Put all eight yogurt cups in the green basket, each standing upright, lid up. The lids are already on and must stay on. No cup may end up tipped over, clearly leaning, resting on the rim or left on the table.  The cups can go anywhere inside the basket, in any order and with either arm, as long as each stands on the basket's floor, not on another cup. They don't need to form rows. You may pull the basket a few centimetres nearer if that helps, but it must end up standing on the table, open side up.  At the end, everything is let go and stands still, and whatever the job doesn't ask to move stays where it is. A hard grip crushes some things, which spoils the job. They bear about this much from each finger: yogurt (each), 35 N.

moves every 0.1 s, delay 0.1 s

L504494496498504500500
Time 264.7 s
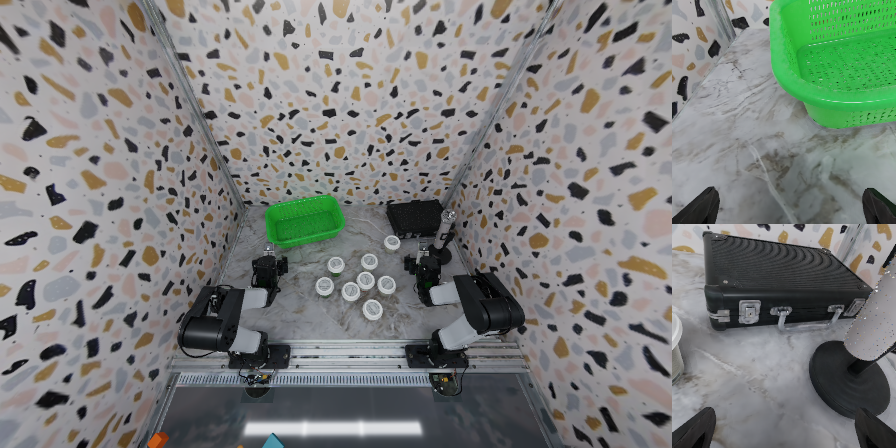C549 R596699375528537588595476480090 L431698373477543587597514519091

L509489492495508499500
L529479491495513498500
L547473494496517496500
L567480502495519497500
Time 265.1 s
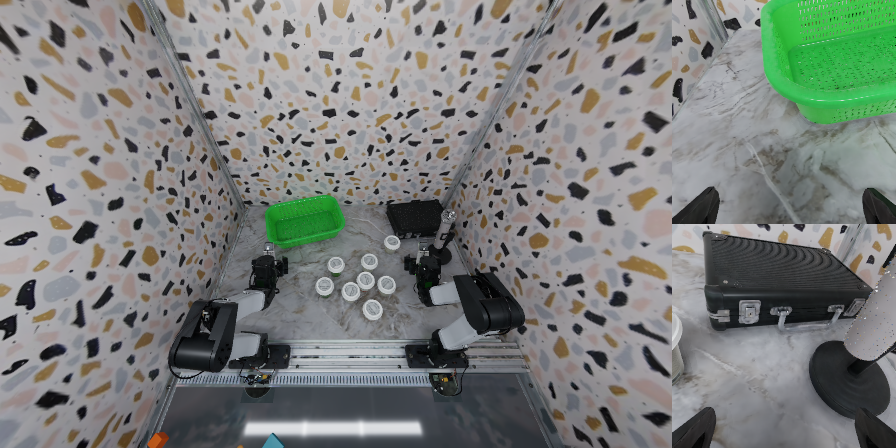C549 R596699375528537588595476480090 L435693371483545588598513512091

L576490507494518497500
L581495509493517497500
L581494511494517497500
L583491512495517497500
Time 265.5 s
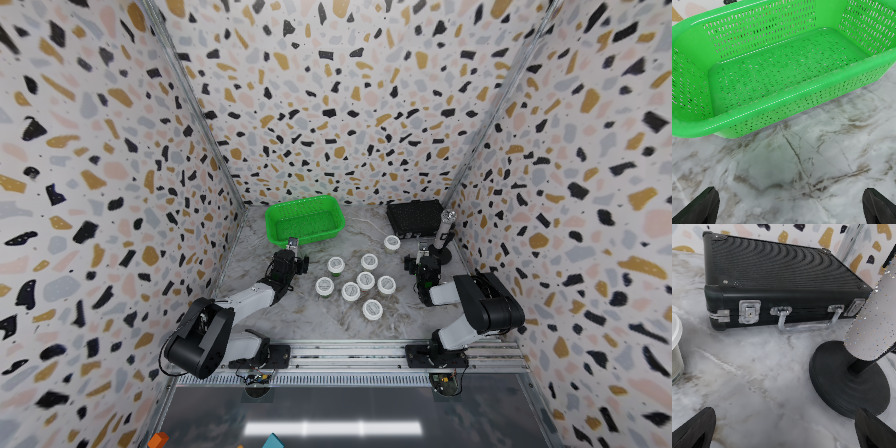C549 R596699375528537588595476480090 L462689372508549587598510485091

L586489512496518496500
L587492511495519497500
L588494510495520497500
L587495509495520498500
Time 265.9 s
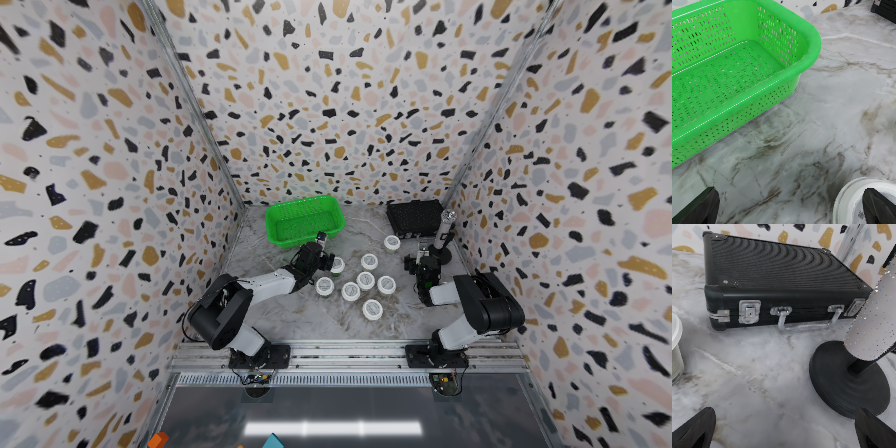C549 R596699375528537588595476480090 L490687376527553580593507464091

L587496508495521499500
L587497508494522501500
L587498507494522502500
L586498506494522502500
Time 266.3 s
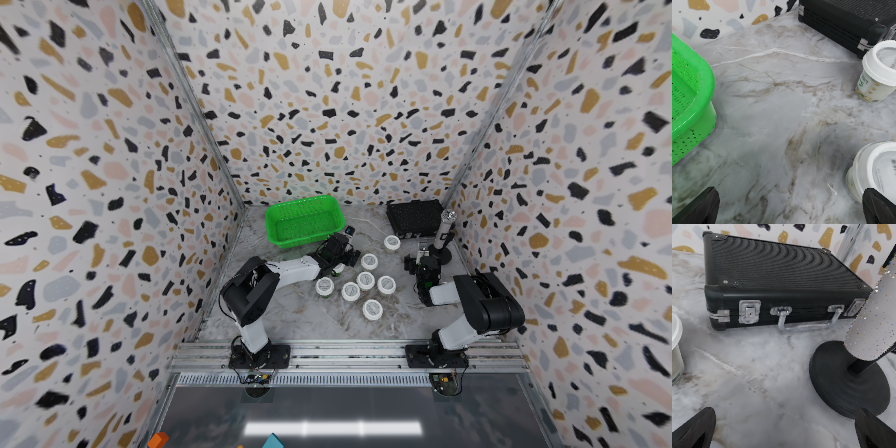C549 R596699375528537588595476480090 L519686380544556570583504445091

L585500504494522503500
L576500504495520502500
L567500504496517502500
L545497505498511501500
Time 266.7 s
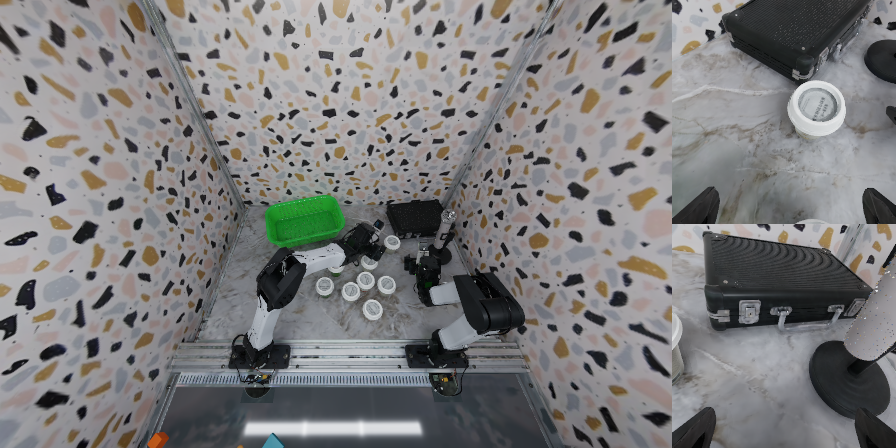C549 R596699375528537588595476480090 L547684384558557558570501429091

L530493508500506499500
L514495505
L508497503
L505501500
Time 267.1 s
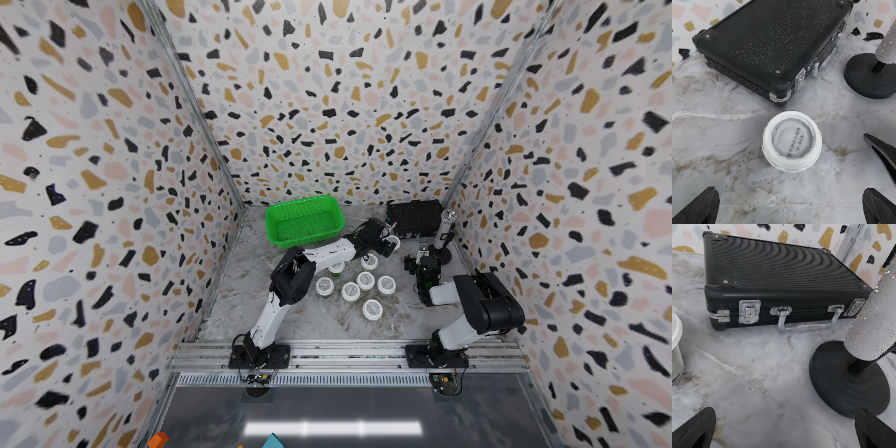C549 R596699375528537588595476480090 L556681386562557554566500425091

L504502500
L504501501
L505501501
L504501501
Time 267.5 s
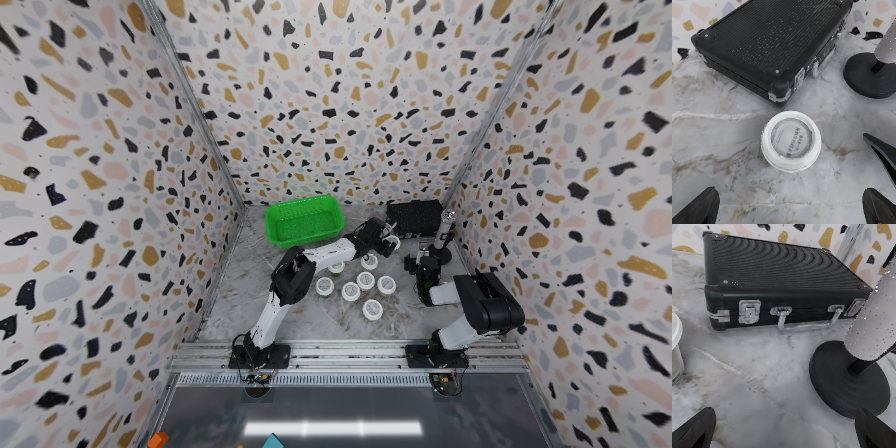C549 R596699375528537588595476480090 L556682386562557554566500425091

L503501500
hold
hold
hold
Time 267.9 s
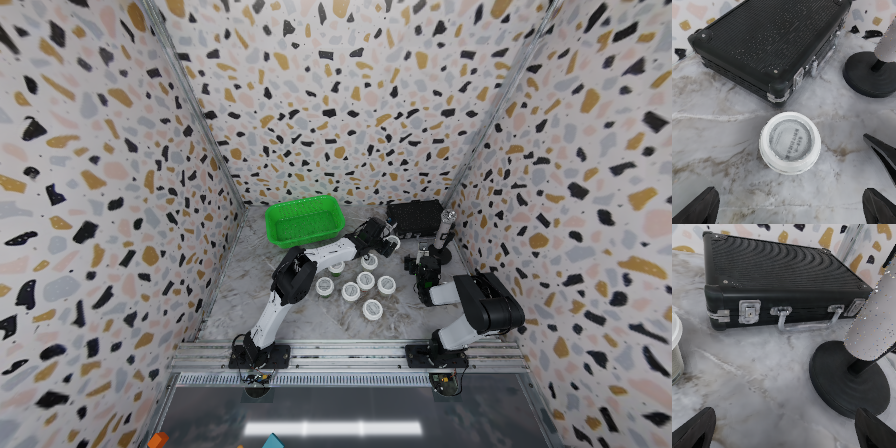C549 R596699375528537588595476480090 L557682386562557553565500424091

hold
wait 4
L505506505501500499500
L511512509502500498500
L518529516
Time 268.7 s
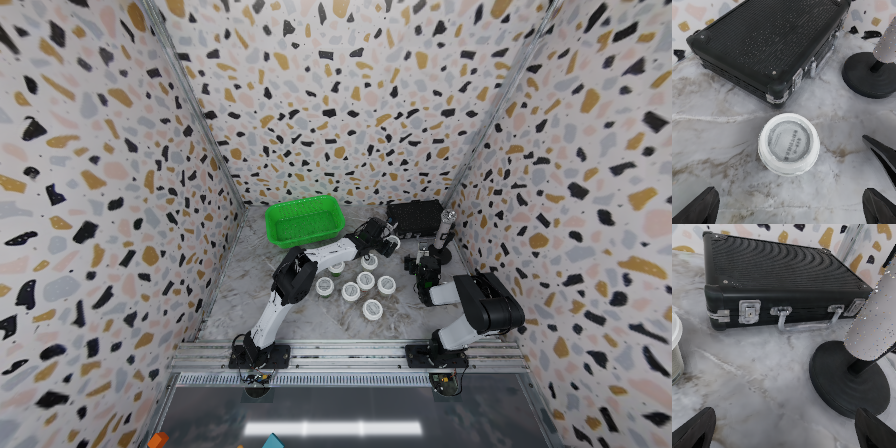C549 R596699375528537588595476480090 L558683386563557553565500424091

L523542519501500499500
L523543519499500501500
L521538517498501502500
L517516514500501500500
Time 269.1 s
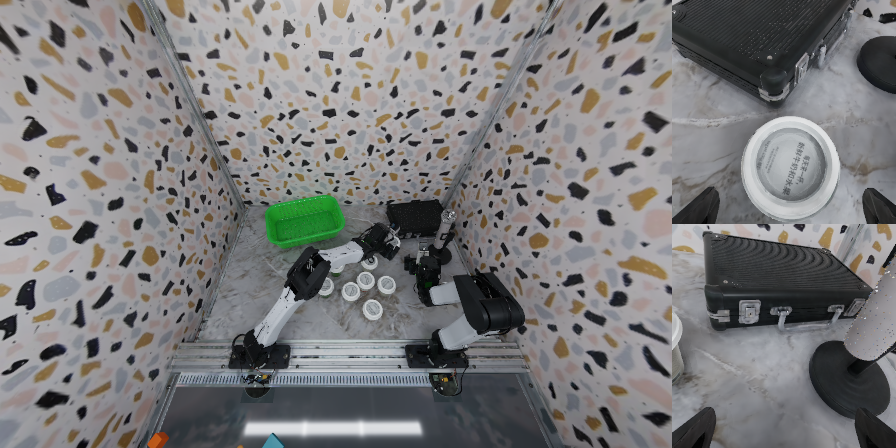C549 R596699375528537588595476480090 L565698392562559552565500424091

L513500512502500498500
L507494507
L503494504
L500500501500499500495
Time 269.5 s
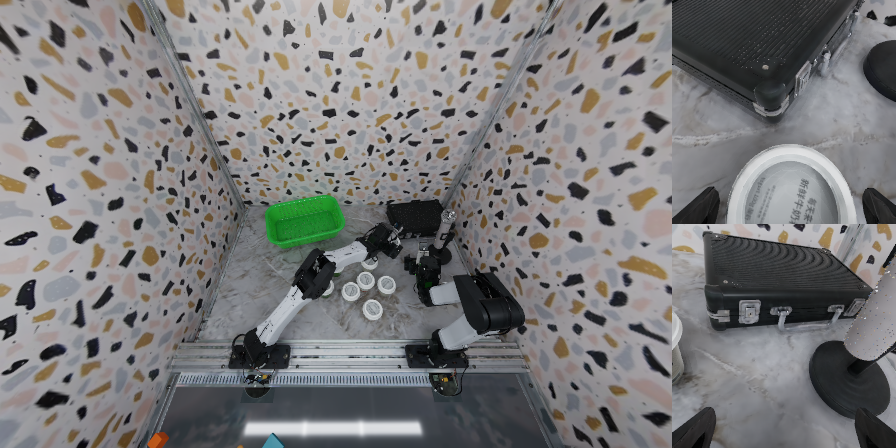C549 R596699375528537588595476480090 L569700395563557553565500424091

L499503500499499501495
L499504500499499501492
L499503501499499501492
L499503501500499501492
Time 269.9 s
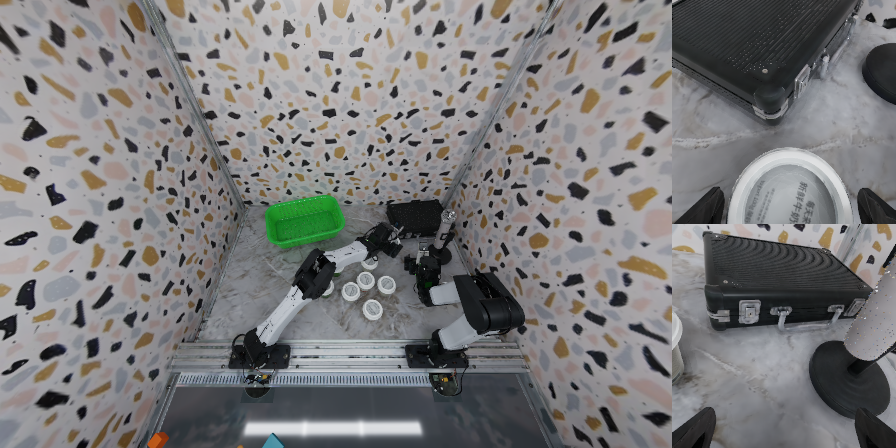C549 R596699375528537588595476480090 L569699395563557553564500424083

L499502501500499500492
L499501500500499500492
L499501500500500500492
L500501500500500500492
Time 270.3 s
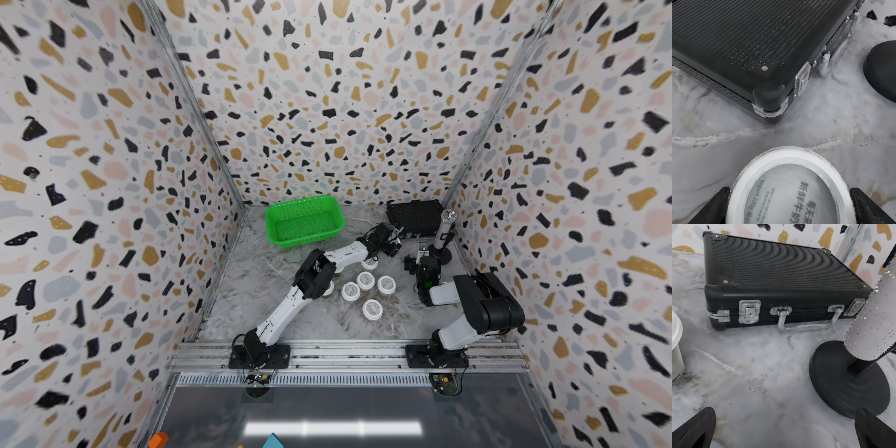C549 R596699375528537588595476480090 L569700395563557553565500424073

L500501500500500500492
L496477501501497498495
L493453502502495497495
L475444510501489498506
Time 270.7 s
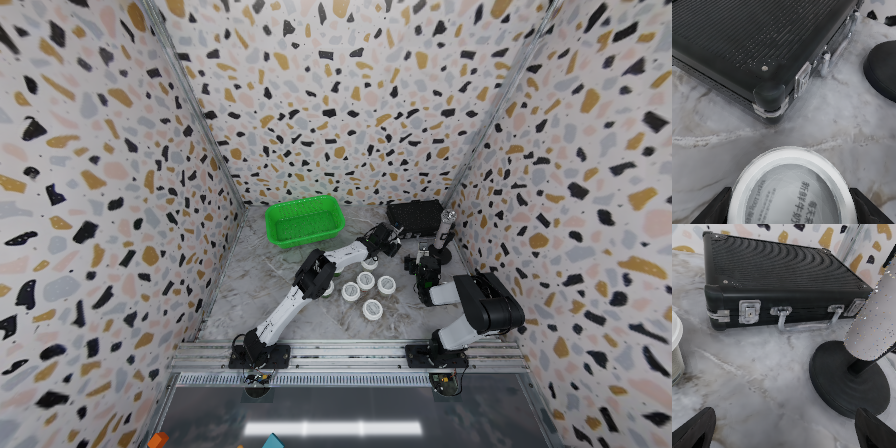C549 R596699375528537588595476480090 L569700395562557553565500424071

L458435518500483499500
L441425526502481497500
L429420534504480496500
L419423539505480496500
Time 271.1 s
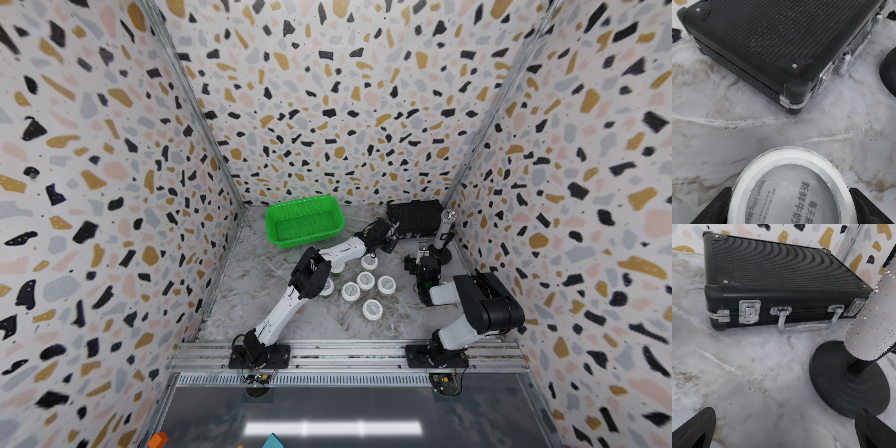C549 R596699375528537588595476480090 L560693397554562557572500431071

L417429540505481496500
L419437535504482497500
L421442531503484497500
L423447529504485497500
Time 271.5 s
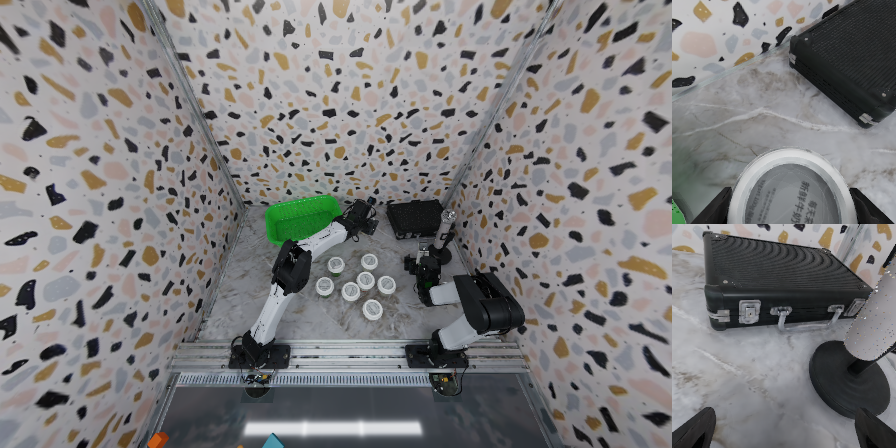C549 R596699375528537588595476480090 L536678411543560567584500446071

L422450529504486497500
L421455530506487496500
L422459530507489496500
L423474532506489497500
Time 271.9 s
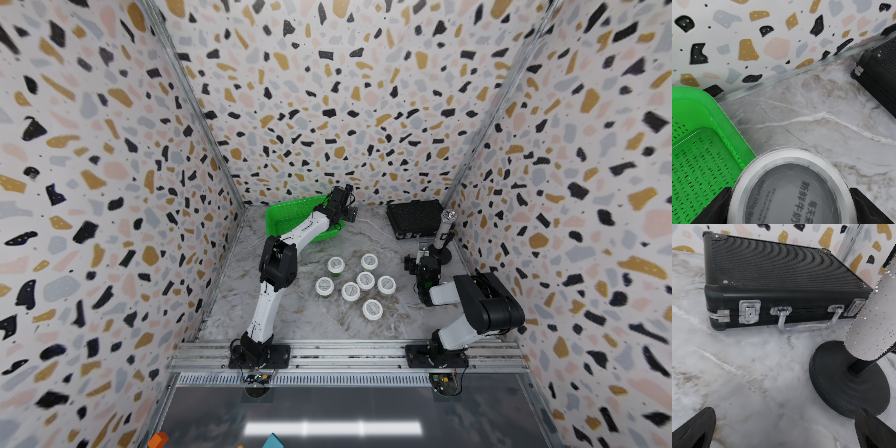C549 R596699375528537588595476480090 L512672422531561573592500460071

L426484536506490498500
L435480533507491498500
L444477531508493498500
L465481522506496499500
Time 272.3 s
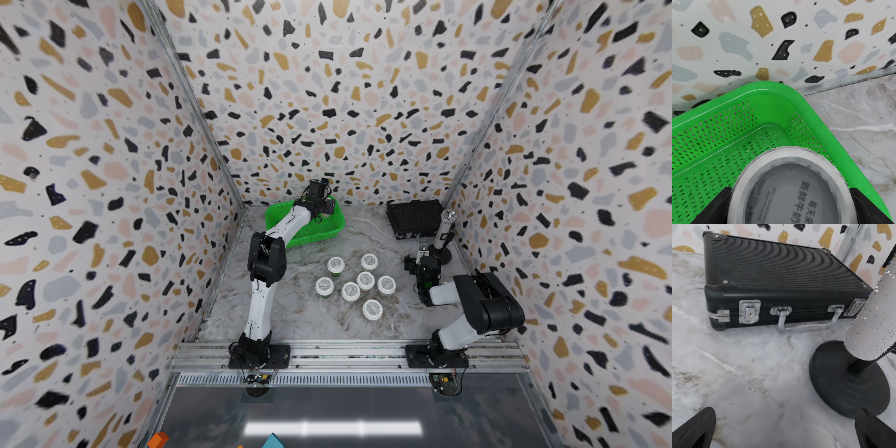C549 R596699375528537588595476480090 L487672433521561577597500474071

L482484514505499499500
L494486507504501499500
L500486504504502499500
L500486503504502499500
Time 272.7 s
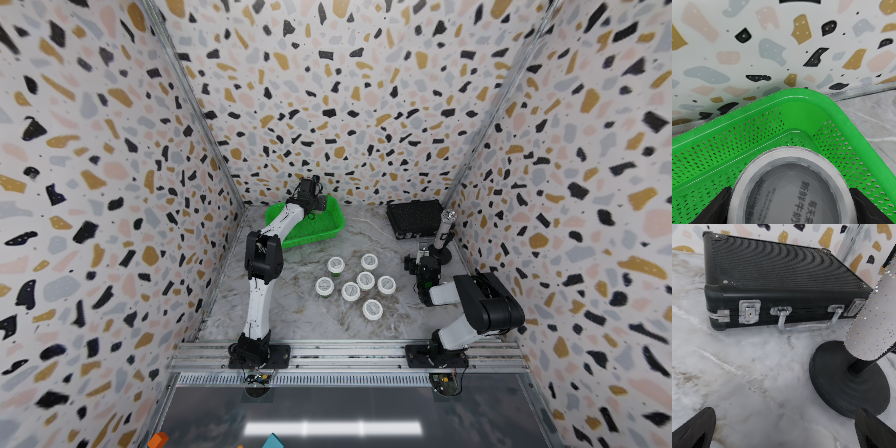C549 R596699375528537588595476480090 L480672437518560578597500478071

L500486504504501499500
L499486504504501499500
L499486504504501499500
L500487503504501499500
L501487503504501499500
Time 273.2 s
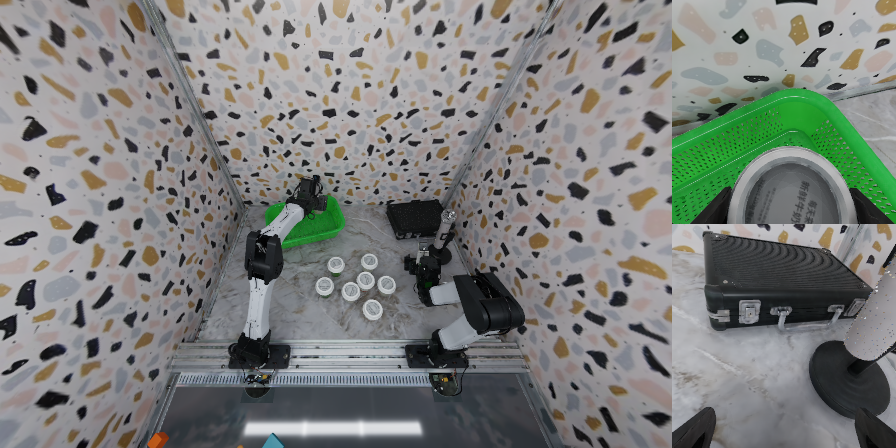C549 R596699375528537588595476480090 L481672437519560578597500477071

L500489503503500499500
L499490502
L499491502
L499496501
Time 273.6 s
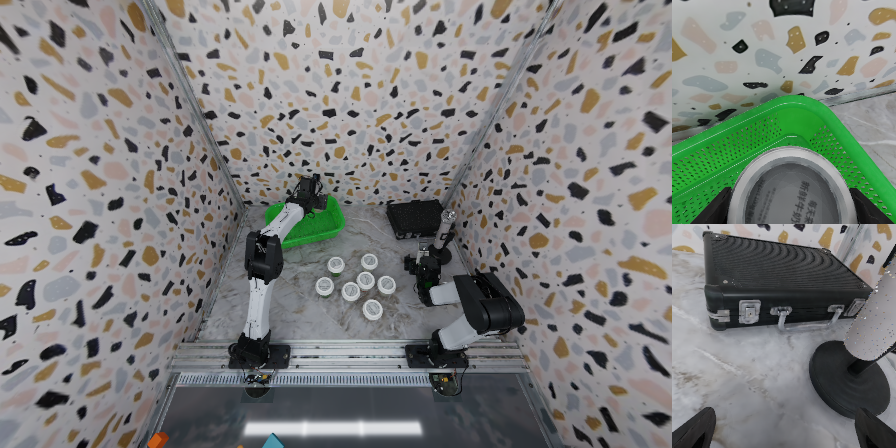C549 R596699375528537588595476480090 L481670437520558579597500476071

L499497500
L499497500
L499497500
L499497500
L499498500
L499498500
L499498499
L499498500
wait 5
L500506506501501500500
L502513513503502500500
L504532524502502500500
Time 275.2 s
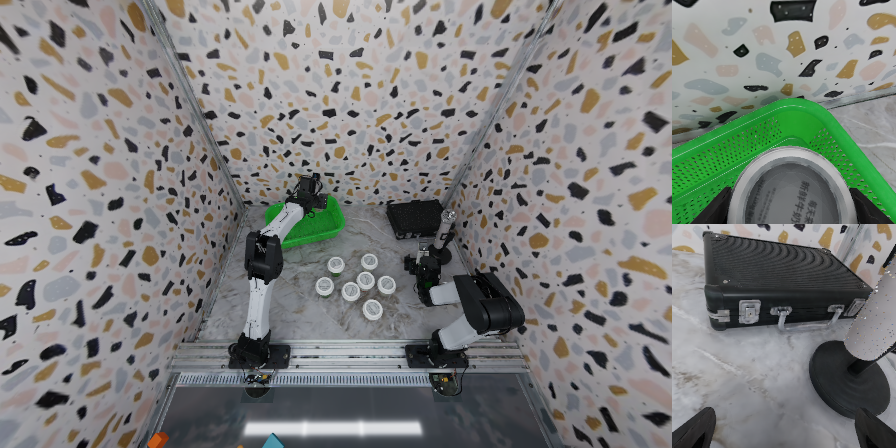C549 R596699375528537588595476480090 L481669438520557580597500476071

L507553533
L508574536498502502500
L508586532495503502500
L507576527495503502500
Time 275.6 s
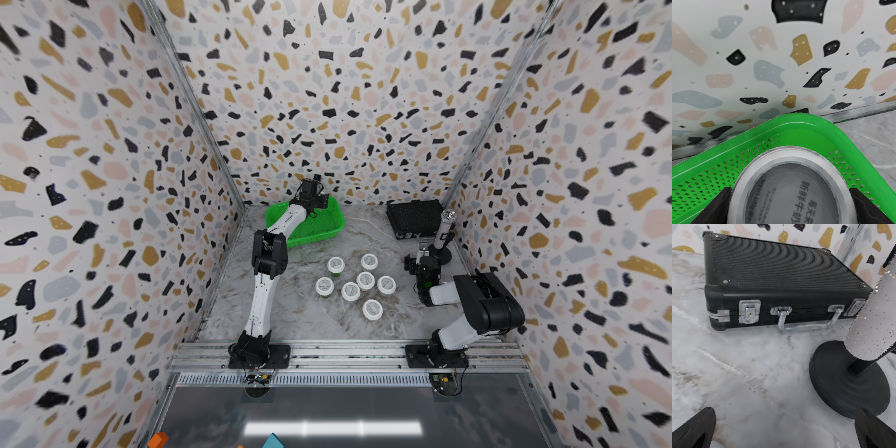C549 R596699375528537588595476480090 L482679447520554581597500476071

L507559525497502501500
L506534517
L505521508
L503516500
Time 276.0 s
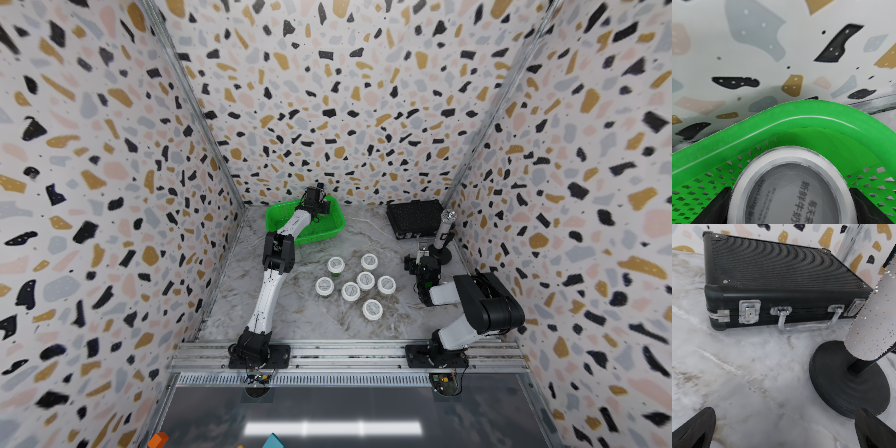C549 R596699375528537588595476480090 L484694455521556580597500475071

L503517499
L503519498497501501500
L502519498497501501500
L502520498497501501500
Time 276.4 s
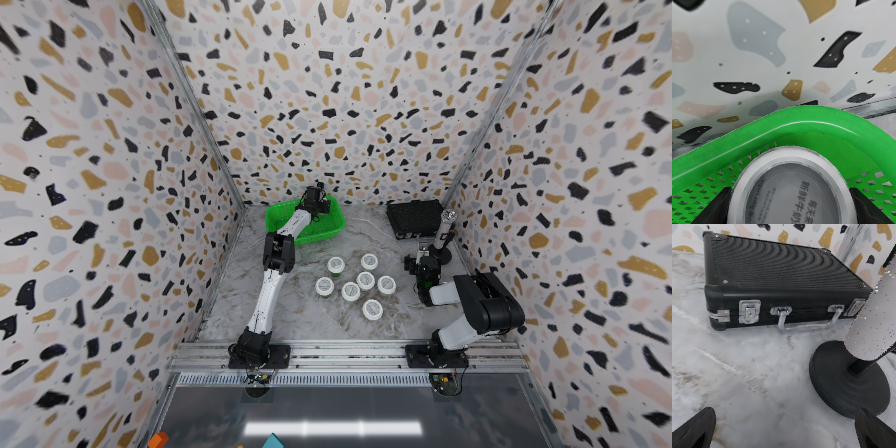C549 R596699375528537588595476480090 L484694455521555581597500475071

L503520498497501501500
L502519498497501501514
L502515498498501501510
L502508498499501501505
L501507498
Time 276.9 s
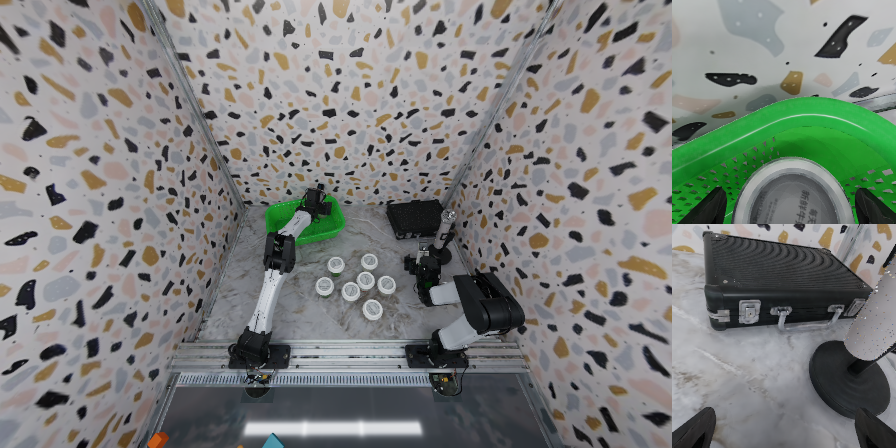C549 R596699375528537588595476480090 L484696455521556580597500475082

L501479496502501500500
L501449496506501499500
L501443481503504500500
L500436466500507500500
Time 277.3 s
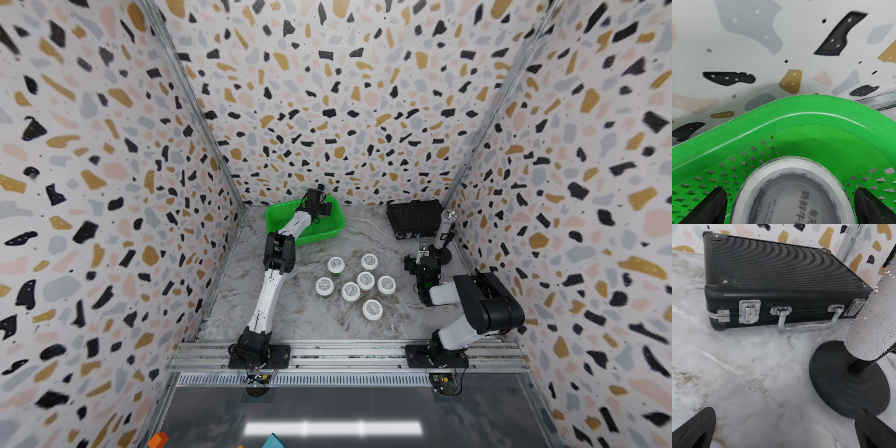C549 R596699375528537588595476480090 L484697455521556580597500474081

L513437445500512500510
L527442434502516500510
L534459423502518500506
L541471419501519501500
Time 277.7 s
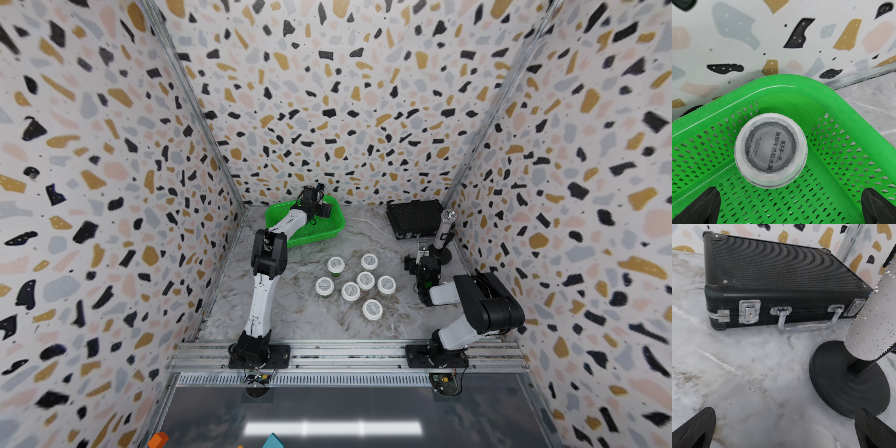C549 R596699375528537588595476480090 L486686438528560575593500464090

L540480417500518501500
L535481420500516501500
L532481420500515501500
L532482421500514501500
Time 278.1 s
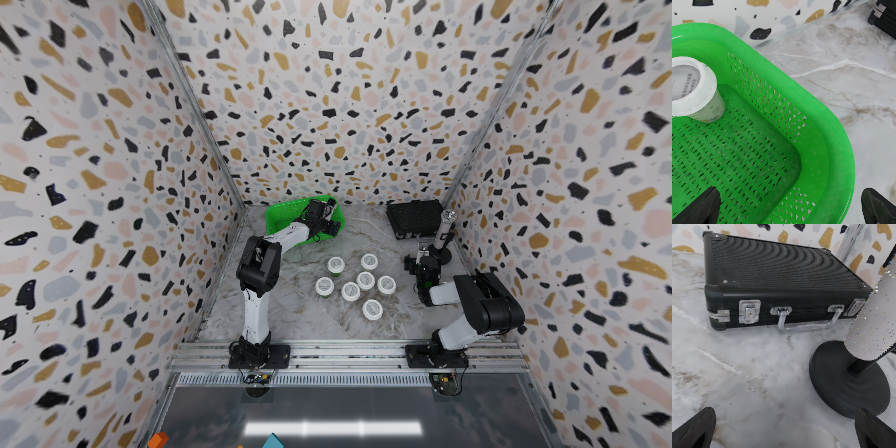C549 R596699375528537588595476480090 L498686410540565564585500447090

L530486420499513502500
L527492419497511503500
L524496419496510503500
L521498420495508504500
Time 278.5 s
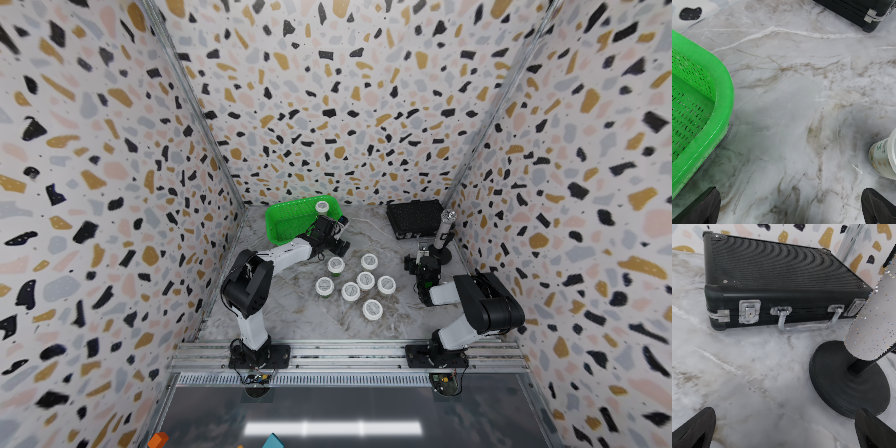C549 R596699375528537588595476480090 L509686383548569554574501433090

L521498421495508504500
L521499422495508504500
L518498430496507504500
L514497438497506504500
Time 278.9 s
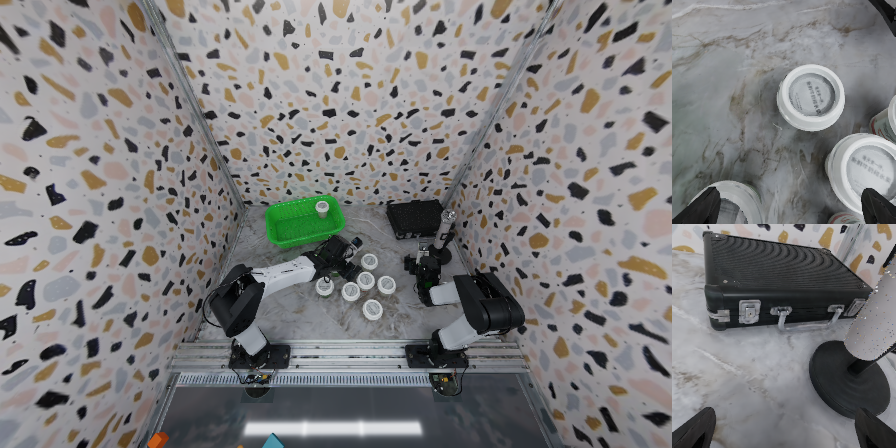C549 R596699375528537588595476480090 L519687357554573543563500422090

L510498459498504503500
L508499475498504502500
L502499489
L497499496
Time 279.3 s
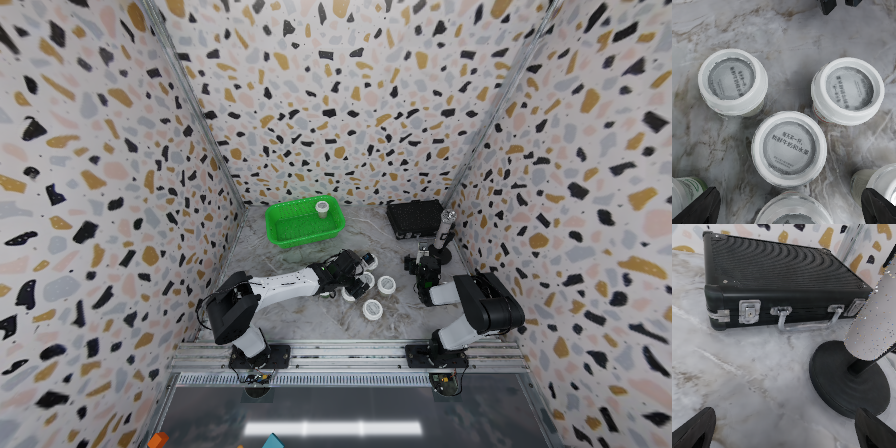C549 R596699375528537588595476480090 L526688343556574536554500416090

L495499498
L495498498
L495499498499498502500
L495499498499498502500
L496498499
L498496499
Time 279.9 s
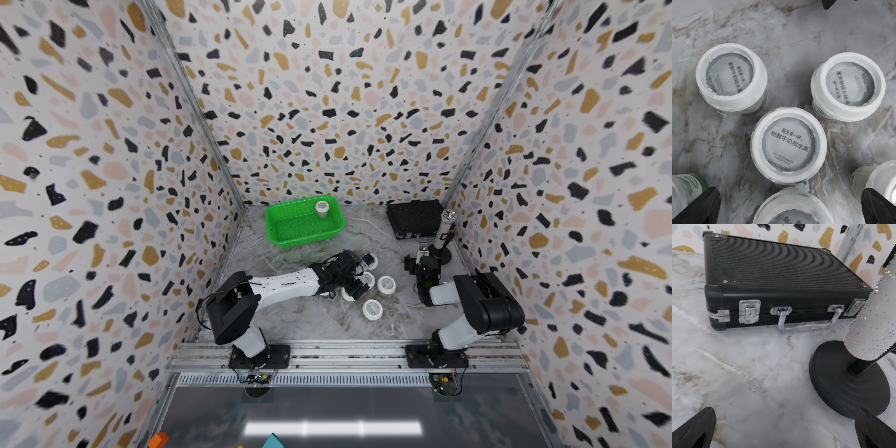C549 R596699375528537588595476480090 L525688342555575536555500416090

L499495500
L501494501
L502493502
L502493502
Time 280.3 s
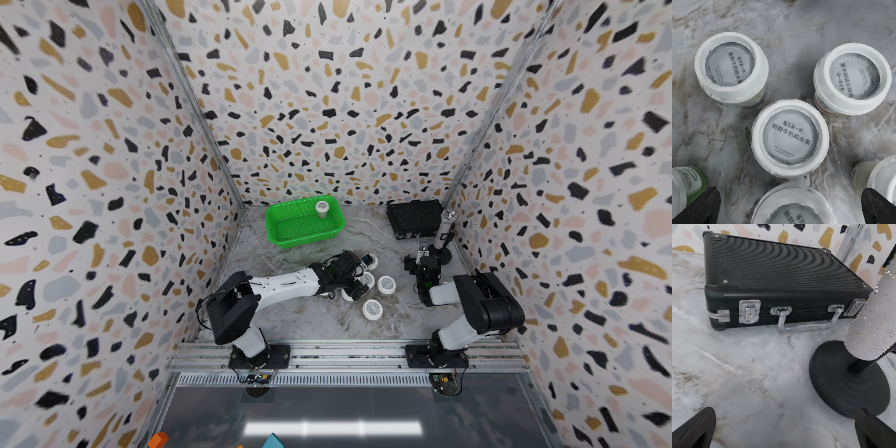C549 R596699375528537588595476480090 L524689342553577535556500417090

L502493501
L501495500
L501497500
hold
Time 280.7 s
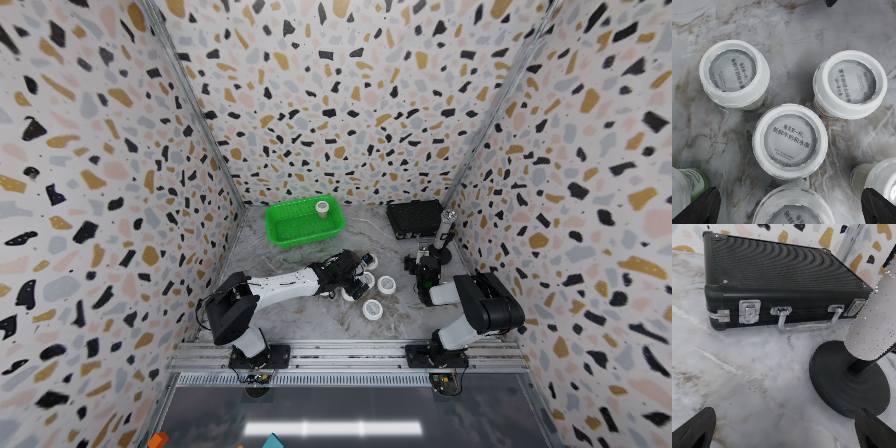C549 R596699375528537588595476480090 L524688342554576536556500417090

hold
hold
L509508505501504498500
L518516510502508496500
L526526517502509496500
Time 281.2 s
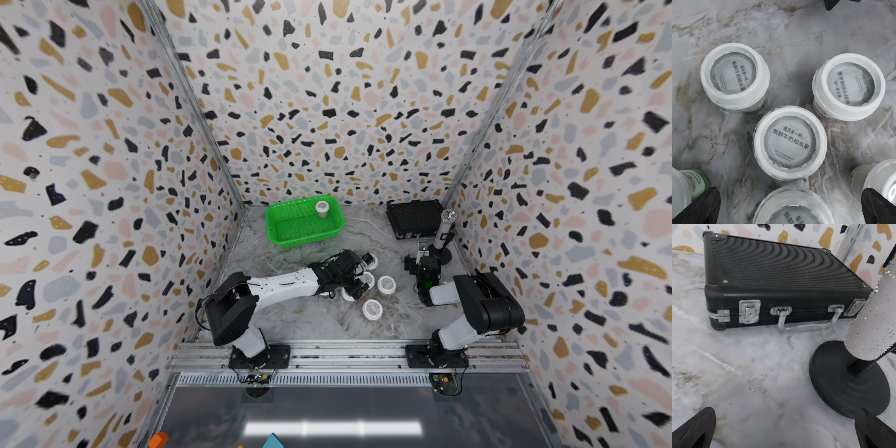C549 R596699375528537588595476480090 L525687343556575537555500417090

L529537520501509498500
L520537515500505501500
L512530509499502502500
L507518504
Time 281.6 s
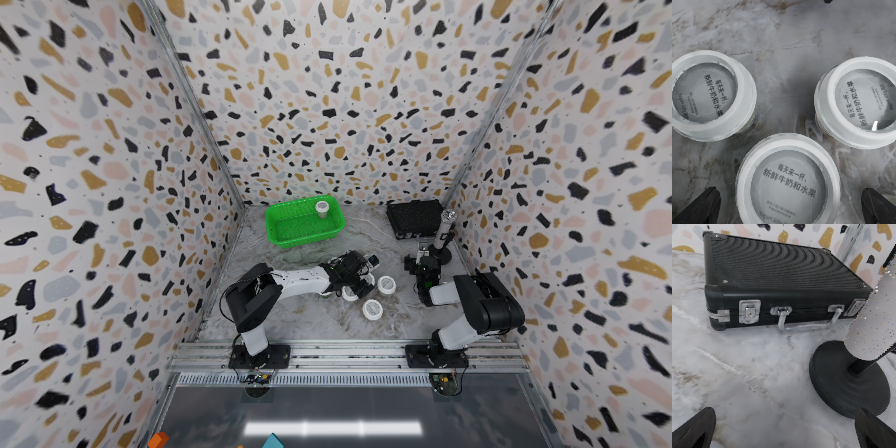C549 R596699375528537588595476480090 L532697347557575534551500414090

L505511503
L503510503500501500495
L501510502500501501495
L501511502499501501492
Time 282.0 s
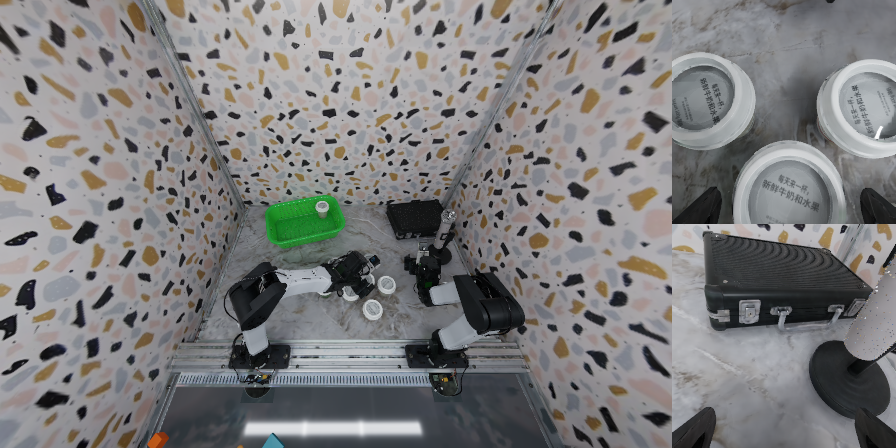C549 R596699375528537588595476480090 L533698347558574534551500414087

L500512502499501502492
L500511501499501502492
L501507500499501501492
L501502500500501500492
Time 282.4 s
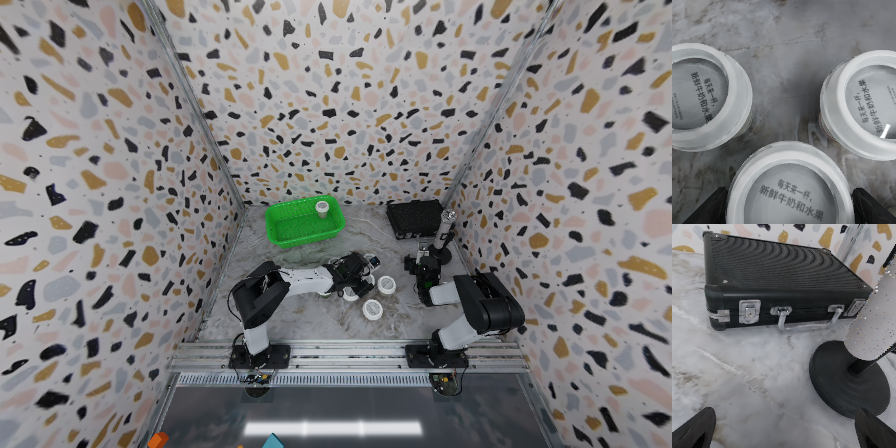C549 R596699375528537588595476480090 L533701347556576533551500414077

L501500500500501499492
L501500500500501500492
L501500500500501500495
L495486497499499501495
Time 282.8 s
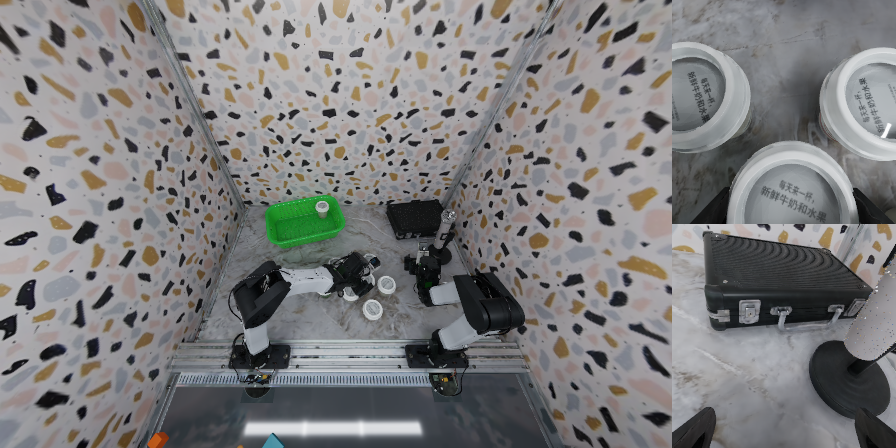C549 R596699375528537588595476480090 L533701347557576533550500413072

L488473494498498502506
L479456499497496503500
L472440505498493503500
L465427521500492500500
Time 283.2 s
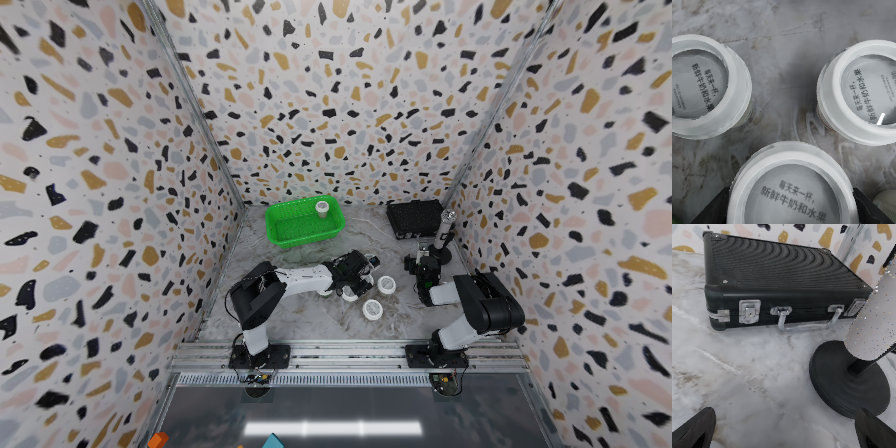C549 R596699375528537588595476480090 L531696347553579531550500414071

L458427531500493499500
L451449544498492501500
L451470550496492503500
L453484555496493503500
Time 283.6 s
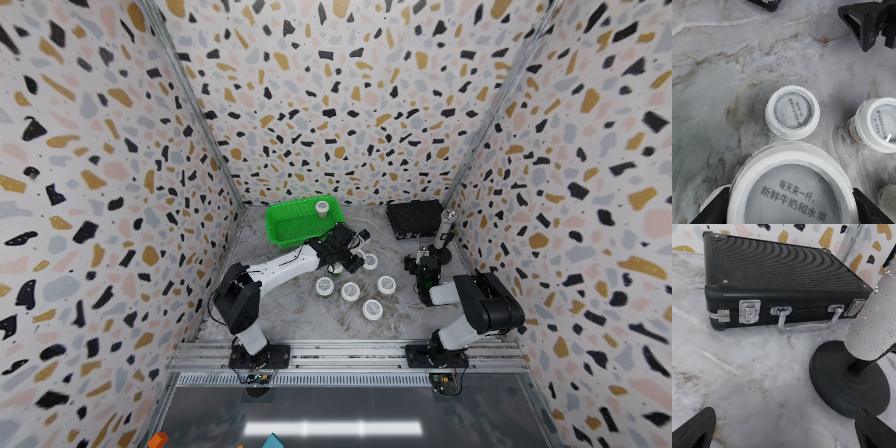C549 R596699375528537588595476480090 L520675362552576539560500420071

L458492559496493503500
L459497561496493503500
L459495562496493502500
L460494563497493501500
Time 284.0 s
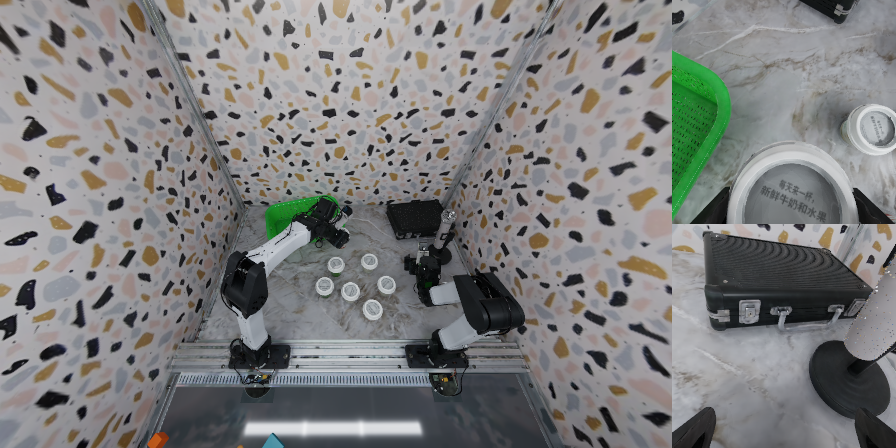C549 R596699375528537588595476480090 L506671386546577544569500428071

L460495563498492500500
L465500555498493500500
L469503548498494500500
L481502535499496499500
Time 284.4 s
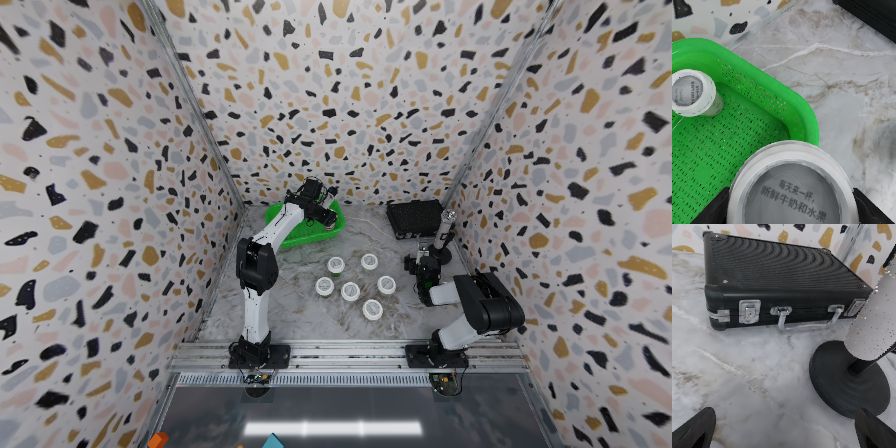C549 R596699375528537588595476480090 L493670410541577549577500436071

L489498527502497499500
L496497511
L500495503
L500495499
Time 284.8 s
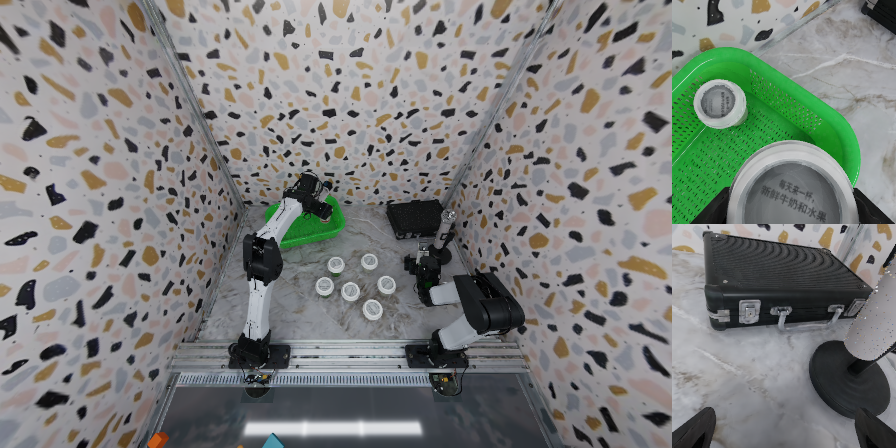C549 R596699375528537588595476480090 L490671419539576552579501439071

L500495500
L500495499
L500495499
L500496499
L500497499
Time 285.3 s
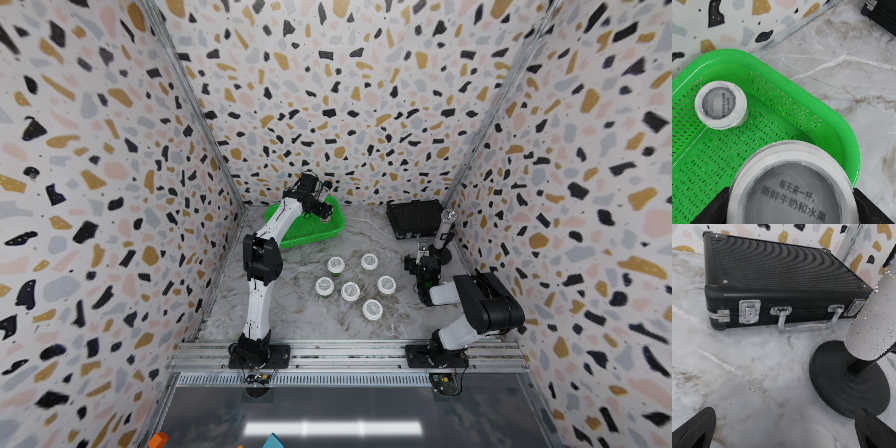C549 R596699375528537588595476480090 L490670419539576552579501439071

L500497499
L500498499
hold
hold
L500498500
L499498500
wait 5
L502509506501502499500
L504520511502503499500
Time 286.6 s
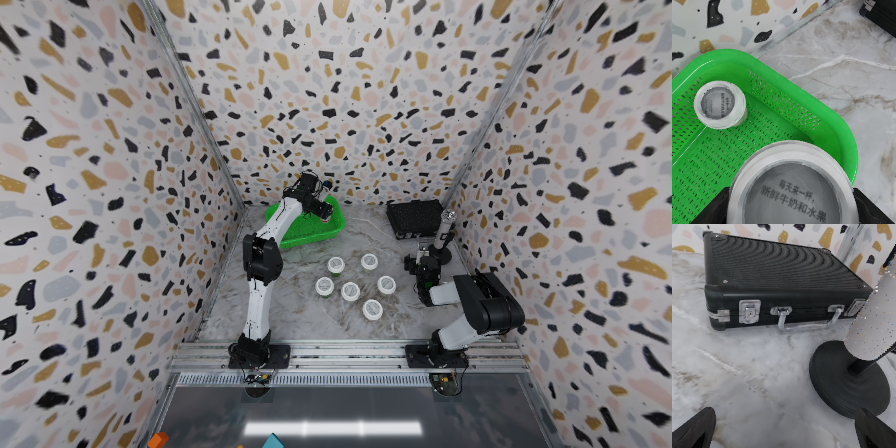C549 R596699375528537588595476480090 L490670419540576552579500438071

L508539520502505499500
L511558526501506500500
L512570530500506501500
L511570531500505501500
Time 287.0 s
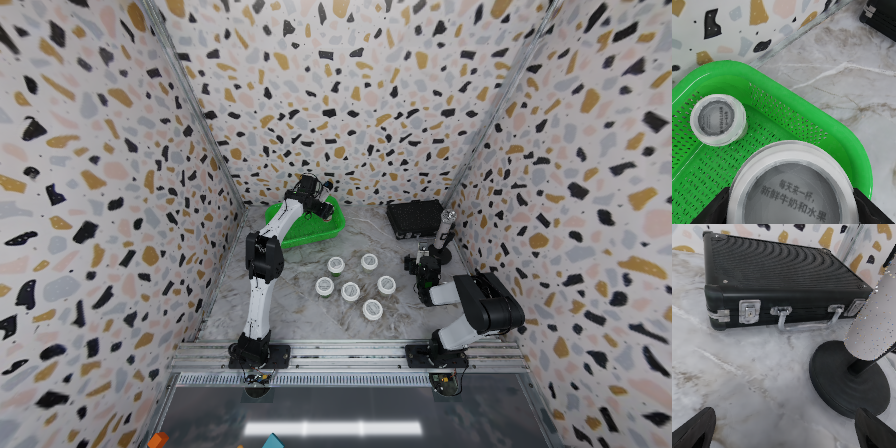C549 R596699375528537588595476480090 L492677424543573552577501436071

L509555528502503500500
L508538528504502499500
L506521518503501499500
L504513510501501500500
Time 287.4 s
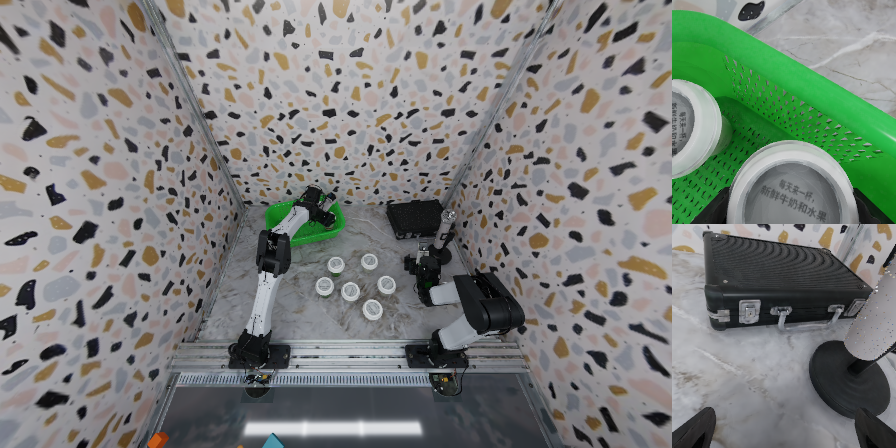C549 R596699375528537588595476480090 L494696431543576549575500434071

L502510503
L502510501
L501514499
L501515499
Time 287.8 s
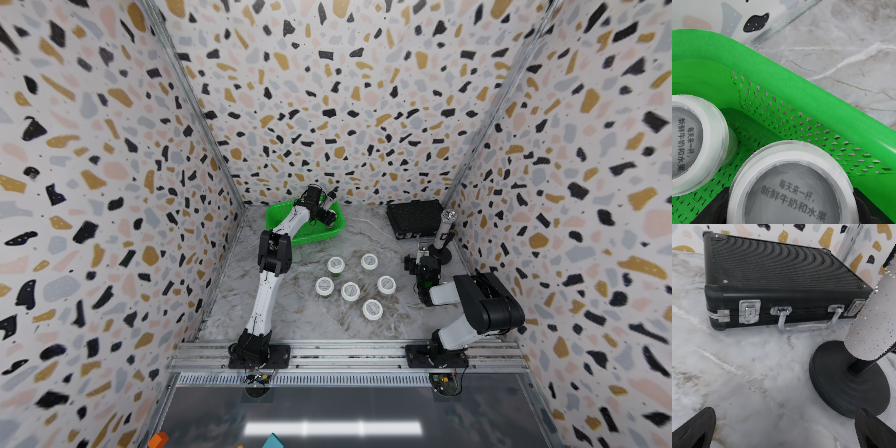C549 R596699375528537588595476480090 L494695433544574550575501434071

L501514499
L501510499
L501504499500500500514
L501499500501500500510
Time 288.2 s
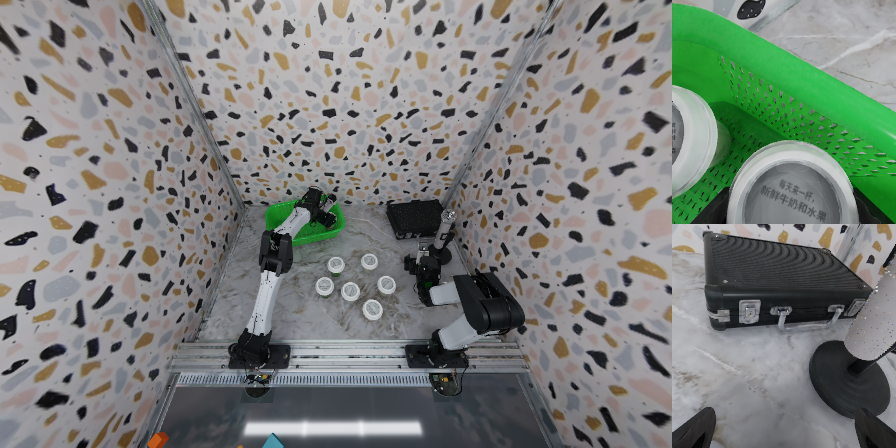C549 R596699375528537588595476480090 L494699432544576549575500433073

L500500499500500500505
L500501498
L500479496502500499500
L499456496506500498500
L497447484503499499500
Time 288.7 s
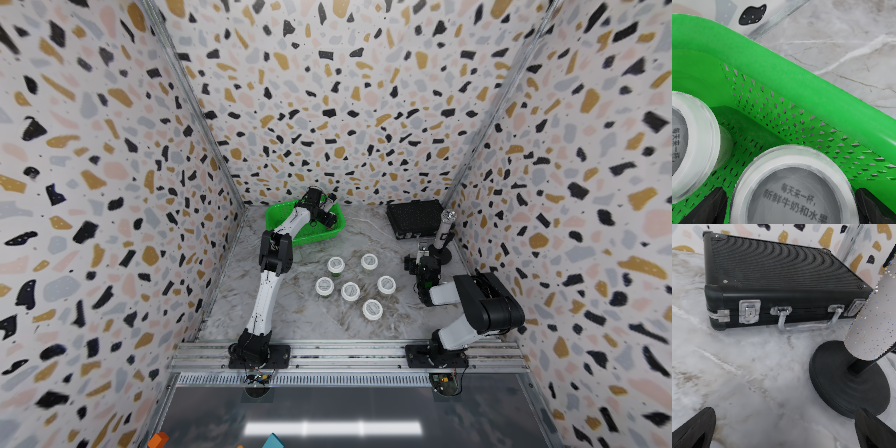C549 R596699375528537588595476480090 L494699433544575550574500433082

L495439474501499499500
L506443462503497498500
L518455454505496498500
L531474442504496498509
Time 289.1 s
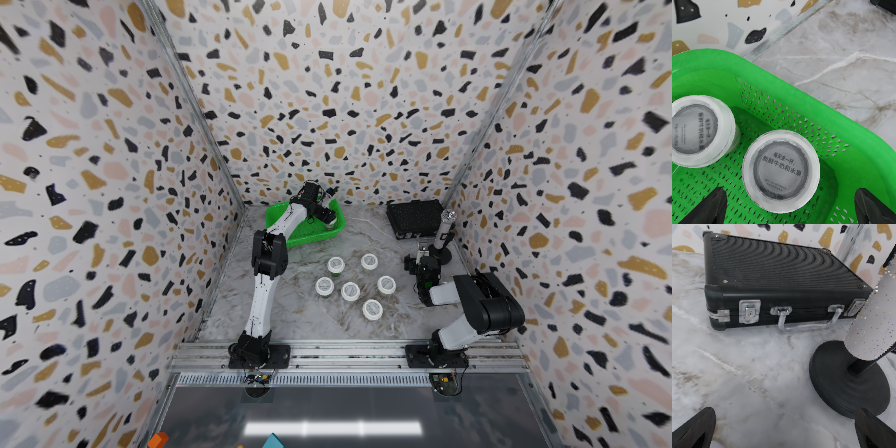C549 R596699375528537588595476480090 L493685426545573551575501434082

L542482440505496497509
L543487438505496496506
L540488440506495496500
L537487443506494496500
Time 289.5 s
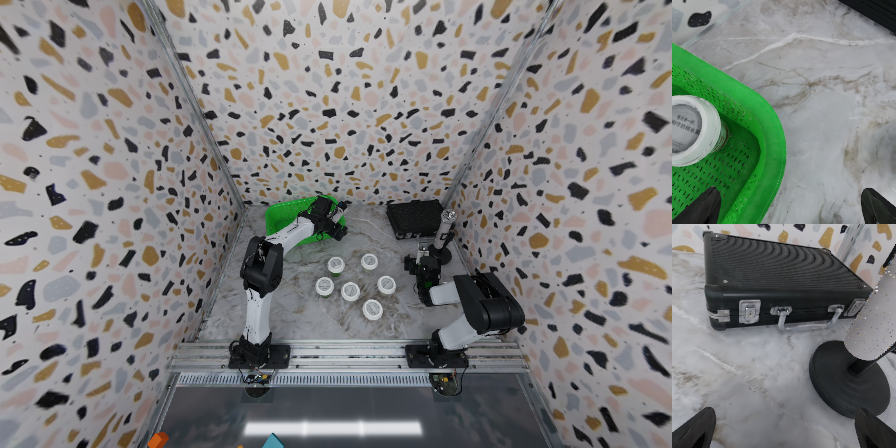C549 R596699375528537588595476480090 L507685401546574549573500431090

L537488443506494496500
L537489443505495496500
L536492443504495496500
L531492450504495496500
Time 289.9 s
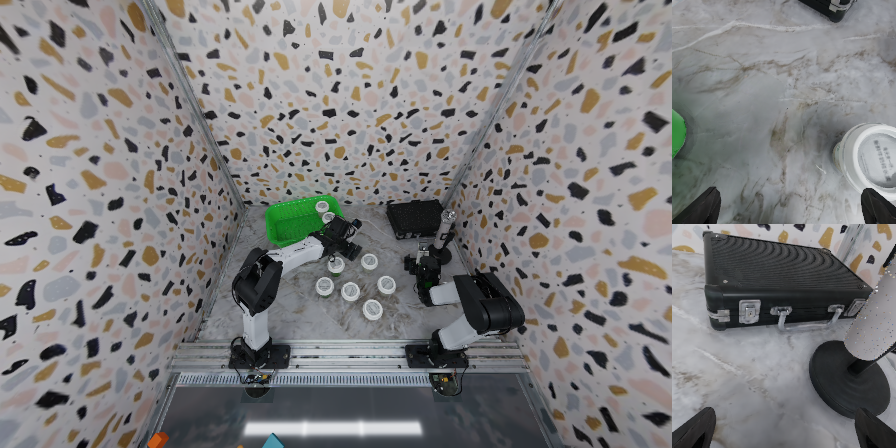C549 R596699375528537588595476480090 L521687378549573548570499429090

L526492456504495497500
L518495473503497498500
L514499486502499499500
L506498497
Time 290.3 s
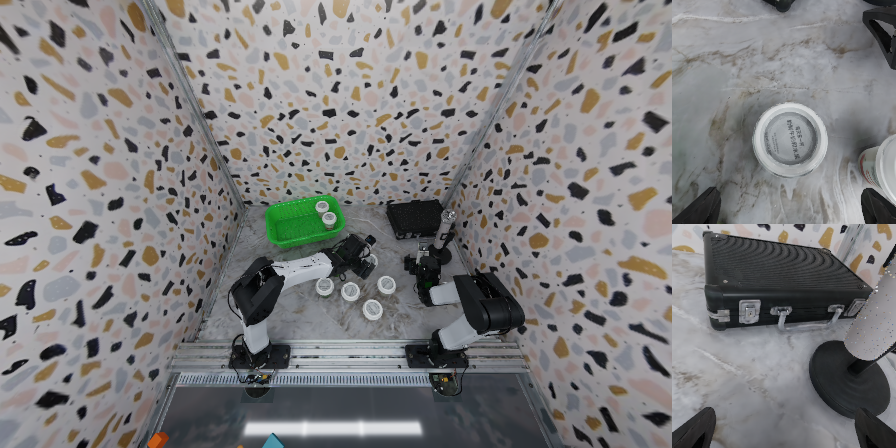C549 R596699375528537588595476480090 L531688362551572546567499426090

L500498503502497499500
L498499503501496500500
L498499503501496500500
L498500502501496501500
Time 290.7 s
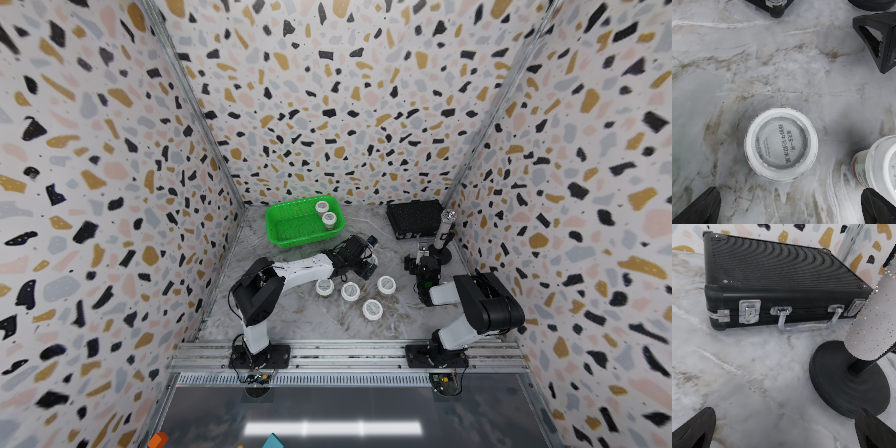C549 R596699375528537588595476480090 L533687362553571546567499426090

L497500503501496501500
L498500502501497500500
hold
hold
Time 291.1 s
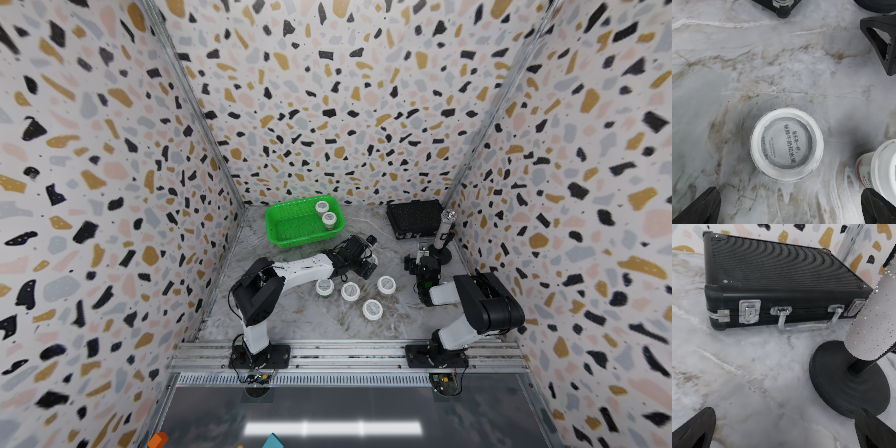C549 R596699375528537588595476480090 L532687363551571548569500428090

hold
hold
hold
hold
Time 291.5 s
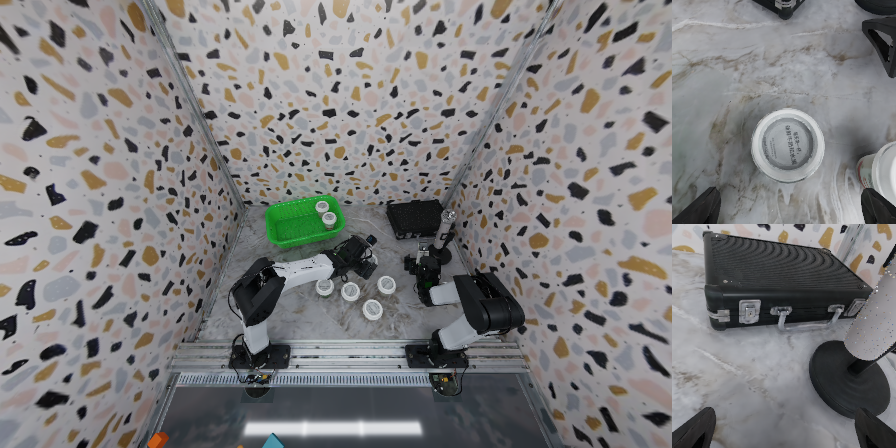C549 R596699375528537588595476480090 L532687363551571549570500428090

hold
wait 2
L508504508501500499500
L516509516503500497500
L522523522502500498500
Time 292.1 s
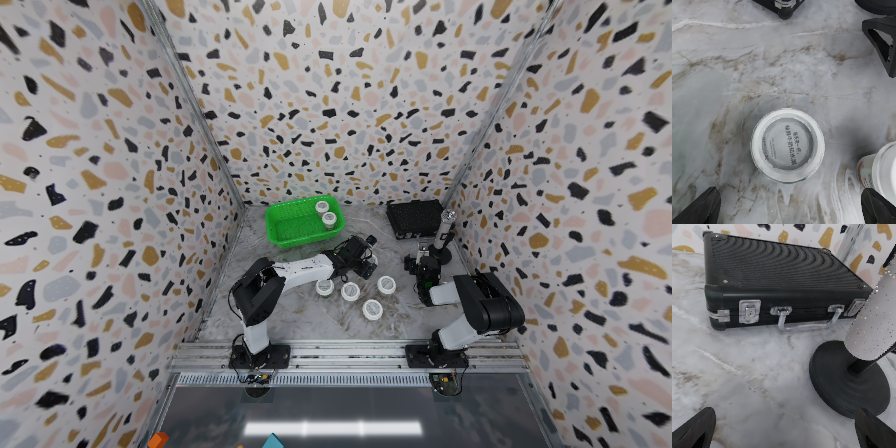C549 R596699375528537588595476480090 L532688363551571549570500428090

L525533525
L519528521500500500500
L513518515500500500500
L509503511
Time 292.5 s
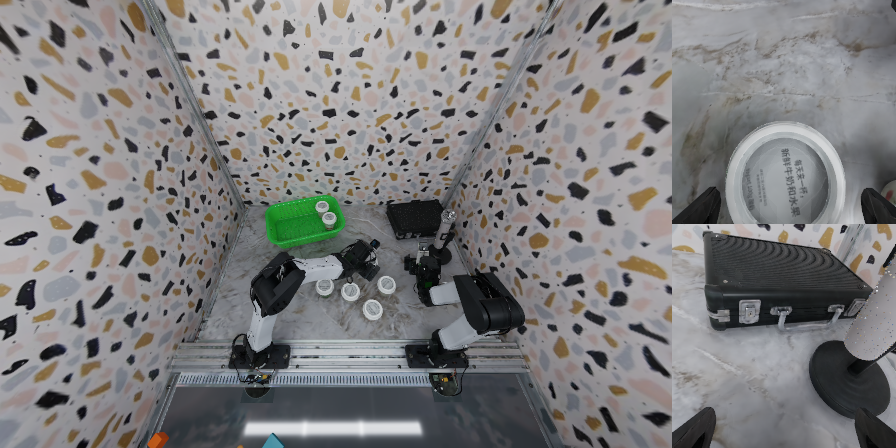C549 R596699375528537588595476480090 L537701367549573548570500428090

L508495509502501498500
L506494508502501498495
L505496507501501498495
L504498506501501499492
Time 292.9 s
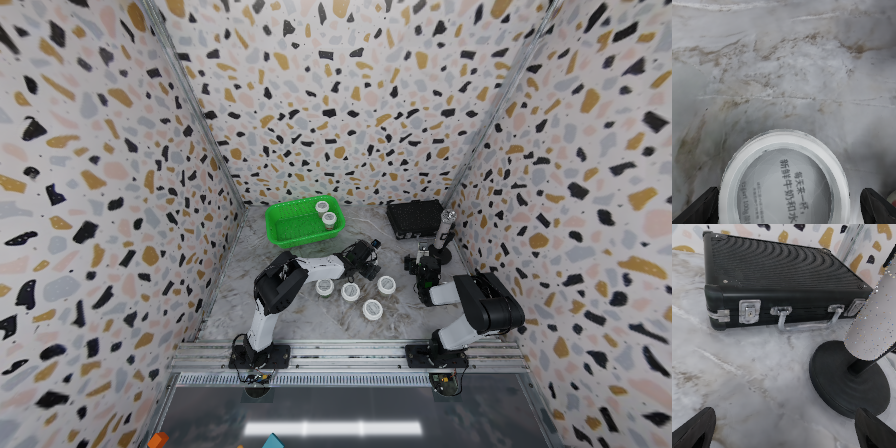C549 R596699375528537588595476480090 L538701368550572548570500428087

L504498505501501499492
L504499505501501499492
L502500504500500500492
L501500503500500500492
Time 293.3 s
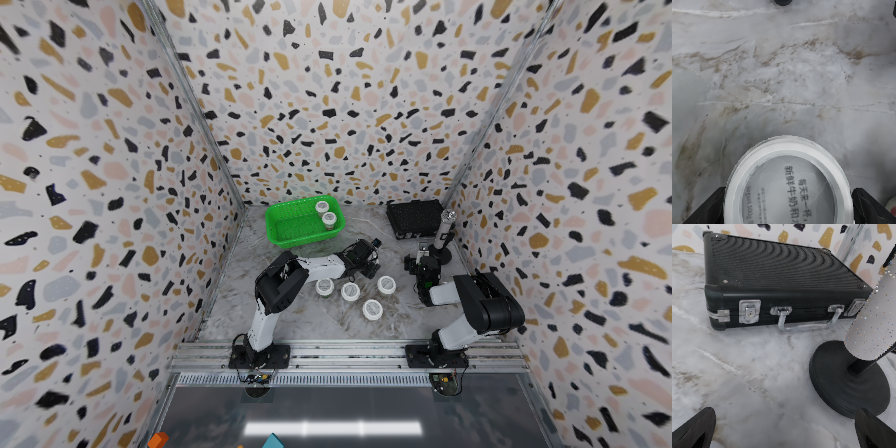C549 R596699375528537588595476480090 L540701369550571549570500428076

L500500502500500500492
L498501500500500500492
L499501500500500500495
L493485498499498501495
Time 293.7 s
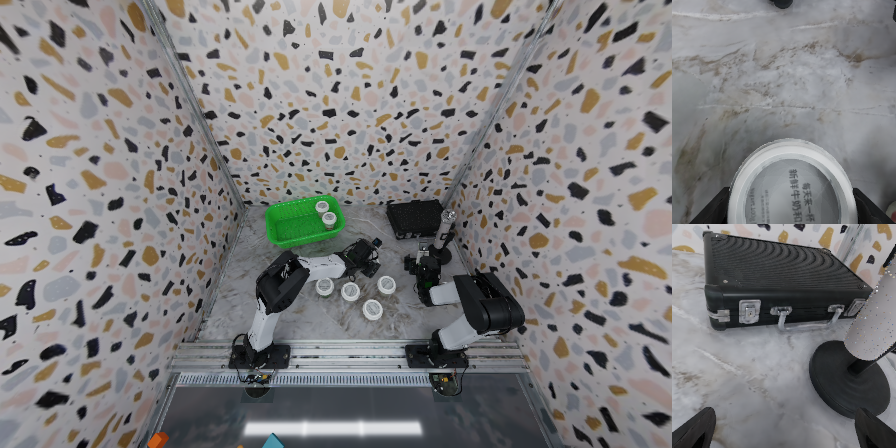C549 R596699375528537588595476480090 L540701369551571549569500428072

L488469495499497502506
L476455502498493502500
L465442509499491501500
L455432523501490499500
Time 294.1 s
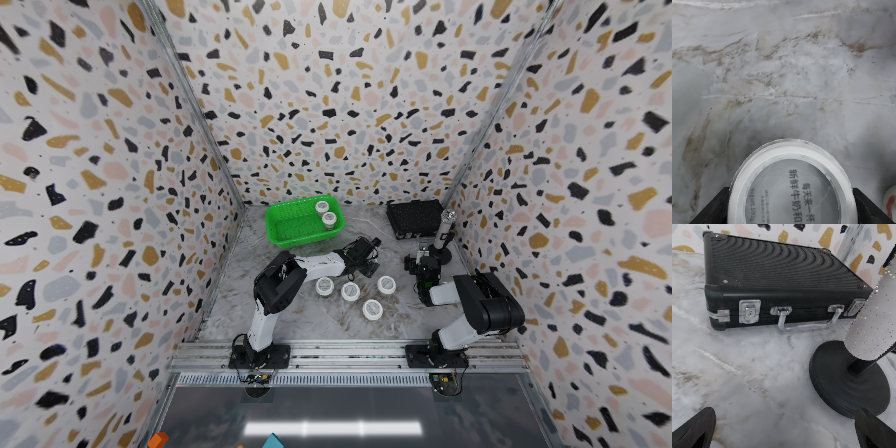C549 R596699375528537588595476480090 L537698369547575547570500429072

L447431530502491498500
L441437533502491498500
L439444532501491499500
L440457532500492499500
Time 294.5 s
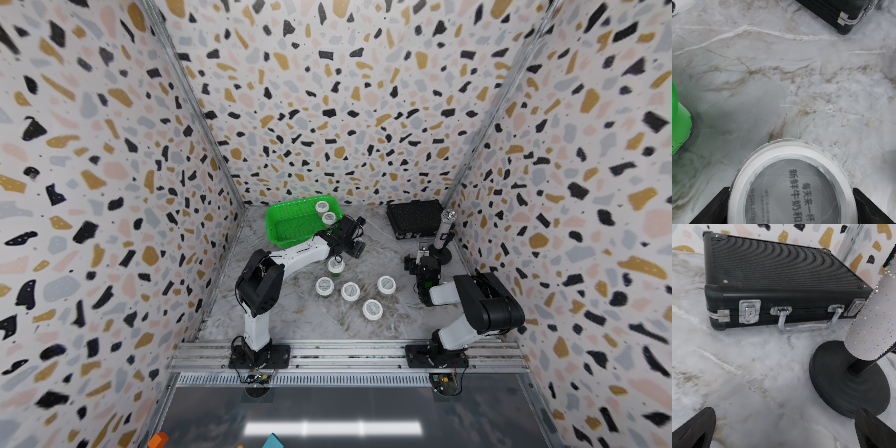C549 R596699375528537588595476480090 L520681382541574554579501439072

L442465534499492500500
L441472538499492500500
L441476542500492499500
L442487546500493499500
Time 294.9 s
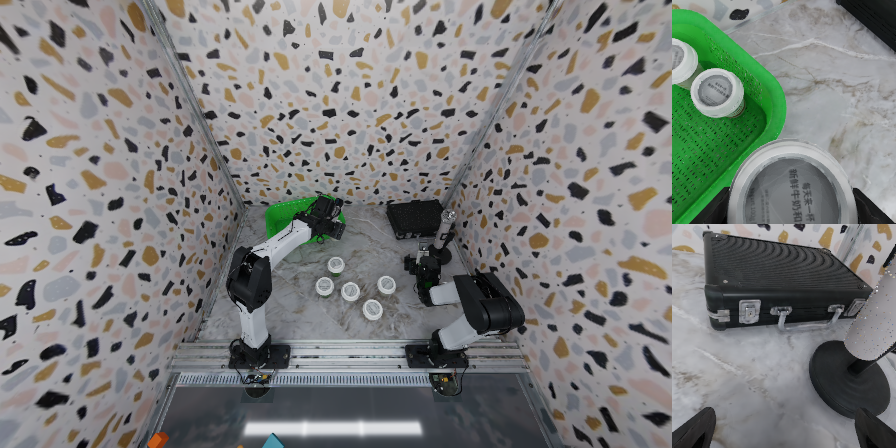C549 R596699375528537588595476480090 L499671397534574559587500450072

L442499546498493500500
L444505545497493500500
L445503545498493500500
L453499540500493499500
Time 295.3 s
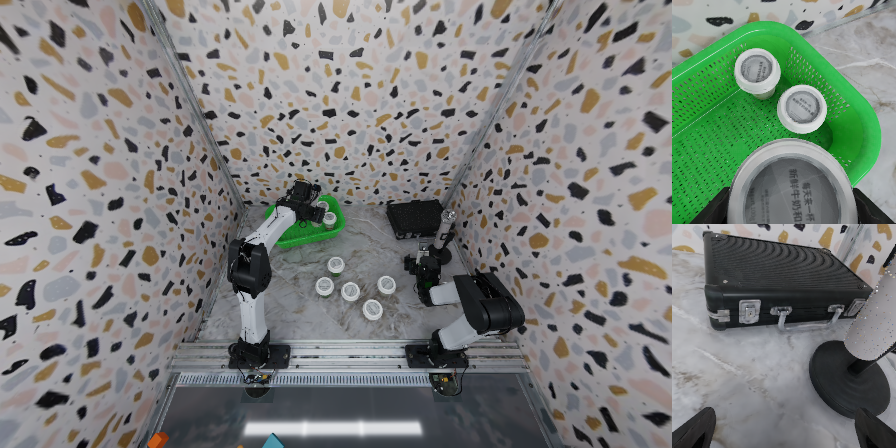C549 R596699375528537588595476480090 L477671416526574562592500461072

L459496536501494499500
L473493527502495499500
L484490523504496499500
L495491512503499499500
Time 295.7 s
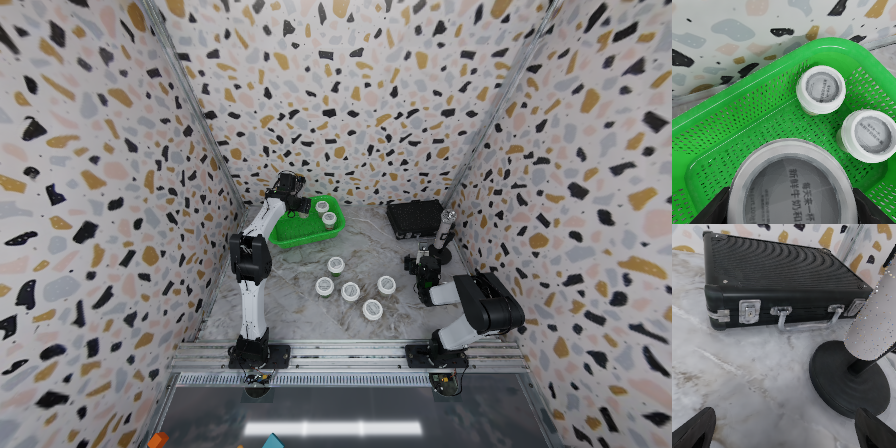C549 R596699375528537588595476480090 L462671429520573565595500470072

L501492505
L503493501
L502493500
L502494500
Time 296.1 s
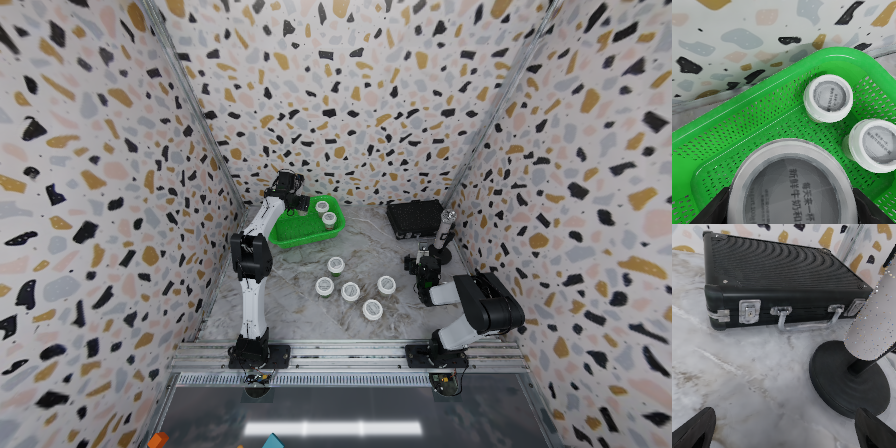C549 R596699375528537588595476480090 L461671431520572566596501471072

L502495500
L502496500
L502496500
L502496500
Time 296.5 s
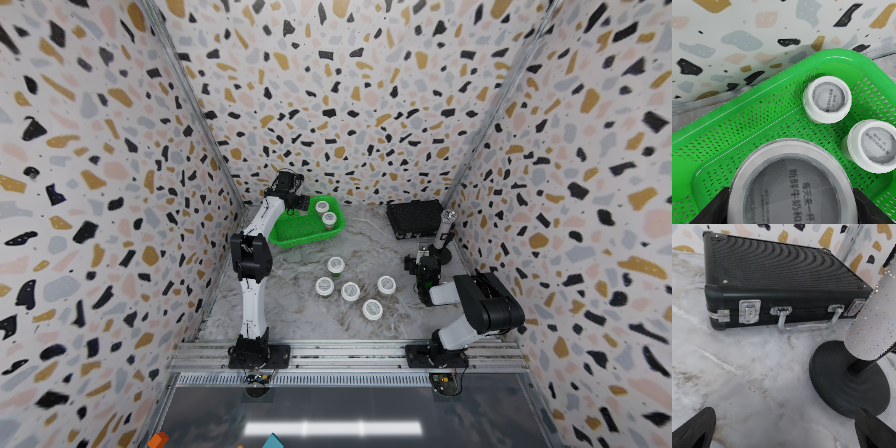C549 R596699375528537588595476480090 L462670431520572566596501471072

L501498500
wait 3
L501509506501500500500
L502520512502501499500
L503538522
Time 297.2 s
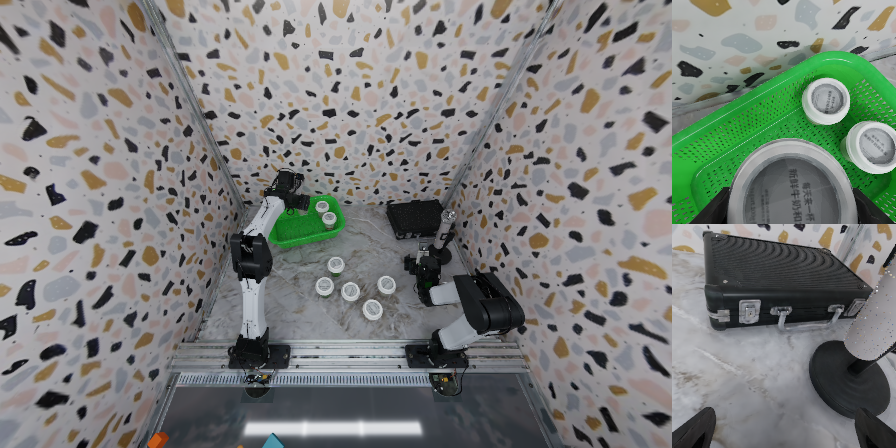C549 R596699375528537588595476480090 L462669432520571567596500470072

L503557529
L502565532501500500500
L501561533
L500546530503500500500
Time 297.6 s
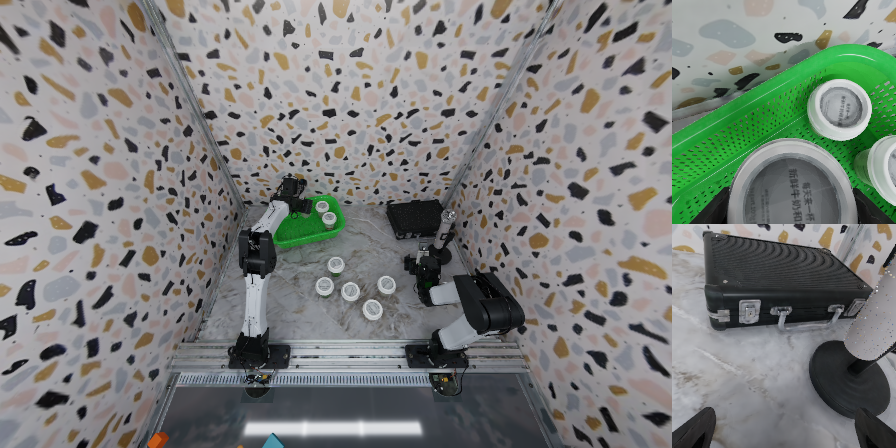C549 R596699375528537588595476480090 L464685439522571567595499470072

L500532529505500500500
L499517520504499500500
L498508510502499500500
L497502505
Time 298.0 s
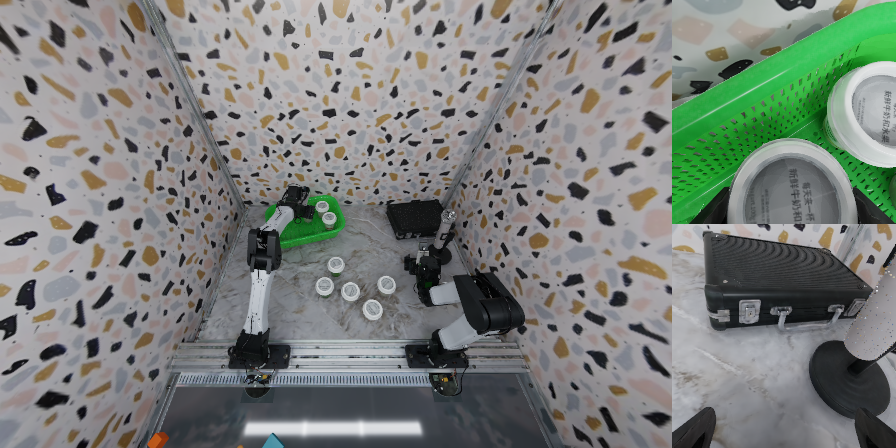C549 R596699375528537588595476480090 L464698445521572566595499470072

L497500504
L497500504
L497501504
L497502503
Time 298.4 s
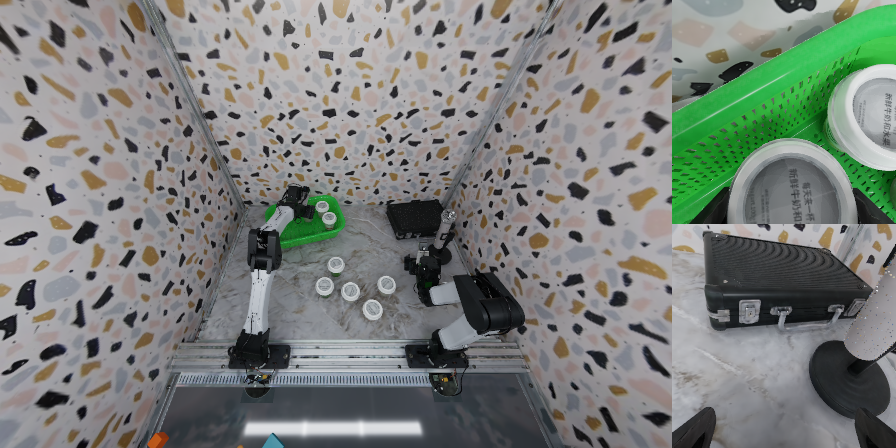C549 R596699375528537588595476480090 L464698445521572566595499470072

L497503503
L497503503501499501514
L497503502501499501509
L497503502500499501505
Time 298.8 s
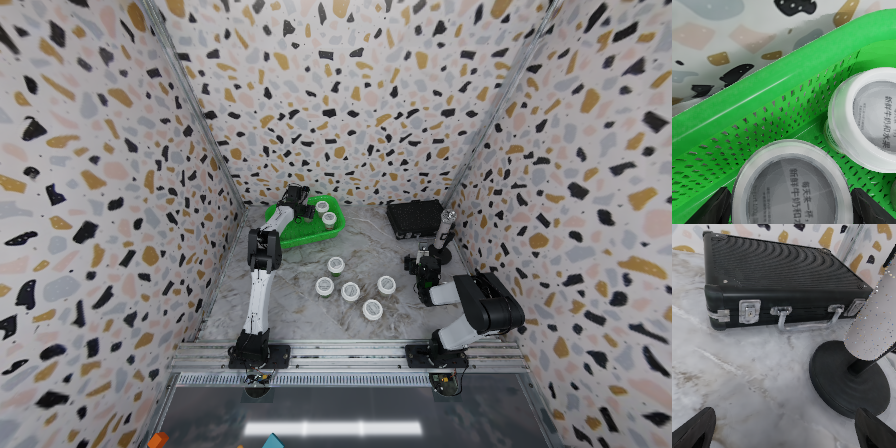C549 R596699375528537588595476480090 L464697446522571567595500470079

L497505499
L497481497502499500500
L498457495505500500500
L498451479502501500500
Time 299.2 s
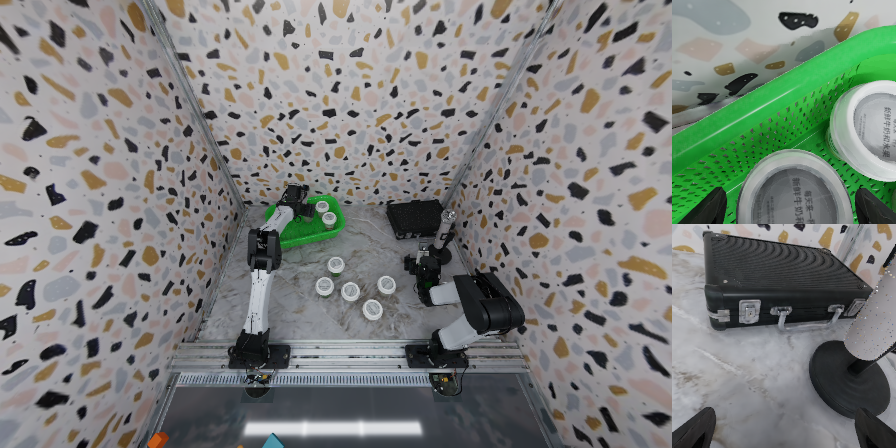C549 R596699375528537588595476480090 L464696447522570569595500470082

L497444462499503501500
L506446444501505501509
L515454434503508501509
L521473422502509500506
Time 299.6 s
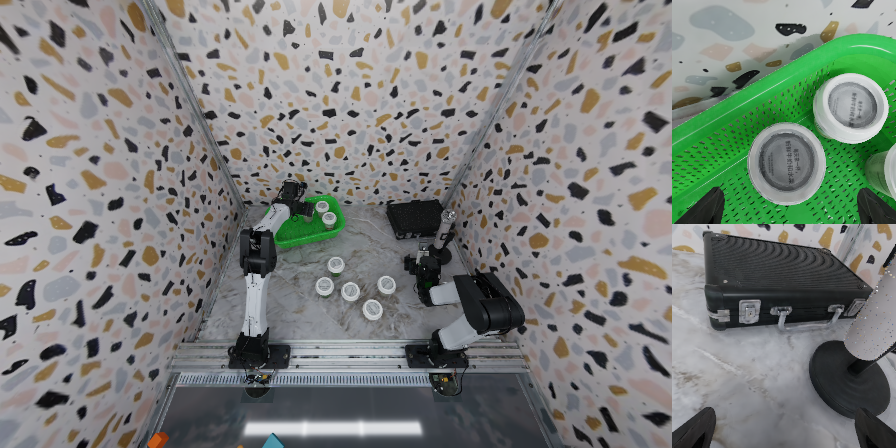C549 R596699375528537588595476480090 L463686436522570568595501469087

L525483420502509500500
L528490416501509500500
L526490417501507500500
L521491418502505500500
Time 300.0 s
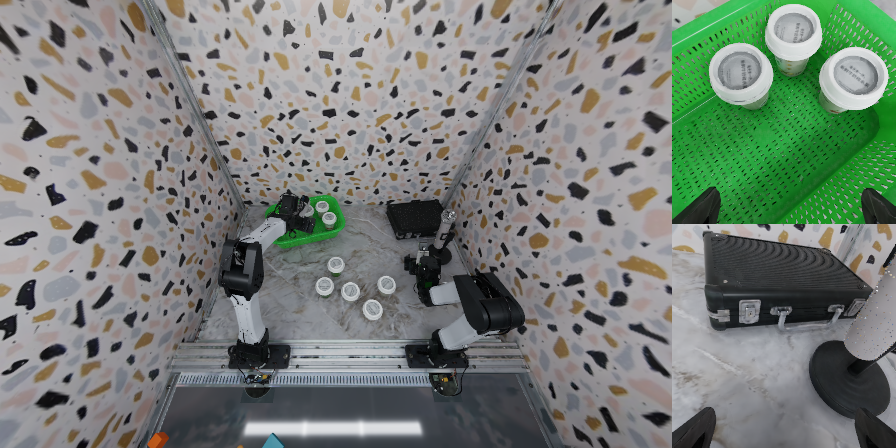C549 R596699375528537588595476480090 L467684409525573563592501462090

L518493418501503500500
L515499415499502500500
L514505413497502500500
L512509412496502501500
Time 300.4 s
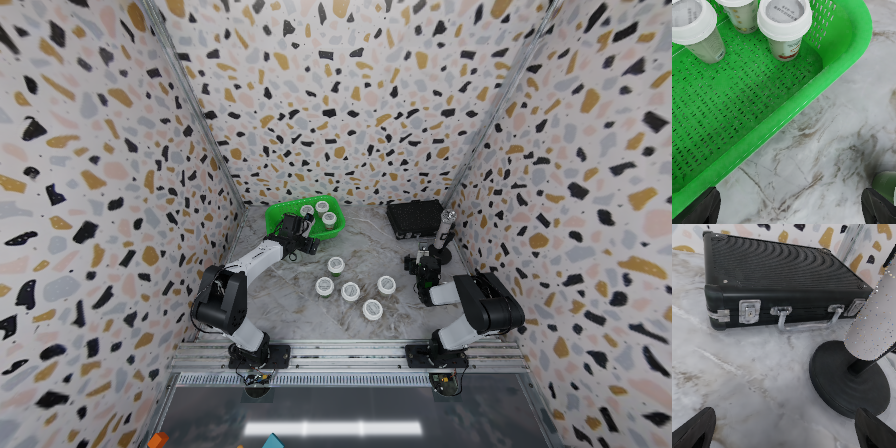C549 R596699375528537588595476480090 L473684382529574561590501456090

L511512411494501502500
L509515413494501502500
L507517414493500503500
L504517424494500503500
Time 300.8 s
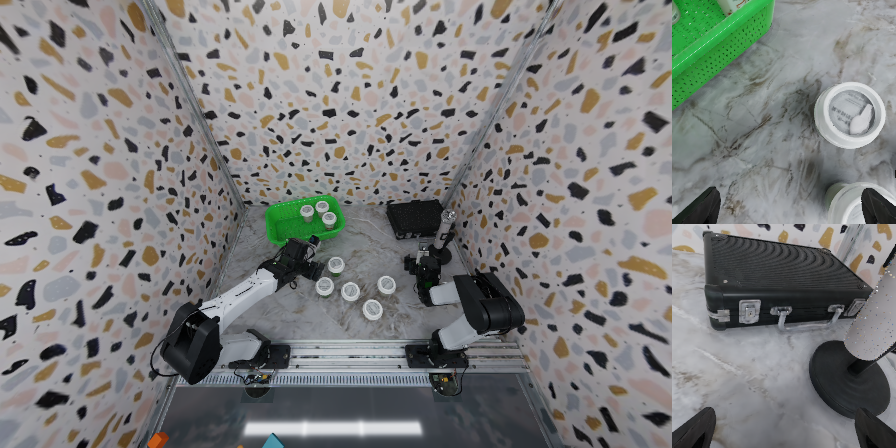C549 R596699375528537588595476480090 L480685356533575557586501449090

L502515434495500503500
L504511455496501502500
L506507471497503501500
L502507485498501502500
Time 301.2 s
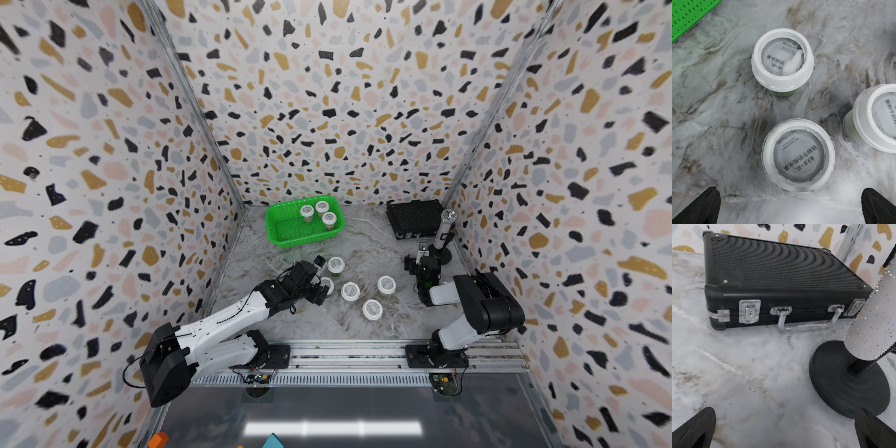C549 R596699375528537588595476480090 L486686337538575554582499443090

L497507490
L495507492498499502500
L493507493498499502500
L493507493498499502500
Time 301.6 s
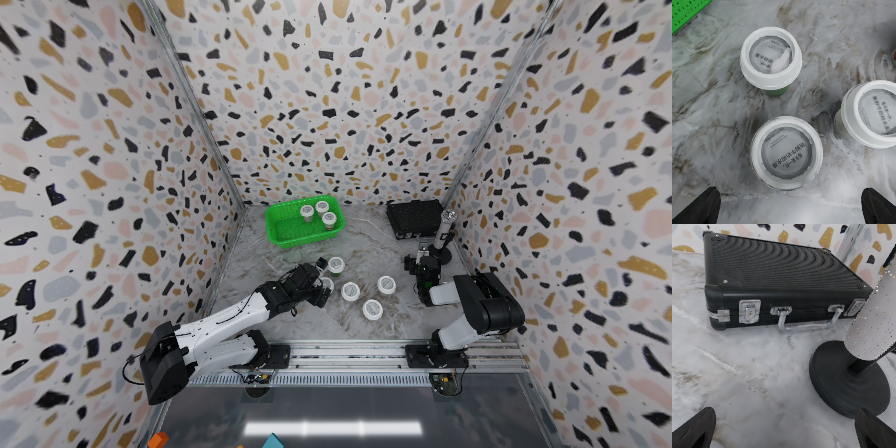C549 R596699375528537588595476480090 L487686336539576553582499442090

L494507493498499503500
L494507494
L495505495
L496503497
L498501499
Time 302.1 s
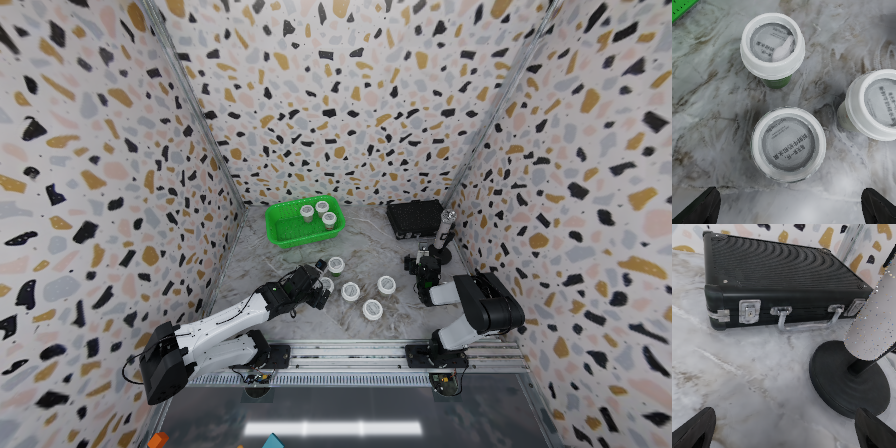C549 R596699375528537588595476480090 L485688334536577552582500443090

hold
hold
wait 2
L509505509502501497500
L516510519505501495500
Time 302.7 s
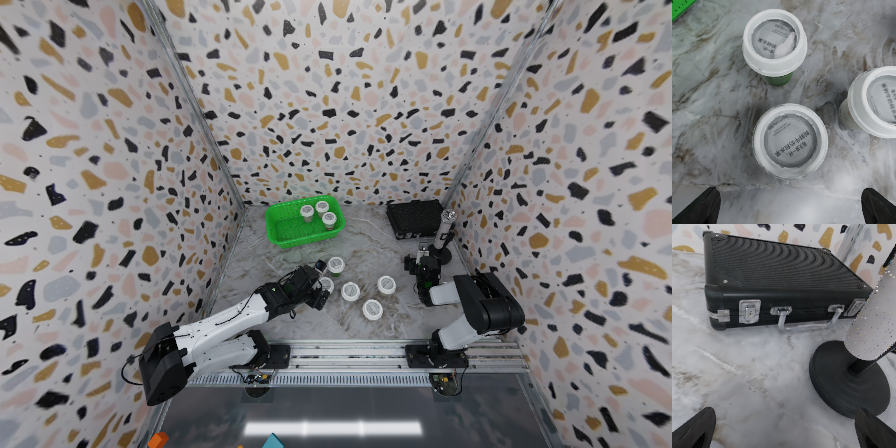C549 R596699375528537588595476480090 L485688334536577552582500443090

L520522525504501496500
L522528528503501496500
L517524522502501498500
L512518514501502499500
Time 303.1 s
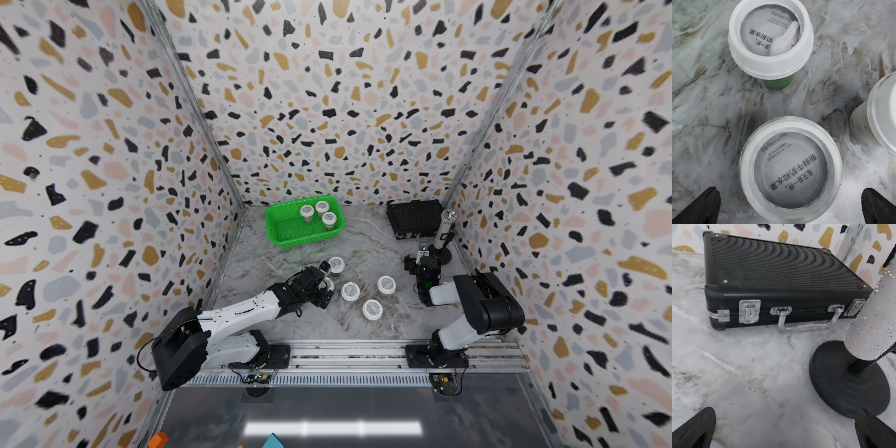C549 R596699375528537588595476480090 L488698339535578552583501444090

L509506509501502498500
L507500507502502497500
L505499505501502498495
L504500504501502498495
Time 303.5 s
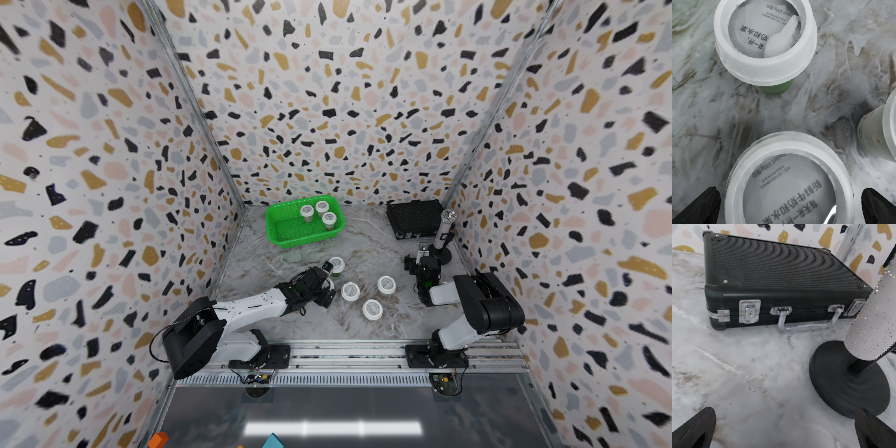C549 R596699375528537588595476480090 L490701341535578552583501444089

L503501504500502499492
L503501503500502499492
L502501502500501499492
L503500501500501499492
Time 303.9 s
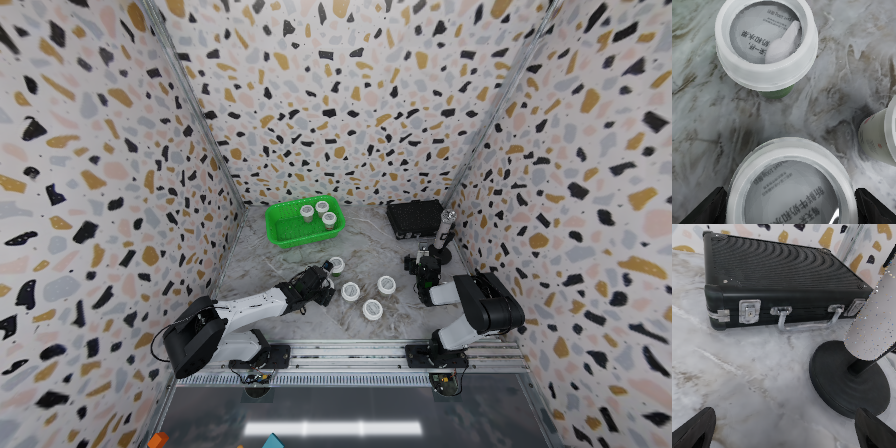C549 R596699375528537588595476480090 L491701342536577552582500443079

L502500501500501500492
L500501501500500500492
L500501500499500500492
L500501500499500500495
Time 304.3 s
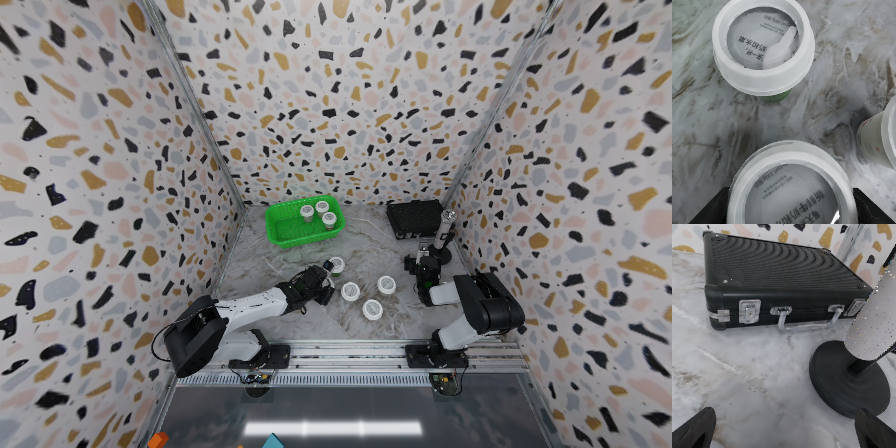C549 R596699375528537588595476480090 L491701342537577553582500442073

L495487499499496501495
L490473498499492501506
L480459508499484502500
L473447521501477501500
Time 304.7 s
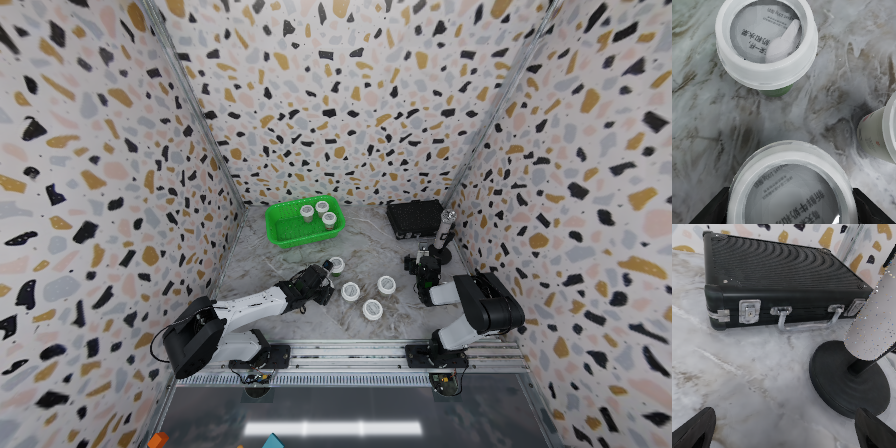C549 R596699375528537588595476480090 L490699341534579551583500444072

L463446541502472501500
L453453552501470502500
L447460557500470502500
L447463557500471502500
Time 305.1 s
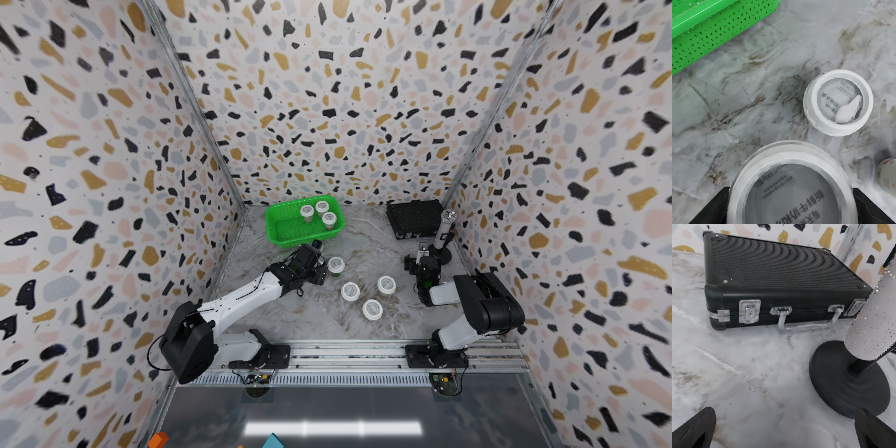C549 R596699375528537588595476480090 L480684355521578559595500467072

L447462557501472501500
L448459558502472501500
L447463561502472501500
L446468561502472501500
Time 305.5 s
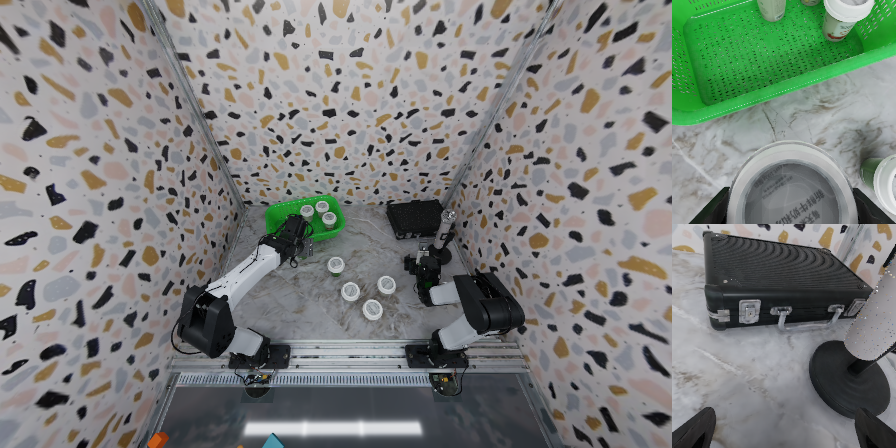C549 R596699375528537588595476480090 L464674376502579561600500496072

L445478561502473501500
L444484560501473501500
L445489560501473502500
L446491560501473502500
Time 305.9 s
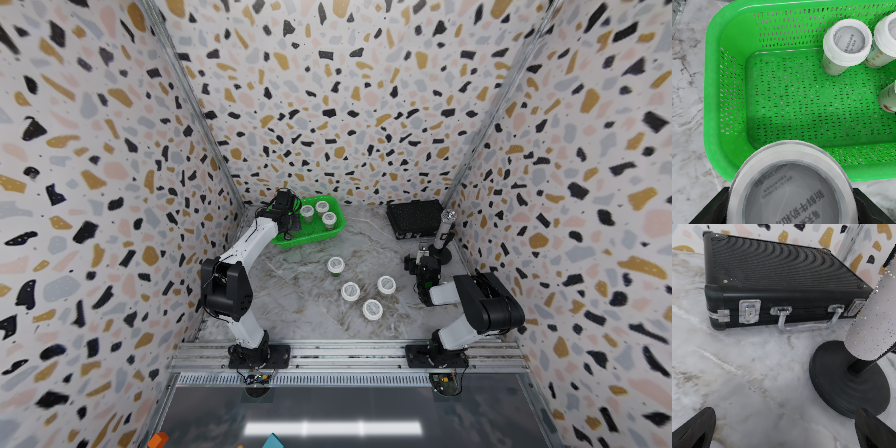C549 R596699375528537588595476480090 L448670398486579559597500522072

L452492552502476502500
L458492544502479502500
L472493531502487501500
L484494524503493501500
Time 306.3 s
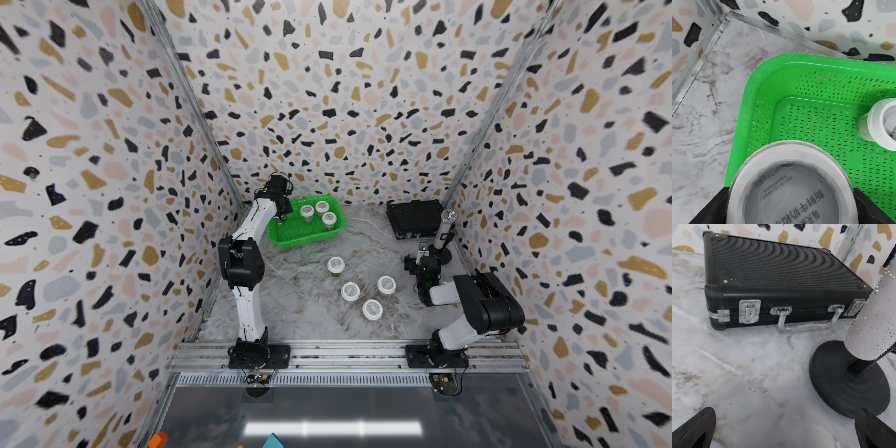C549 R596699375528537588595476480090 L434671418474579556591500542073

L492494511502496501500
L496492504502497501500
L497490501502497501500
L497489501502497501500
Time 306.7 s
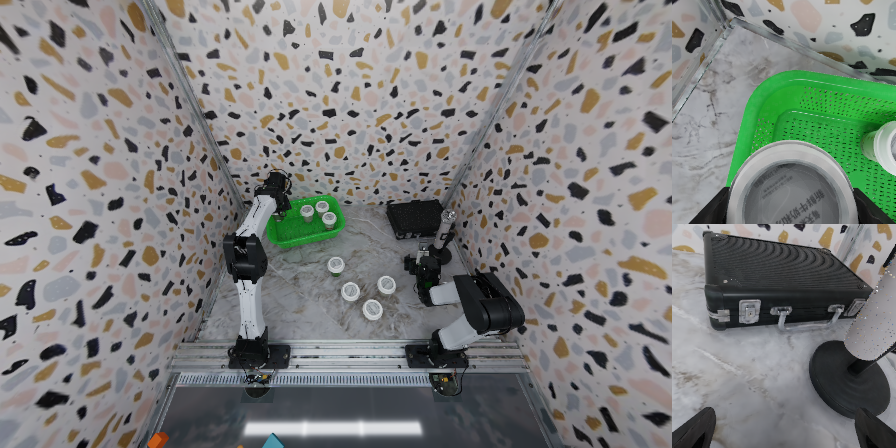C549 R596699375528537588595476480090 L432672422473579555590500545073

L496488501503497501500
L497489502503497501500
L497492501502498501500
L497492501502498501500
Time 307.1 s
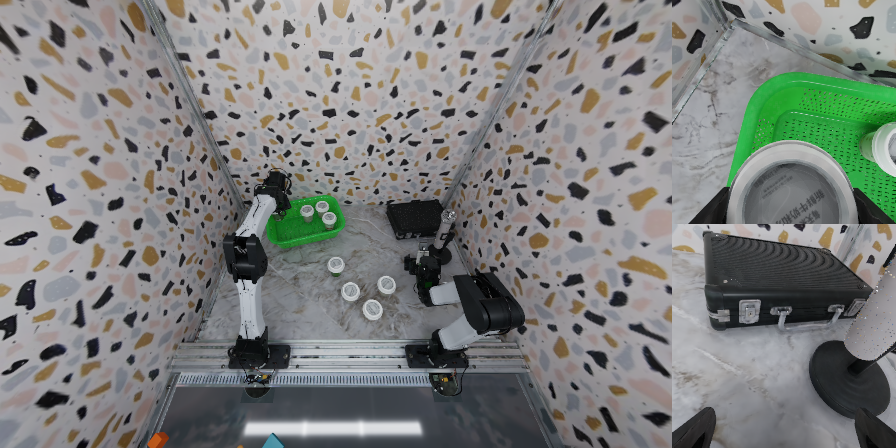C549 R596699375528537588595475480090 L432671422473579555589499545073

L498495500
L498499499
hold
hold
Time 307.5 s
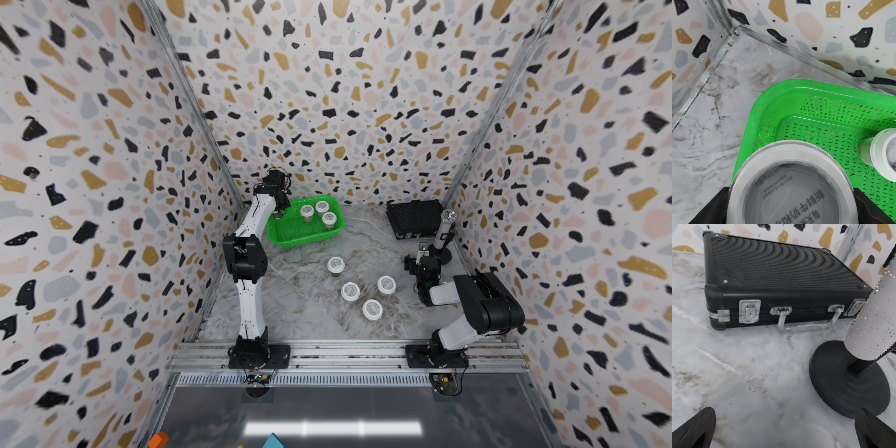C549 R596699375528537588595475480090 L431669423471578556588499547073

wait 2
L499511506501499500500
L498522513502498500500
L498540523
L498555532
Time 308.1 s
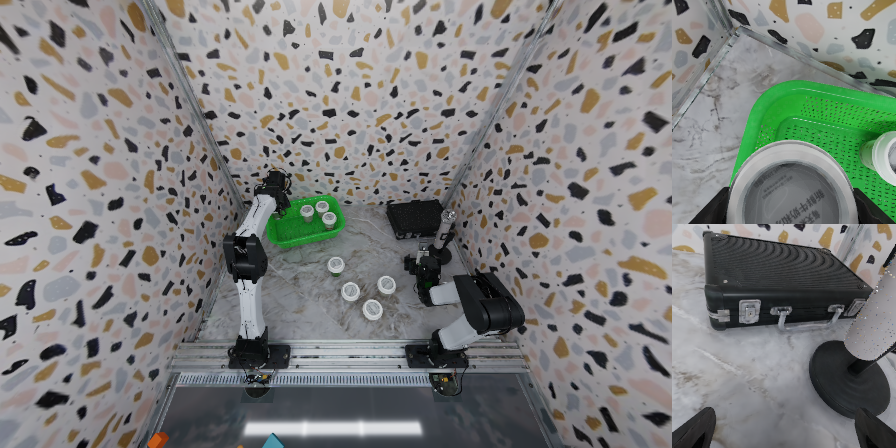C549 R596699375528537588595475480090 L431671424470577557588499547073

L499560537502498500500
L499557537503498500500
L499543534504499500500
L499529533506499500500
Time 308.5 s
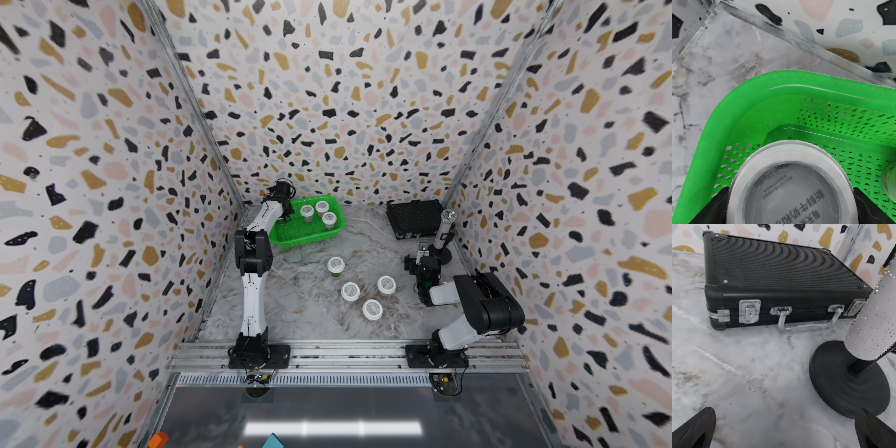C549 R596699375528537588595475480090 L431692432469579553587501548073

L500513524505500500500
L501506512503501500500
L501502505
L500501504
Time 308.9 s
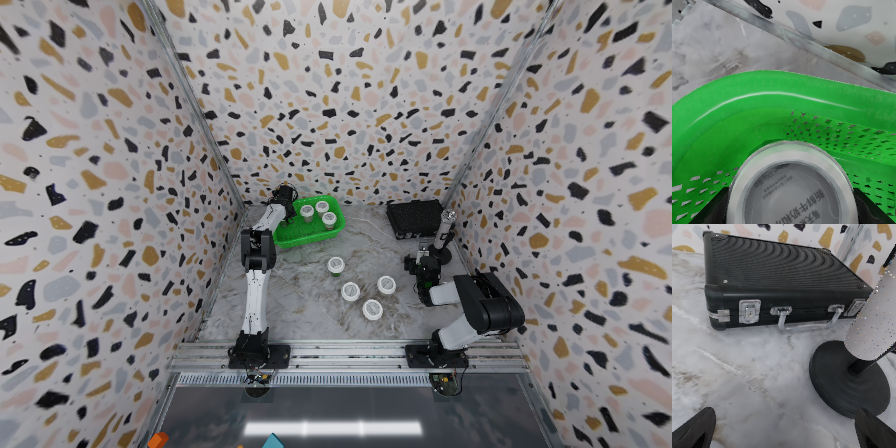C549 R596699375528537588595475480090 L432699437469578555587500549073

L500501503
L500501503
L500501503
L500501503
L500502503500501500514
L500502502500501500508
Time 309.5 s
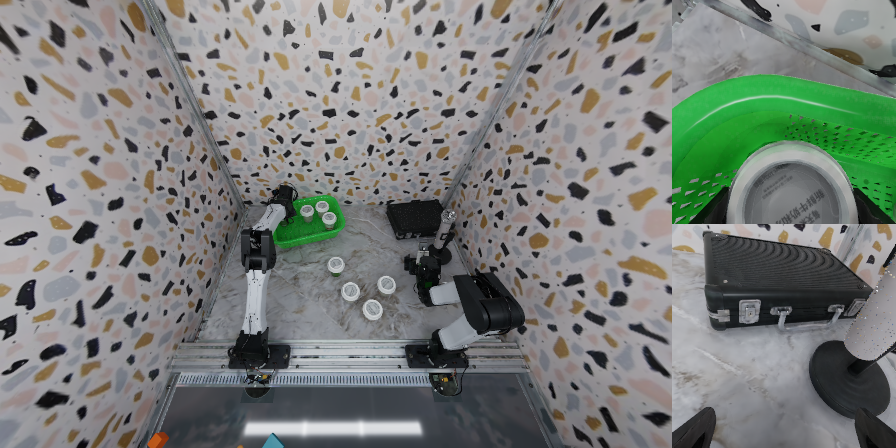C549 R596699375528537588595475480090 L432699438469577555587500549075

L500502501
L500503500
L502480498502501499500
L502457498506502499500
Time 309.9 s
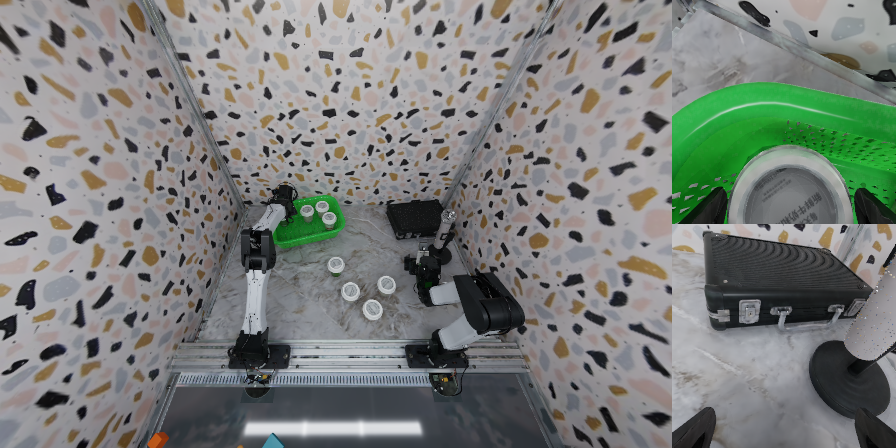C549 R596699375528537588595475480090 L432698438469577556587499548081

L514449485502510498500
L526442471498517498500
L544446456498524498510
L557461446499528498510
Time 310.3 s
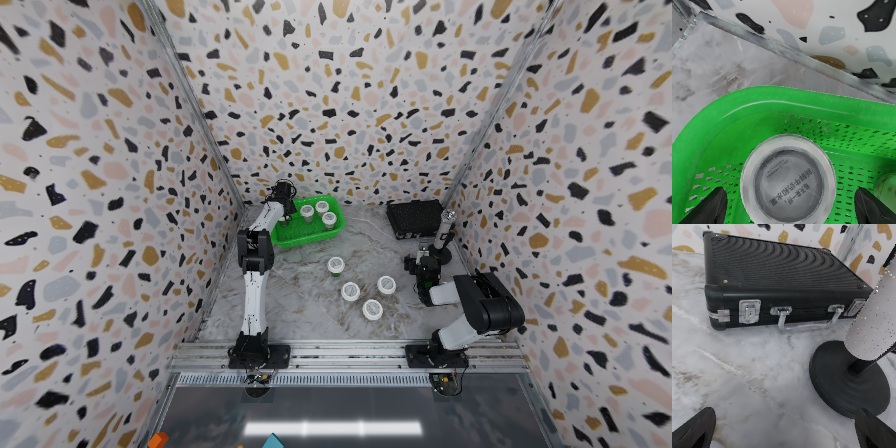C549 R596699375528537588595475480090 L433689435474577558591499542083

L568481436497529498506
L572490434497529497500
L570493433497528497500
L565492432498526497500
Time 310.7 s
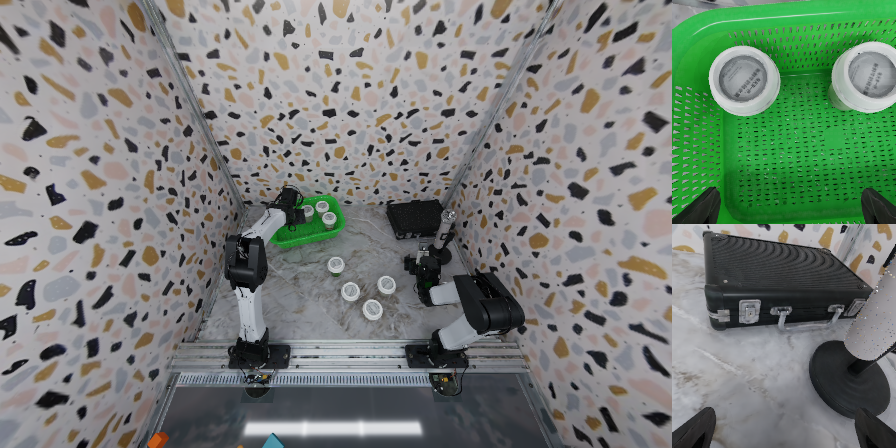C549 R596699375528537588595475480090 L451685414490581558599501516090

L563491432498525497500
L563493431498525497500
L561498428496524498500
L558503423494524499500
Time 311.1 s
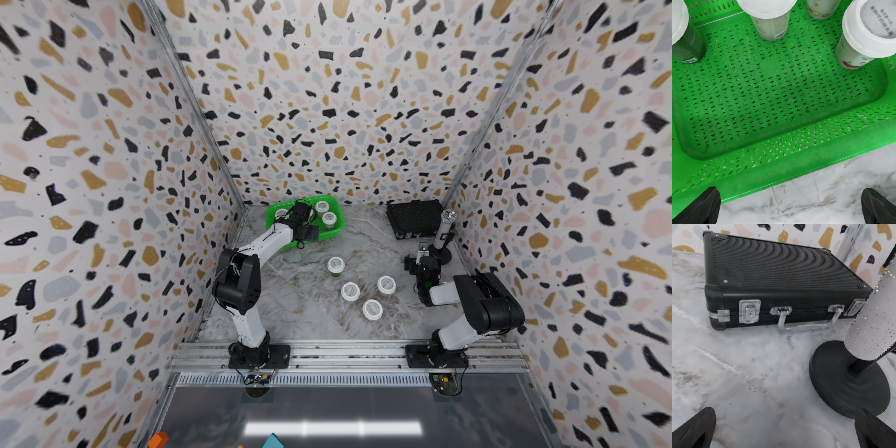C549 R596699375528537588595475480090 L470685392505583555600500491090

L556504424493523500500
L553505424493522500500
L546504432493519500500
L539504438494516499500
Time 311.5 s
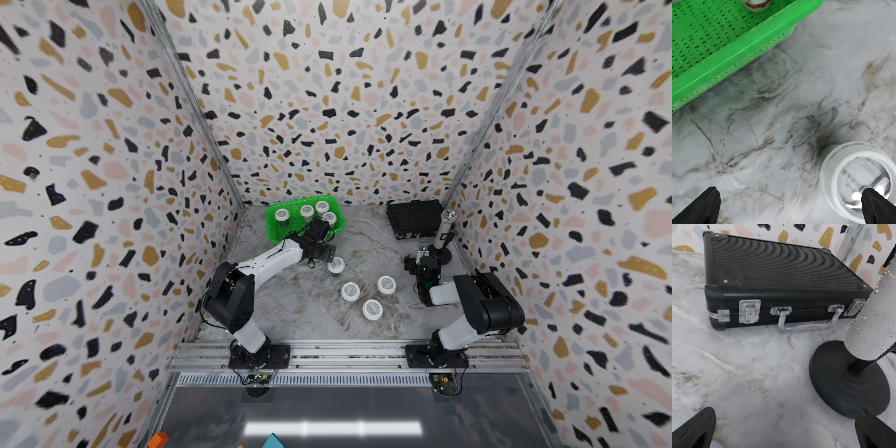C549 R596699375528537588595475480090 L488686370517586548594501466090

L527503461496510499500
L518502479498504500500
L509501490
L503501494
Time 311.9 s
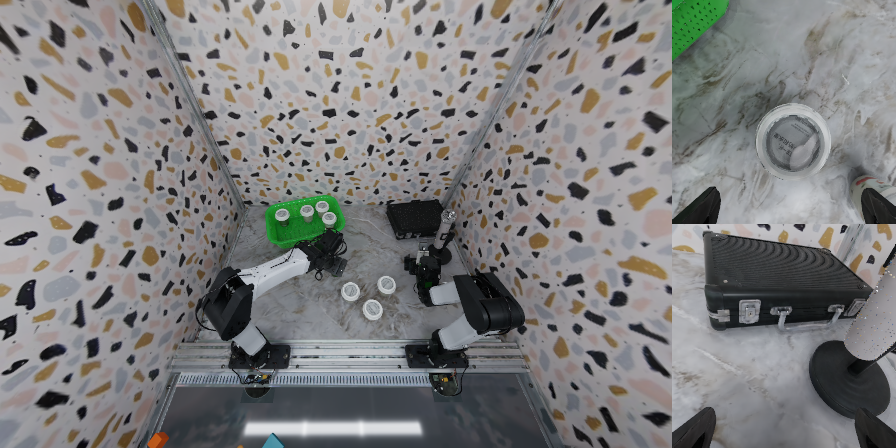C549 R596699375528537588595475480090 L498687360523587544589500454090

L502501495
L502500495
L502500495
L502500495
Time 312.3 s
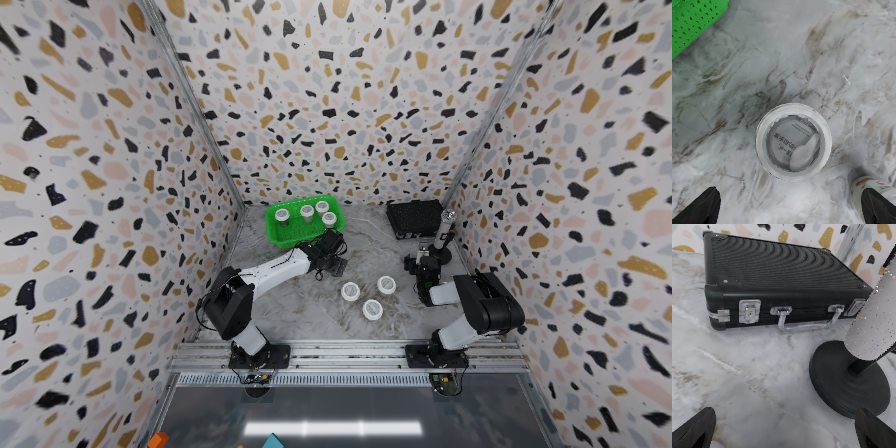C549 R596699375528537588595475480090 L498687360522587544589500455090

L501500495
L500500496
L499499498
hold
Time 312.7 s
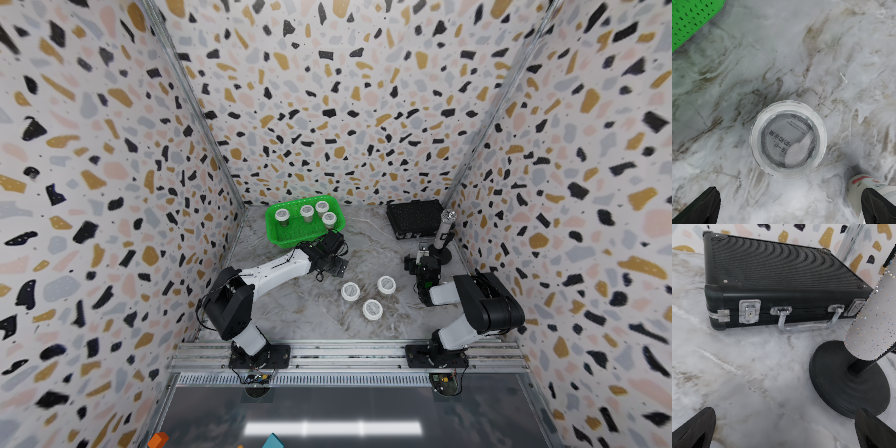C549 R596699375528537588595475480090 L499688359522587544589500455090

hold
hold
hold
L505508509502501498500
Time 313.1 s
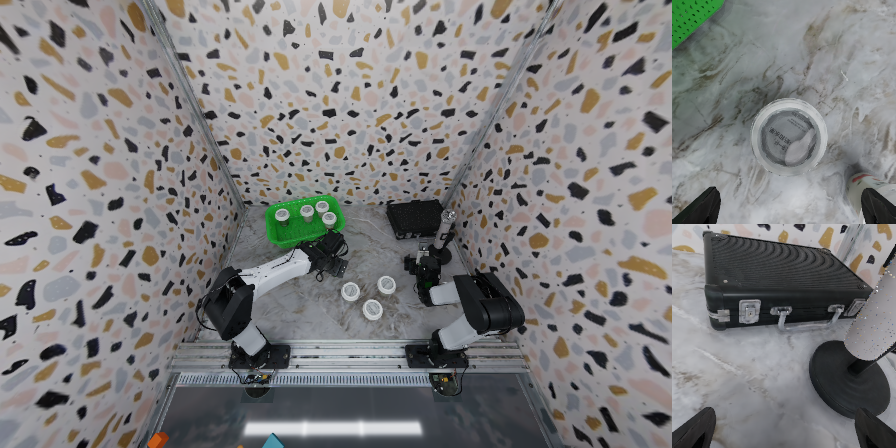C549 R596699375528537588595475480090 L498688359522587543589500455090

L510517518503501497500
L512530523503501497500
L512541524501501499500
L505537516499501500500
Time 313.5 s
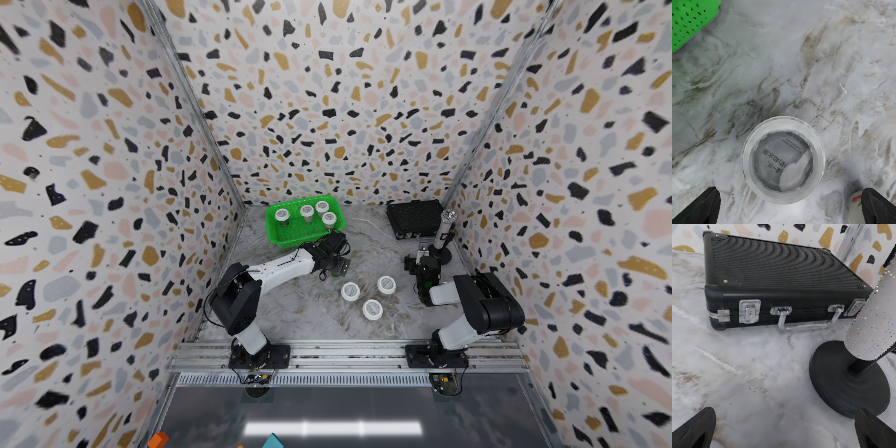C549 R596699375528537588595475480090 L502692363523586545590499456090

L502528509498501501500
L500516503
L500510501
L499509500500502500495
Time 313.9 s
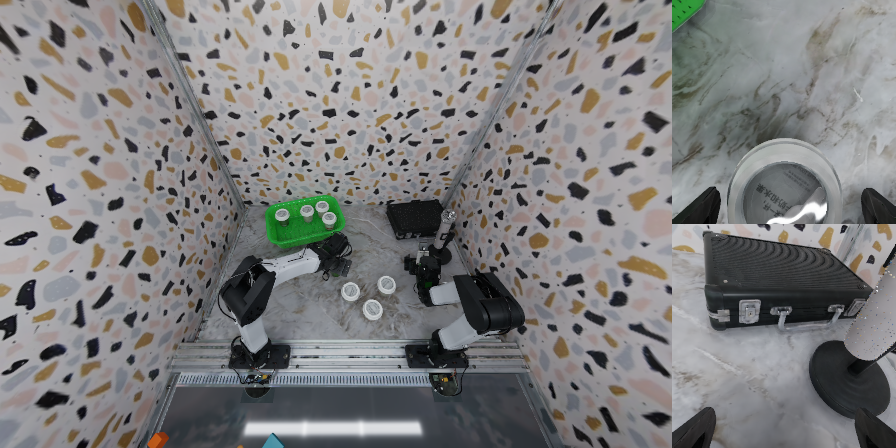C549 R596699375528537588595475480090 L503698366522587544590500456090

L498509500499502500495
L498510500499502500492
L497510499499502501492
L497510498498501501492
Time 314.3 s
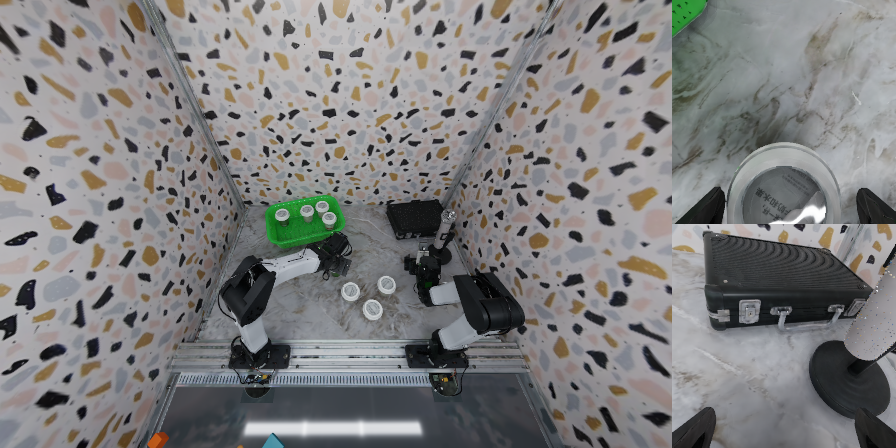C549 R596699375528537588595475480090 L503699366522586545590500456082

L498507499498501500492
L500504499499501500492
L500501500500500499492
L501501499500500500492
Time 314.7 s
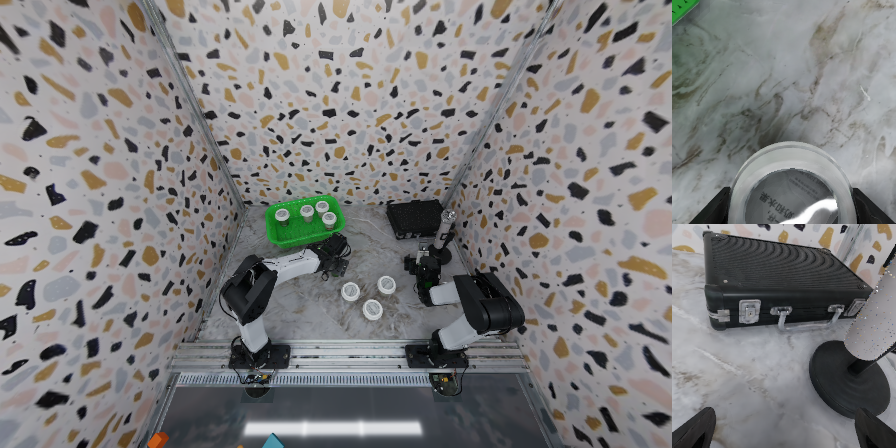C549 R596699375528537588595475480090 L502701366522587544589500455072

L501501499500500500492
L496483497500497500495
L492465495500493500495
L478449502499487501506
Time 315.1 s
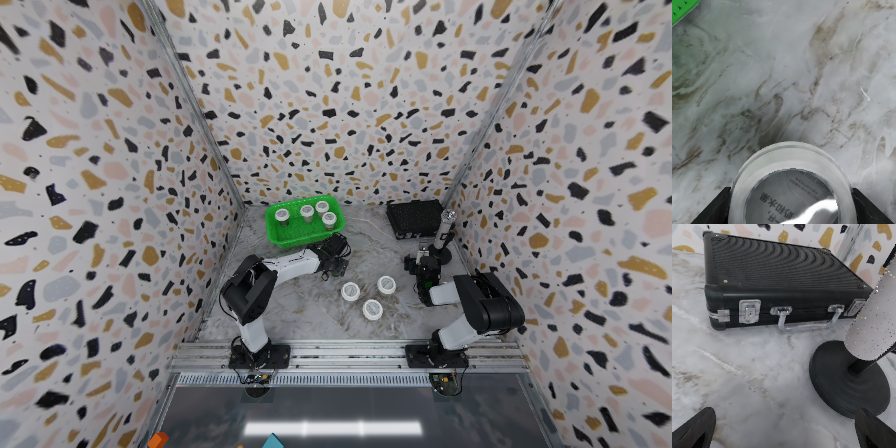C549 R596699375528537588595475480090 L502701366521587544590500455071

L466434512501481501500
L453430529503477501500
L441437536502475502500
L434445539500476503500
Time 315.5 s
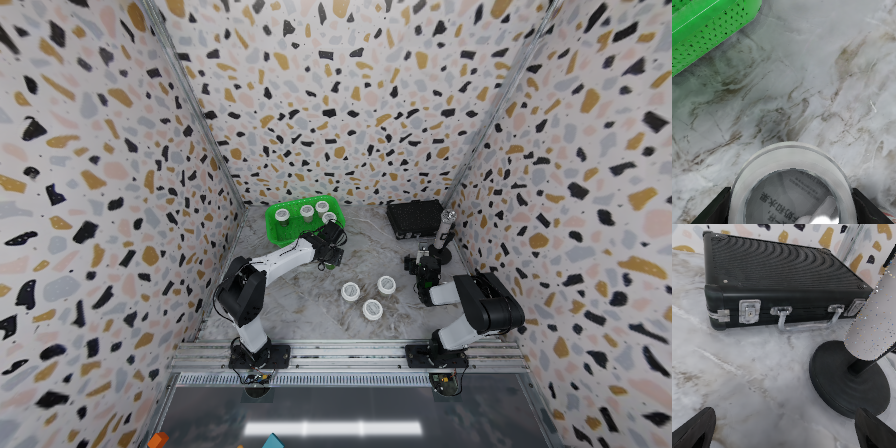C549 R596699375528537588595475480090 L494687371514589544595500469071

L434450539499477503500
L436459543500477503500
L436468545500478502500
L435480547500478502500
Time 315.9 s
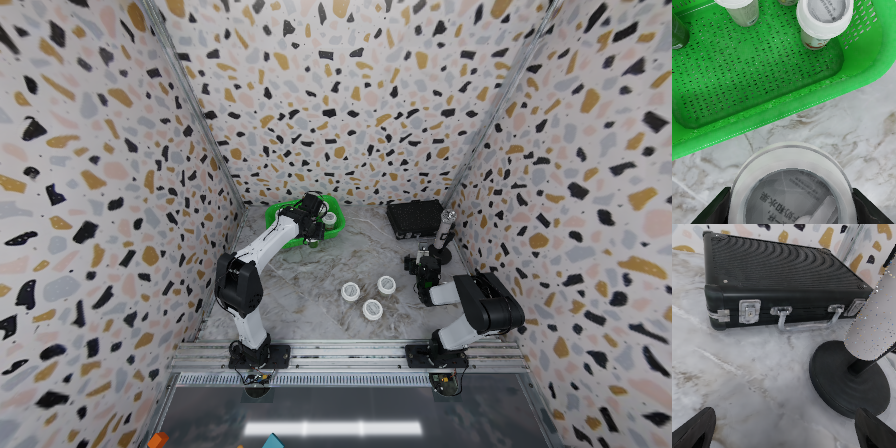C549 R596699375528537588595475480090 L474672388504588548600499493071

L434486550500478502500
L442491546501480502500
L449494540501483502500
L466496529502489501500
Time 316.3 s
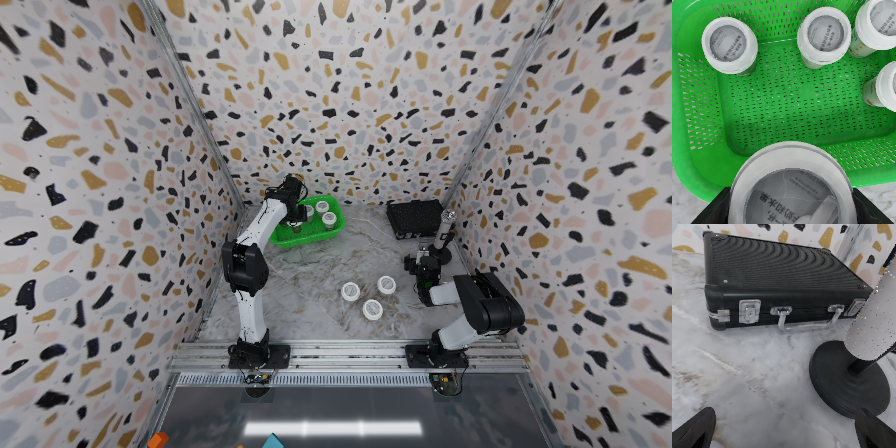C549 R596699375528537588595475480090 L455671406493588547599500515071

L479496522502494500500
L490493512503497500500
L496490506503499500500
L499488503503499500500
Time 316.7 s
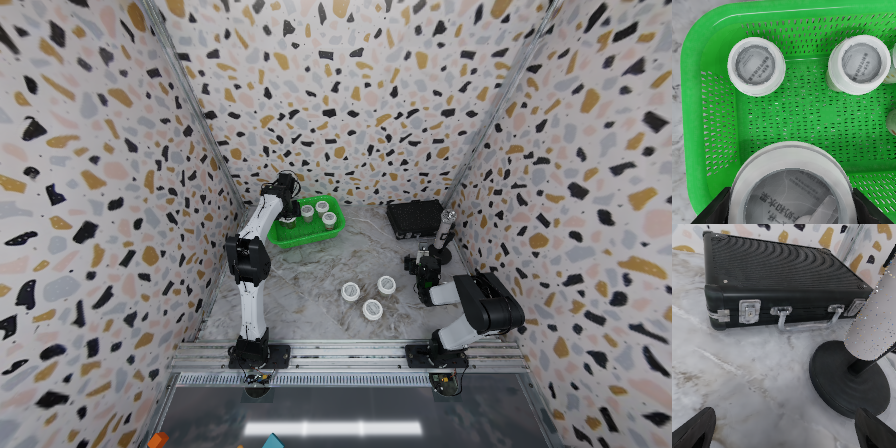C549 R596699375528537588595475480090 L448674413490589545598500521071

L499487503503499500500
L499487503503499500500
L499487503503499500500
L499489502
L499494500
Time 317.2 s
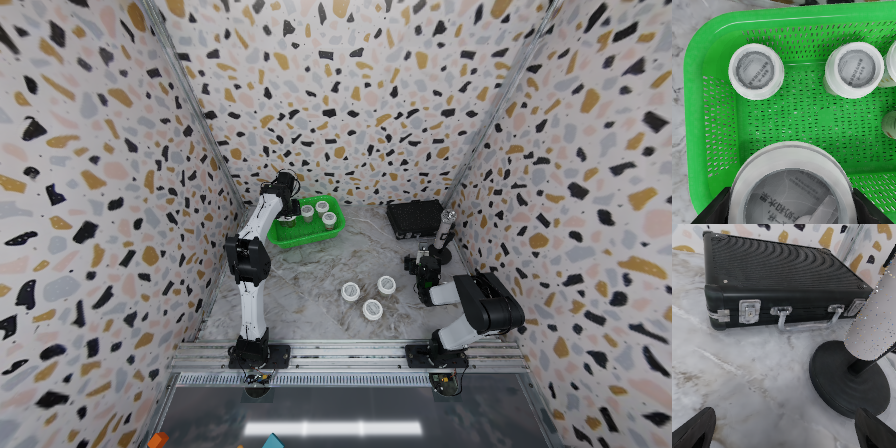C549 R596699375528537588595475480090 L448671413491588547598499521071

L499498499
hold
hold
L499498500
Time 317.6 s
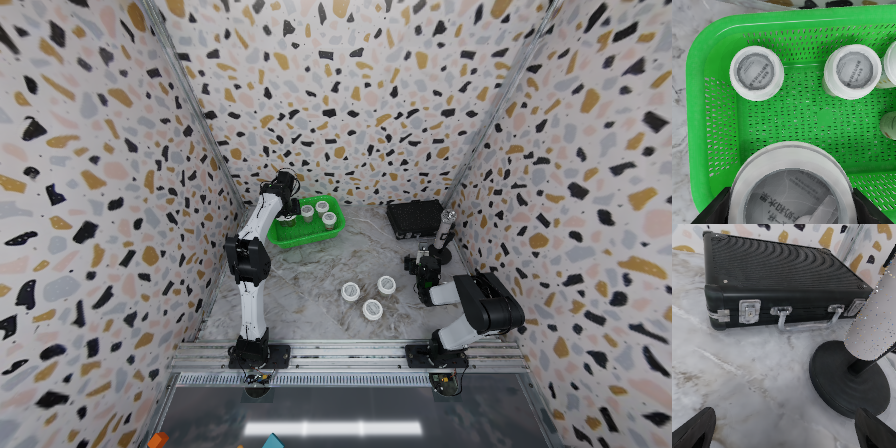C549 R596699375528537588595475480090 L448671413491588547598499521071

L499498500
L499498500
L499498500
L499498501
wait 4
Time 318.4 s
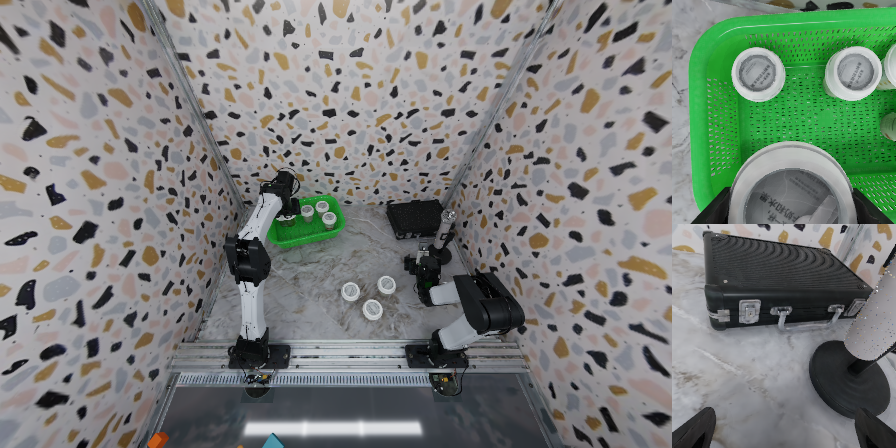C549 R596699375528537588595475480090 L448670413490587548598499521071

hold
L501511507501499500500
L501521514502498500500
L504539524
L507557531
L509564535500500500500
L510560536501500500500
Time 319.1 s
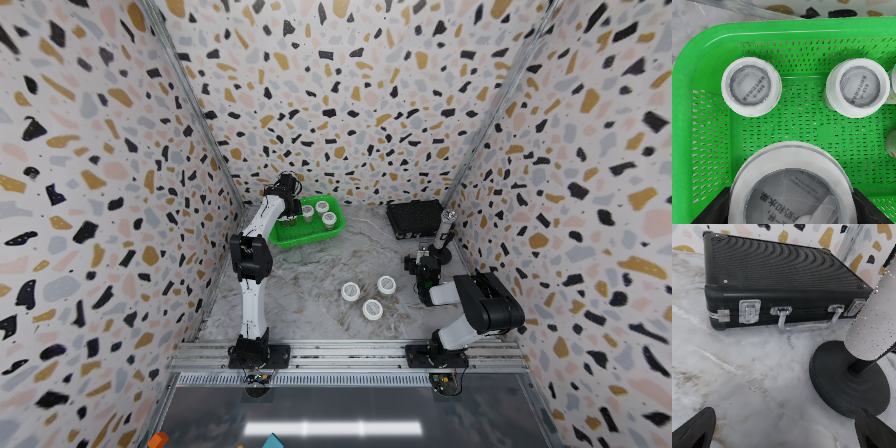C549 R596699375528537588595475480090 L448679420489586549597499523071

L508547532
L508535529504500500500
L505521519503501500500
L503512509501501500500
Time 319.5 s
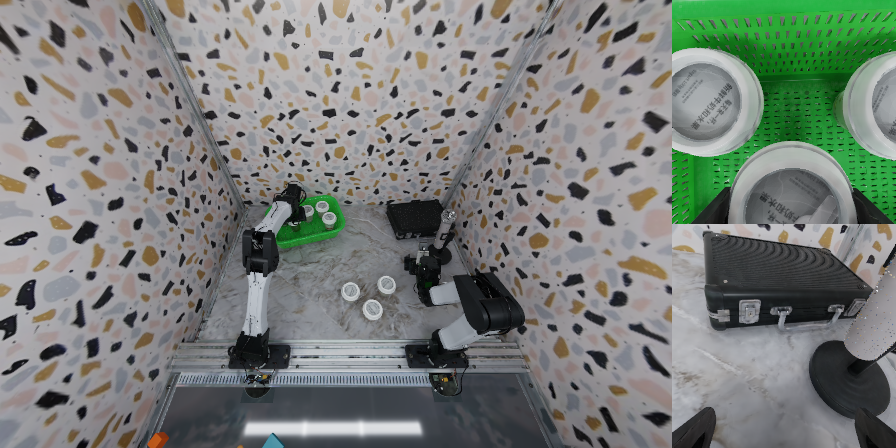C549 R596699375528537588595475480090 L449696427488588547597500524071

L502506503
L502504503
L503504502
L503505502
L503505502
L502505502
L502505502500501500514
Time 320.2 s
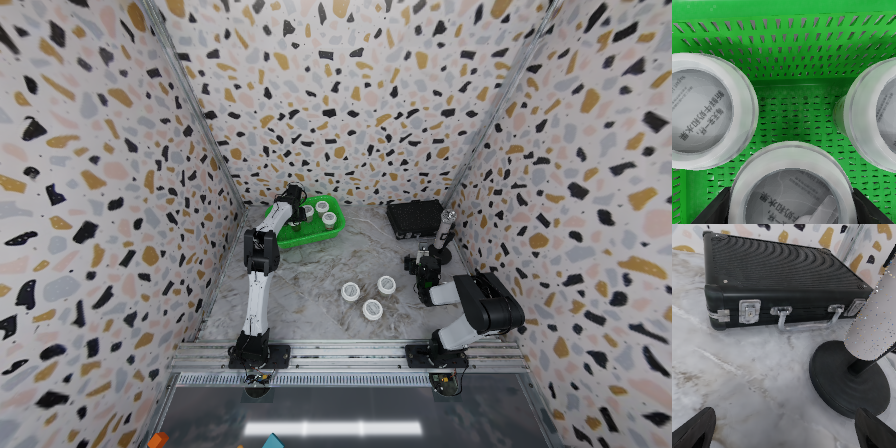C549 R596699375528537588595475480090 L450698428488587547597500524071

L502505501500501500510
L502505500499501500506
L502505498
L502484496501502499500
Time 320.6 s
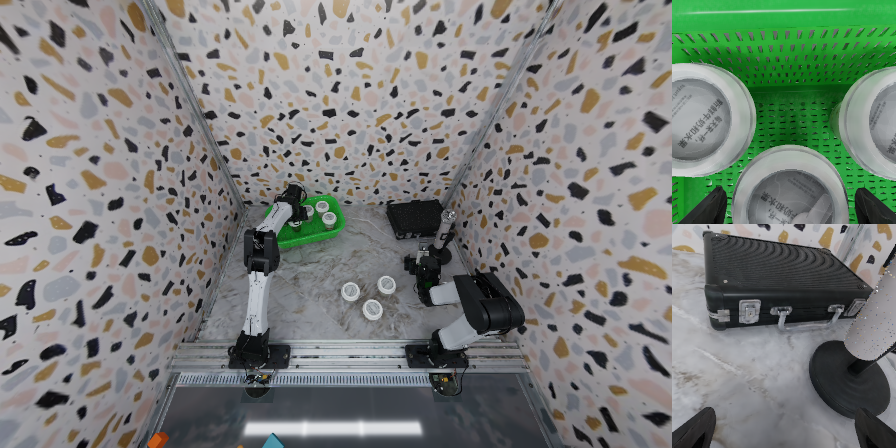C549 R596699375528537588595475480090 L450697429489586549597499524082

L502461495505502499500
L510452480502509499500
L518444464498516499500
L537445453500522498509
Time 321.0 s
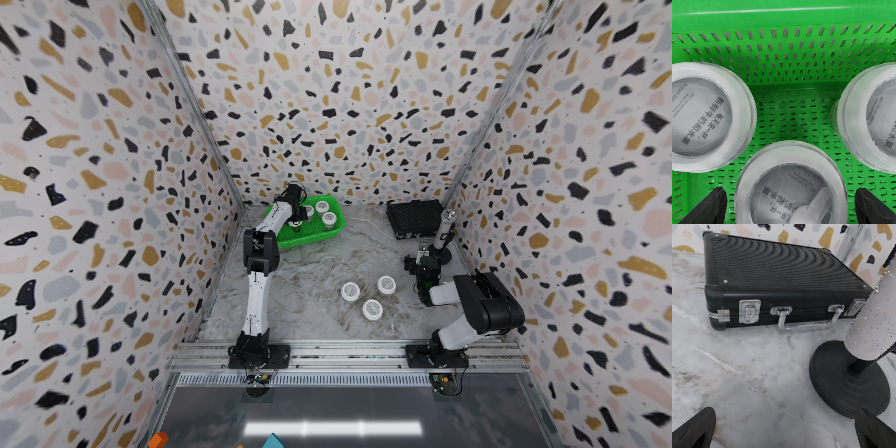C549 R596699375528537588595475480090 L450695428490587549598500521082

L552456447502525498509
L564475440501526498506
L569485440501525498500
L568489440501523498500
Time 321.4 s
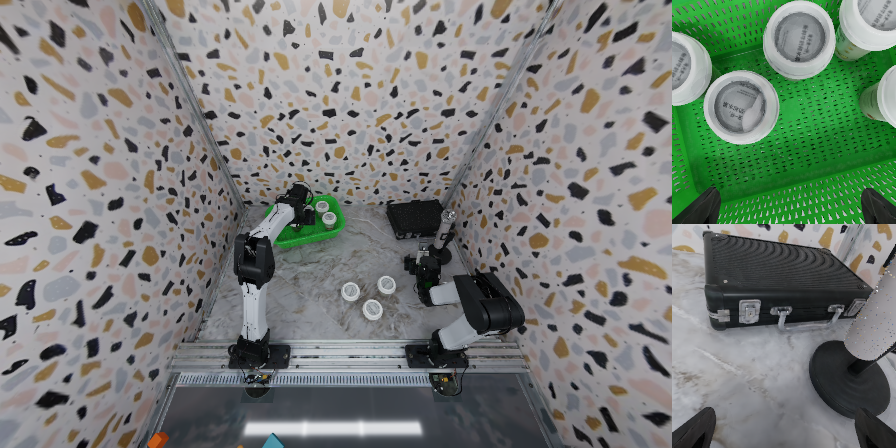C549 R596699375528537588595475480090 L465685411501587549600500498090

L566489440502522497500
L564488441502521497500
L563488441502520497500
L563489442501519497500
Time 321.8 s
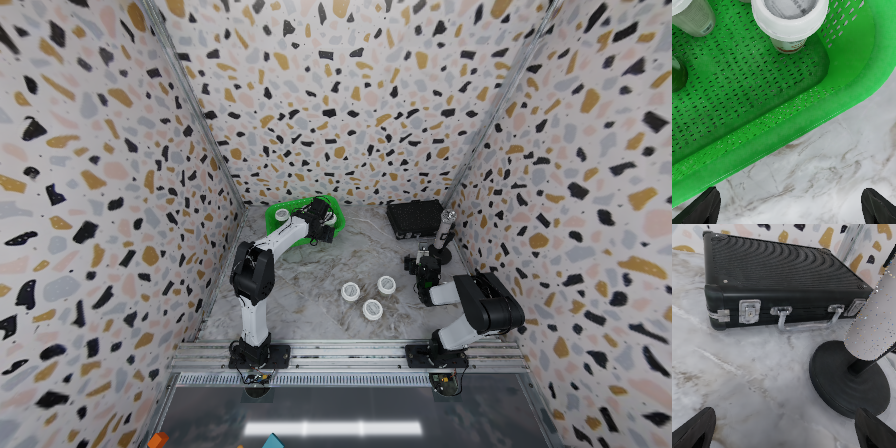C549 R596699375528537588595475480090 L487686391512588545597501474090

L561491440501518497500
L560495441499517498500
L558499441498517498500
L558500442498517499500
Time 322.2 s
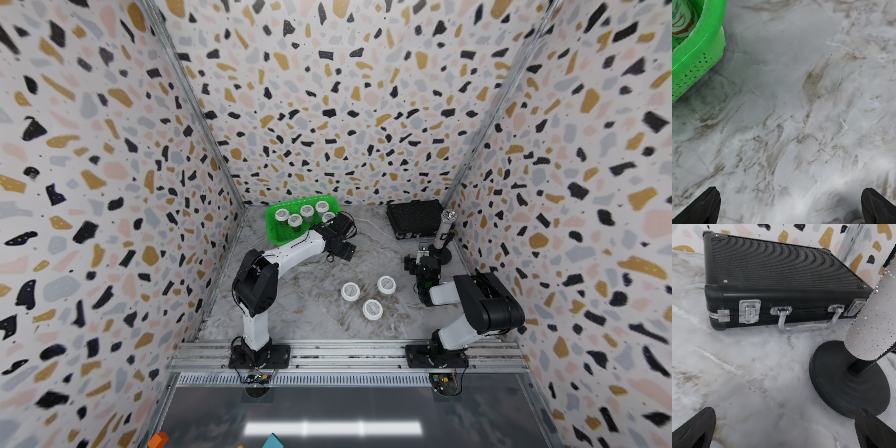C549 R596699375528537588595475480090 L509686372522589541588501452090

L557503441497517501500
L557504441497517502500
L557504443497517502500
L550503450497514502500
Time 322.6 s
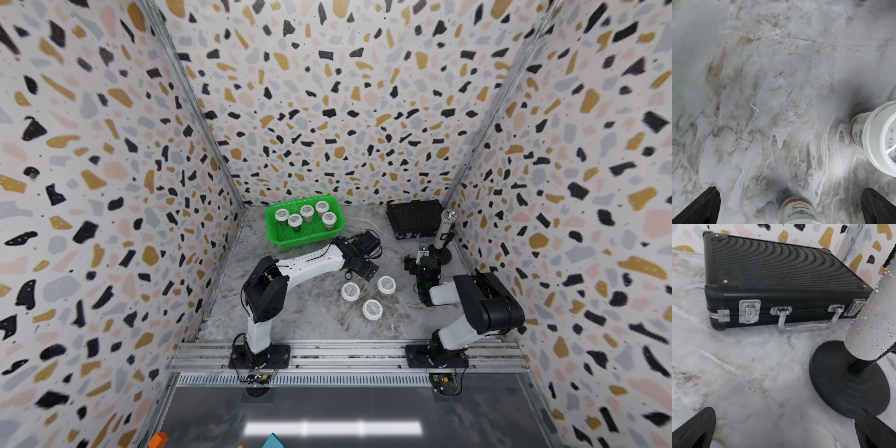C549 R596699375528537588595475480090 L531687353530589534574500433090

L542501456497513502500
L530498473499508500500
L522496485500504499500
L510497494
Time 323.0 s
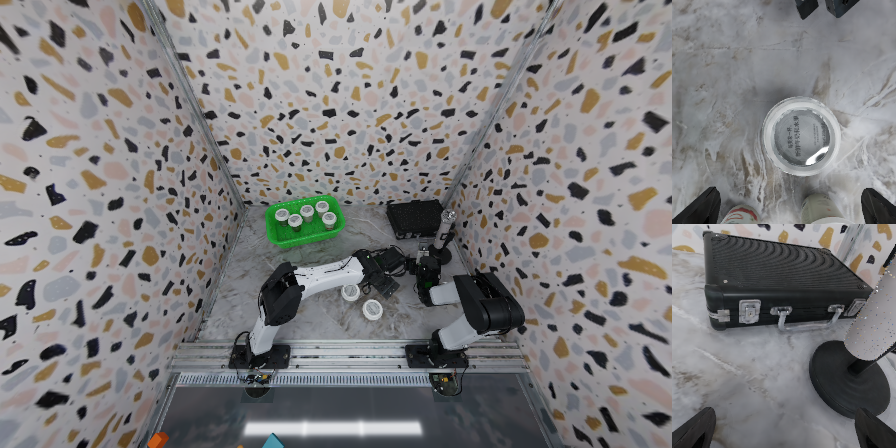C549 R596699375528537588595475480090 L546688339535589528563500422090

L503497499
L497498499
L496498500
L496498500
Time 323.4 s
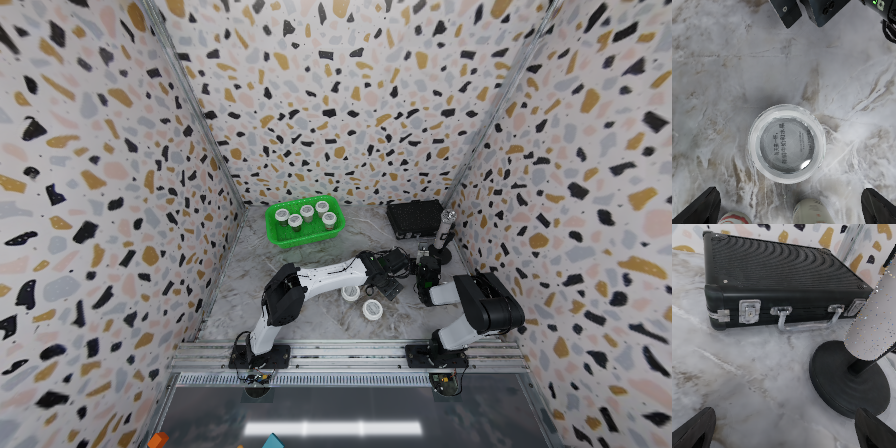C549 R596699375528537588595475480090 L549687339536589528562500421090

L497498499
L498498499
L499498500
L499498500
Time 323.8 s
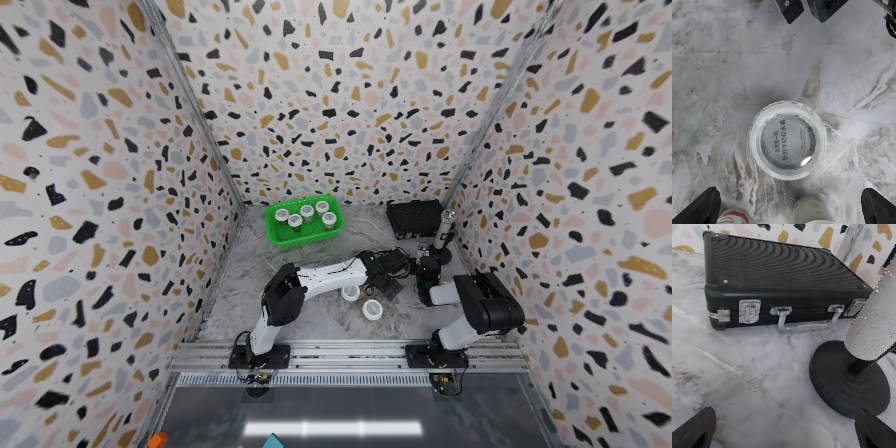C549 R596699375528537588595475480090 L548687338535589528563500422090

hold
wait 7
R499494493500497502500
R498487486500495504500
R503486471498496507500 L505511504501500499500
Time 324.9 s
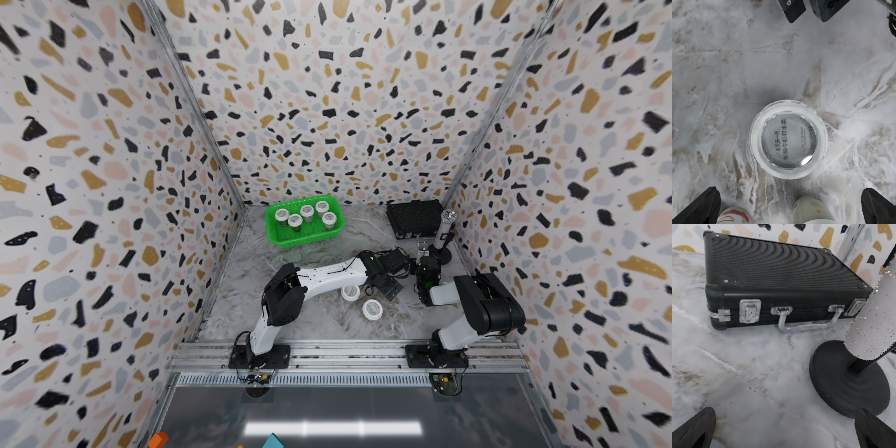C549 R596698374527537589595476481090 L548687338535589528563500422090

R510490460494499510500 L510523508501500498500
R516491453491502512500 L513538511
R517490451489504513500 L513552512499500502500
R515489449489505514500 L511549511498500503500
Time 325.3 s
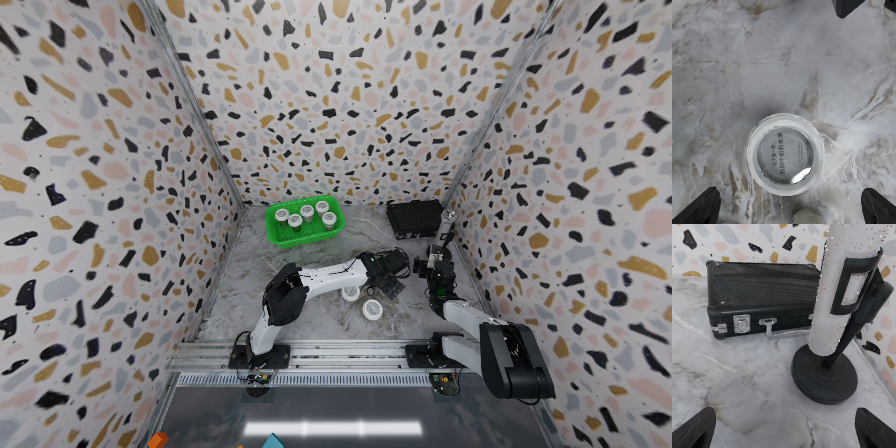C549 R601685364526533591596484479090 L551690340538588529563499422090

R514490449488505515500 L509536510499500503500
R514484456491504514500 L506518508
R513479461495504513500 L505507507
R510484473497503509500 L505505506500501499495
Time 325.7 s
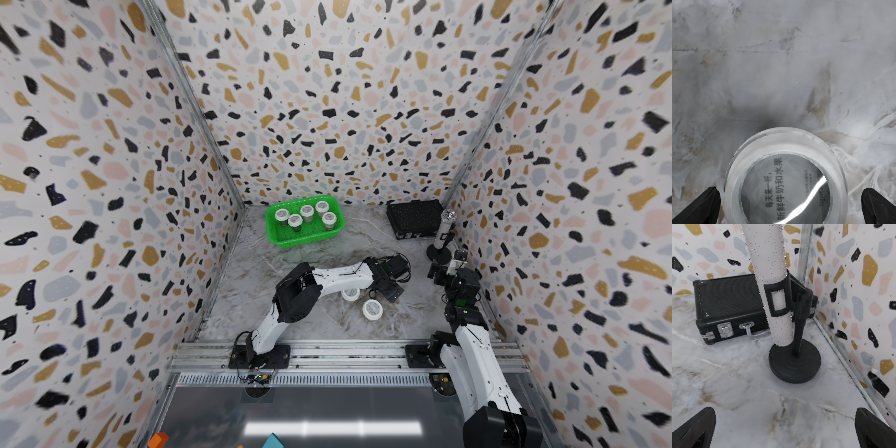C549 R608673350531534589595494470090 L553700341535589528563500423090

R508491482498503505500 L503506505500501500495
R502499491497501504500 L502507505500501500492
R499498496 L502509504500501500492
R497495499 L501509504500501500492
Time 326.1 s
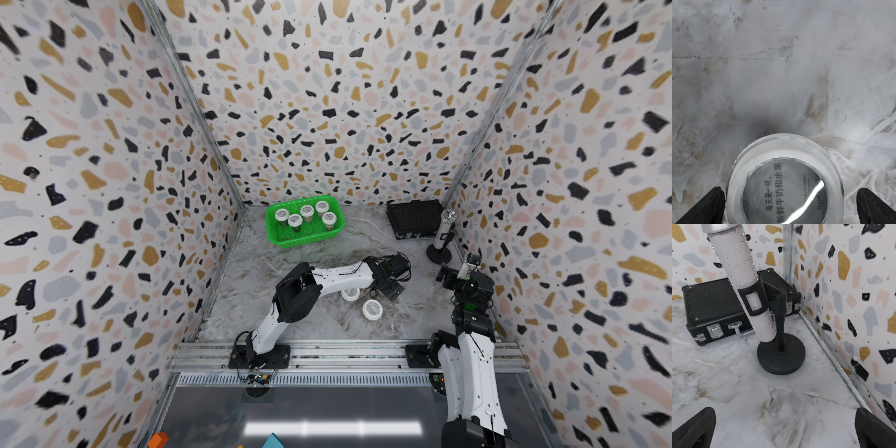C549 R612670345533537587594498465090 L553699342536589529563500423082

R498493500 L501508502499501501492
R498493500 L500506499499501501492
R498493500 L500503498499501500492
R499494500 L500500498499500500492
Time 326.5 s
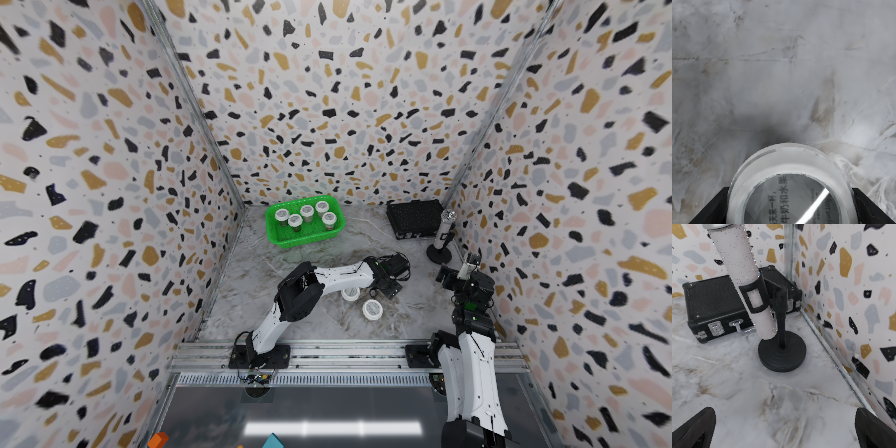C549 R612670344533538587594498466090 L554701343535589529563500422072

R499497500 L500501498499500500495
L495479498500498500495
L489458497500495499506
L477445507501491499500
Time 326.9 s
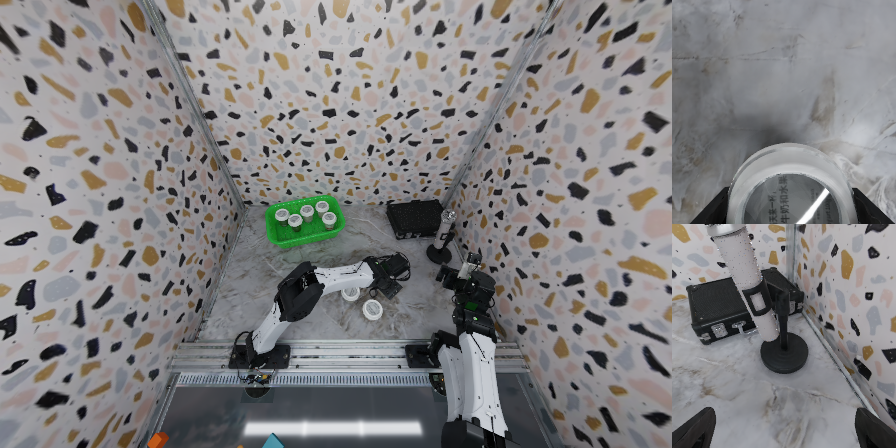C549 R611669344532538587594499466090 L553701343534590528563500422071

L468434519502487497500
L449437533503486497500
L435446542502486499500
L427456546501486500500
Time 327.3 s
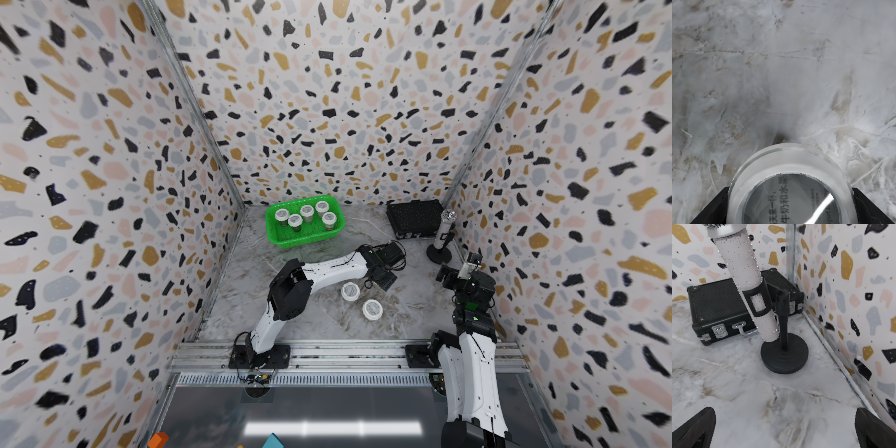C549 R611669344532537587594499466090 L544689349531590530570499429071

L426465542500488501500
L430465540500489500500
L434460540502490498500
L435466542501490499500
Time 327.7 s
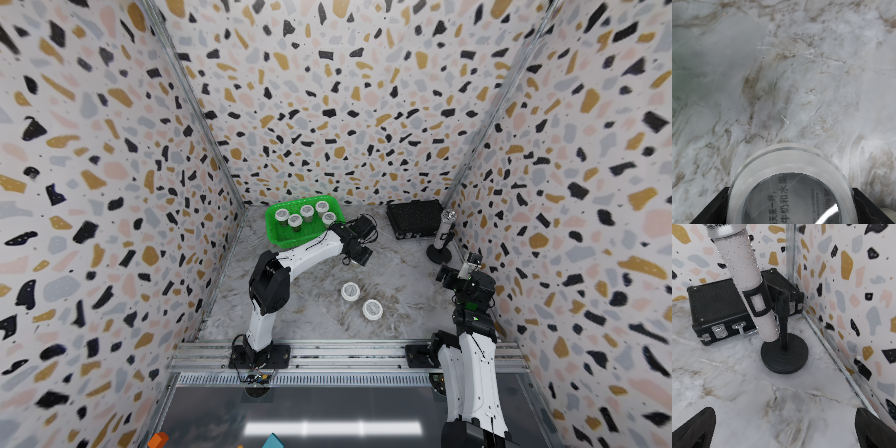C549 R611669344532537587594499466090 L521681368524591535582500442071

L436472545500490500500
L436472546500490500500
L436475545500490500500
L436483545499490500500
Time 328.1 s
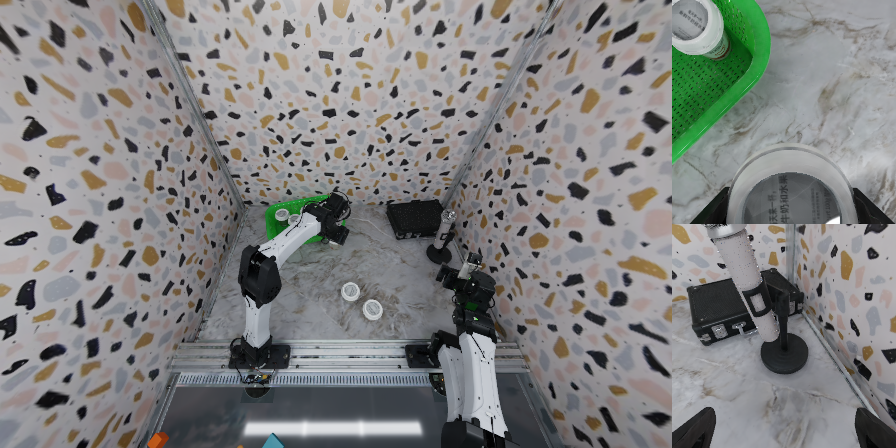C549 R611669344532537587594499466090 L499673386519590539590500456071

L436489544499490501500
L444494540499491500500
L451496536500492500500
L467499527501494499500
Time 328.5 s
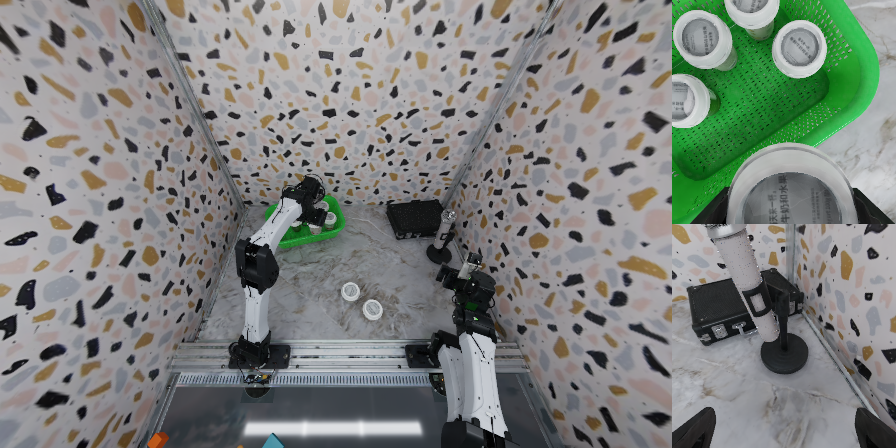C549 R611669344532537587594499466090 L477670403513590542595500469071

L479500521502496499500
L492498510
L500494505
L503491502503501499500
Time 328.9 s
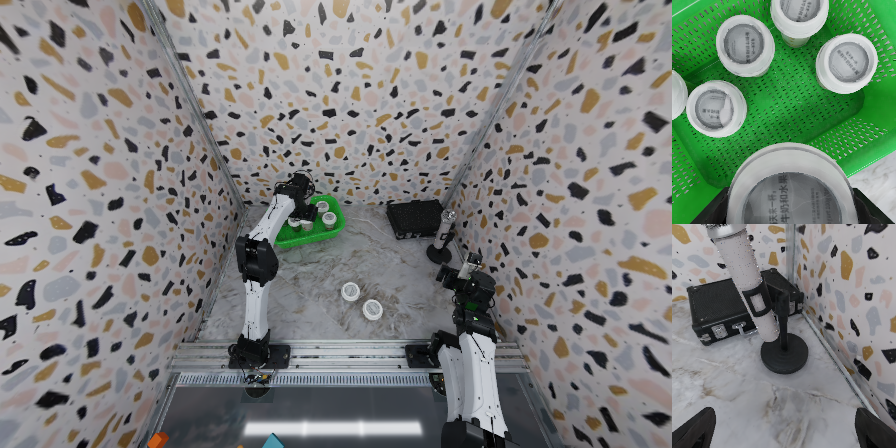C549 R611669344532537587594499466090 L469673410510590542597501475071

L503490502503501499500
L503490502
L503490502
L503491501
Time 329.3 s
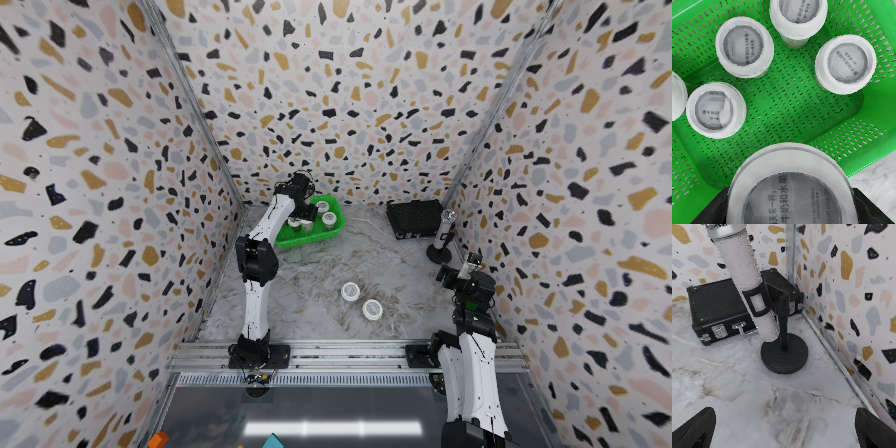C549 R611669344532537587594499466090 L469672410511590543597501474071

L502495500
L502496500
L501496500
L501496500
L500497500
L500497500
L500497500
L500497500
L500498500
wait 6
L502509507501501499500
L505519514502502499500
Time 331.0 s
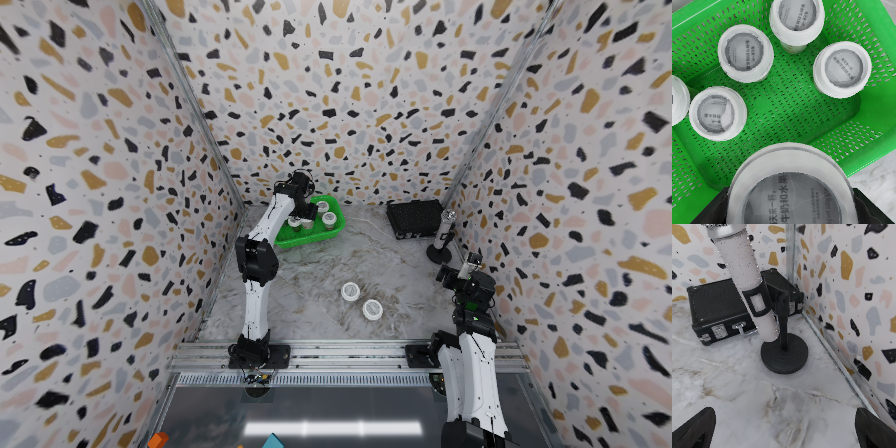C549 R611669344532537587594499466090 L470671411511589544597500474071

L510538522502503499500
L513557526501503500500
L513571528498503501500
L512579528496503501500
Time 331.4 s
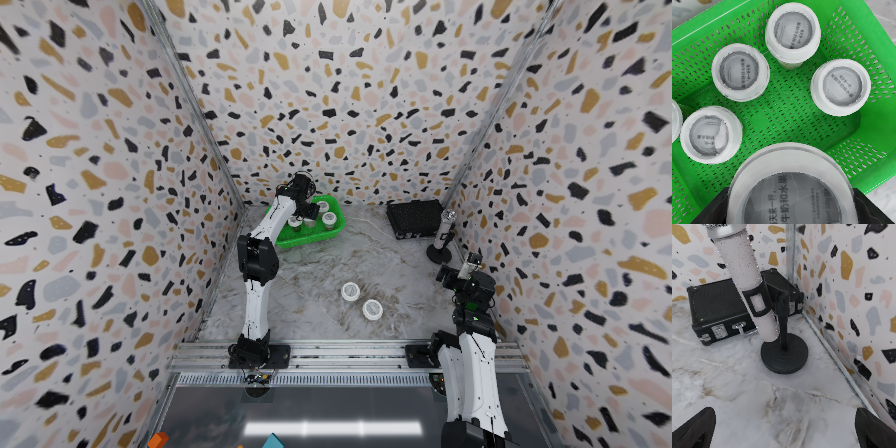C549 R611669344532537587594499466090 L472676416514587548596500472071

L512566527498502501500
L511549526500502500500
L506533515499501500500
L502523506498500501500
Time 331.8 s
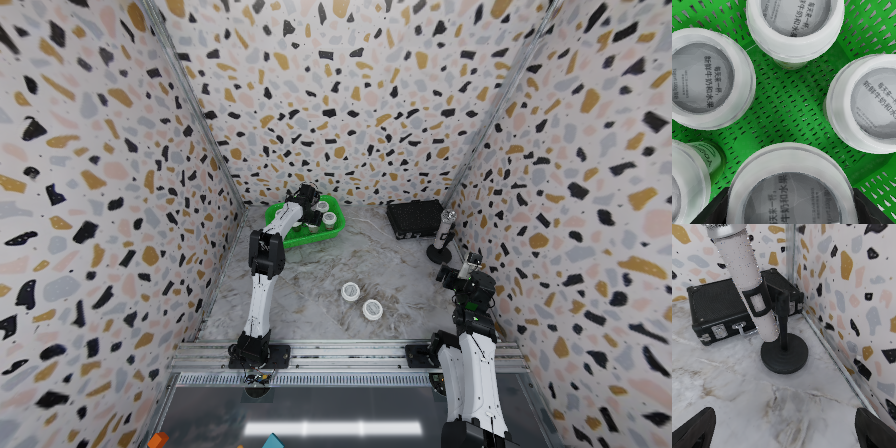C549 R611669344532537587594499466090 L474694423513588545596500471071

L501517501
L500516500
L501516500
L501516500
L500516500
L501516500
L500515500497499501514
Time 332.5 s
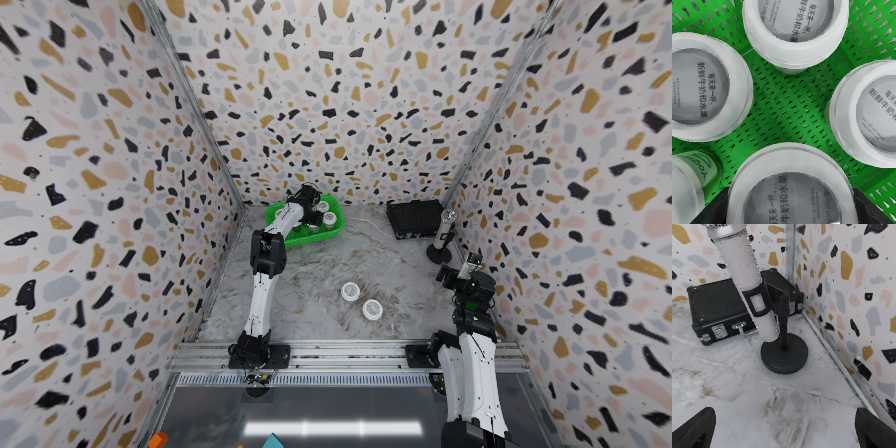C549 R611669344532537587594499466090 L474696424514588545596500471071

L500512499498499501510
L500506499499500500505
L500503498
L500483495501500499500
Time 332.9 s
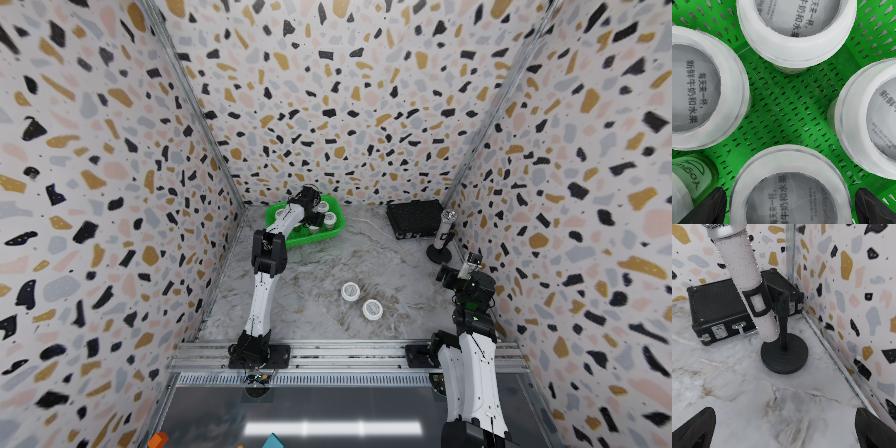C549 R611669344532537587594499466090 L475698425513588545596500471082

L499462493504500499500
L498454476501502500500
L498446459497504501500
L508445444499506500509
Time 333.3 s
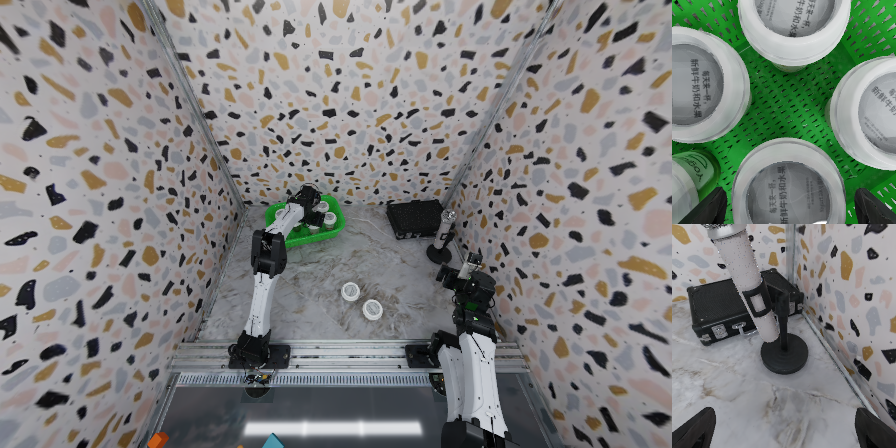C549 R611669344532537587594499466090 L475695423514588545596500471082

L518454436500509500509
L526473426499508501506
L530484426499507501500
L529493425499506501500
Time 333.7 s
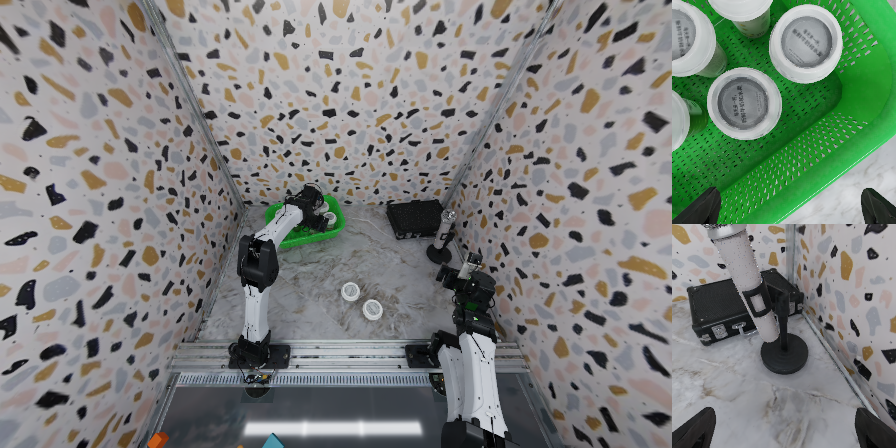C549 R611669344532537587594499466090 L481683402517590541593500462090

L526495426500505501500
L525496427500504501500
L525495427500504500500
L526497427499504500500
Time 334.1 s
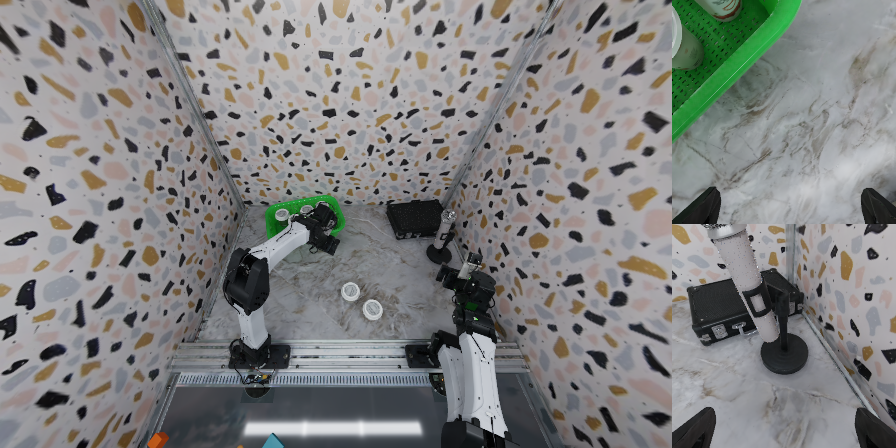C549 R611669344532537587594499466090 L492685376519592535588501452090

L525500426499503501500
L522502426498503502500
L519504425497503503500
L515503434497503503500
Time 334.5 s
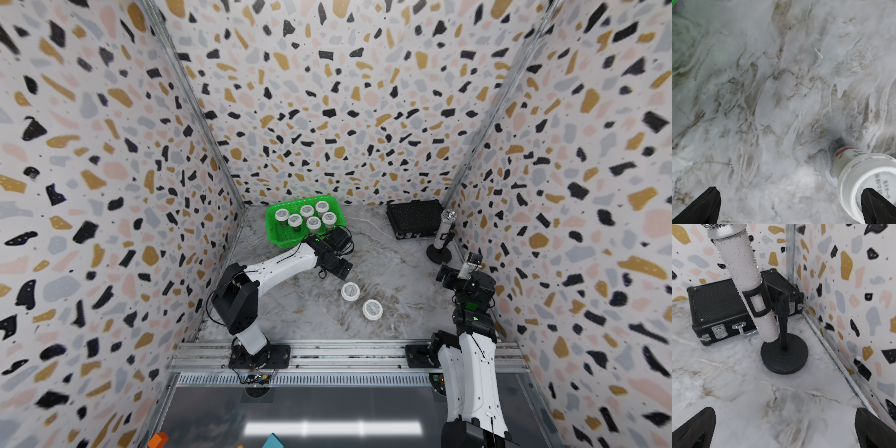C549 R611669344532537587594499466090 L504686351522593531582500442090

L511502443497503503500
L510502462498503502500
L510503476498503501500
L503502489
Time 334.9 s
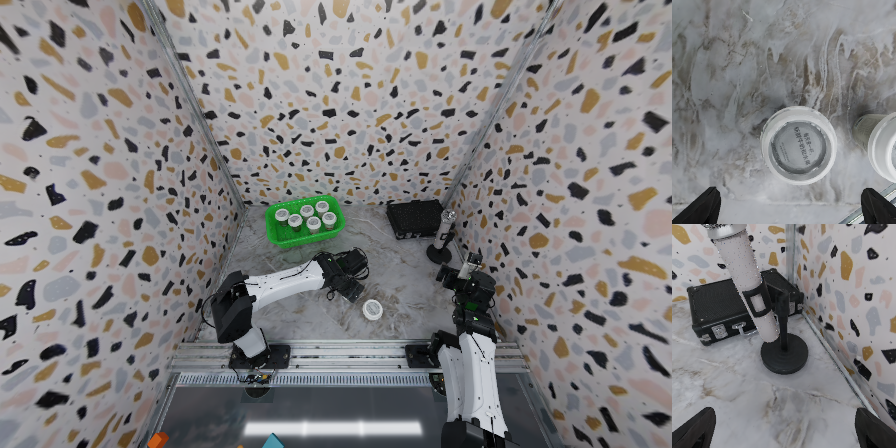C549 R611669344532537587594499466090 L513687333524593527576499435090

L498502496
L496502499
L495501499
L495501499
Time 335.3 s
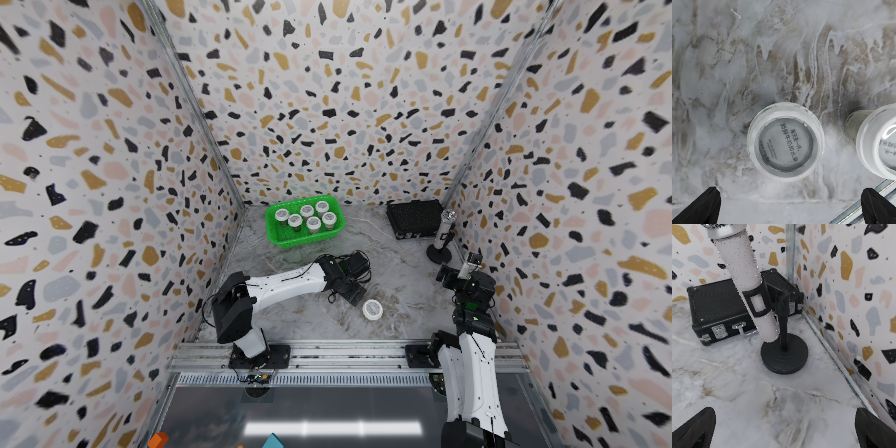C549 R611669344532537587594499466090 L514687332524594526575499434090

L496501499
L496501499
L496501499
L496501500
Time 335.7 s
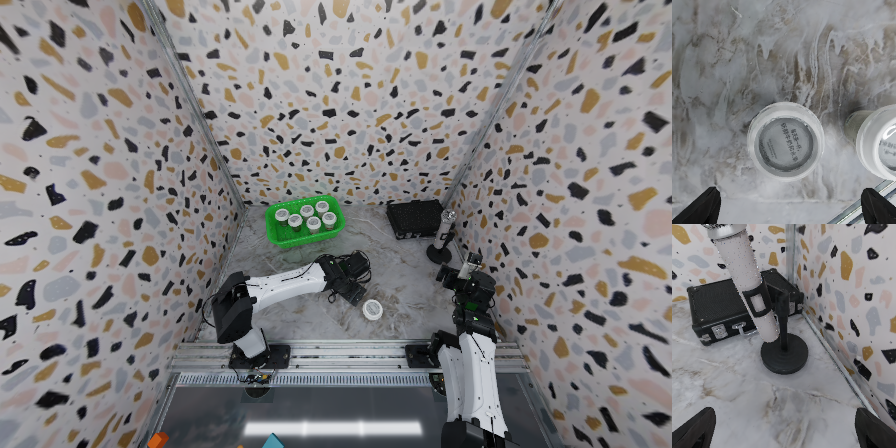C549 R611669344532537587594499466090 L513687332524594526576499435090

L497501500
L497501500
hold
hold
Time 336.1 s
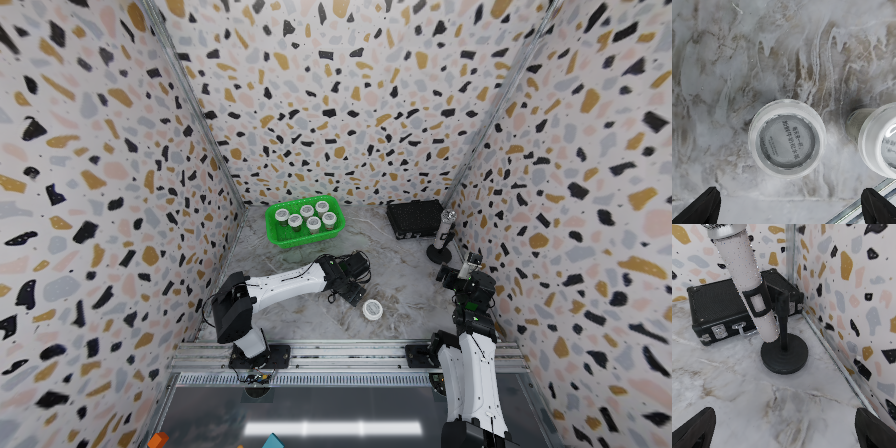C549 R611669344532537587594499466090 L513687332523594526576499435090

hold
L506510507501500499500
L513519513502500497500
L517531516502501497500
L517540517
L511533513501501499500
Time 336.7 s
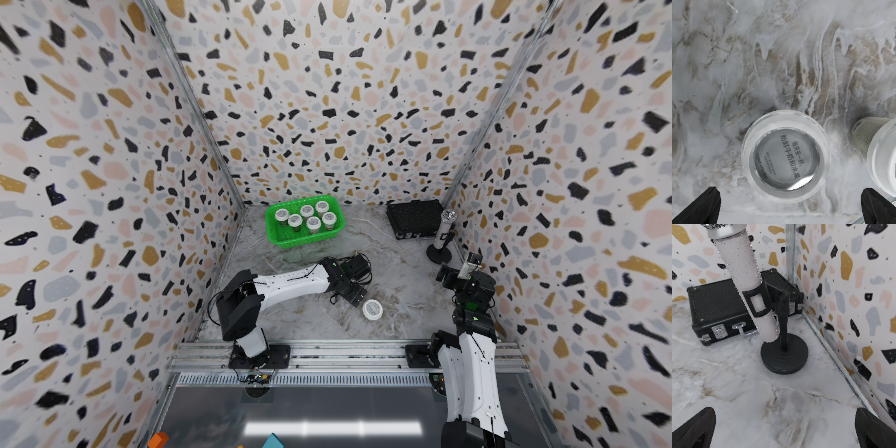C549 R611669344532537587594499466090 L515694333523594526576499435090

L507522508500501499500
L506509506
L505504505
L504504504500501499495
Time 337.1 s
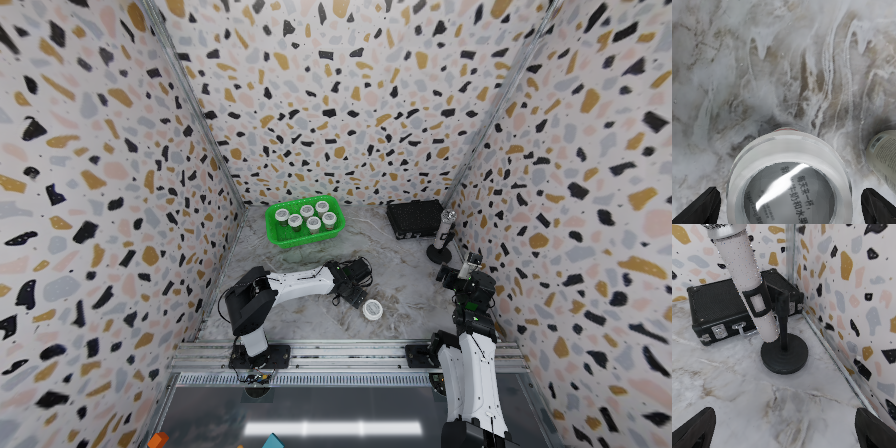C549 R611669344532537587594499466090 L516700335522594526576500436090

L503504503500501499495
L502504503500501500492
L502504502500501500492
L502503501500501500492
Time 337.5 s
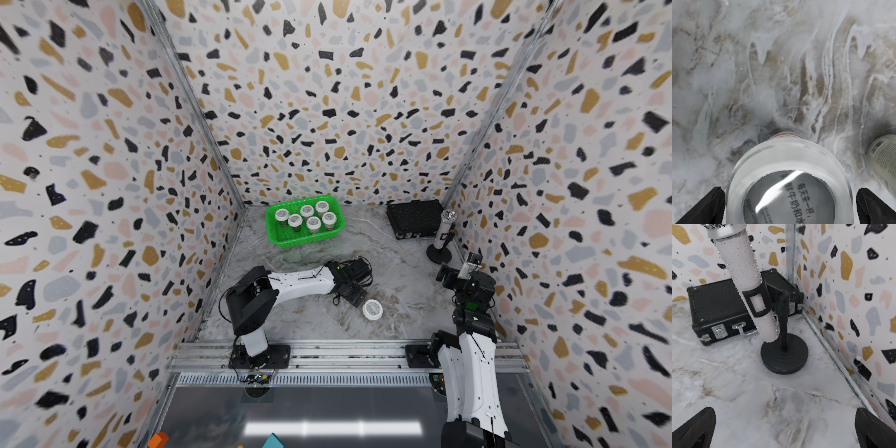C549 R611669344532537587594499466090 L516701335522594526576500435082

L501501500500501500492
L501500500500501499492
L500500500500500500492
L501500499499500500492
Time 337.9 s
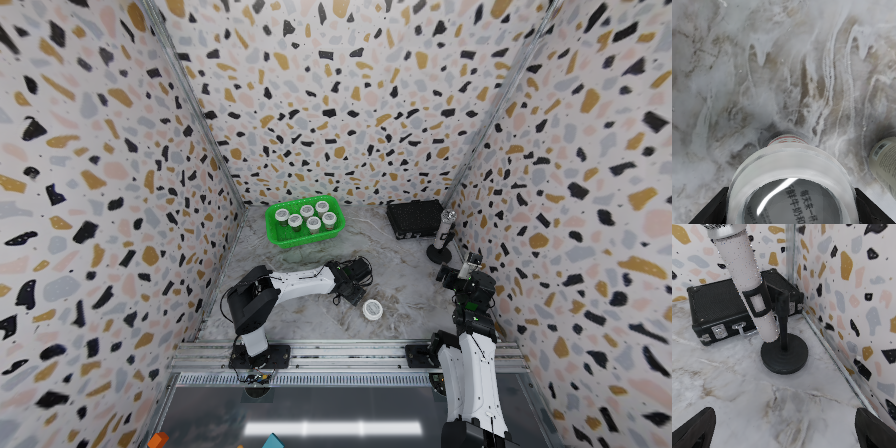C549 R611669344532537587594499466090 L516702336523594526576500435072

L501500499499500500495
L496482499500497499495
L492463499500493499506
L481451509500487499500
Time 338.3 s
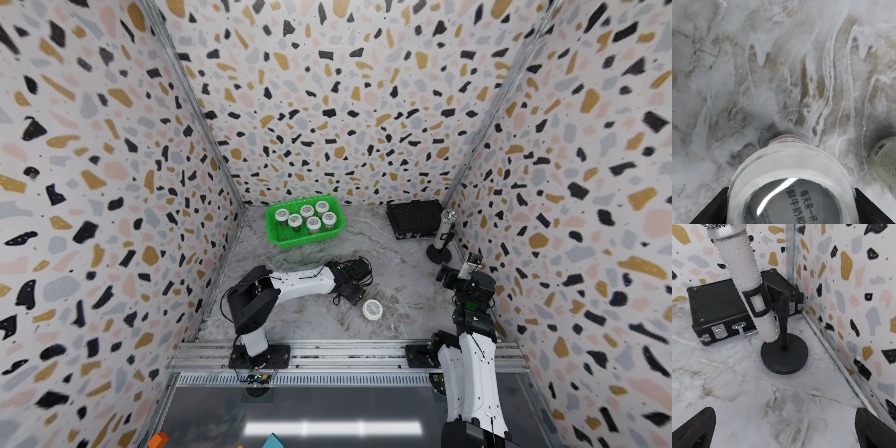C549 R611669344532537587594499466090 L516701336522594526576500435072

L473440521501482498500
L460441540502479498500
L450448549502478499500
L444460553500478502500
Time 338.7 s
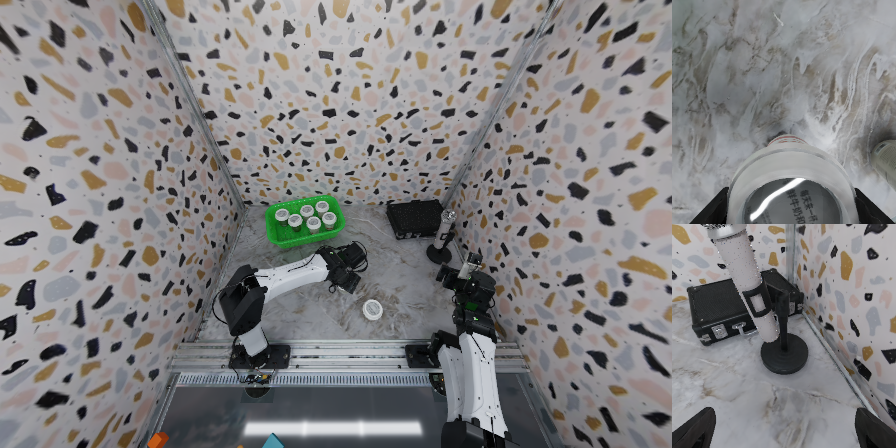C549 R611669344532537587594499466090 L508689344518594528586499448072

L444467553499480503500
L447467553499481502500
L447471553498481501500
L446472552498481501500
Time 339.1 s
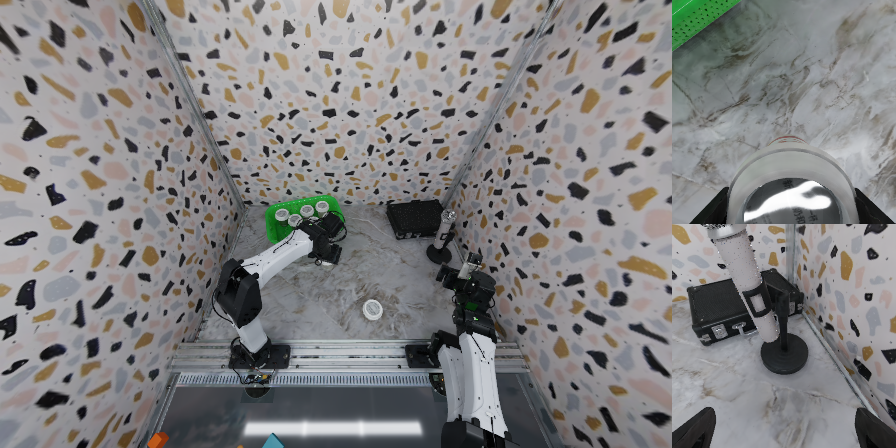C549 R611669344532537587594499466090 L490679365510595531596499472072

L446471551498481501500
L447473553499480501500
L447477554499479501500
L451486549499480501500
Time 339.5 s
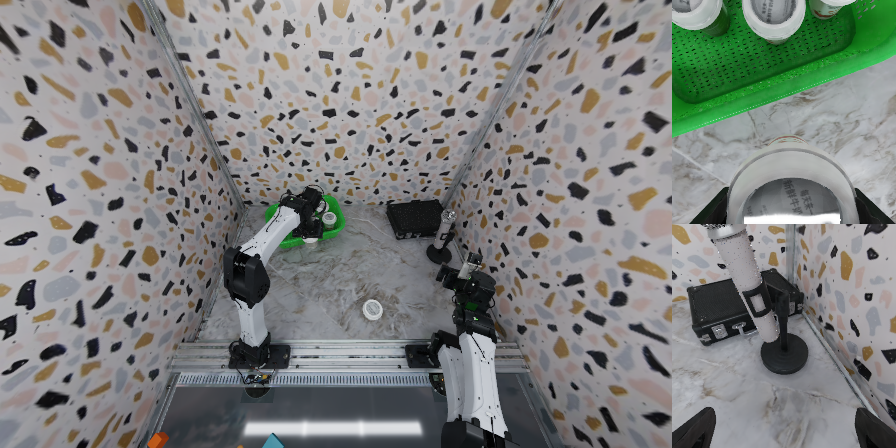C549 R611669344532537587594499466090 L473671386503595532600499496072

L455492543500481501500
L468499530500487502500
L478502523501492502500
L489499511502496502500
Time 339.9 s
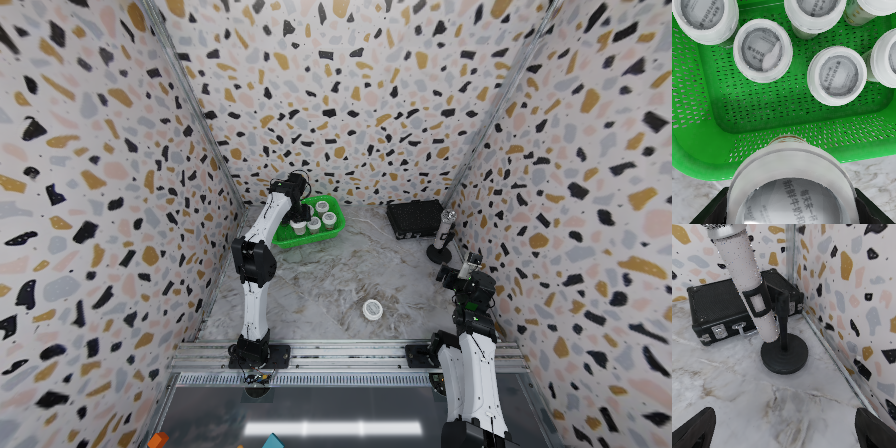C549 R611669344532537587594499466090 L460671402497595533599498513072

L495495505502498501500
L497491502503498501500
L497490502503498501500
L497490502503498501500
L497490502503499501500
L497490502503499501500
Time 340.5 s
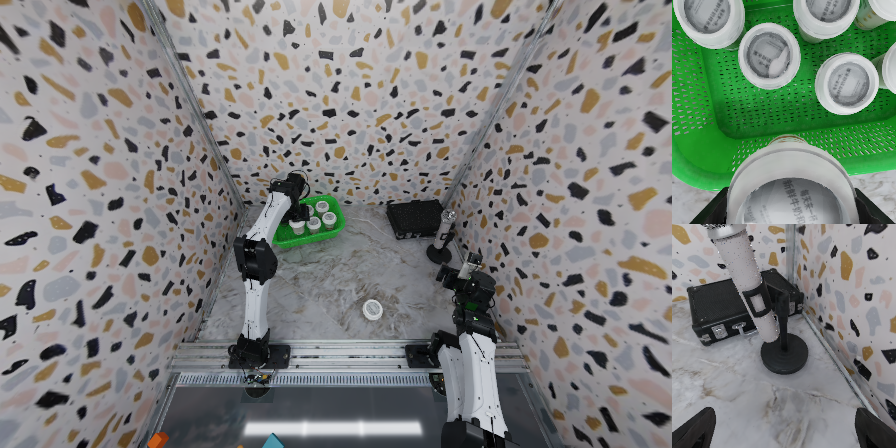C549 R611669344532537587594499466090 L459673404497595532599499514072

L498492501
L498494500
L499496500
L499496499
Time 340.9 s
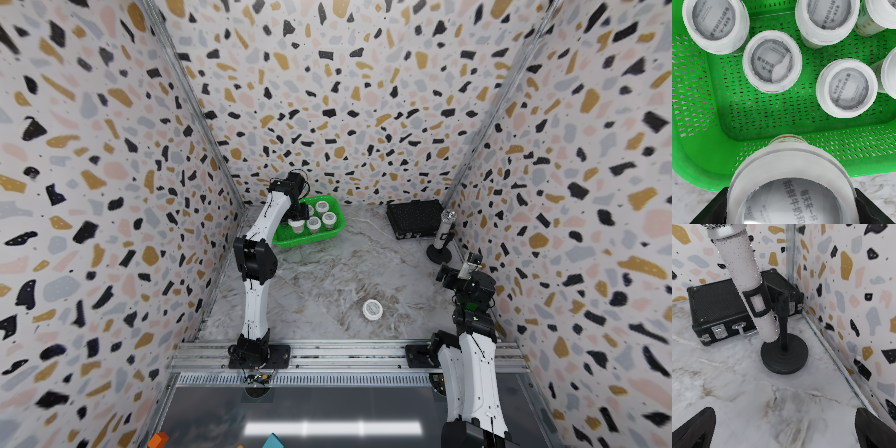C549 R611669344532537587594499466090 L458672404496594533599500514072

L500496499
L500496499
L500497499
L500497499
L500497499
L500497499
L500497499
L500497499
L500497499
hold
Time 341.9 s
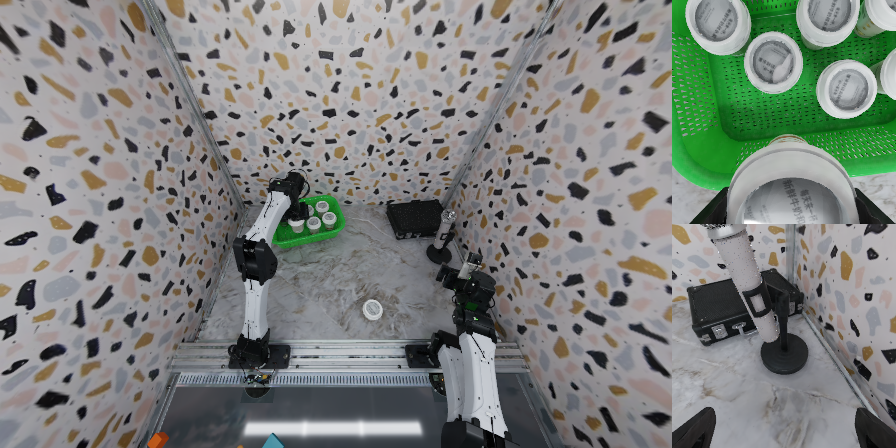C549 R611669344532537587594499466090 L458671404495594534599500515072

hold
hold
hold
L500502500
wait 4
L501512508501499500500
L501522516502498500500
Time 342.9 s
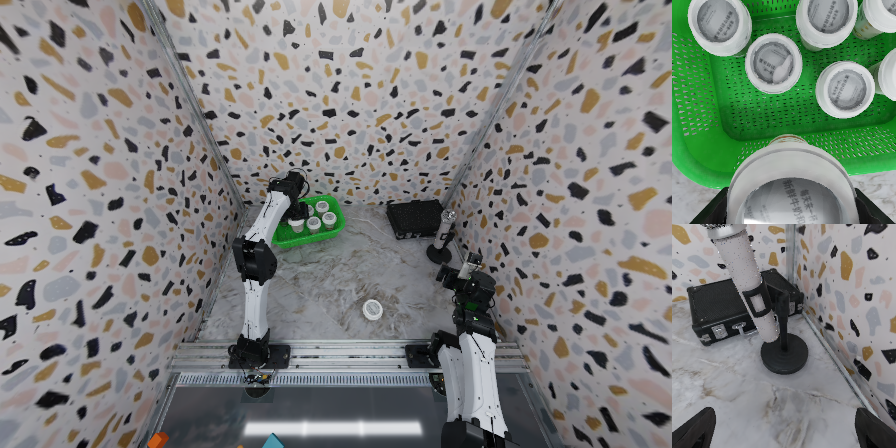C549 R611669344532537587594499466090 L458671404496594534599499515072

L502538524503498499500
L502548530505499499500
L501554526505499499500
L501552521505499499500
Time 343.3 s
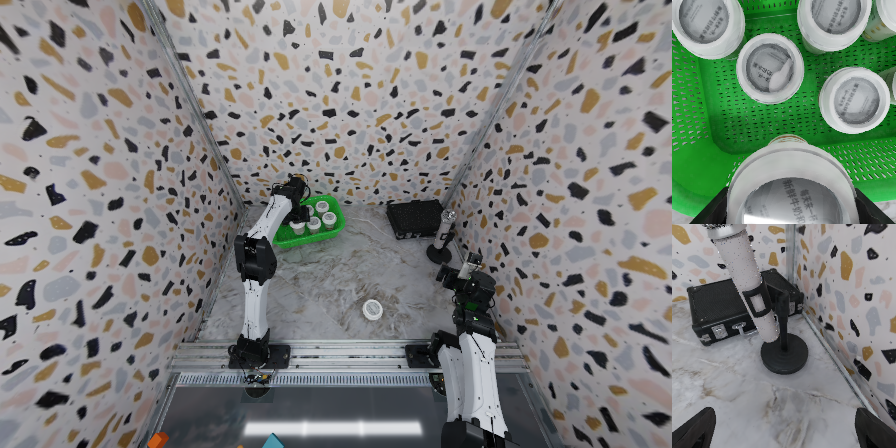C549 R611669344532537587594499466090 L458680407495594535599499516072

L501544515505500499500
L501533511506500499500
L502524507503501500500
L503517505500501500500
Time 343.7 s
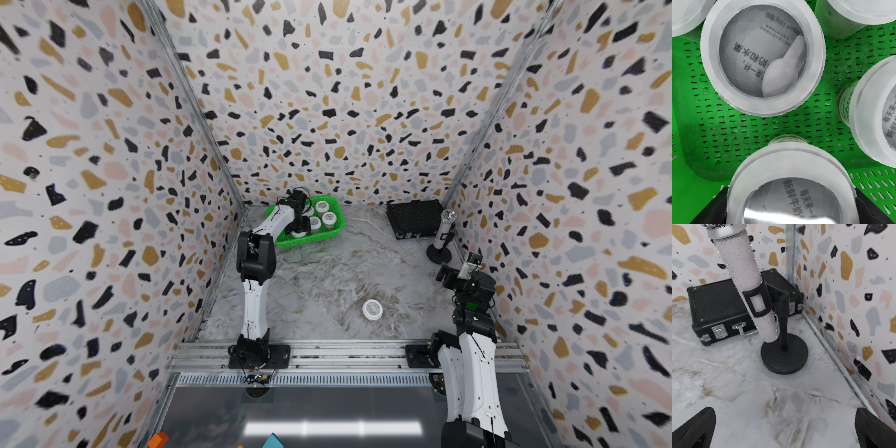C549 R611669344532537587594499466090 L457697408495594533599500517072

L503507506
L503507504
L503507504
L503507504
L503507504
L503507504
L502507504500501500514
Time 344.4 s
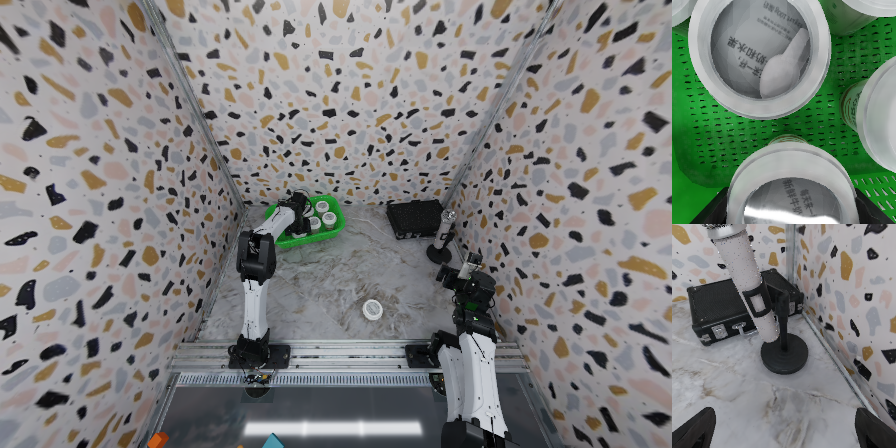C549 R611669344532537587594499466090 L457698408495594534599499517072

L502507503500501500509
L502507502499501500505
L502507500
L501487497501502500500
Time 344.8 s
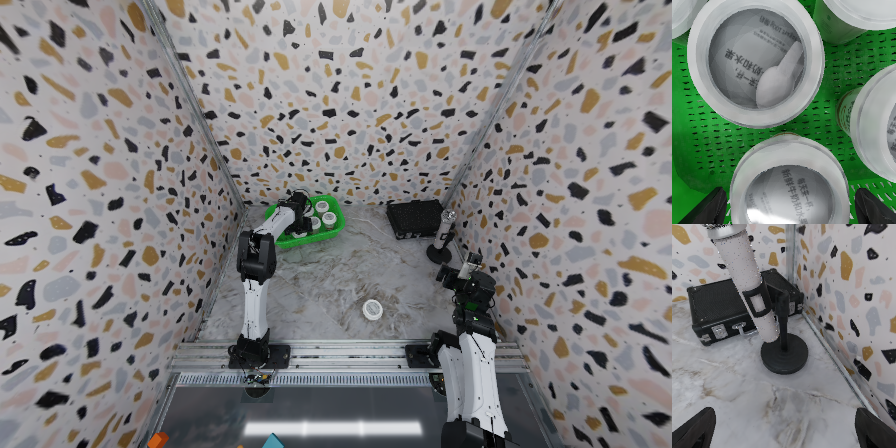C549 R611669344532537587594499466090 L458698409495593536599499517082

L501466494505502499500
L508448480503508499500
L515433466501515499500
L530434451502522499509
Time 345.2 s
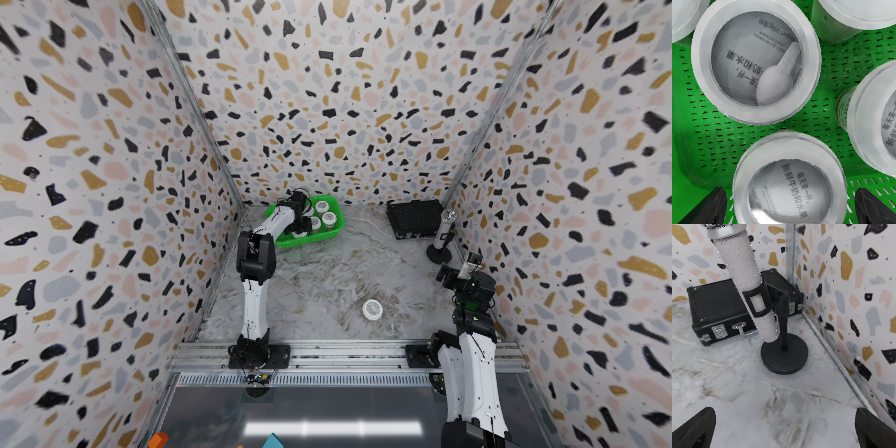C549 R611669344532537587594499466090 L458695408496593536599499514082

L544445442503526499509
L554467432503529499506
L558484429502529499500
L557496429501529499500
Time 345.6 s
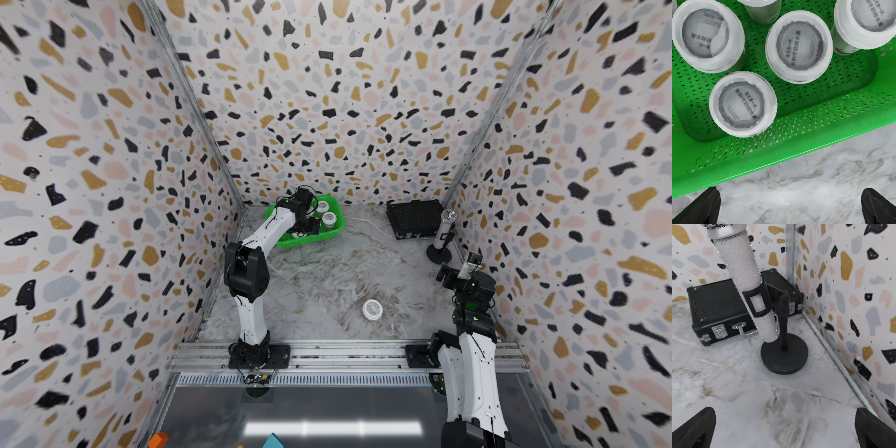C549 R611669344532537587594499466090 L471679392505592539599499489090

L556498431502528499500
L555499431503527498500
L555499430503526497500
L554499431502526497500
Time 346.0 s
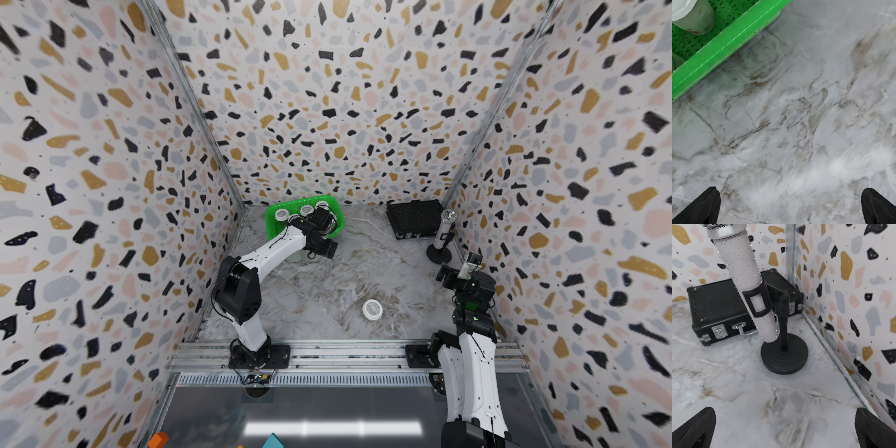C549 R611669344532537587594499466090 L490681368516592535591500460090

L554498431502526497500
L553501431501526498500
L552505430500525498500
L553505432500525498500
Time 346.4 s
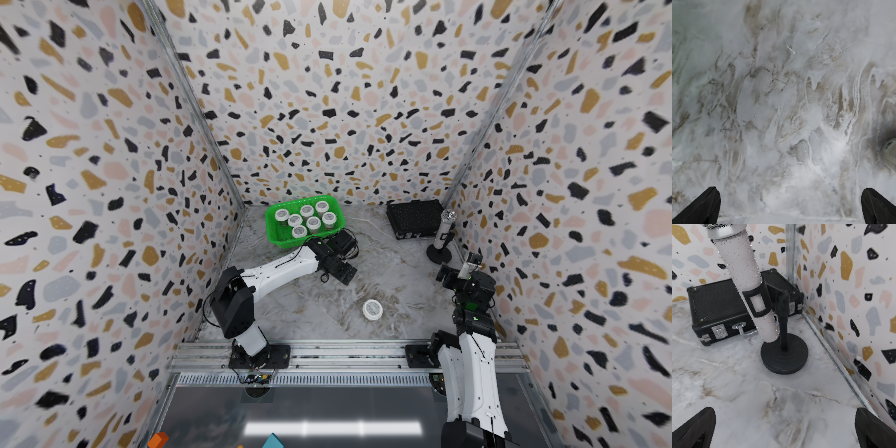C549 R611669344532537587594499466090 L509683346526592529575500434090

L555504434500525498500
L549504441500522498500
L544505447499520499500
L527505466499512500500
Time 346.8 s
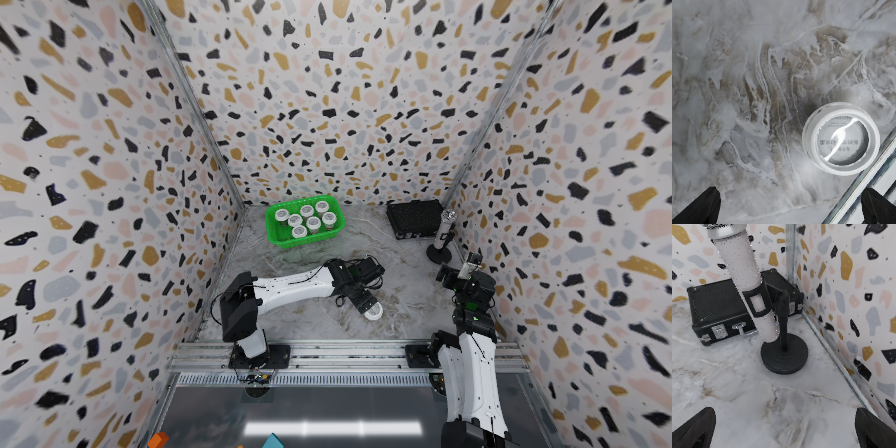C549 R611669344532537587594499466090 L526685324533592521554500416090

L513506480500506501500
L503504491
L500502496
hold
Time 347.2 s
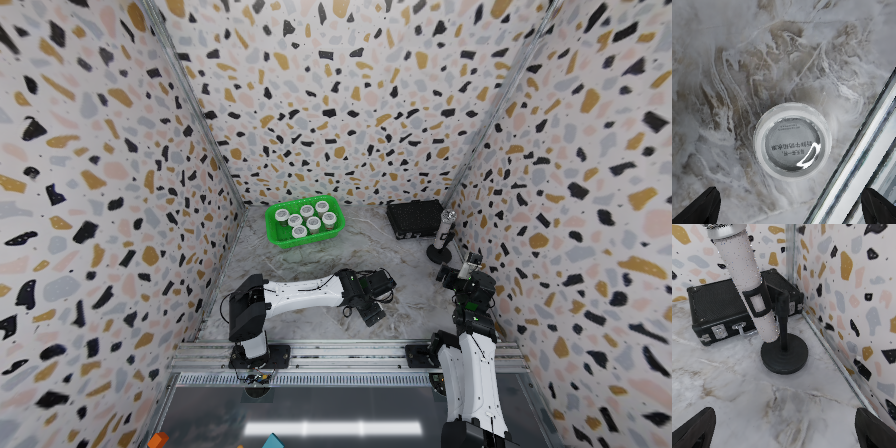C549 R611669344532537587594499466090 L531687317534593517546500411090

L498501499
L498500499
L498501499
L498501498
L498501499
L498501499
L498501499
L498501499
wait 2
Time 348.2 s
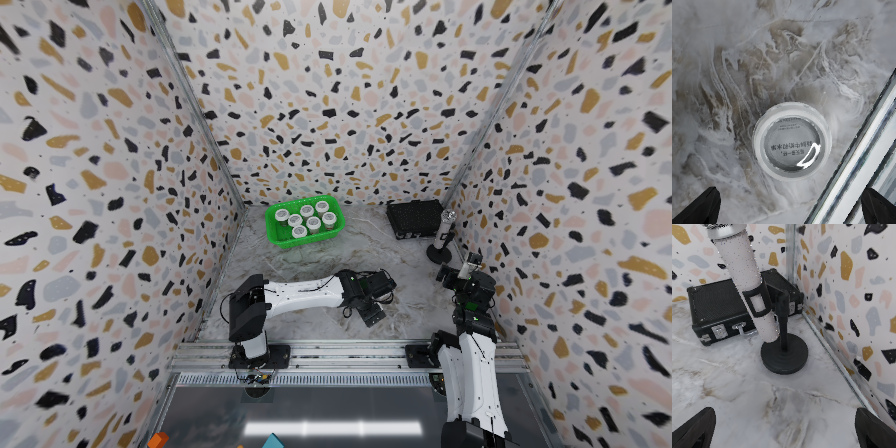C549 R611669344532537587594499466090 L531688316533593517546500411090

L500498500
L500498500
L505510501
L511522502500501498500
L516533504
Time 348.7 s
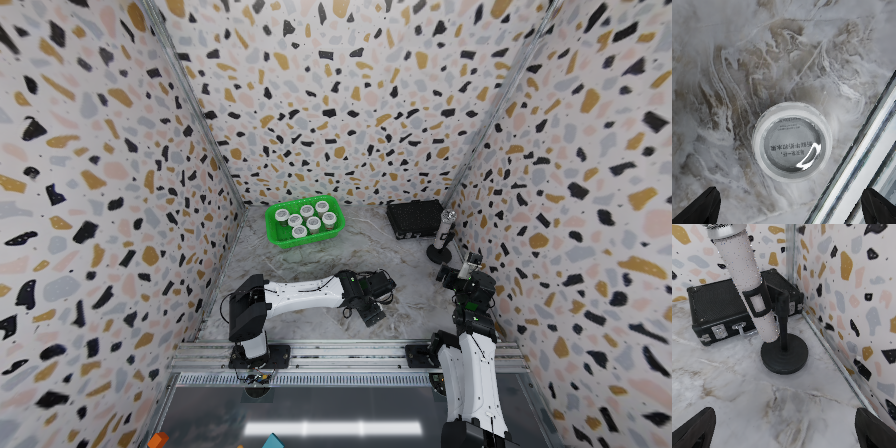C549 R611669344532537587594499466090 L531689316534592518547500412090

L520539507
L517533506
L512524505500501500500
L507512503
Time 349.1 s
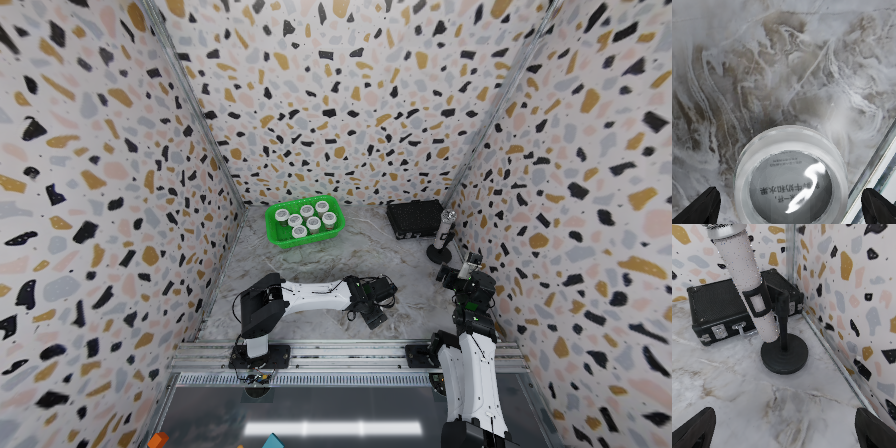C549 R611669344532537587594499466090 L535699318533593517547500412090

L505507503
L503506502499501501495
L502507501499501501495
L501507501499501501492
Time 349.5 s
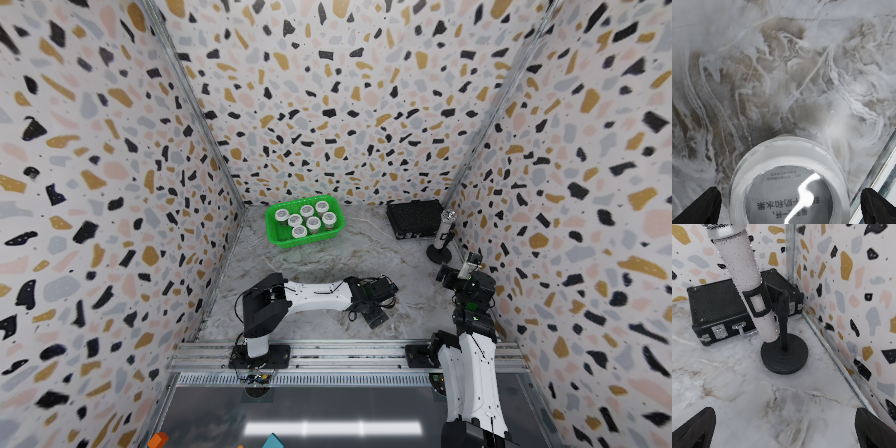C549 R611669344532537587594499466090 L536700318535592518547500412087

L501506501499501501492
L501506500499501501492
L501504500499501501492
L501501500500501500492
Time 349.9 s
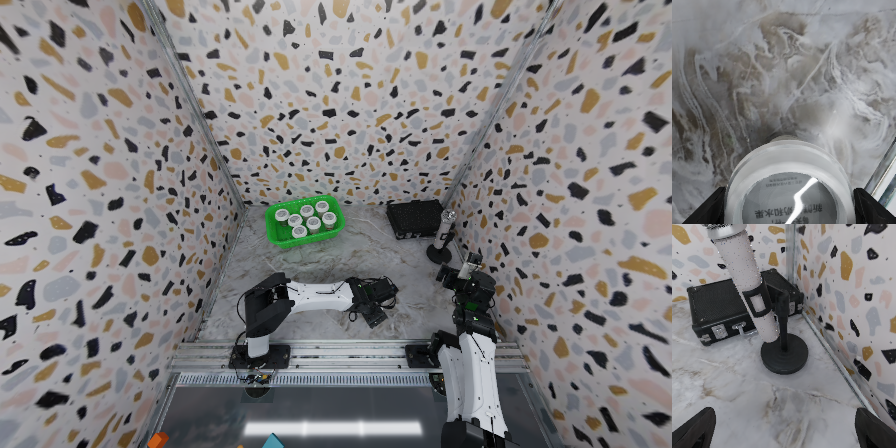C549 R611669344532537587594499466090 L536701318533593518547500412077

L502499500500501500492
L501498500500500499492
L501498500500500499495
L499478500500501499495
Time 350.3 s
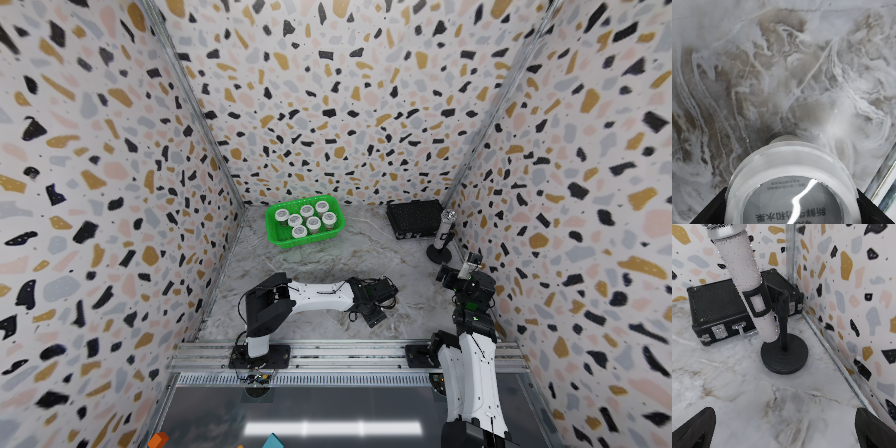C549 R611669344532537587594499466090 L536702318533593517546500411072

L496459499501501498506
L486446506501502497500
L476438514502502496500
L455448527501502498500
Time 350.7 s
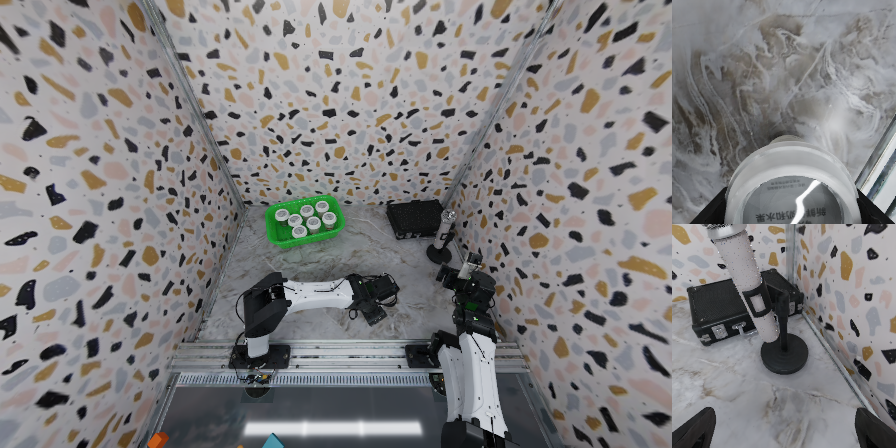C549 R611669344532537587594499466090 L535695318533593516544500410072

L441462535501502500500
L432474538500503502500
L430481535500504503500
L434477535500506501500
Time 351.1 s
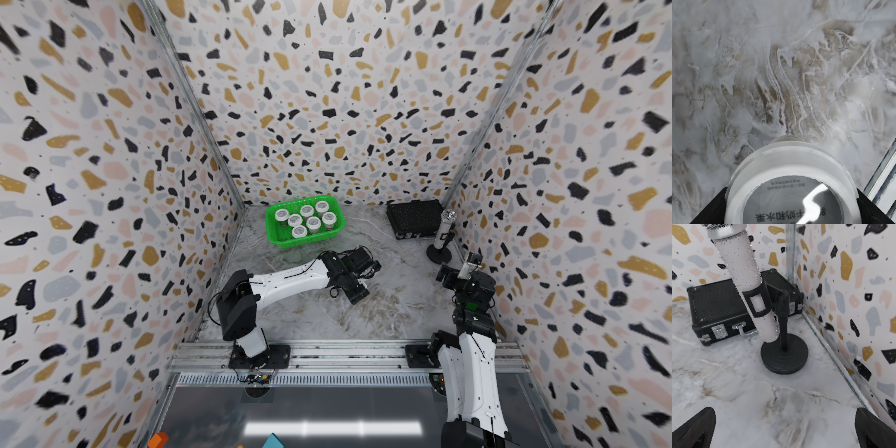C549 R611669344532537587594499466090 L518684333533592519547501412072

L438471537502506499500
L439477538500506499500
L441483538499507500500
L442482538499507499500
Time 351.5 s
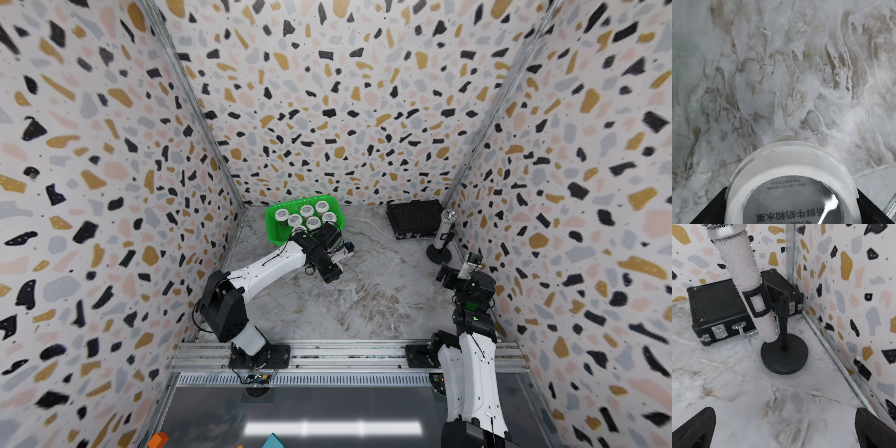C549 R611669344532537587594499466090 L496679349531593519549501413072

L443483537499507499500
L443484536498506499500
L443483535498506499500
L443483535498506499500
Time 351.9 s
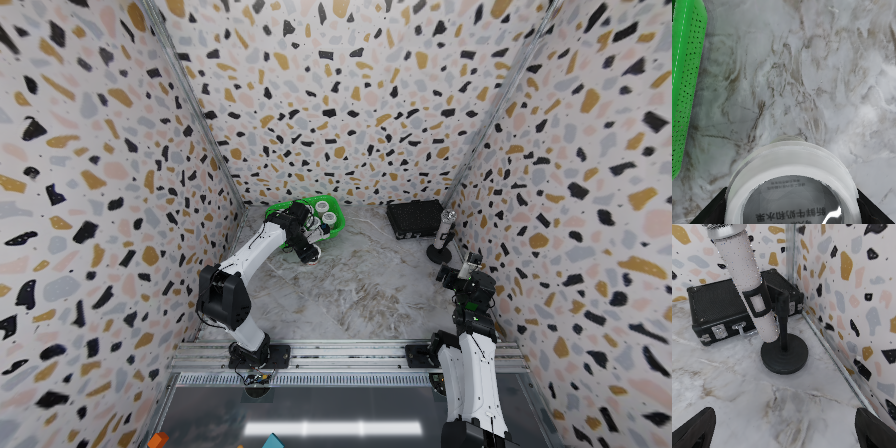C549 R611669344532537587594499466090 L475675366530593519550502414072

L444484535498505498500
L444487534497504498500
L445490534497504498500
L453493530497503497500
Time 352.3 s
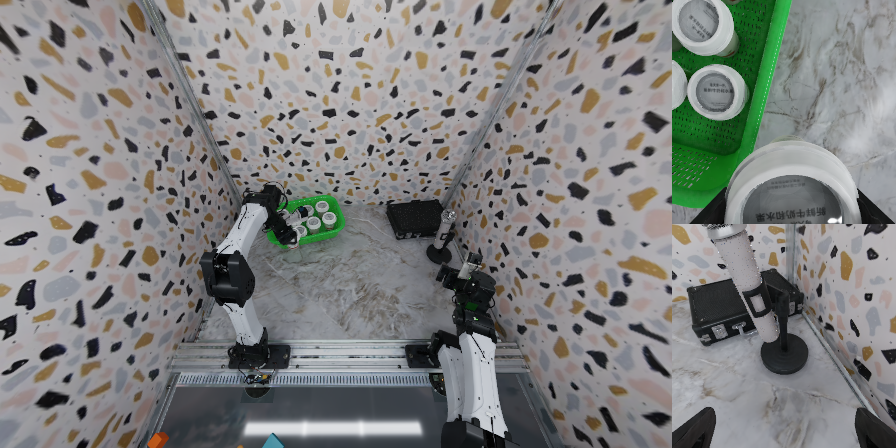C549 R611669344532537587594499466090 L454671383529594520552503414072

L461495525497502497500
L477499517498502497500
L489501513499502496500
L499500503499502496500
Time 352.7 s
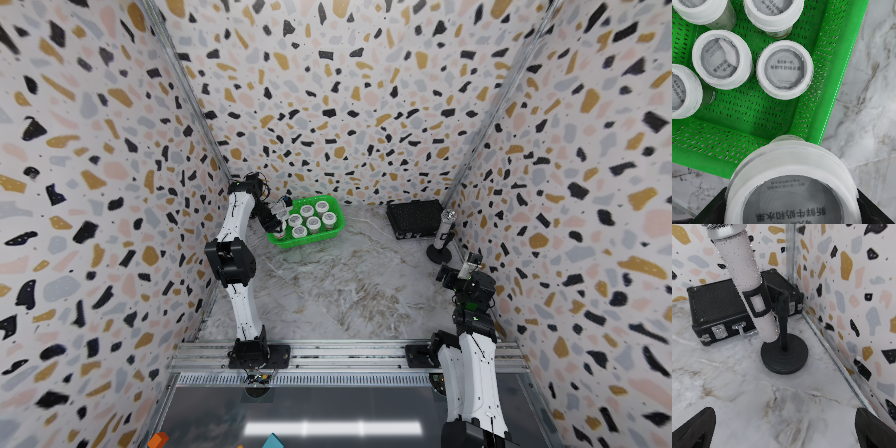C549 R611669344532537587594499466090 L440671396528594522552504415072

L504497498499502496500
L504495495499501496500
L504494495499501496500
L504494496499500496500
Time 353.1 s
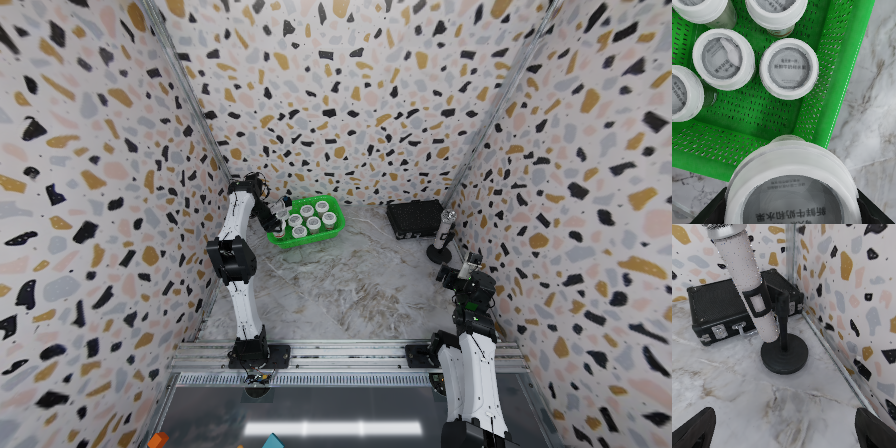C549 R611669344532537587594499466090 L439672397528594521551504414072

L504494496499500496500
L503496497499500497500
L502498497
hold
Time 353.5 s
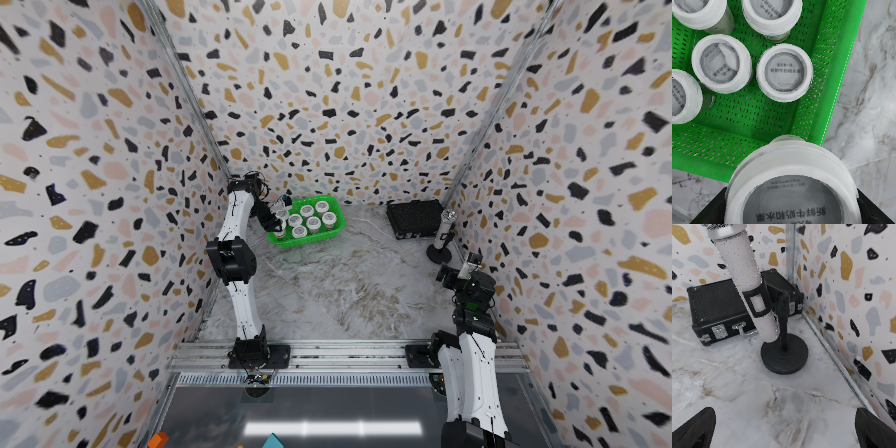C549 R611669344532537587594499466090 L440671396531593520551502414072

hold
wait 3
L498507512503500500500
L496514522505501500500
L494535532504501500500
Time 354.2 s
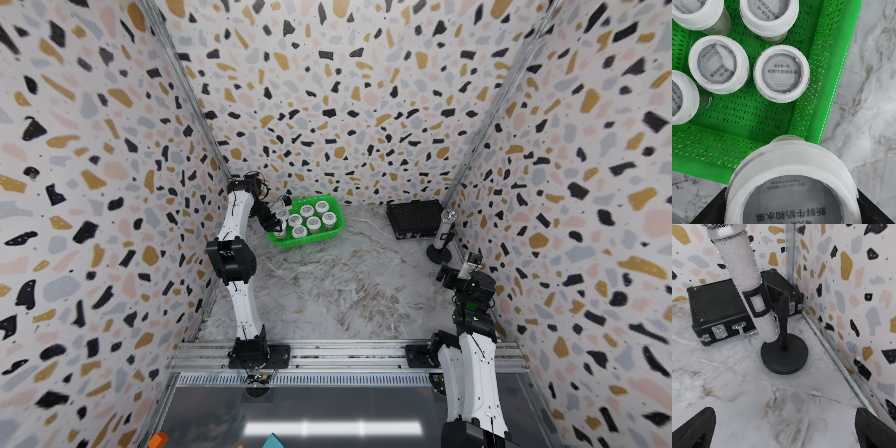C549 R611669344532537587594499466090 L440671397532593520551501414072

L493553537
L494561535
L495562532
L496551526
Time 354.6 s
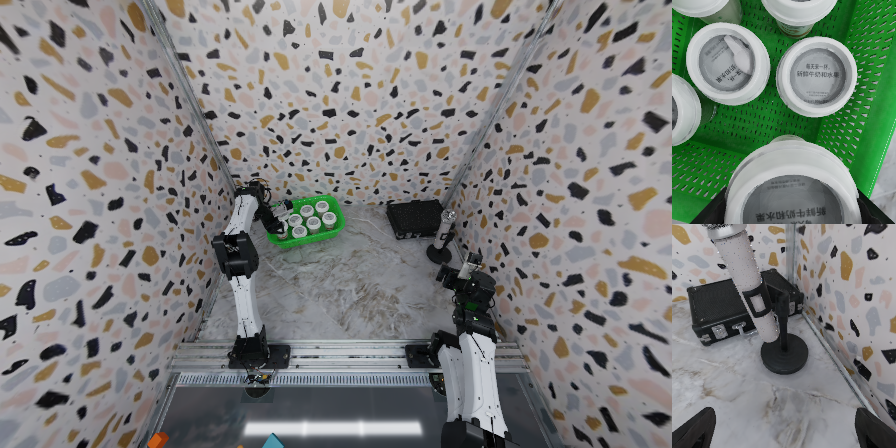C549 R611669344532537587594499466090 L438687405532593520551501414072

L497540523504501501500
L499524513502500501500
L500513506500500501500
L501506501
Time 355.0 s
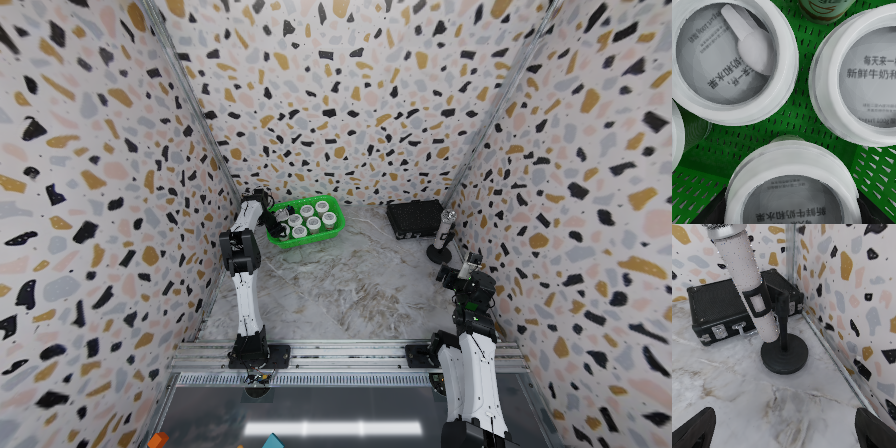C549 R611669344532537587594499466090 L438699411532593520550502414072

L501503500
L501502500
hold
L501502500
L500502500
L500502500499500500514
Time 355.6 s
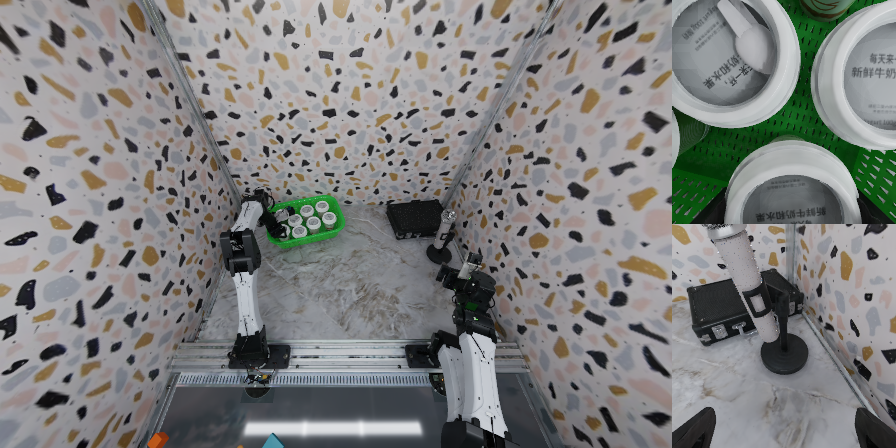C549 R611669344532537587594499466090 L438700411532593520550501414072

L500502500499500500509
L500502500499500500505
L500503498
L500483499503499500500
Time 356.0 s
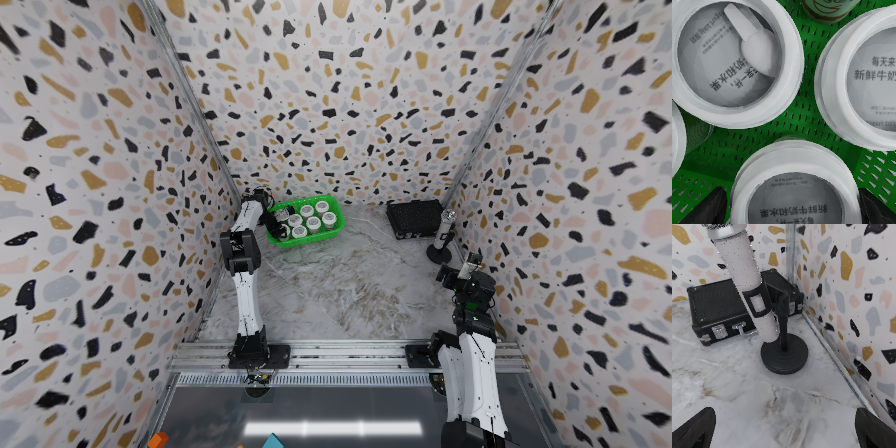C549 R611669344532537587594499466090 L438700412532593521550502414082

L500462500507498501500
L499445496508490498500
L497428492509481494500
L495425487513471490500
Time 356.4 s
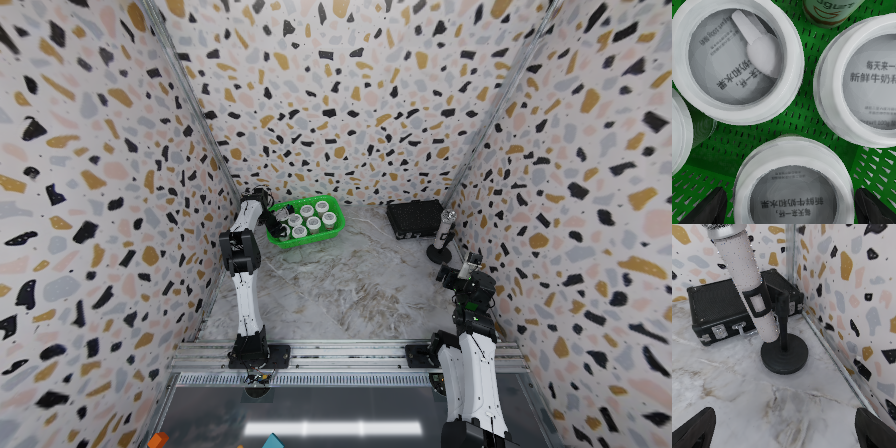C549 R611669344532537587594499466090 L438695411532592523554503416082

L495433485517463487500
L492448474518456486509
L490454472520452487509
L491457468520452489506
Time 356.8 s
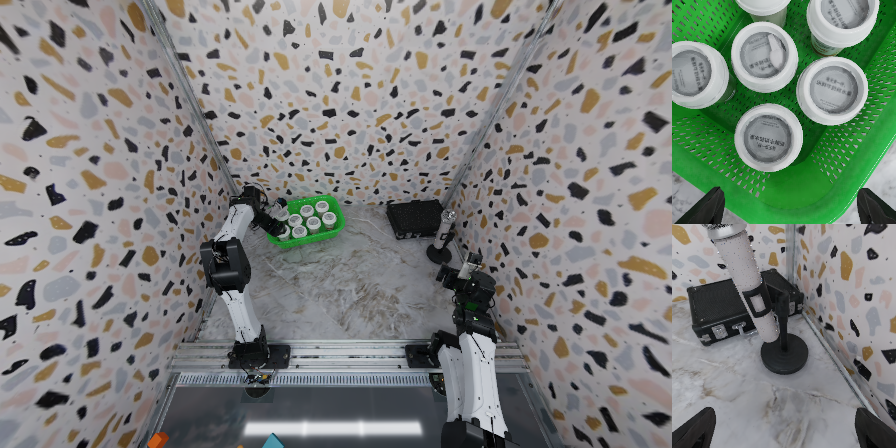C549 R611669344532537587594499466090 L437681400529587540579502438087

L491457468521452491500
L493461471520459493500
L496466473518465495500
L496480484512477497500
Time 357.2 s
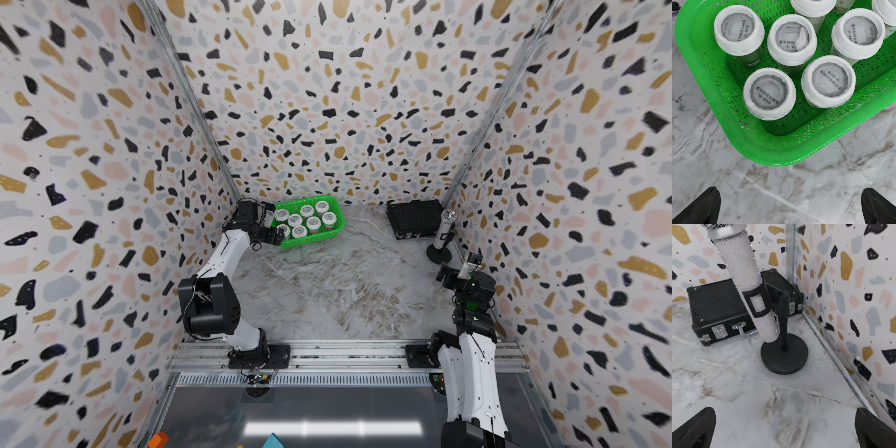C549 R611669344532537587594499466090 L437672385515579560597500475090

L496494490507486499500
L495499498504492500500
L496499500504495501500
L497493502505496501500
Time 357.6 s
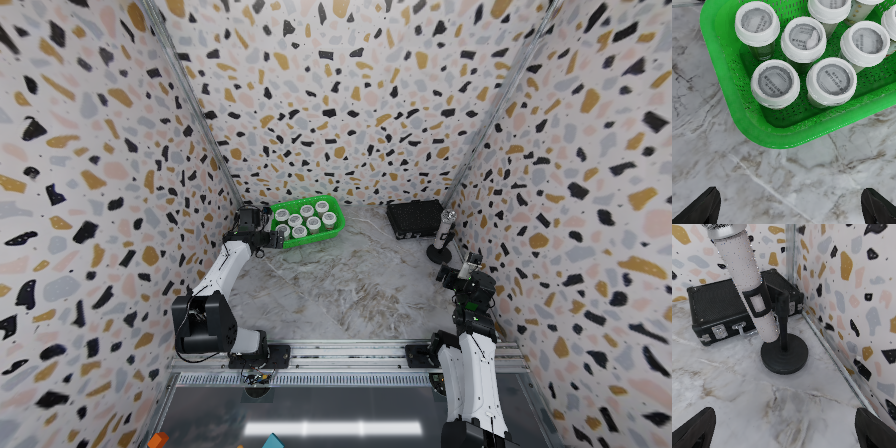C549 R611669344532537587594499466090 L437672380510576564599498488090

L497492502505497502500
L497492502505497502500
L497492501505498502500
L497492501505498502500
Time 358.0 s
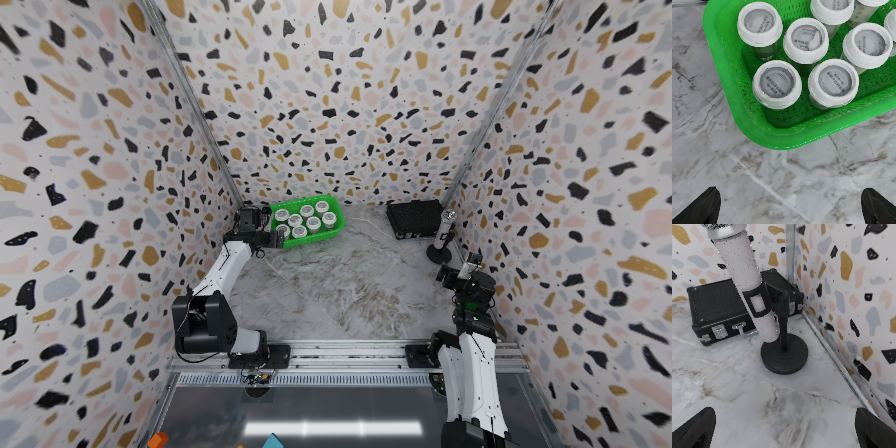C549 R611669344532537587594499466090 L437672381508576564599498489090

L498492501504498501500
L499494501503499501500
L500498501
hold
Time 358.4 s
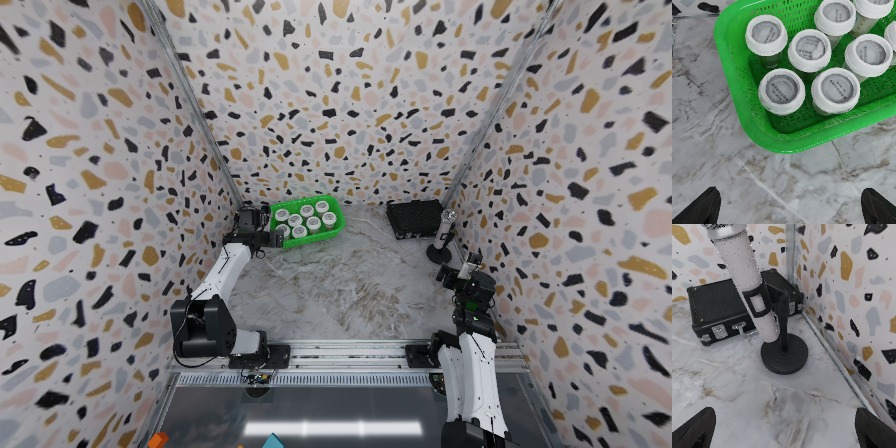C549 R611669344532537587594499466090 L436670381506573568600500491090

hold
hold
hold
hold
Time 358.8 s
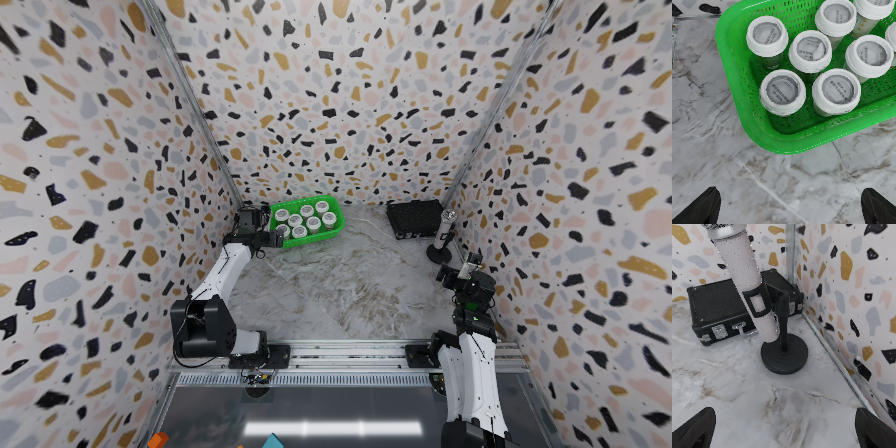C549 R611669344532537587594499466090 L436670381506573568600500491090

hold
hold
hold
hold
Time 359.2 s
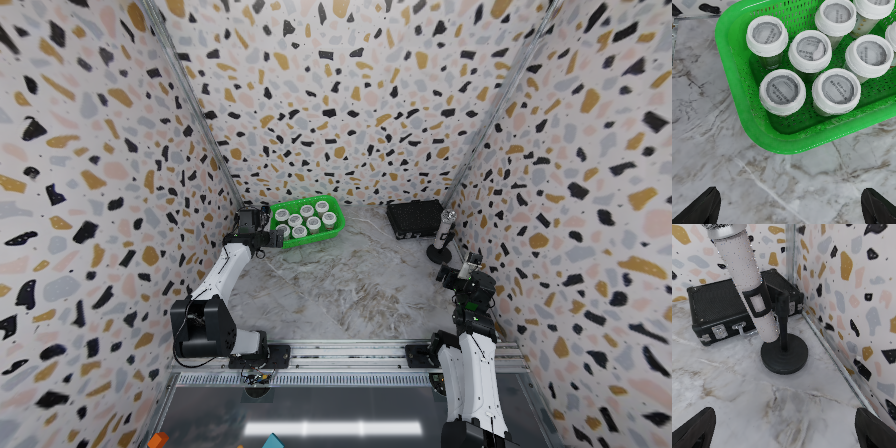C549 R611669344532537587594499466090 L436670381506573568600500491090

hold
hold
hold
hold
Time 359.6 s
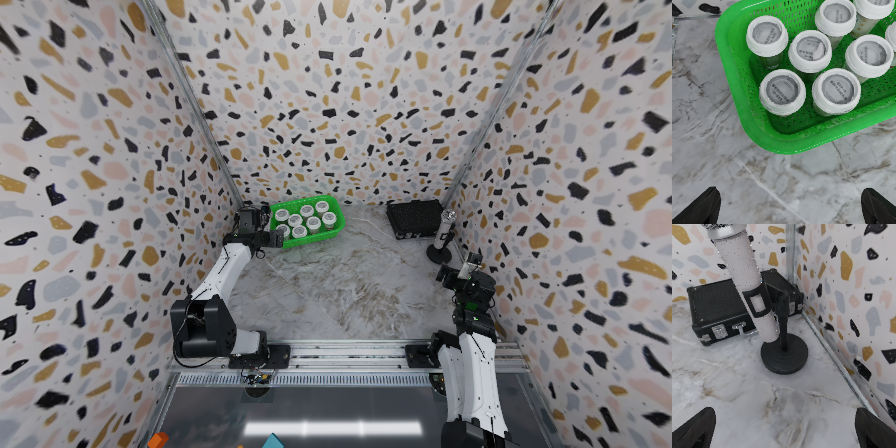C549 R611669344532537587594499466090 L436670381506573568600500491090

done
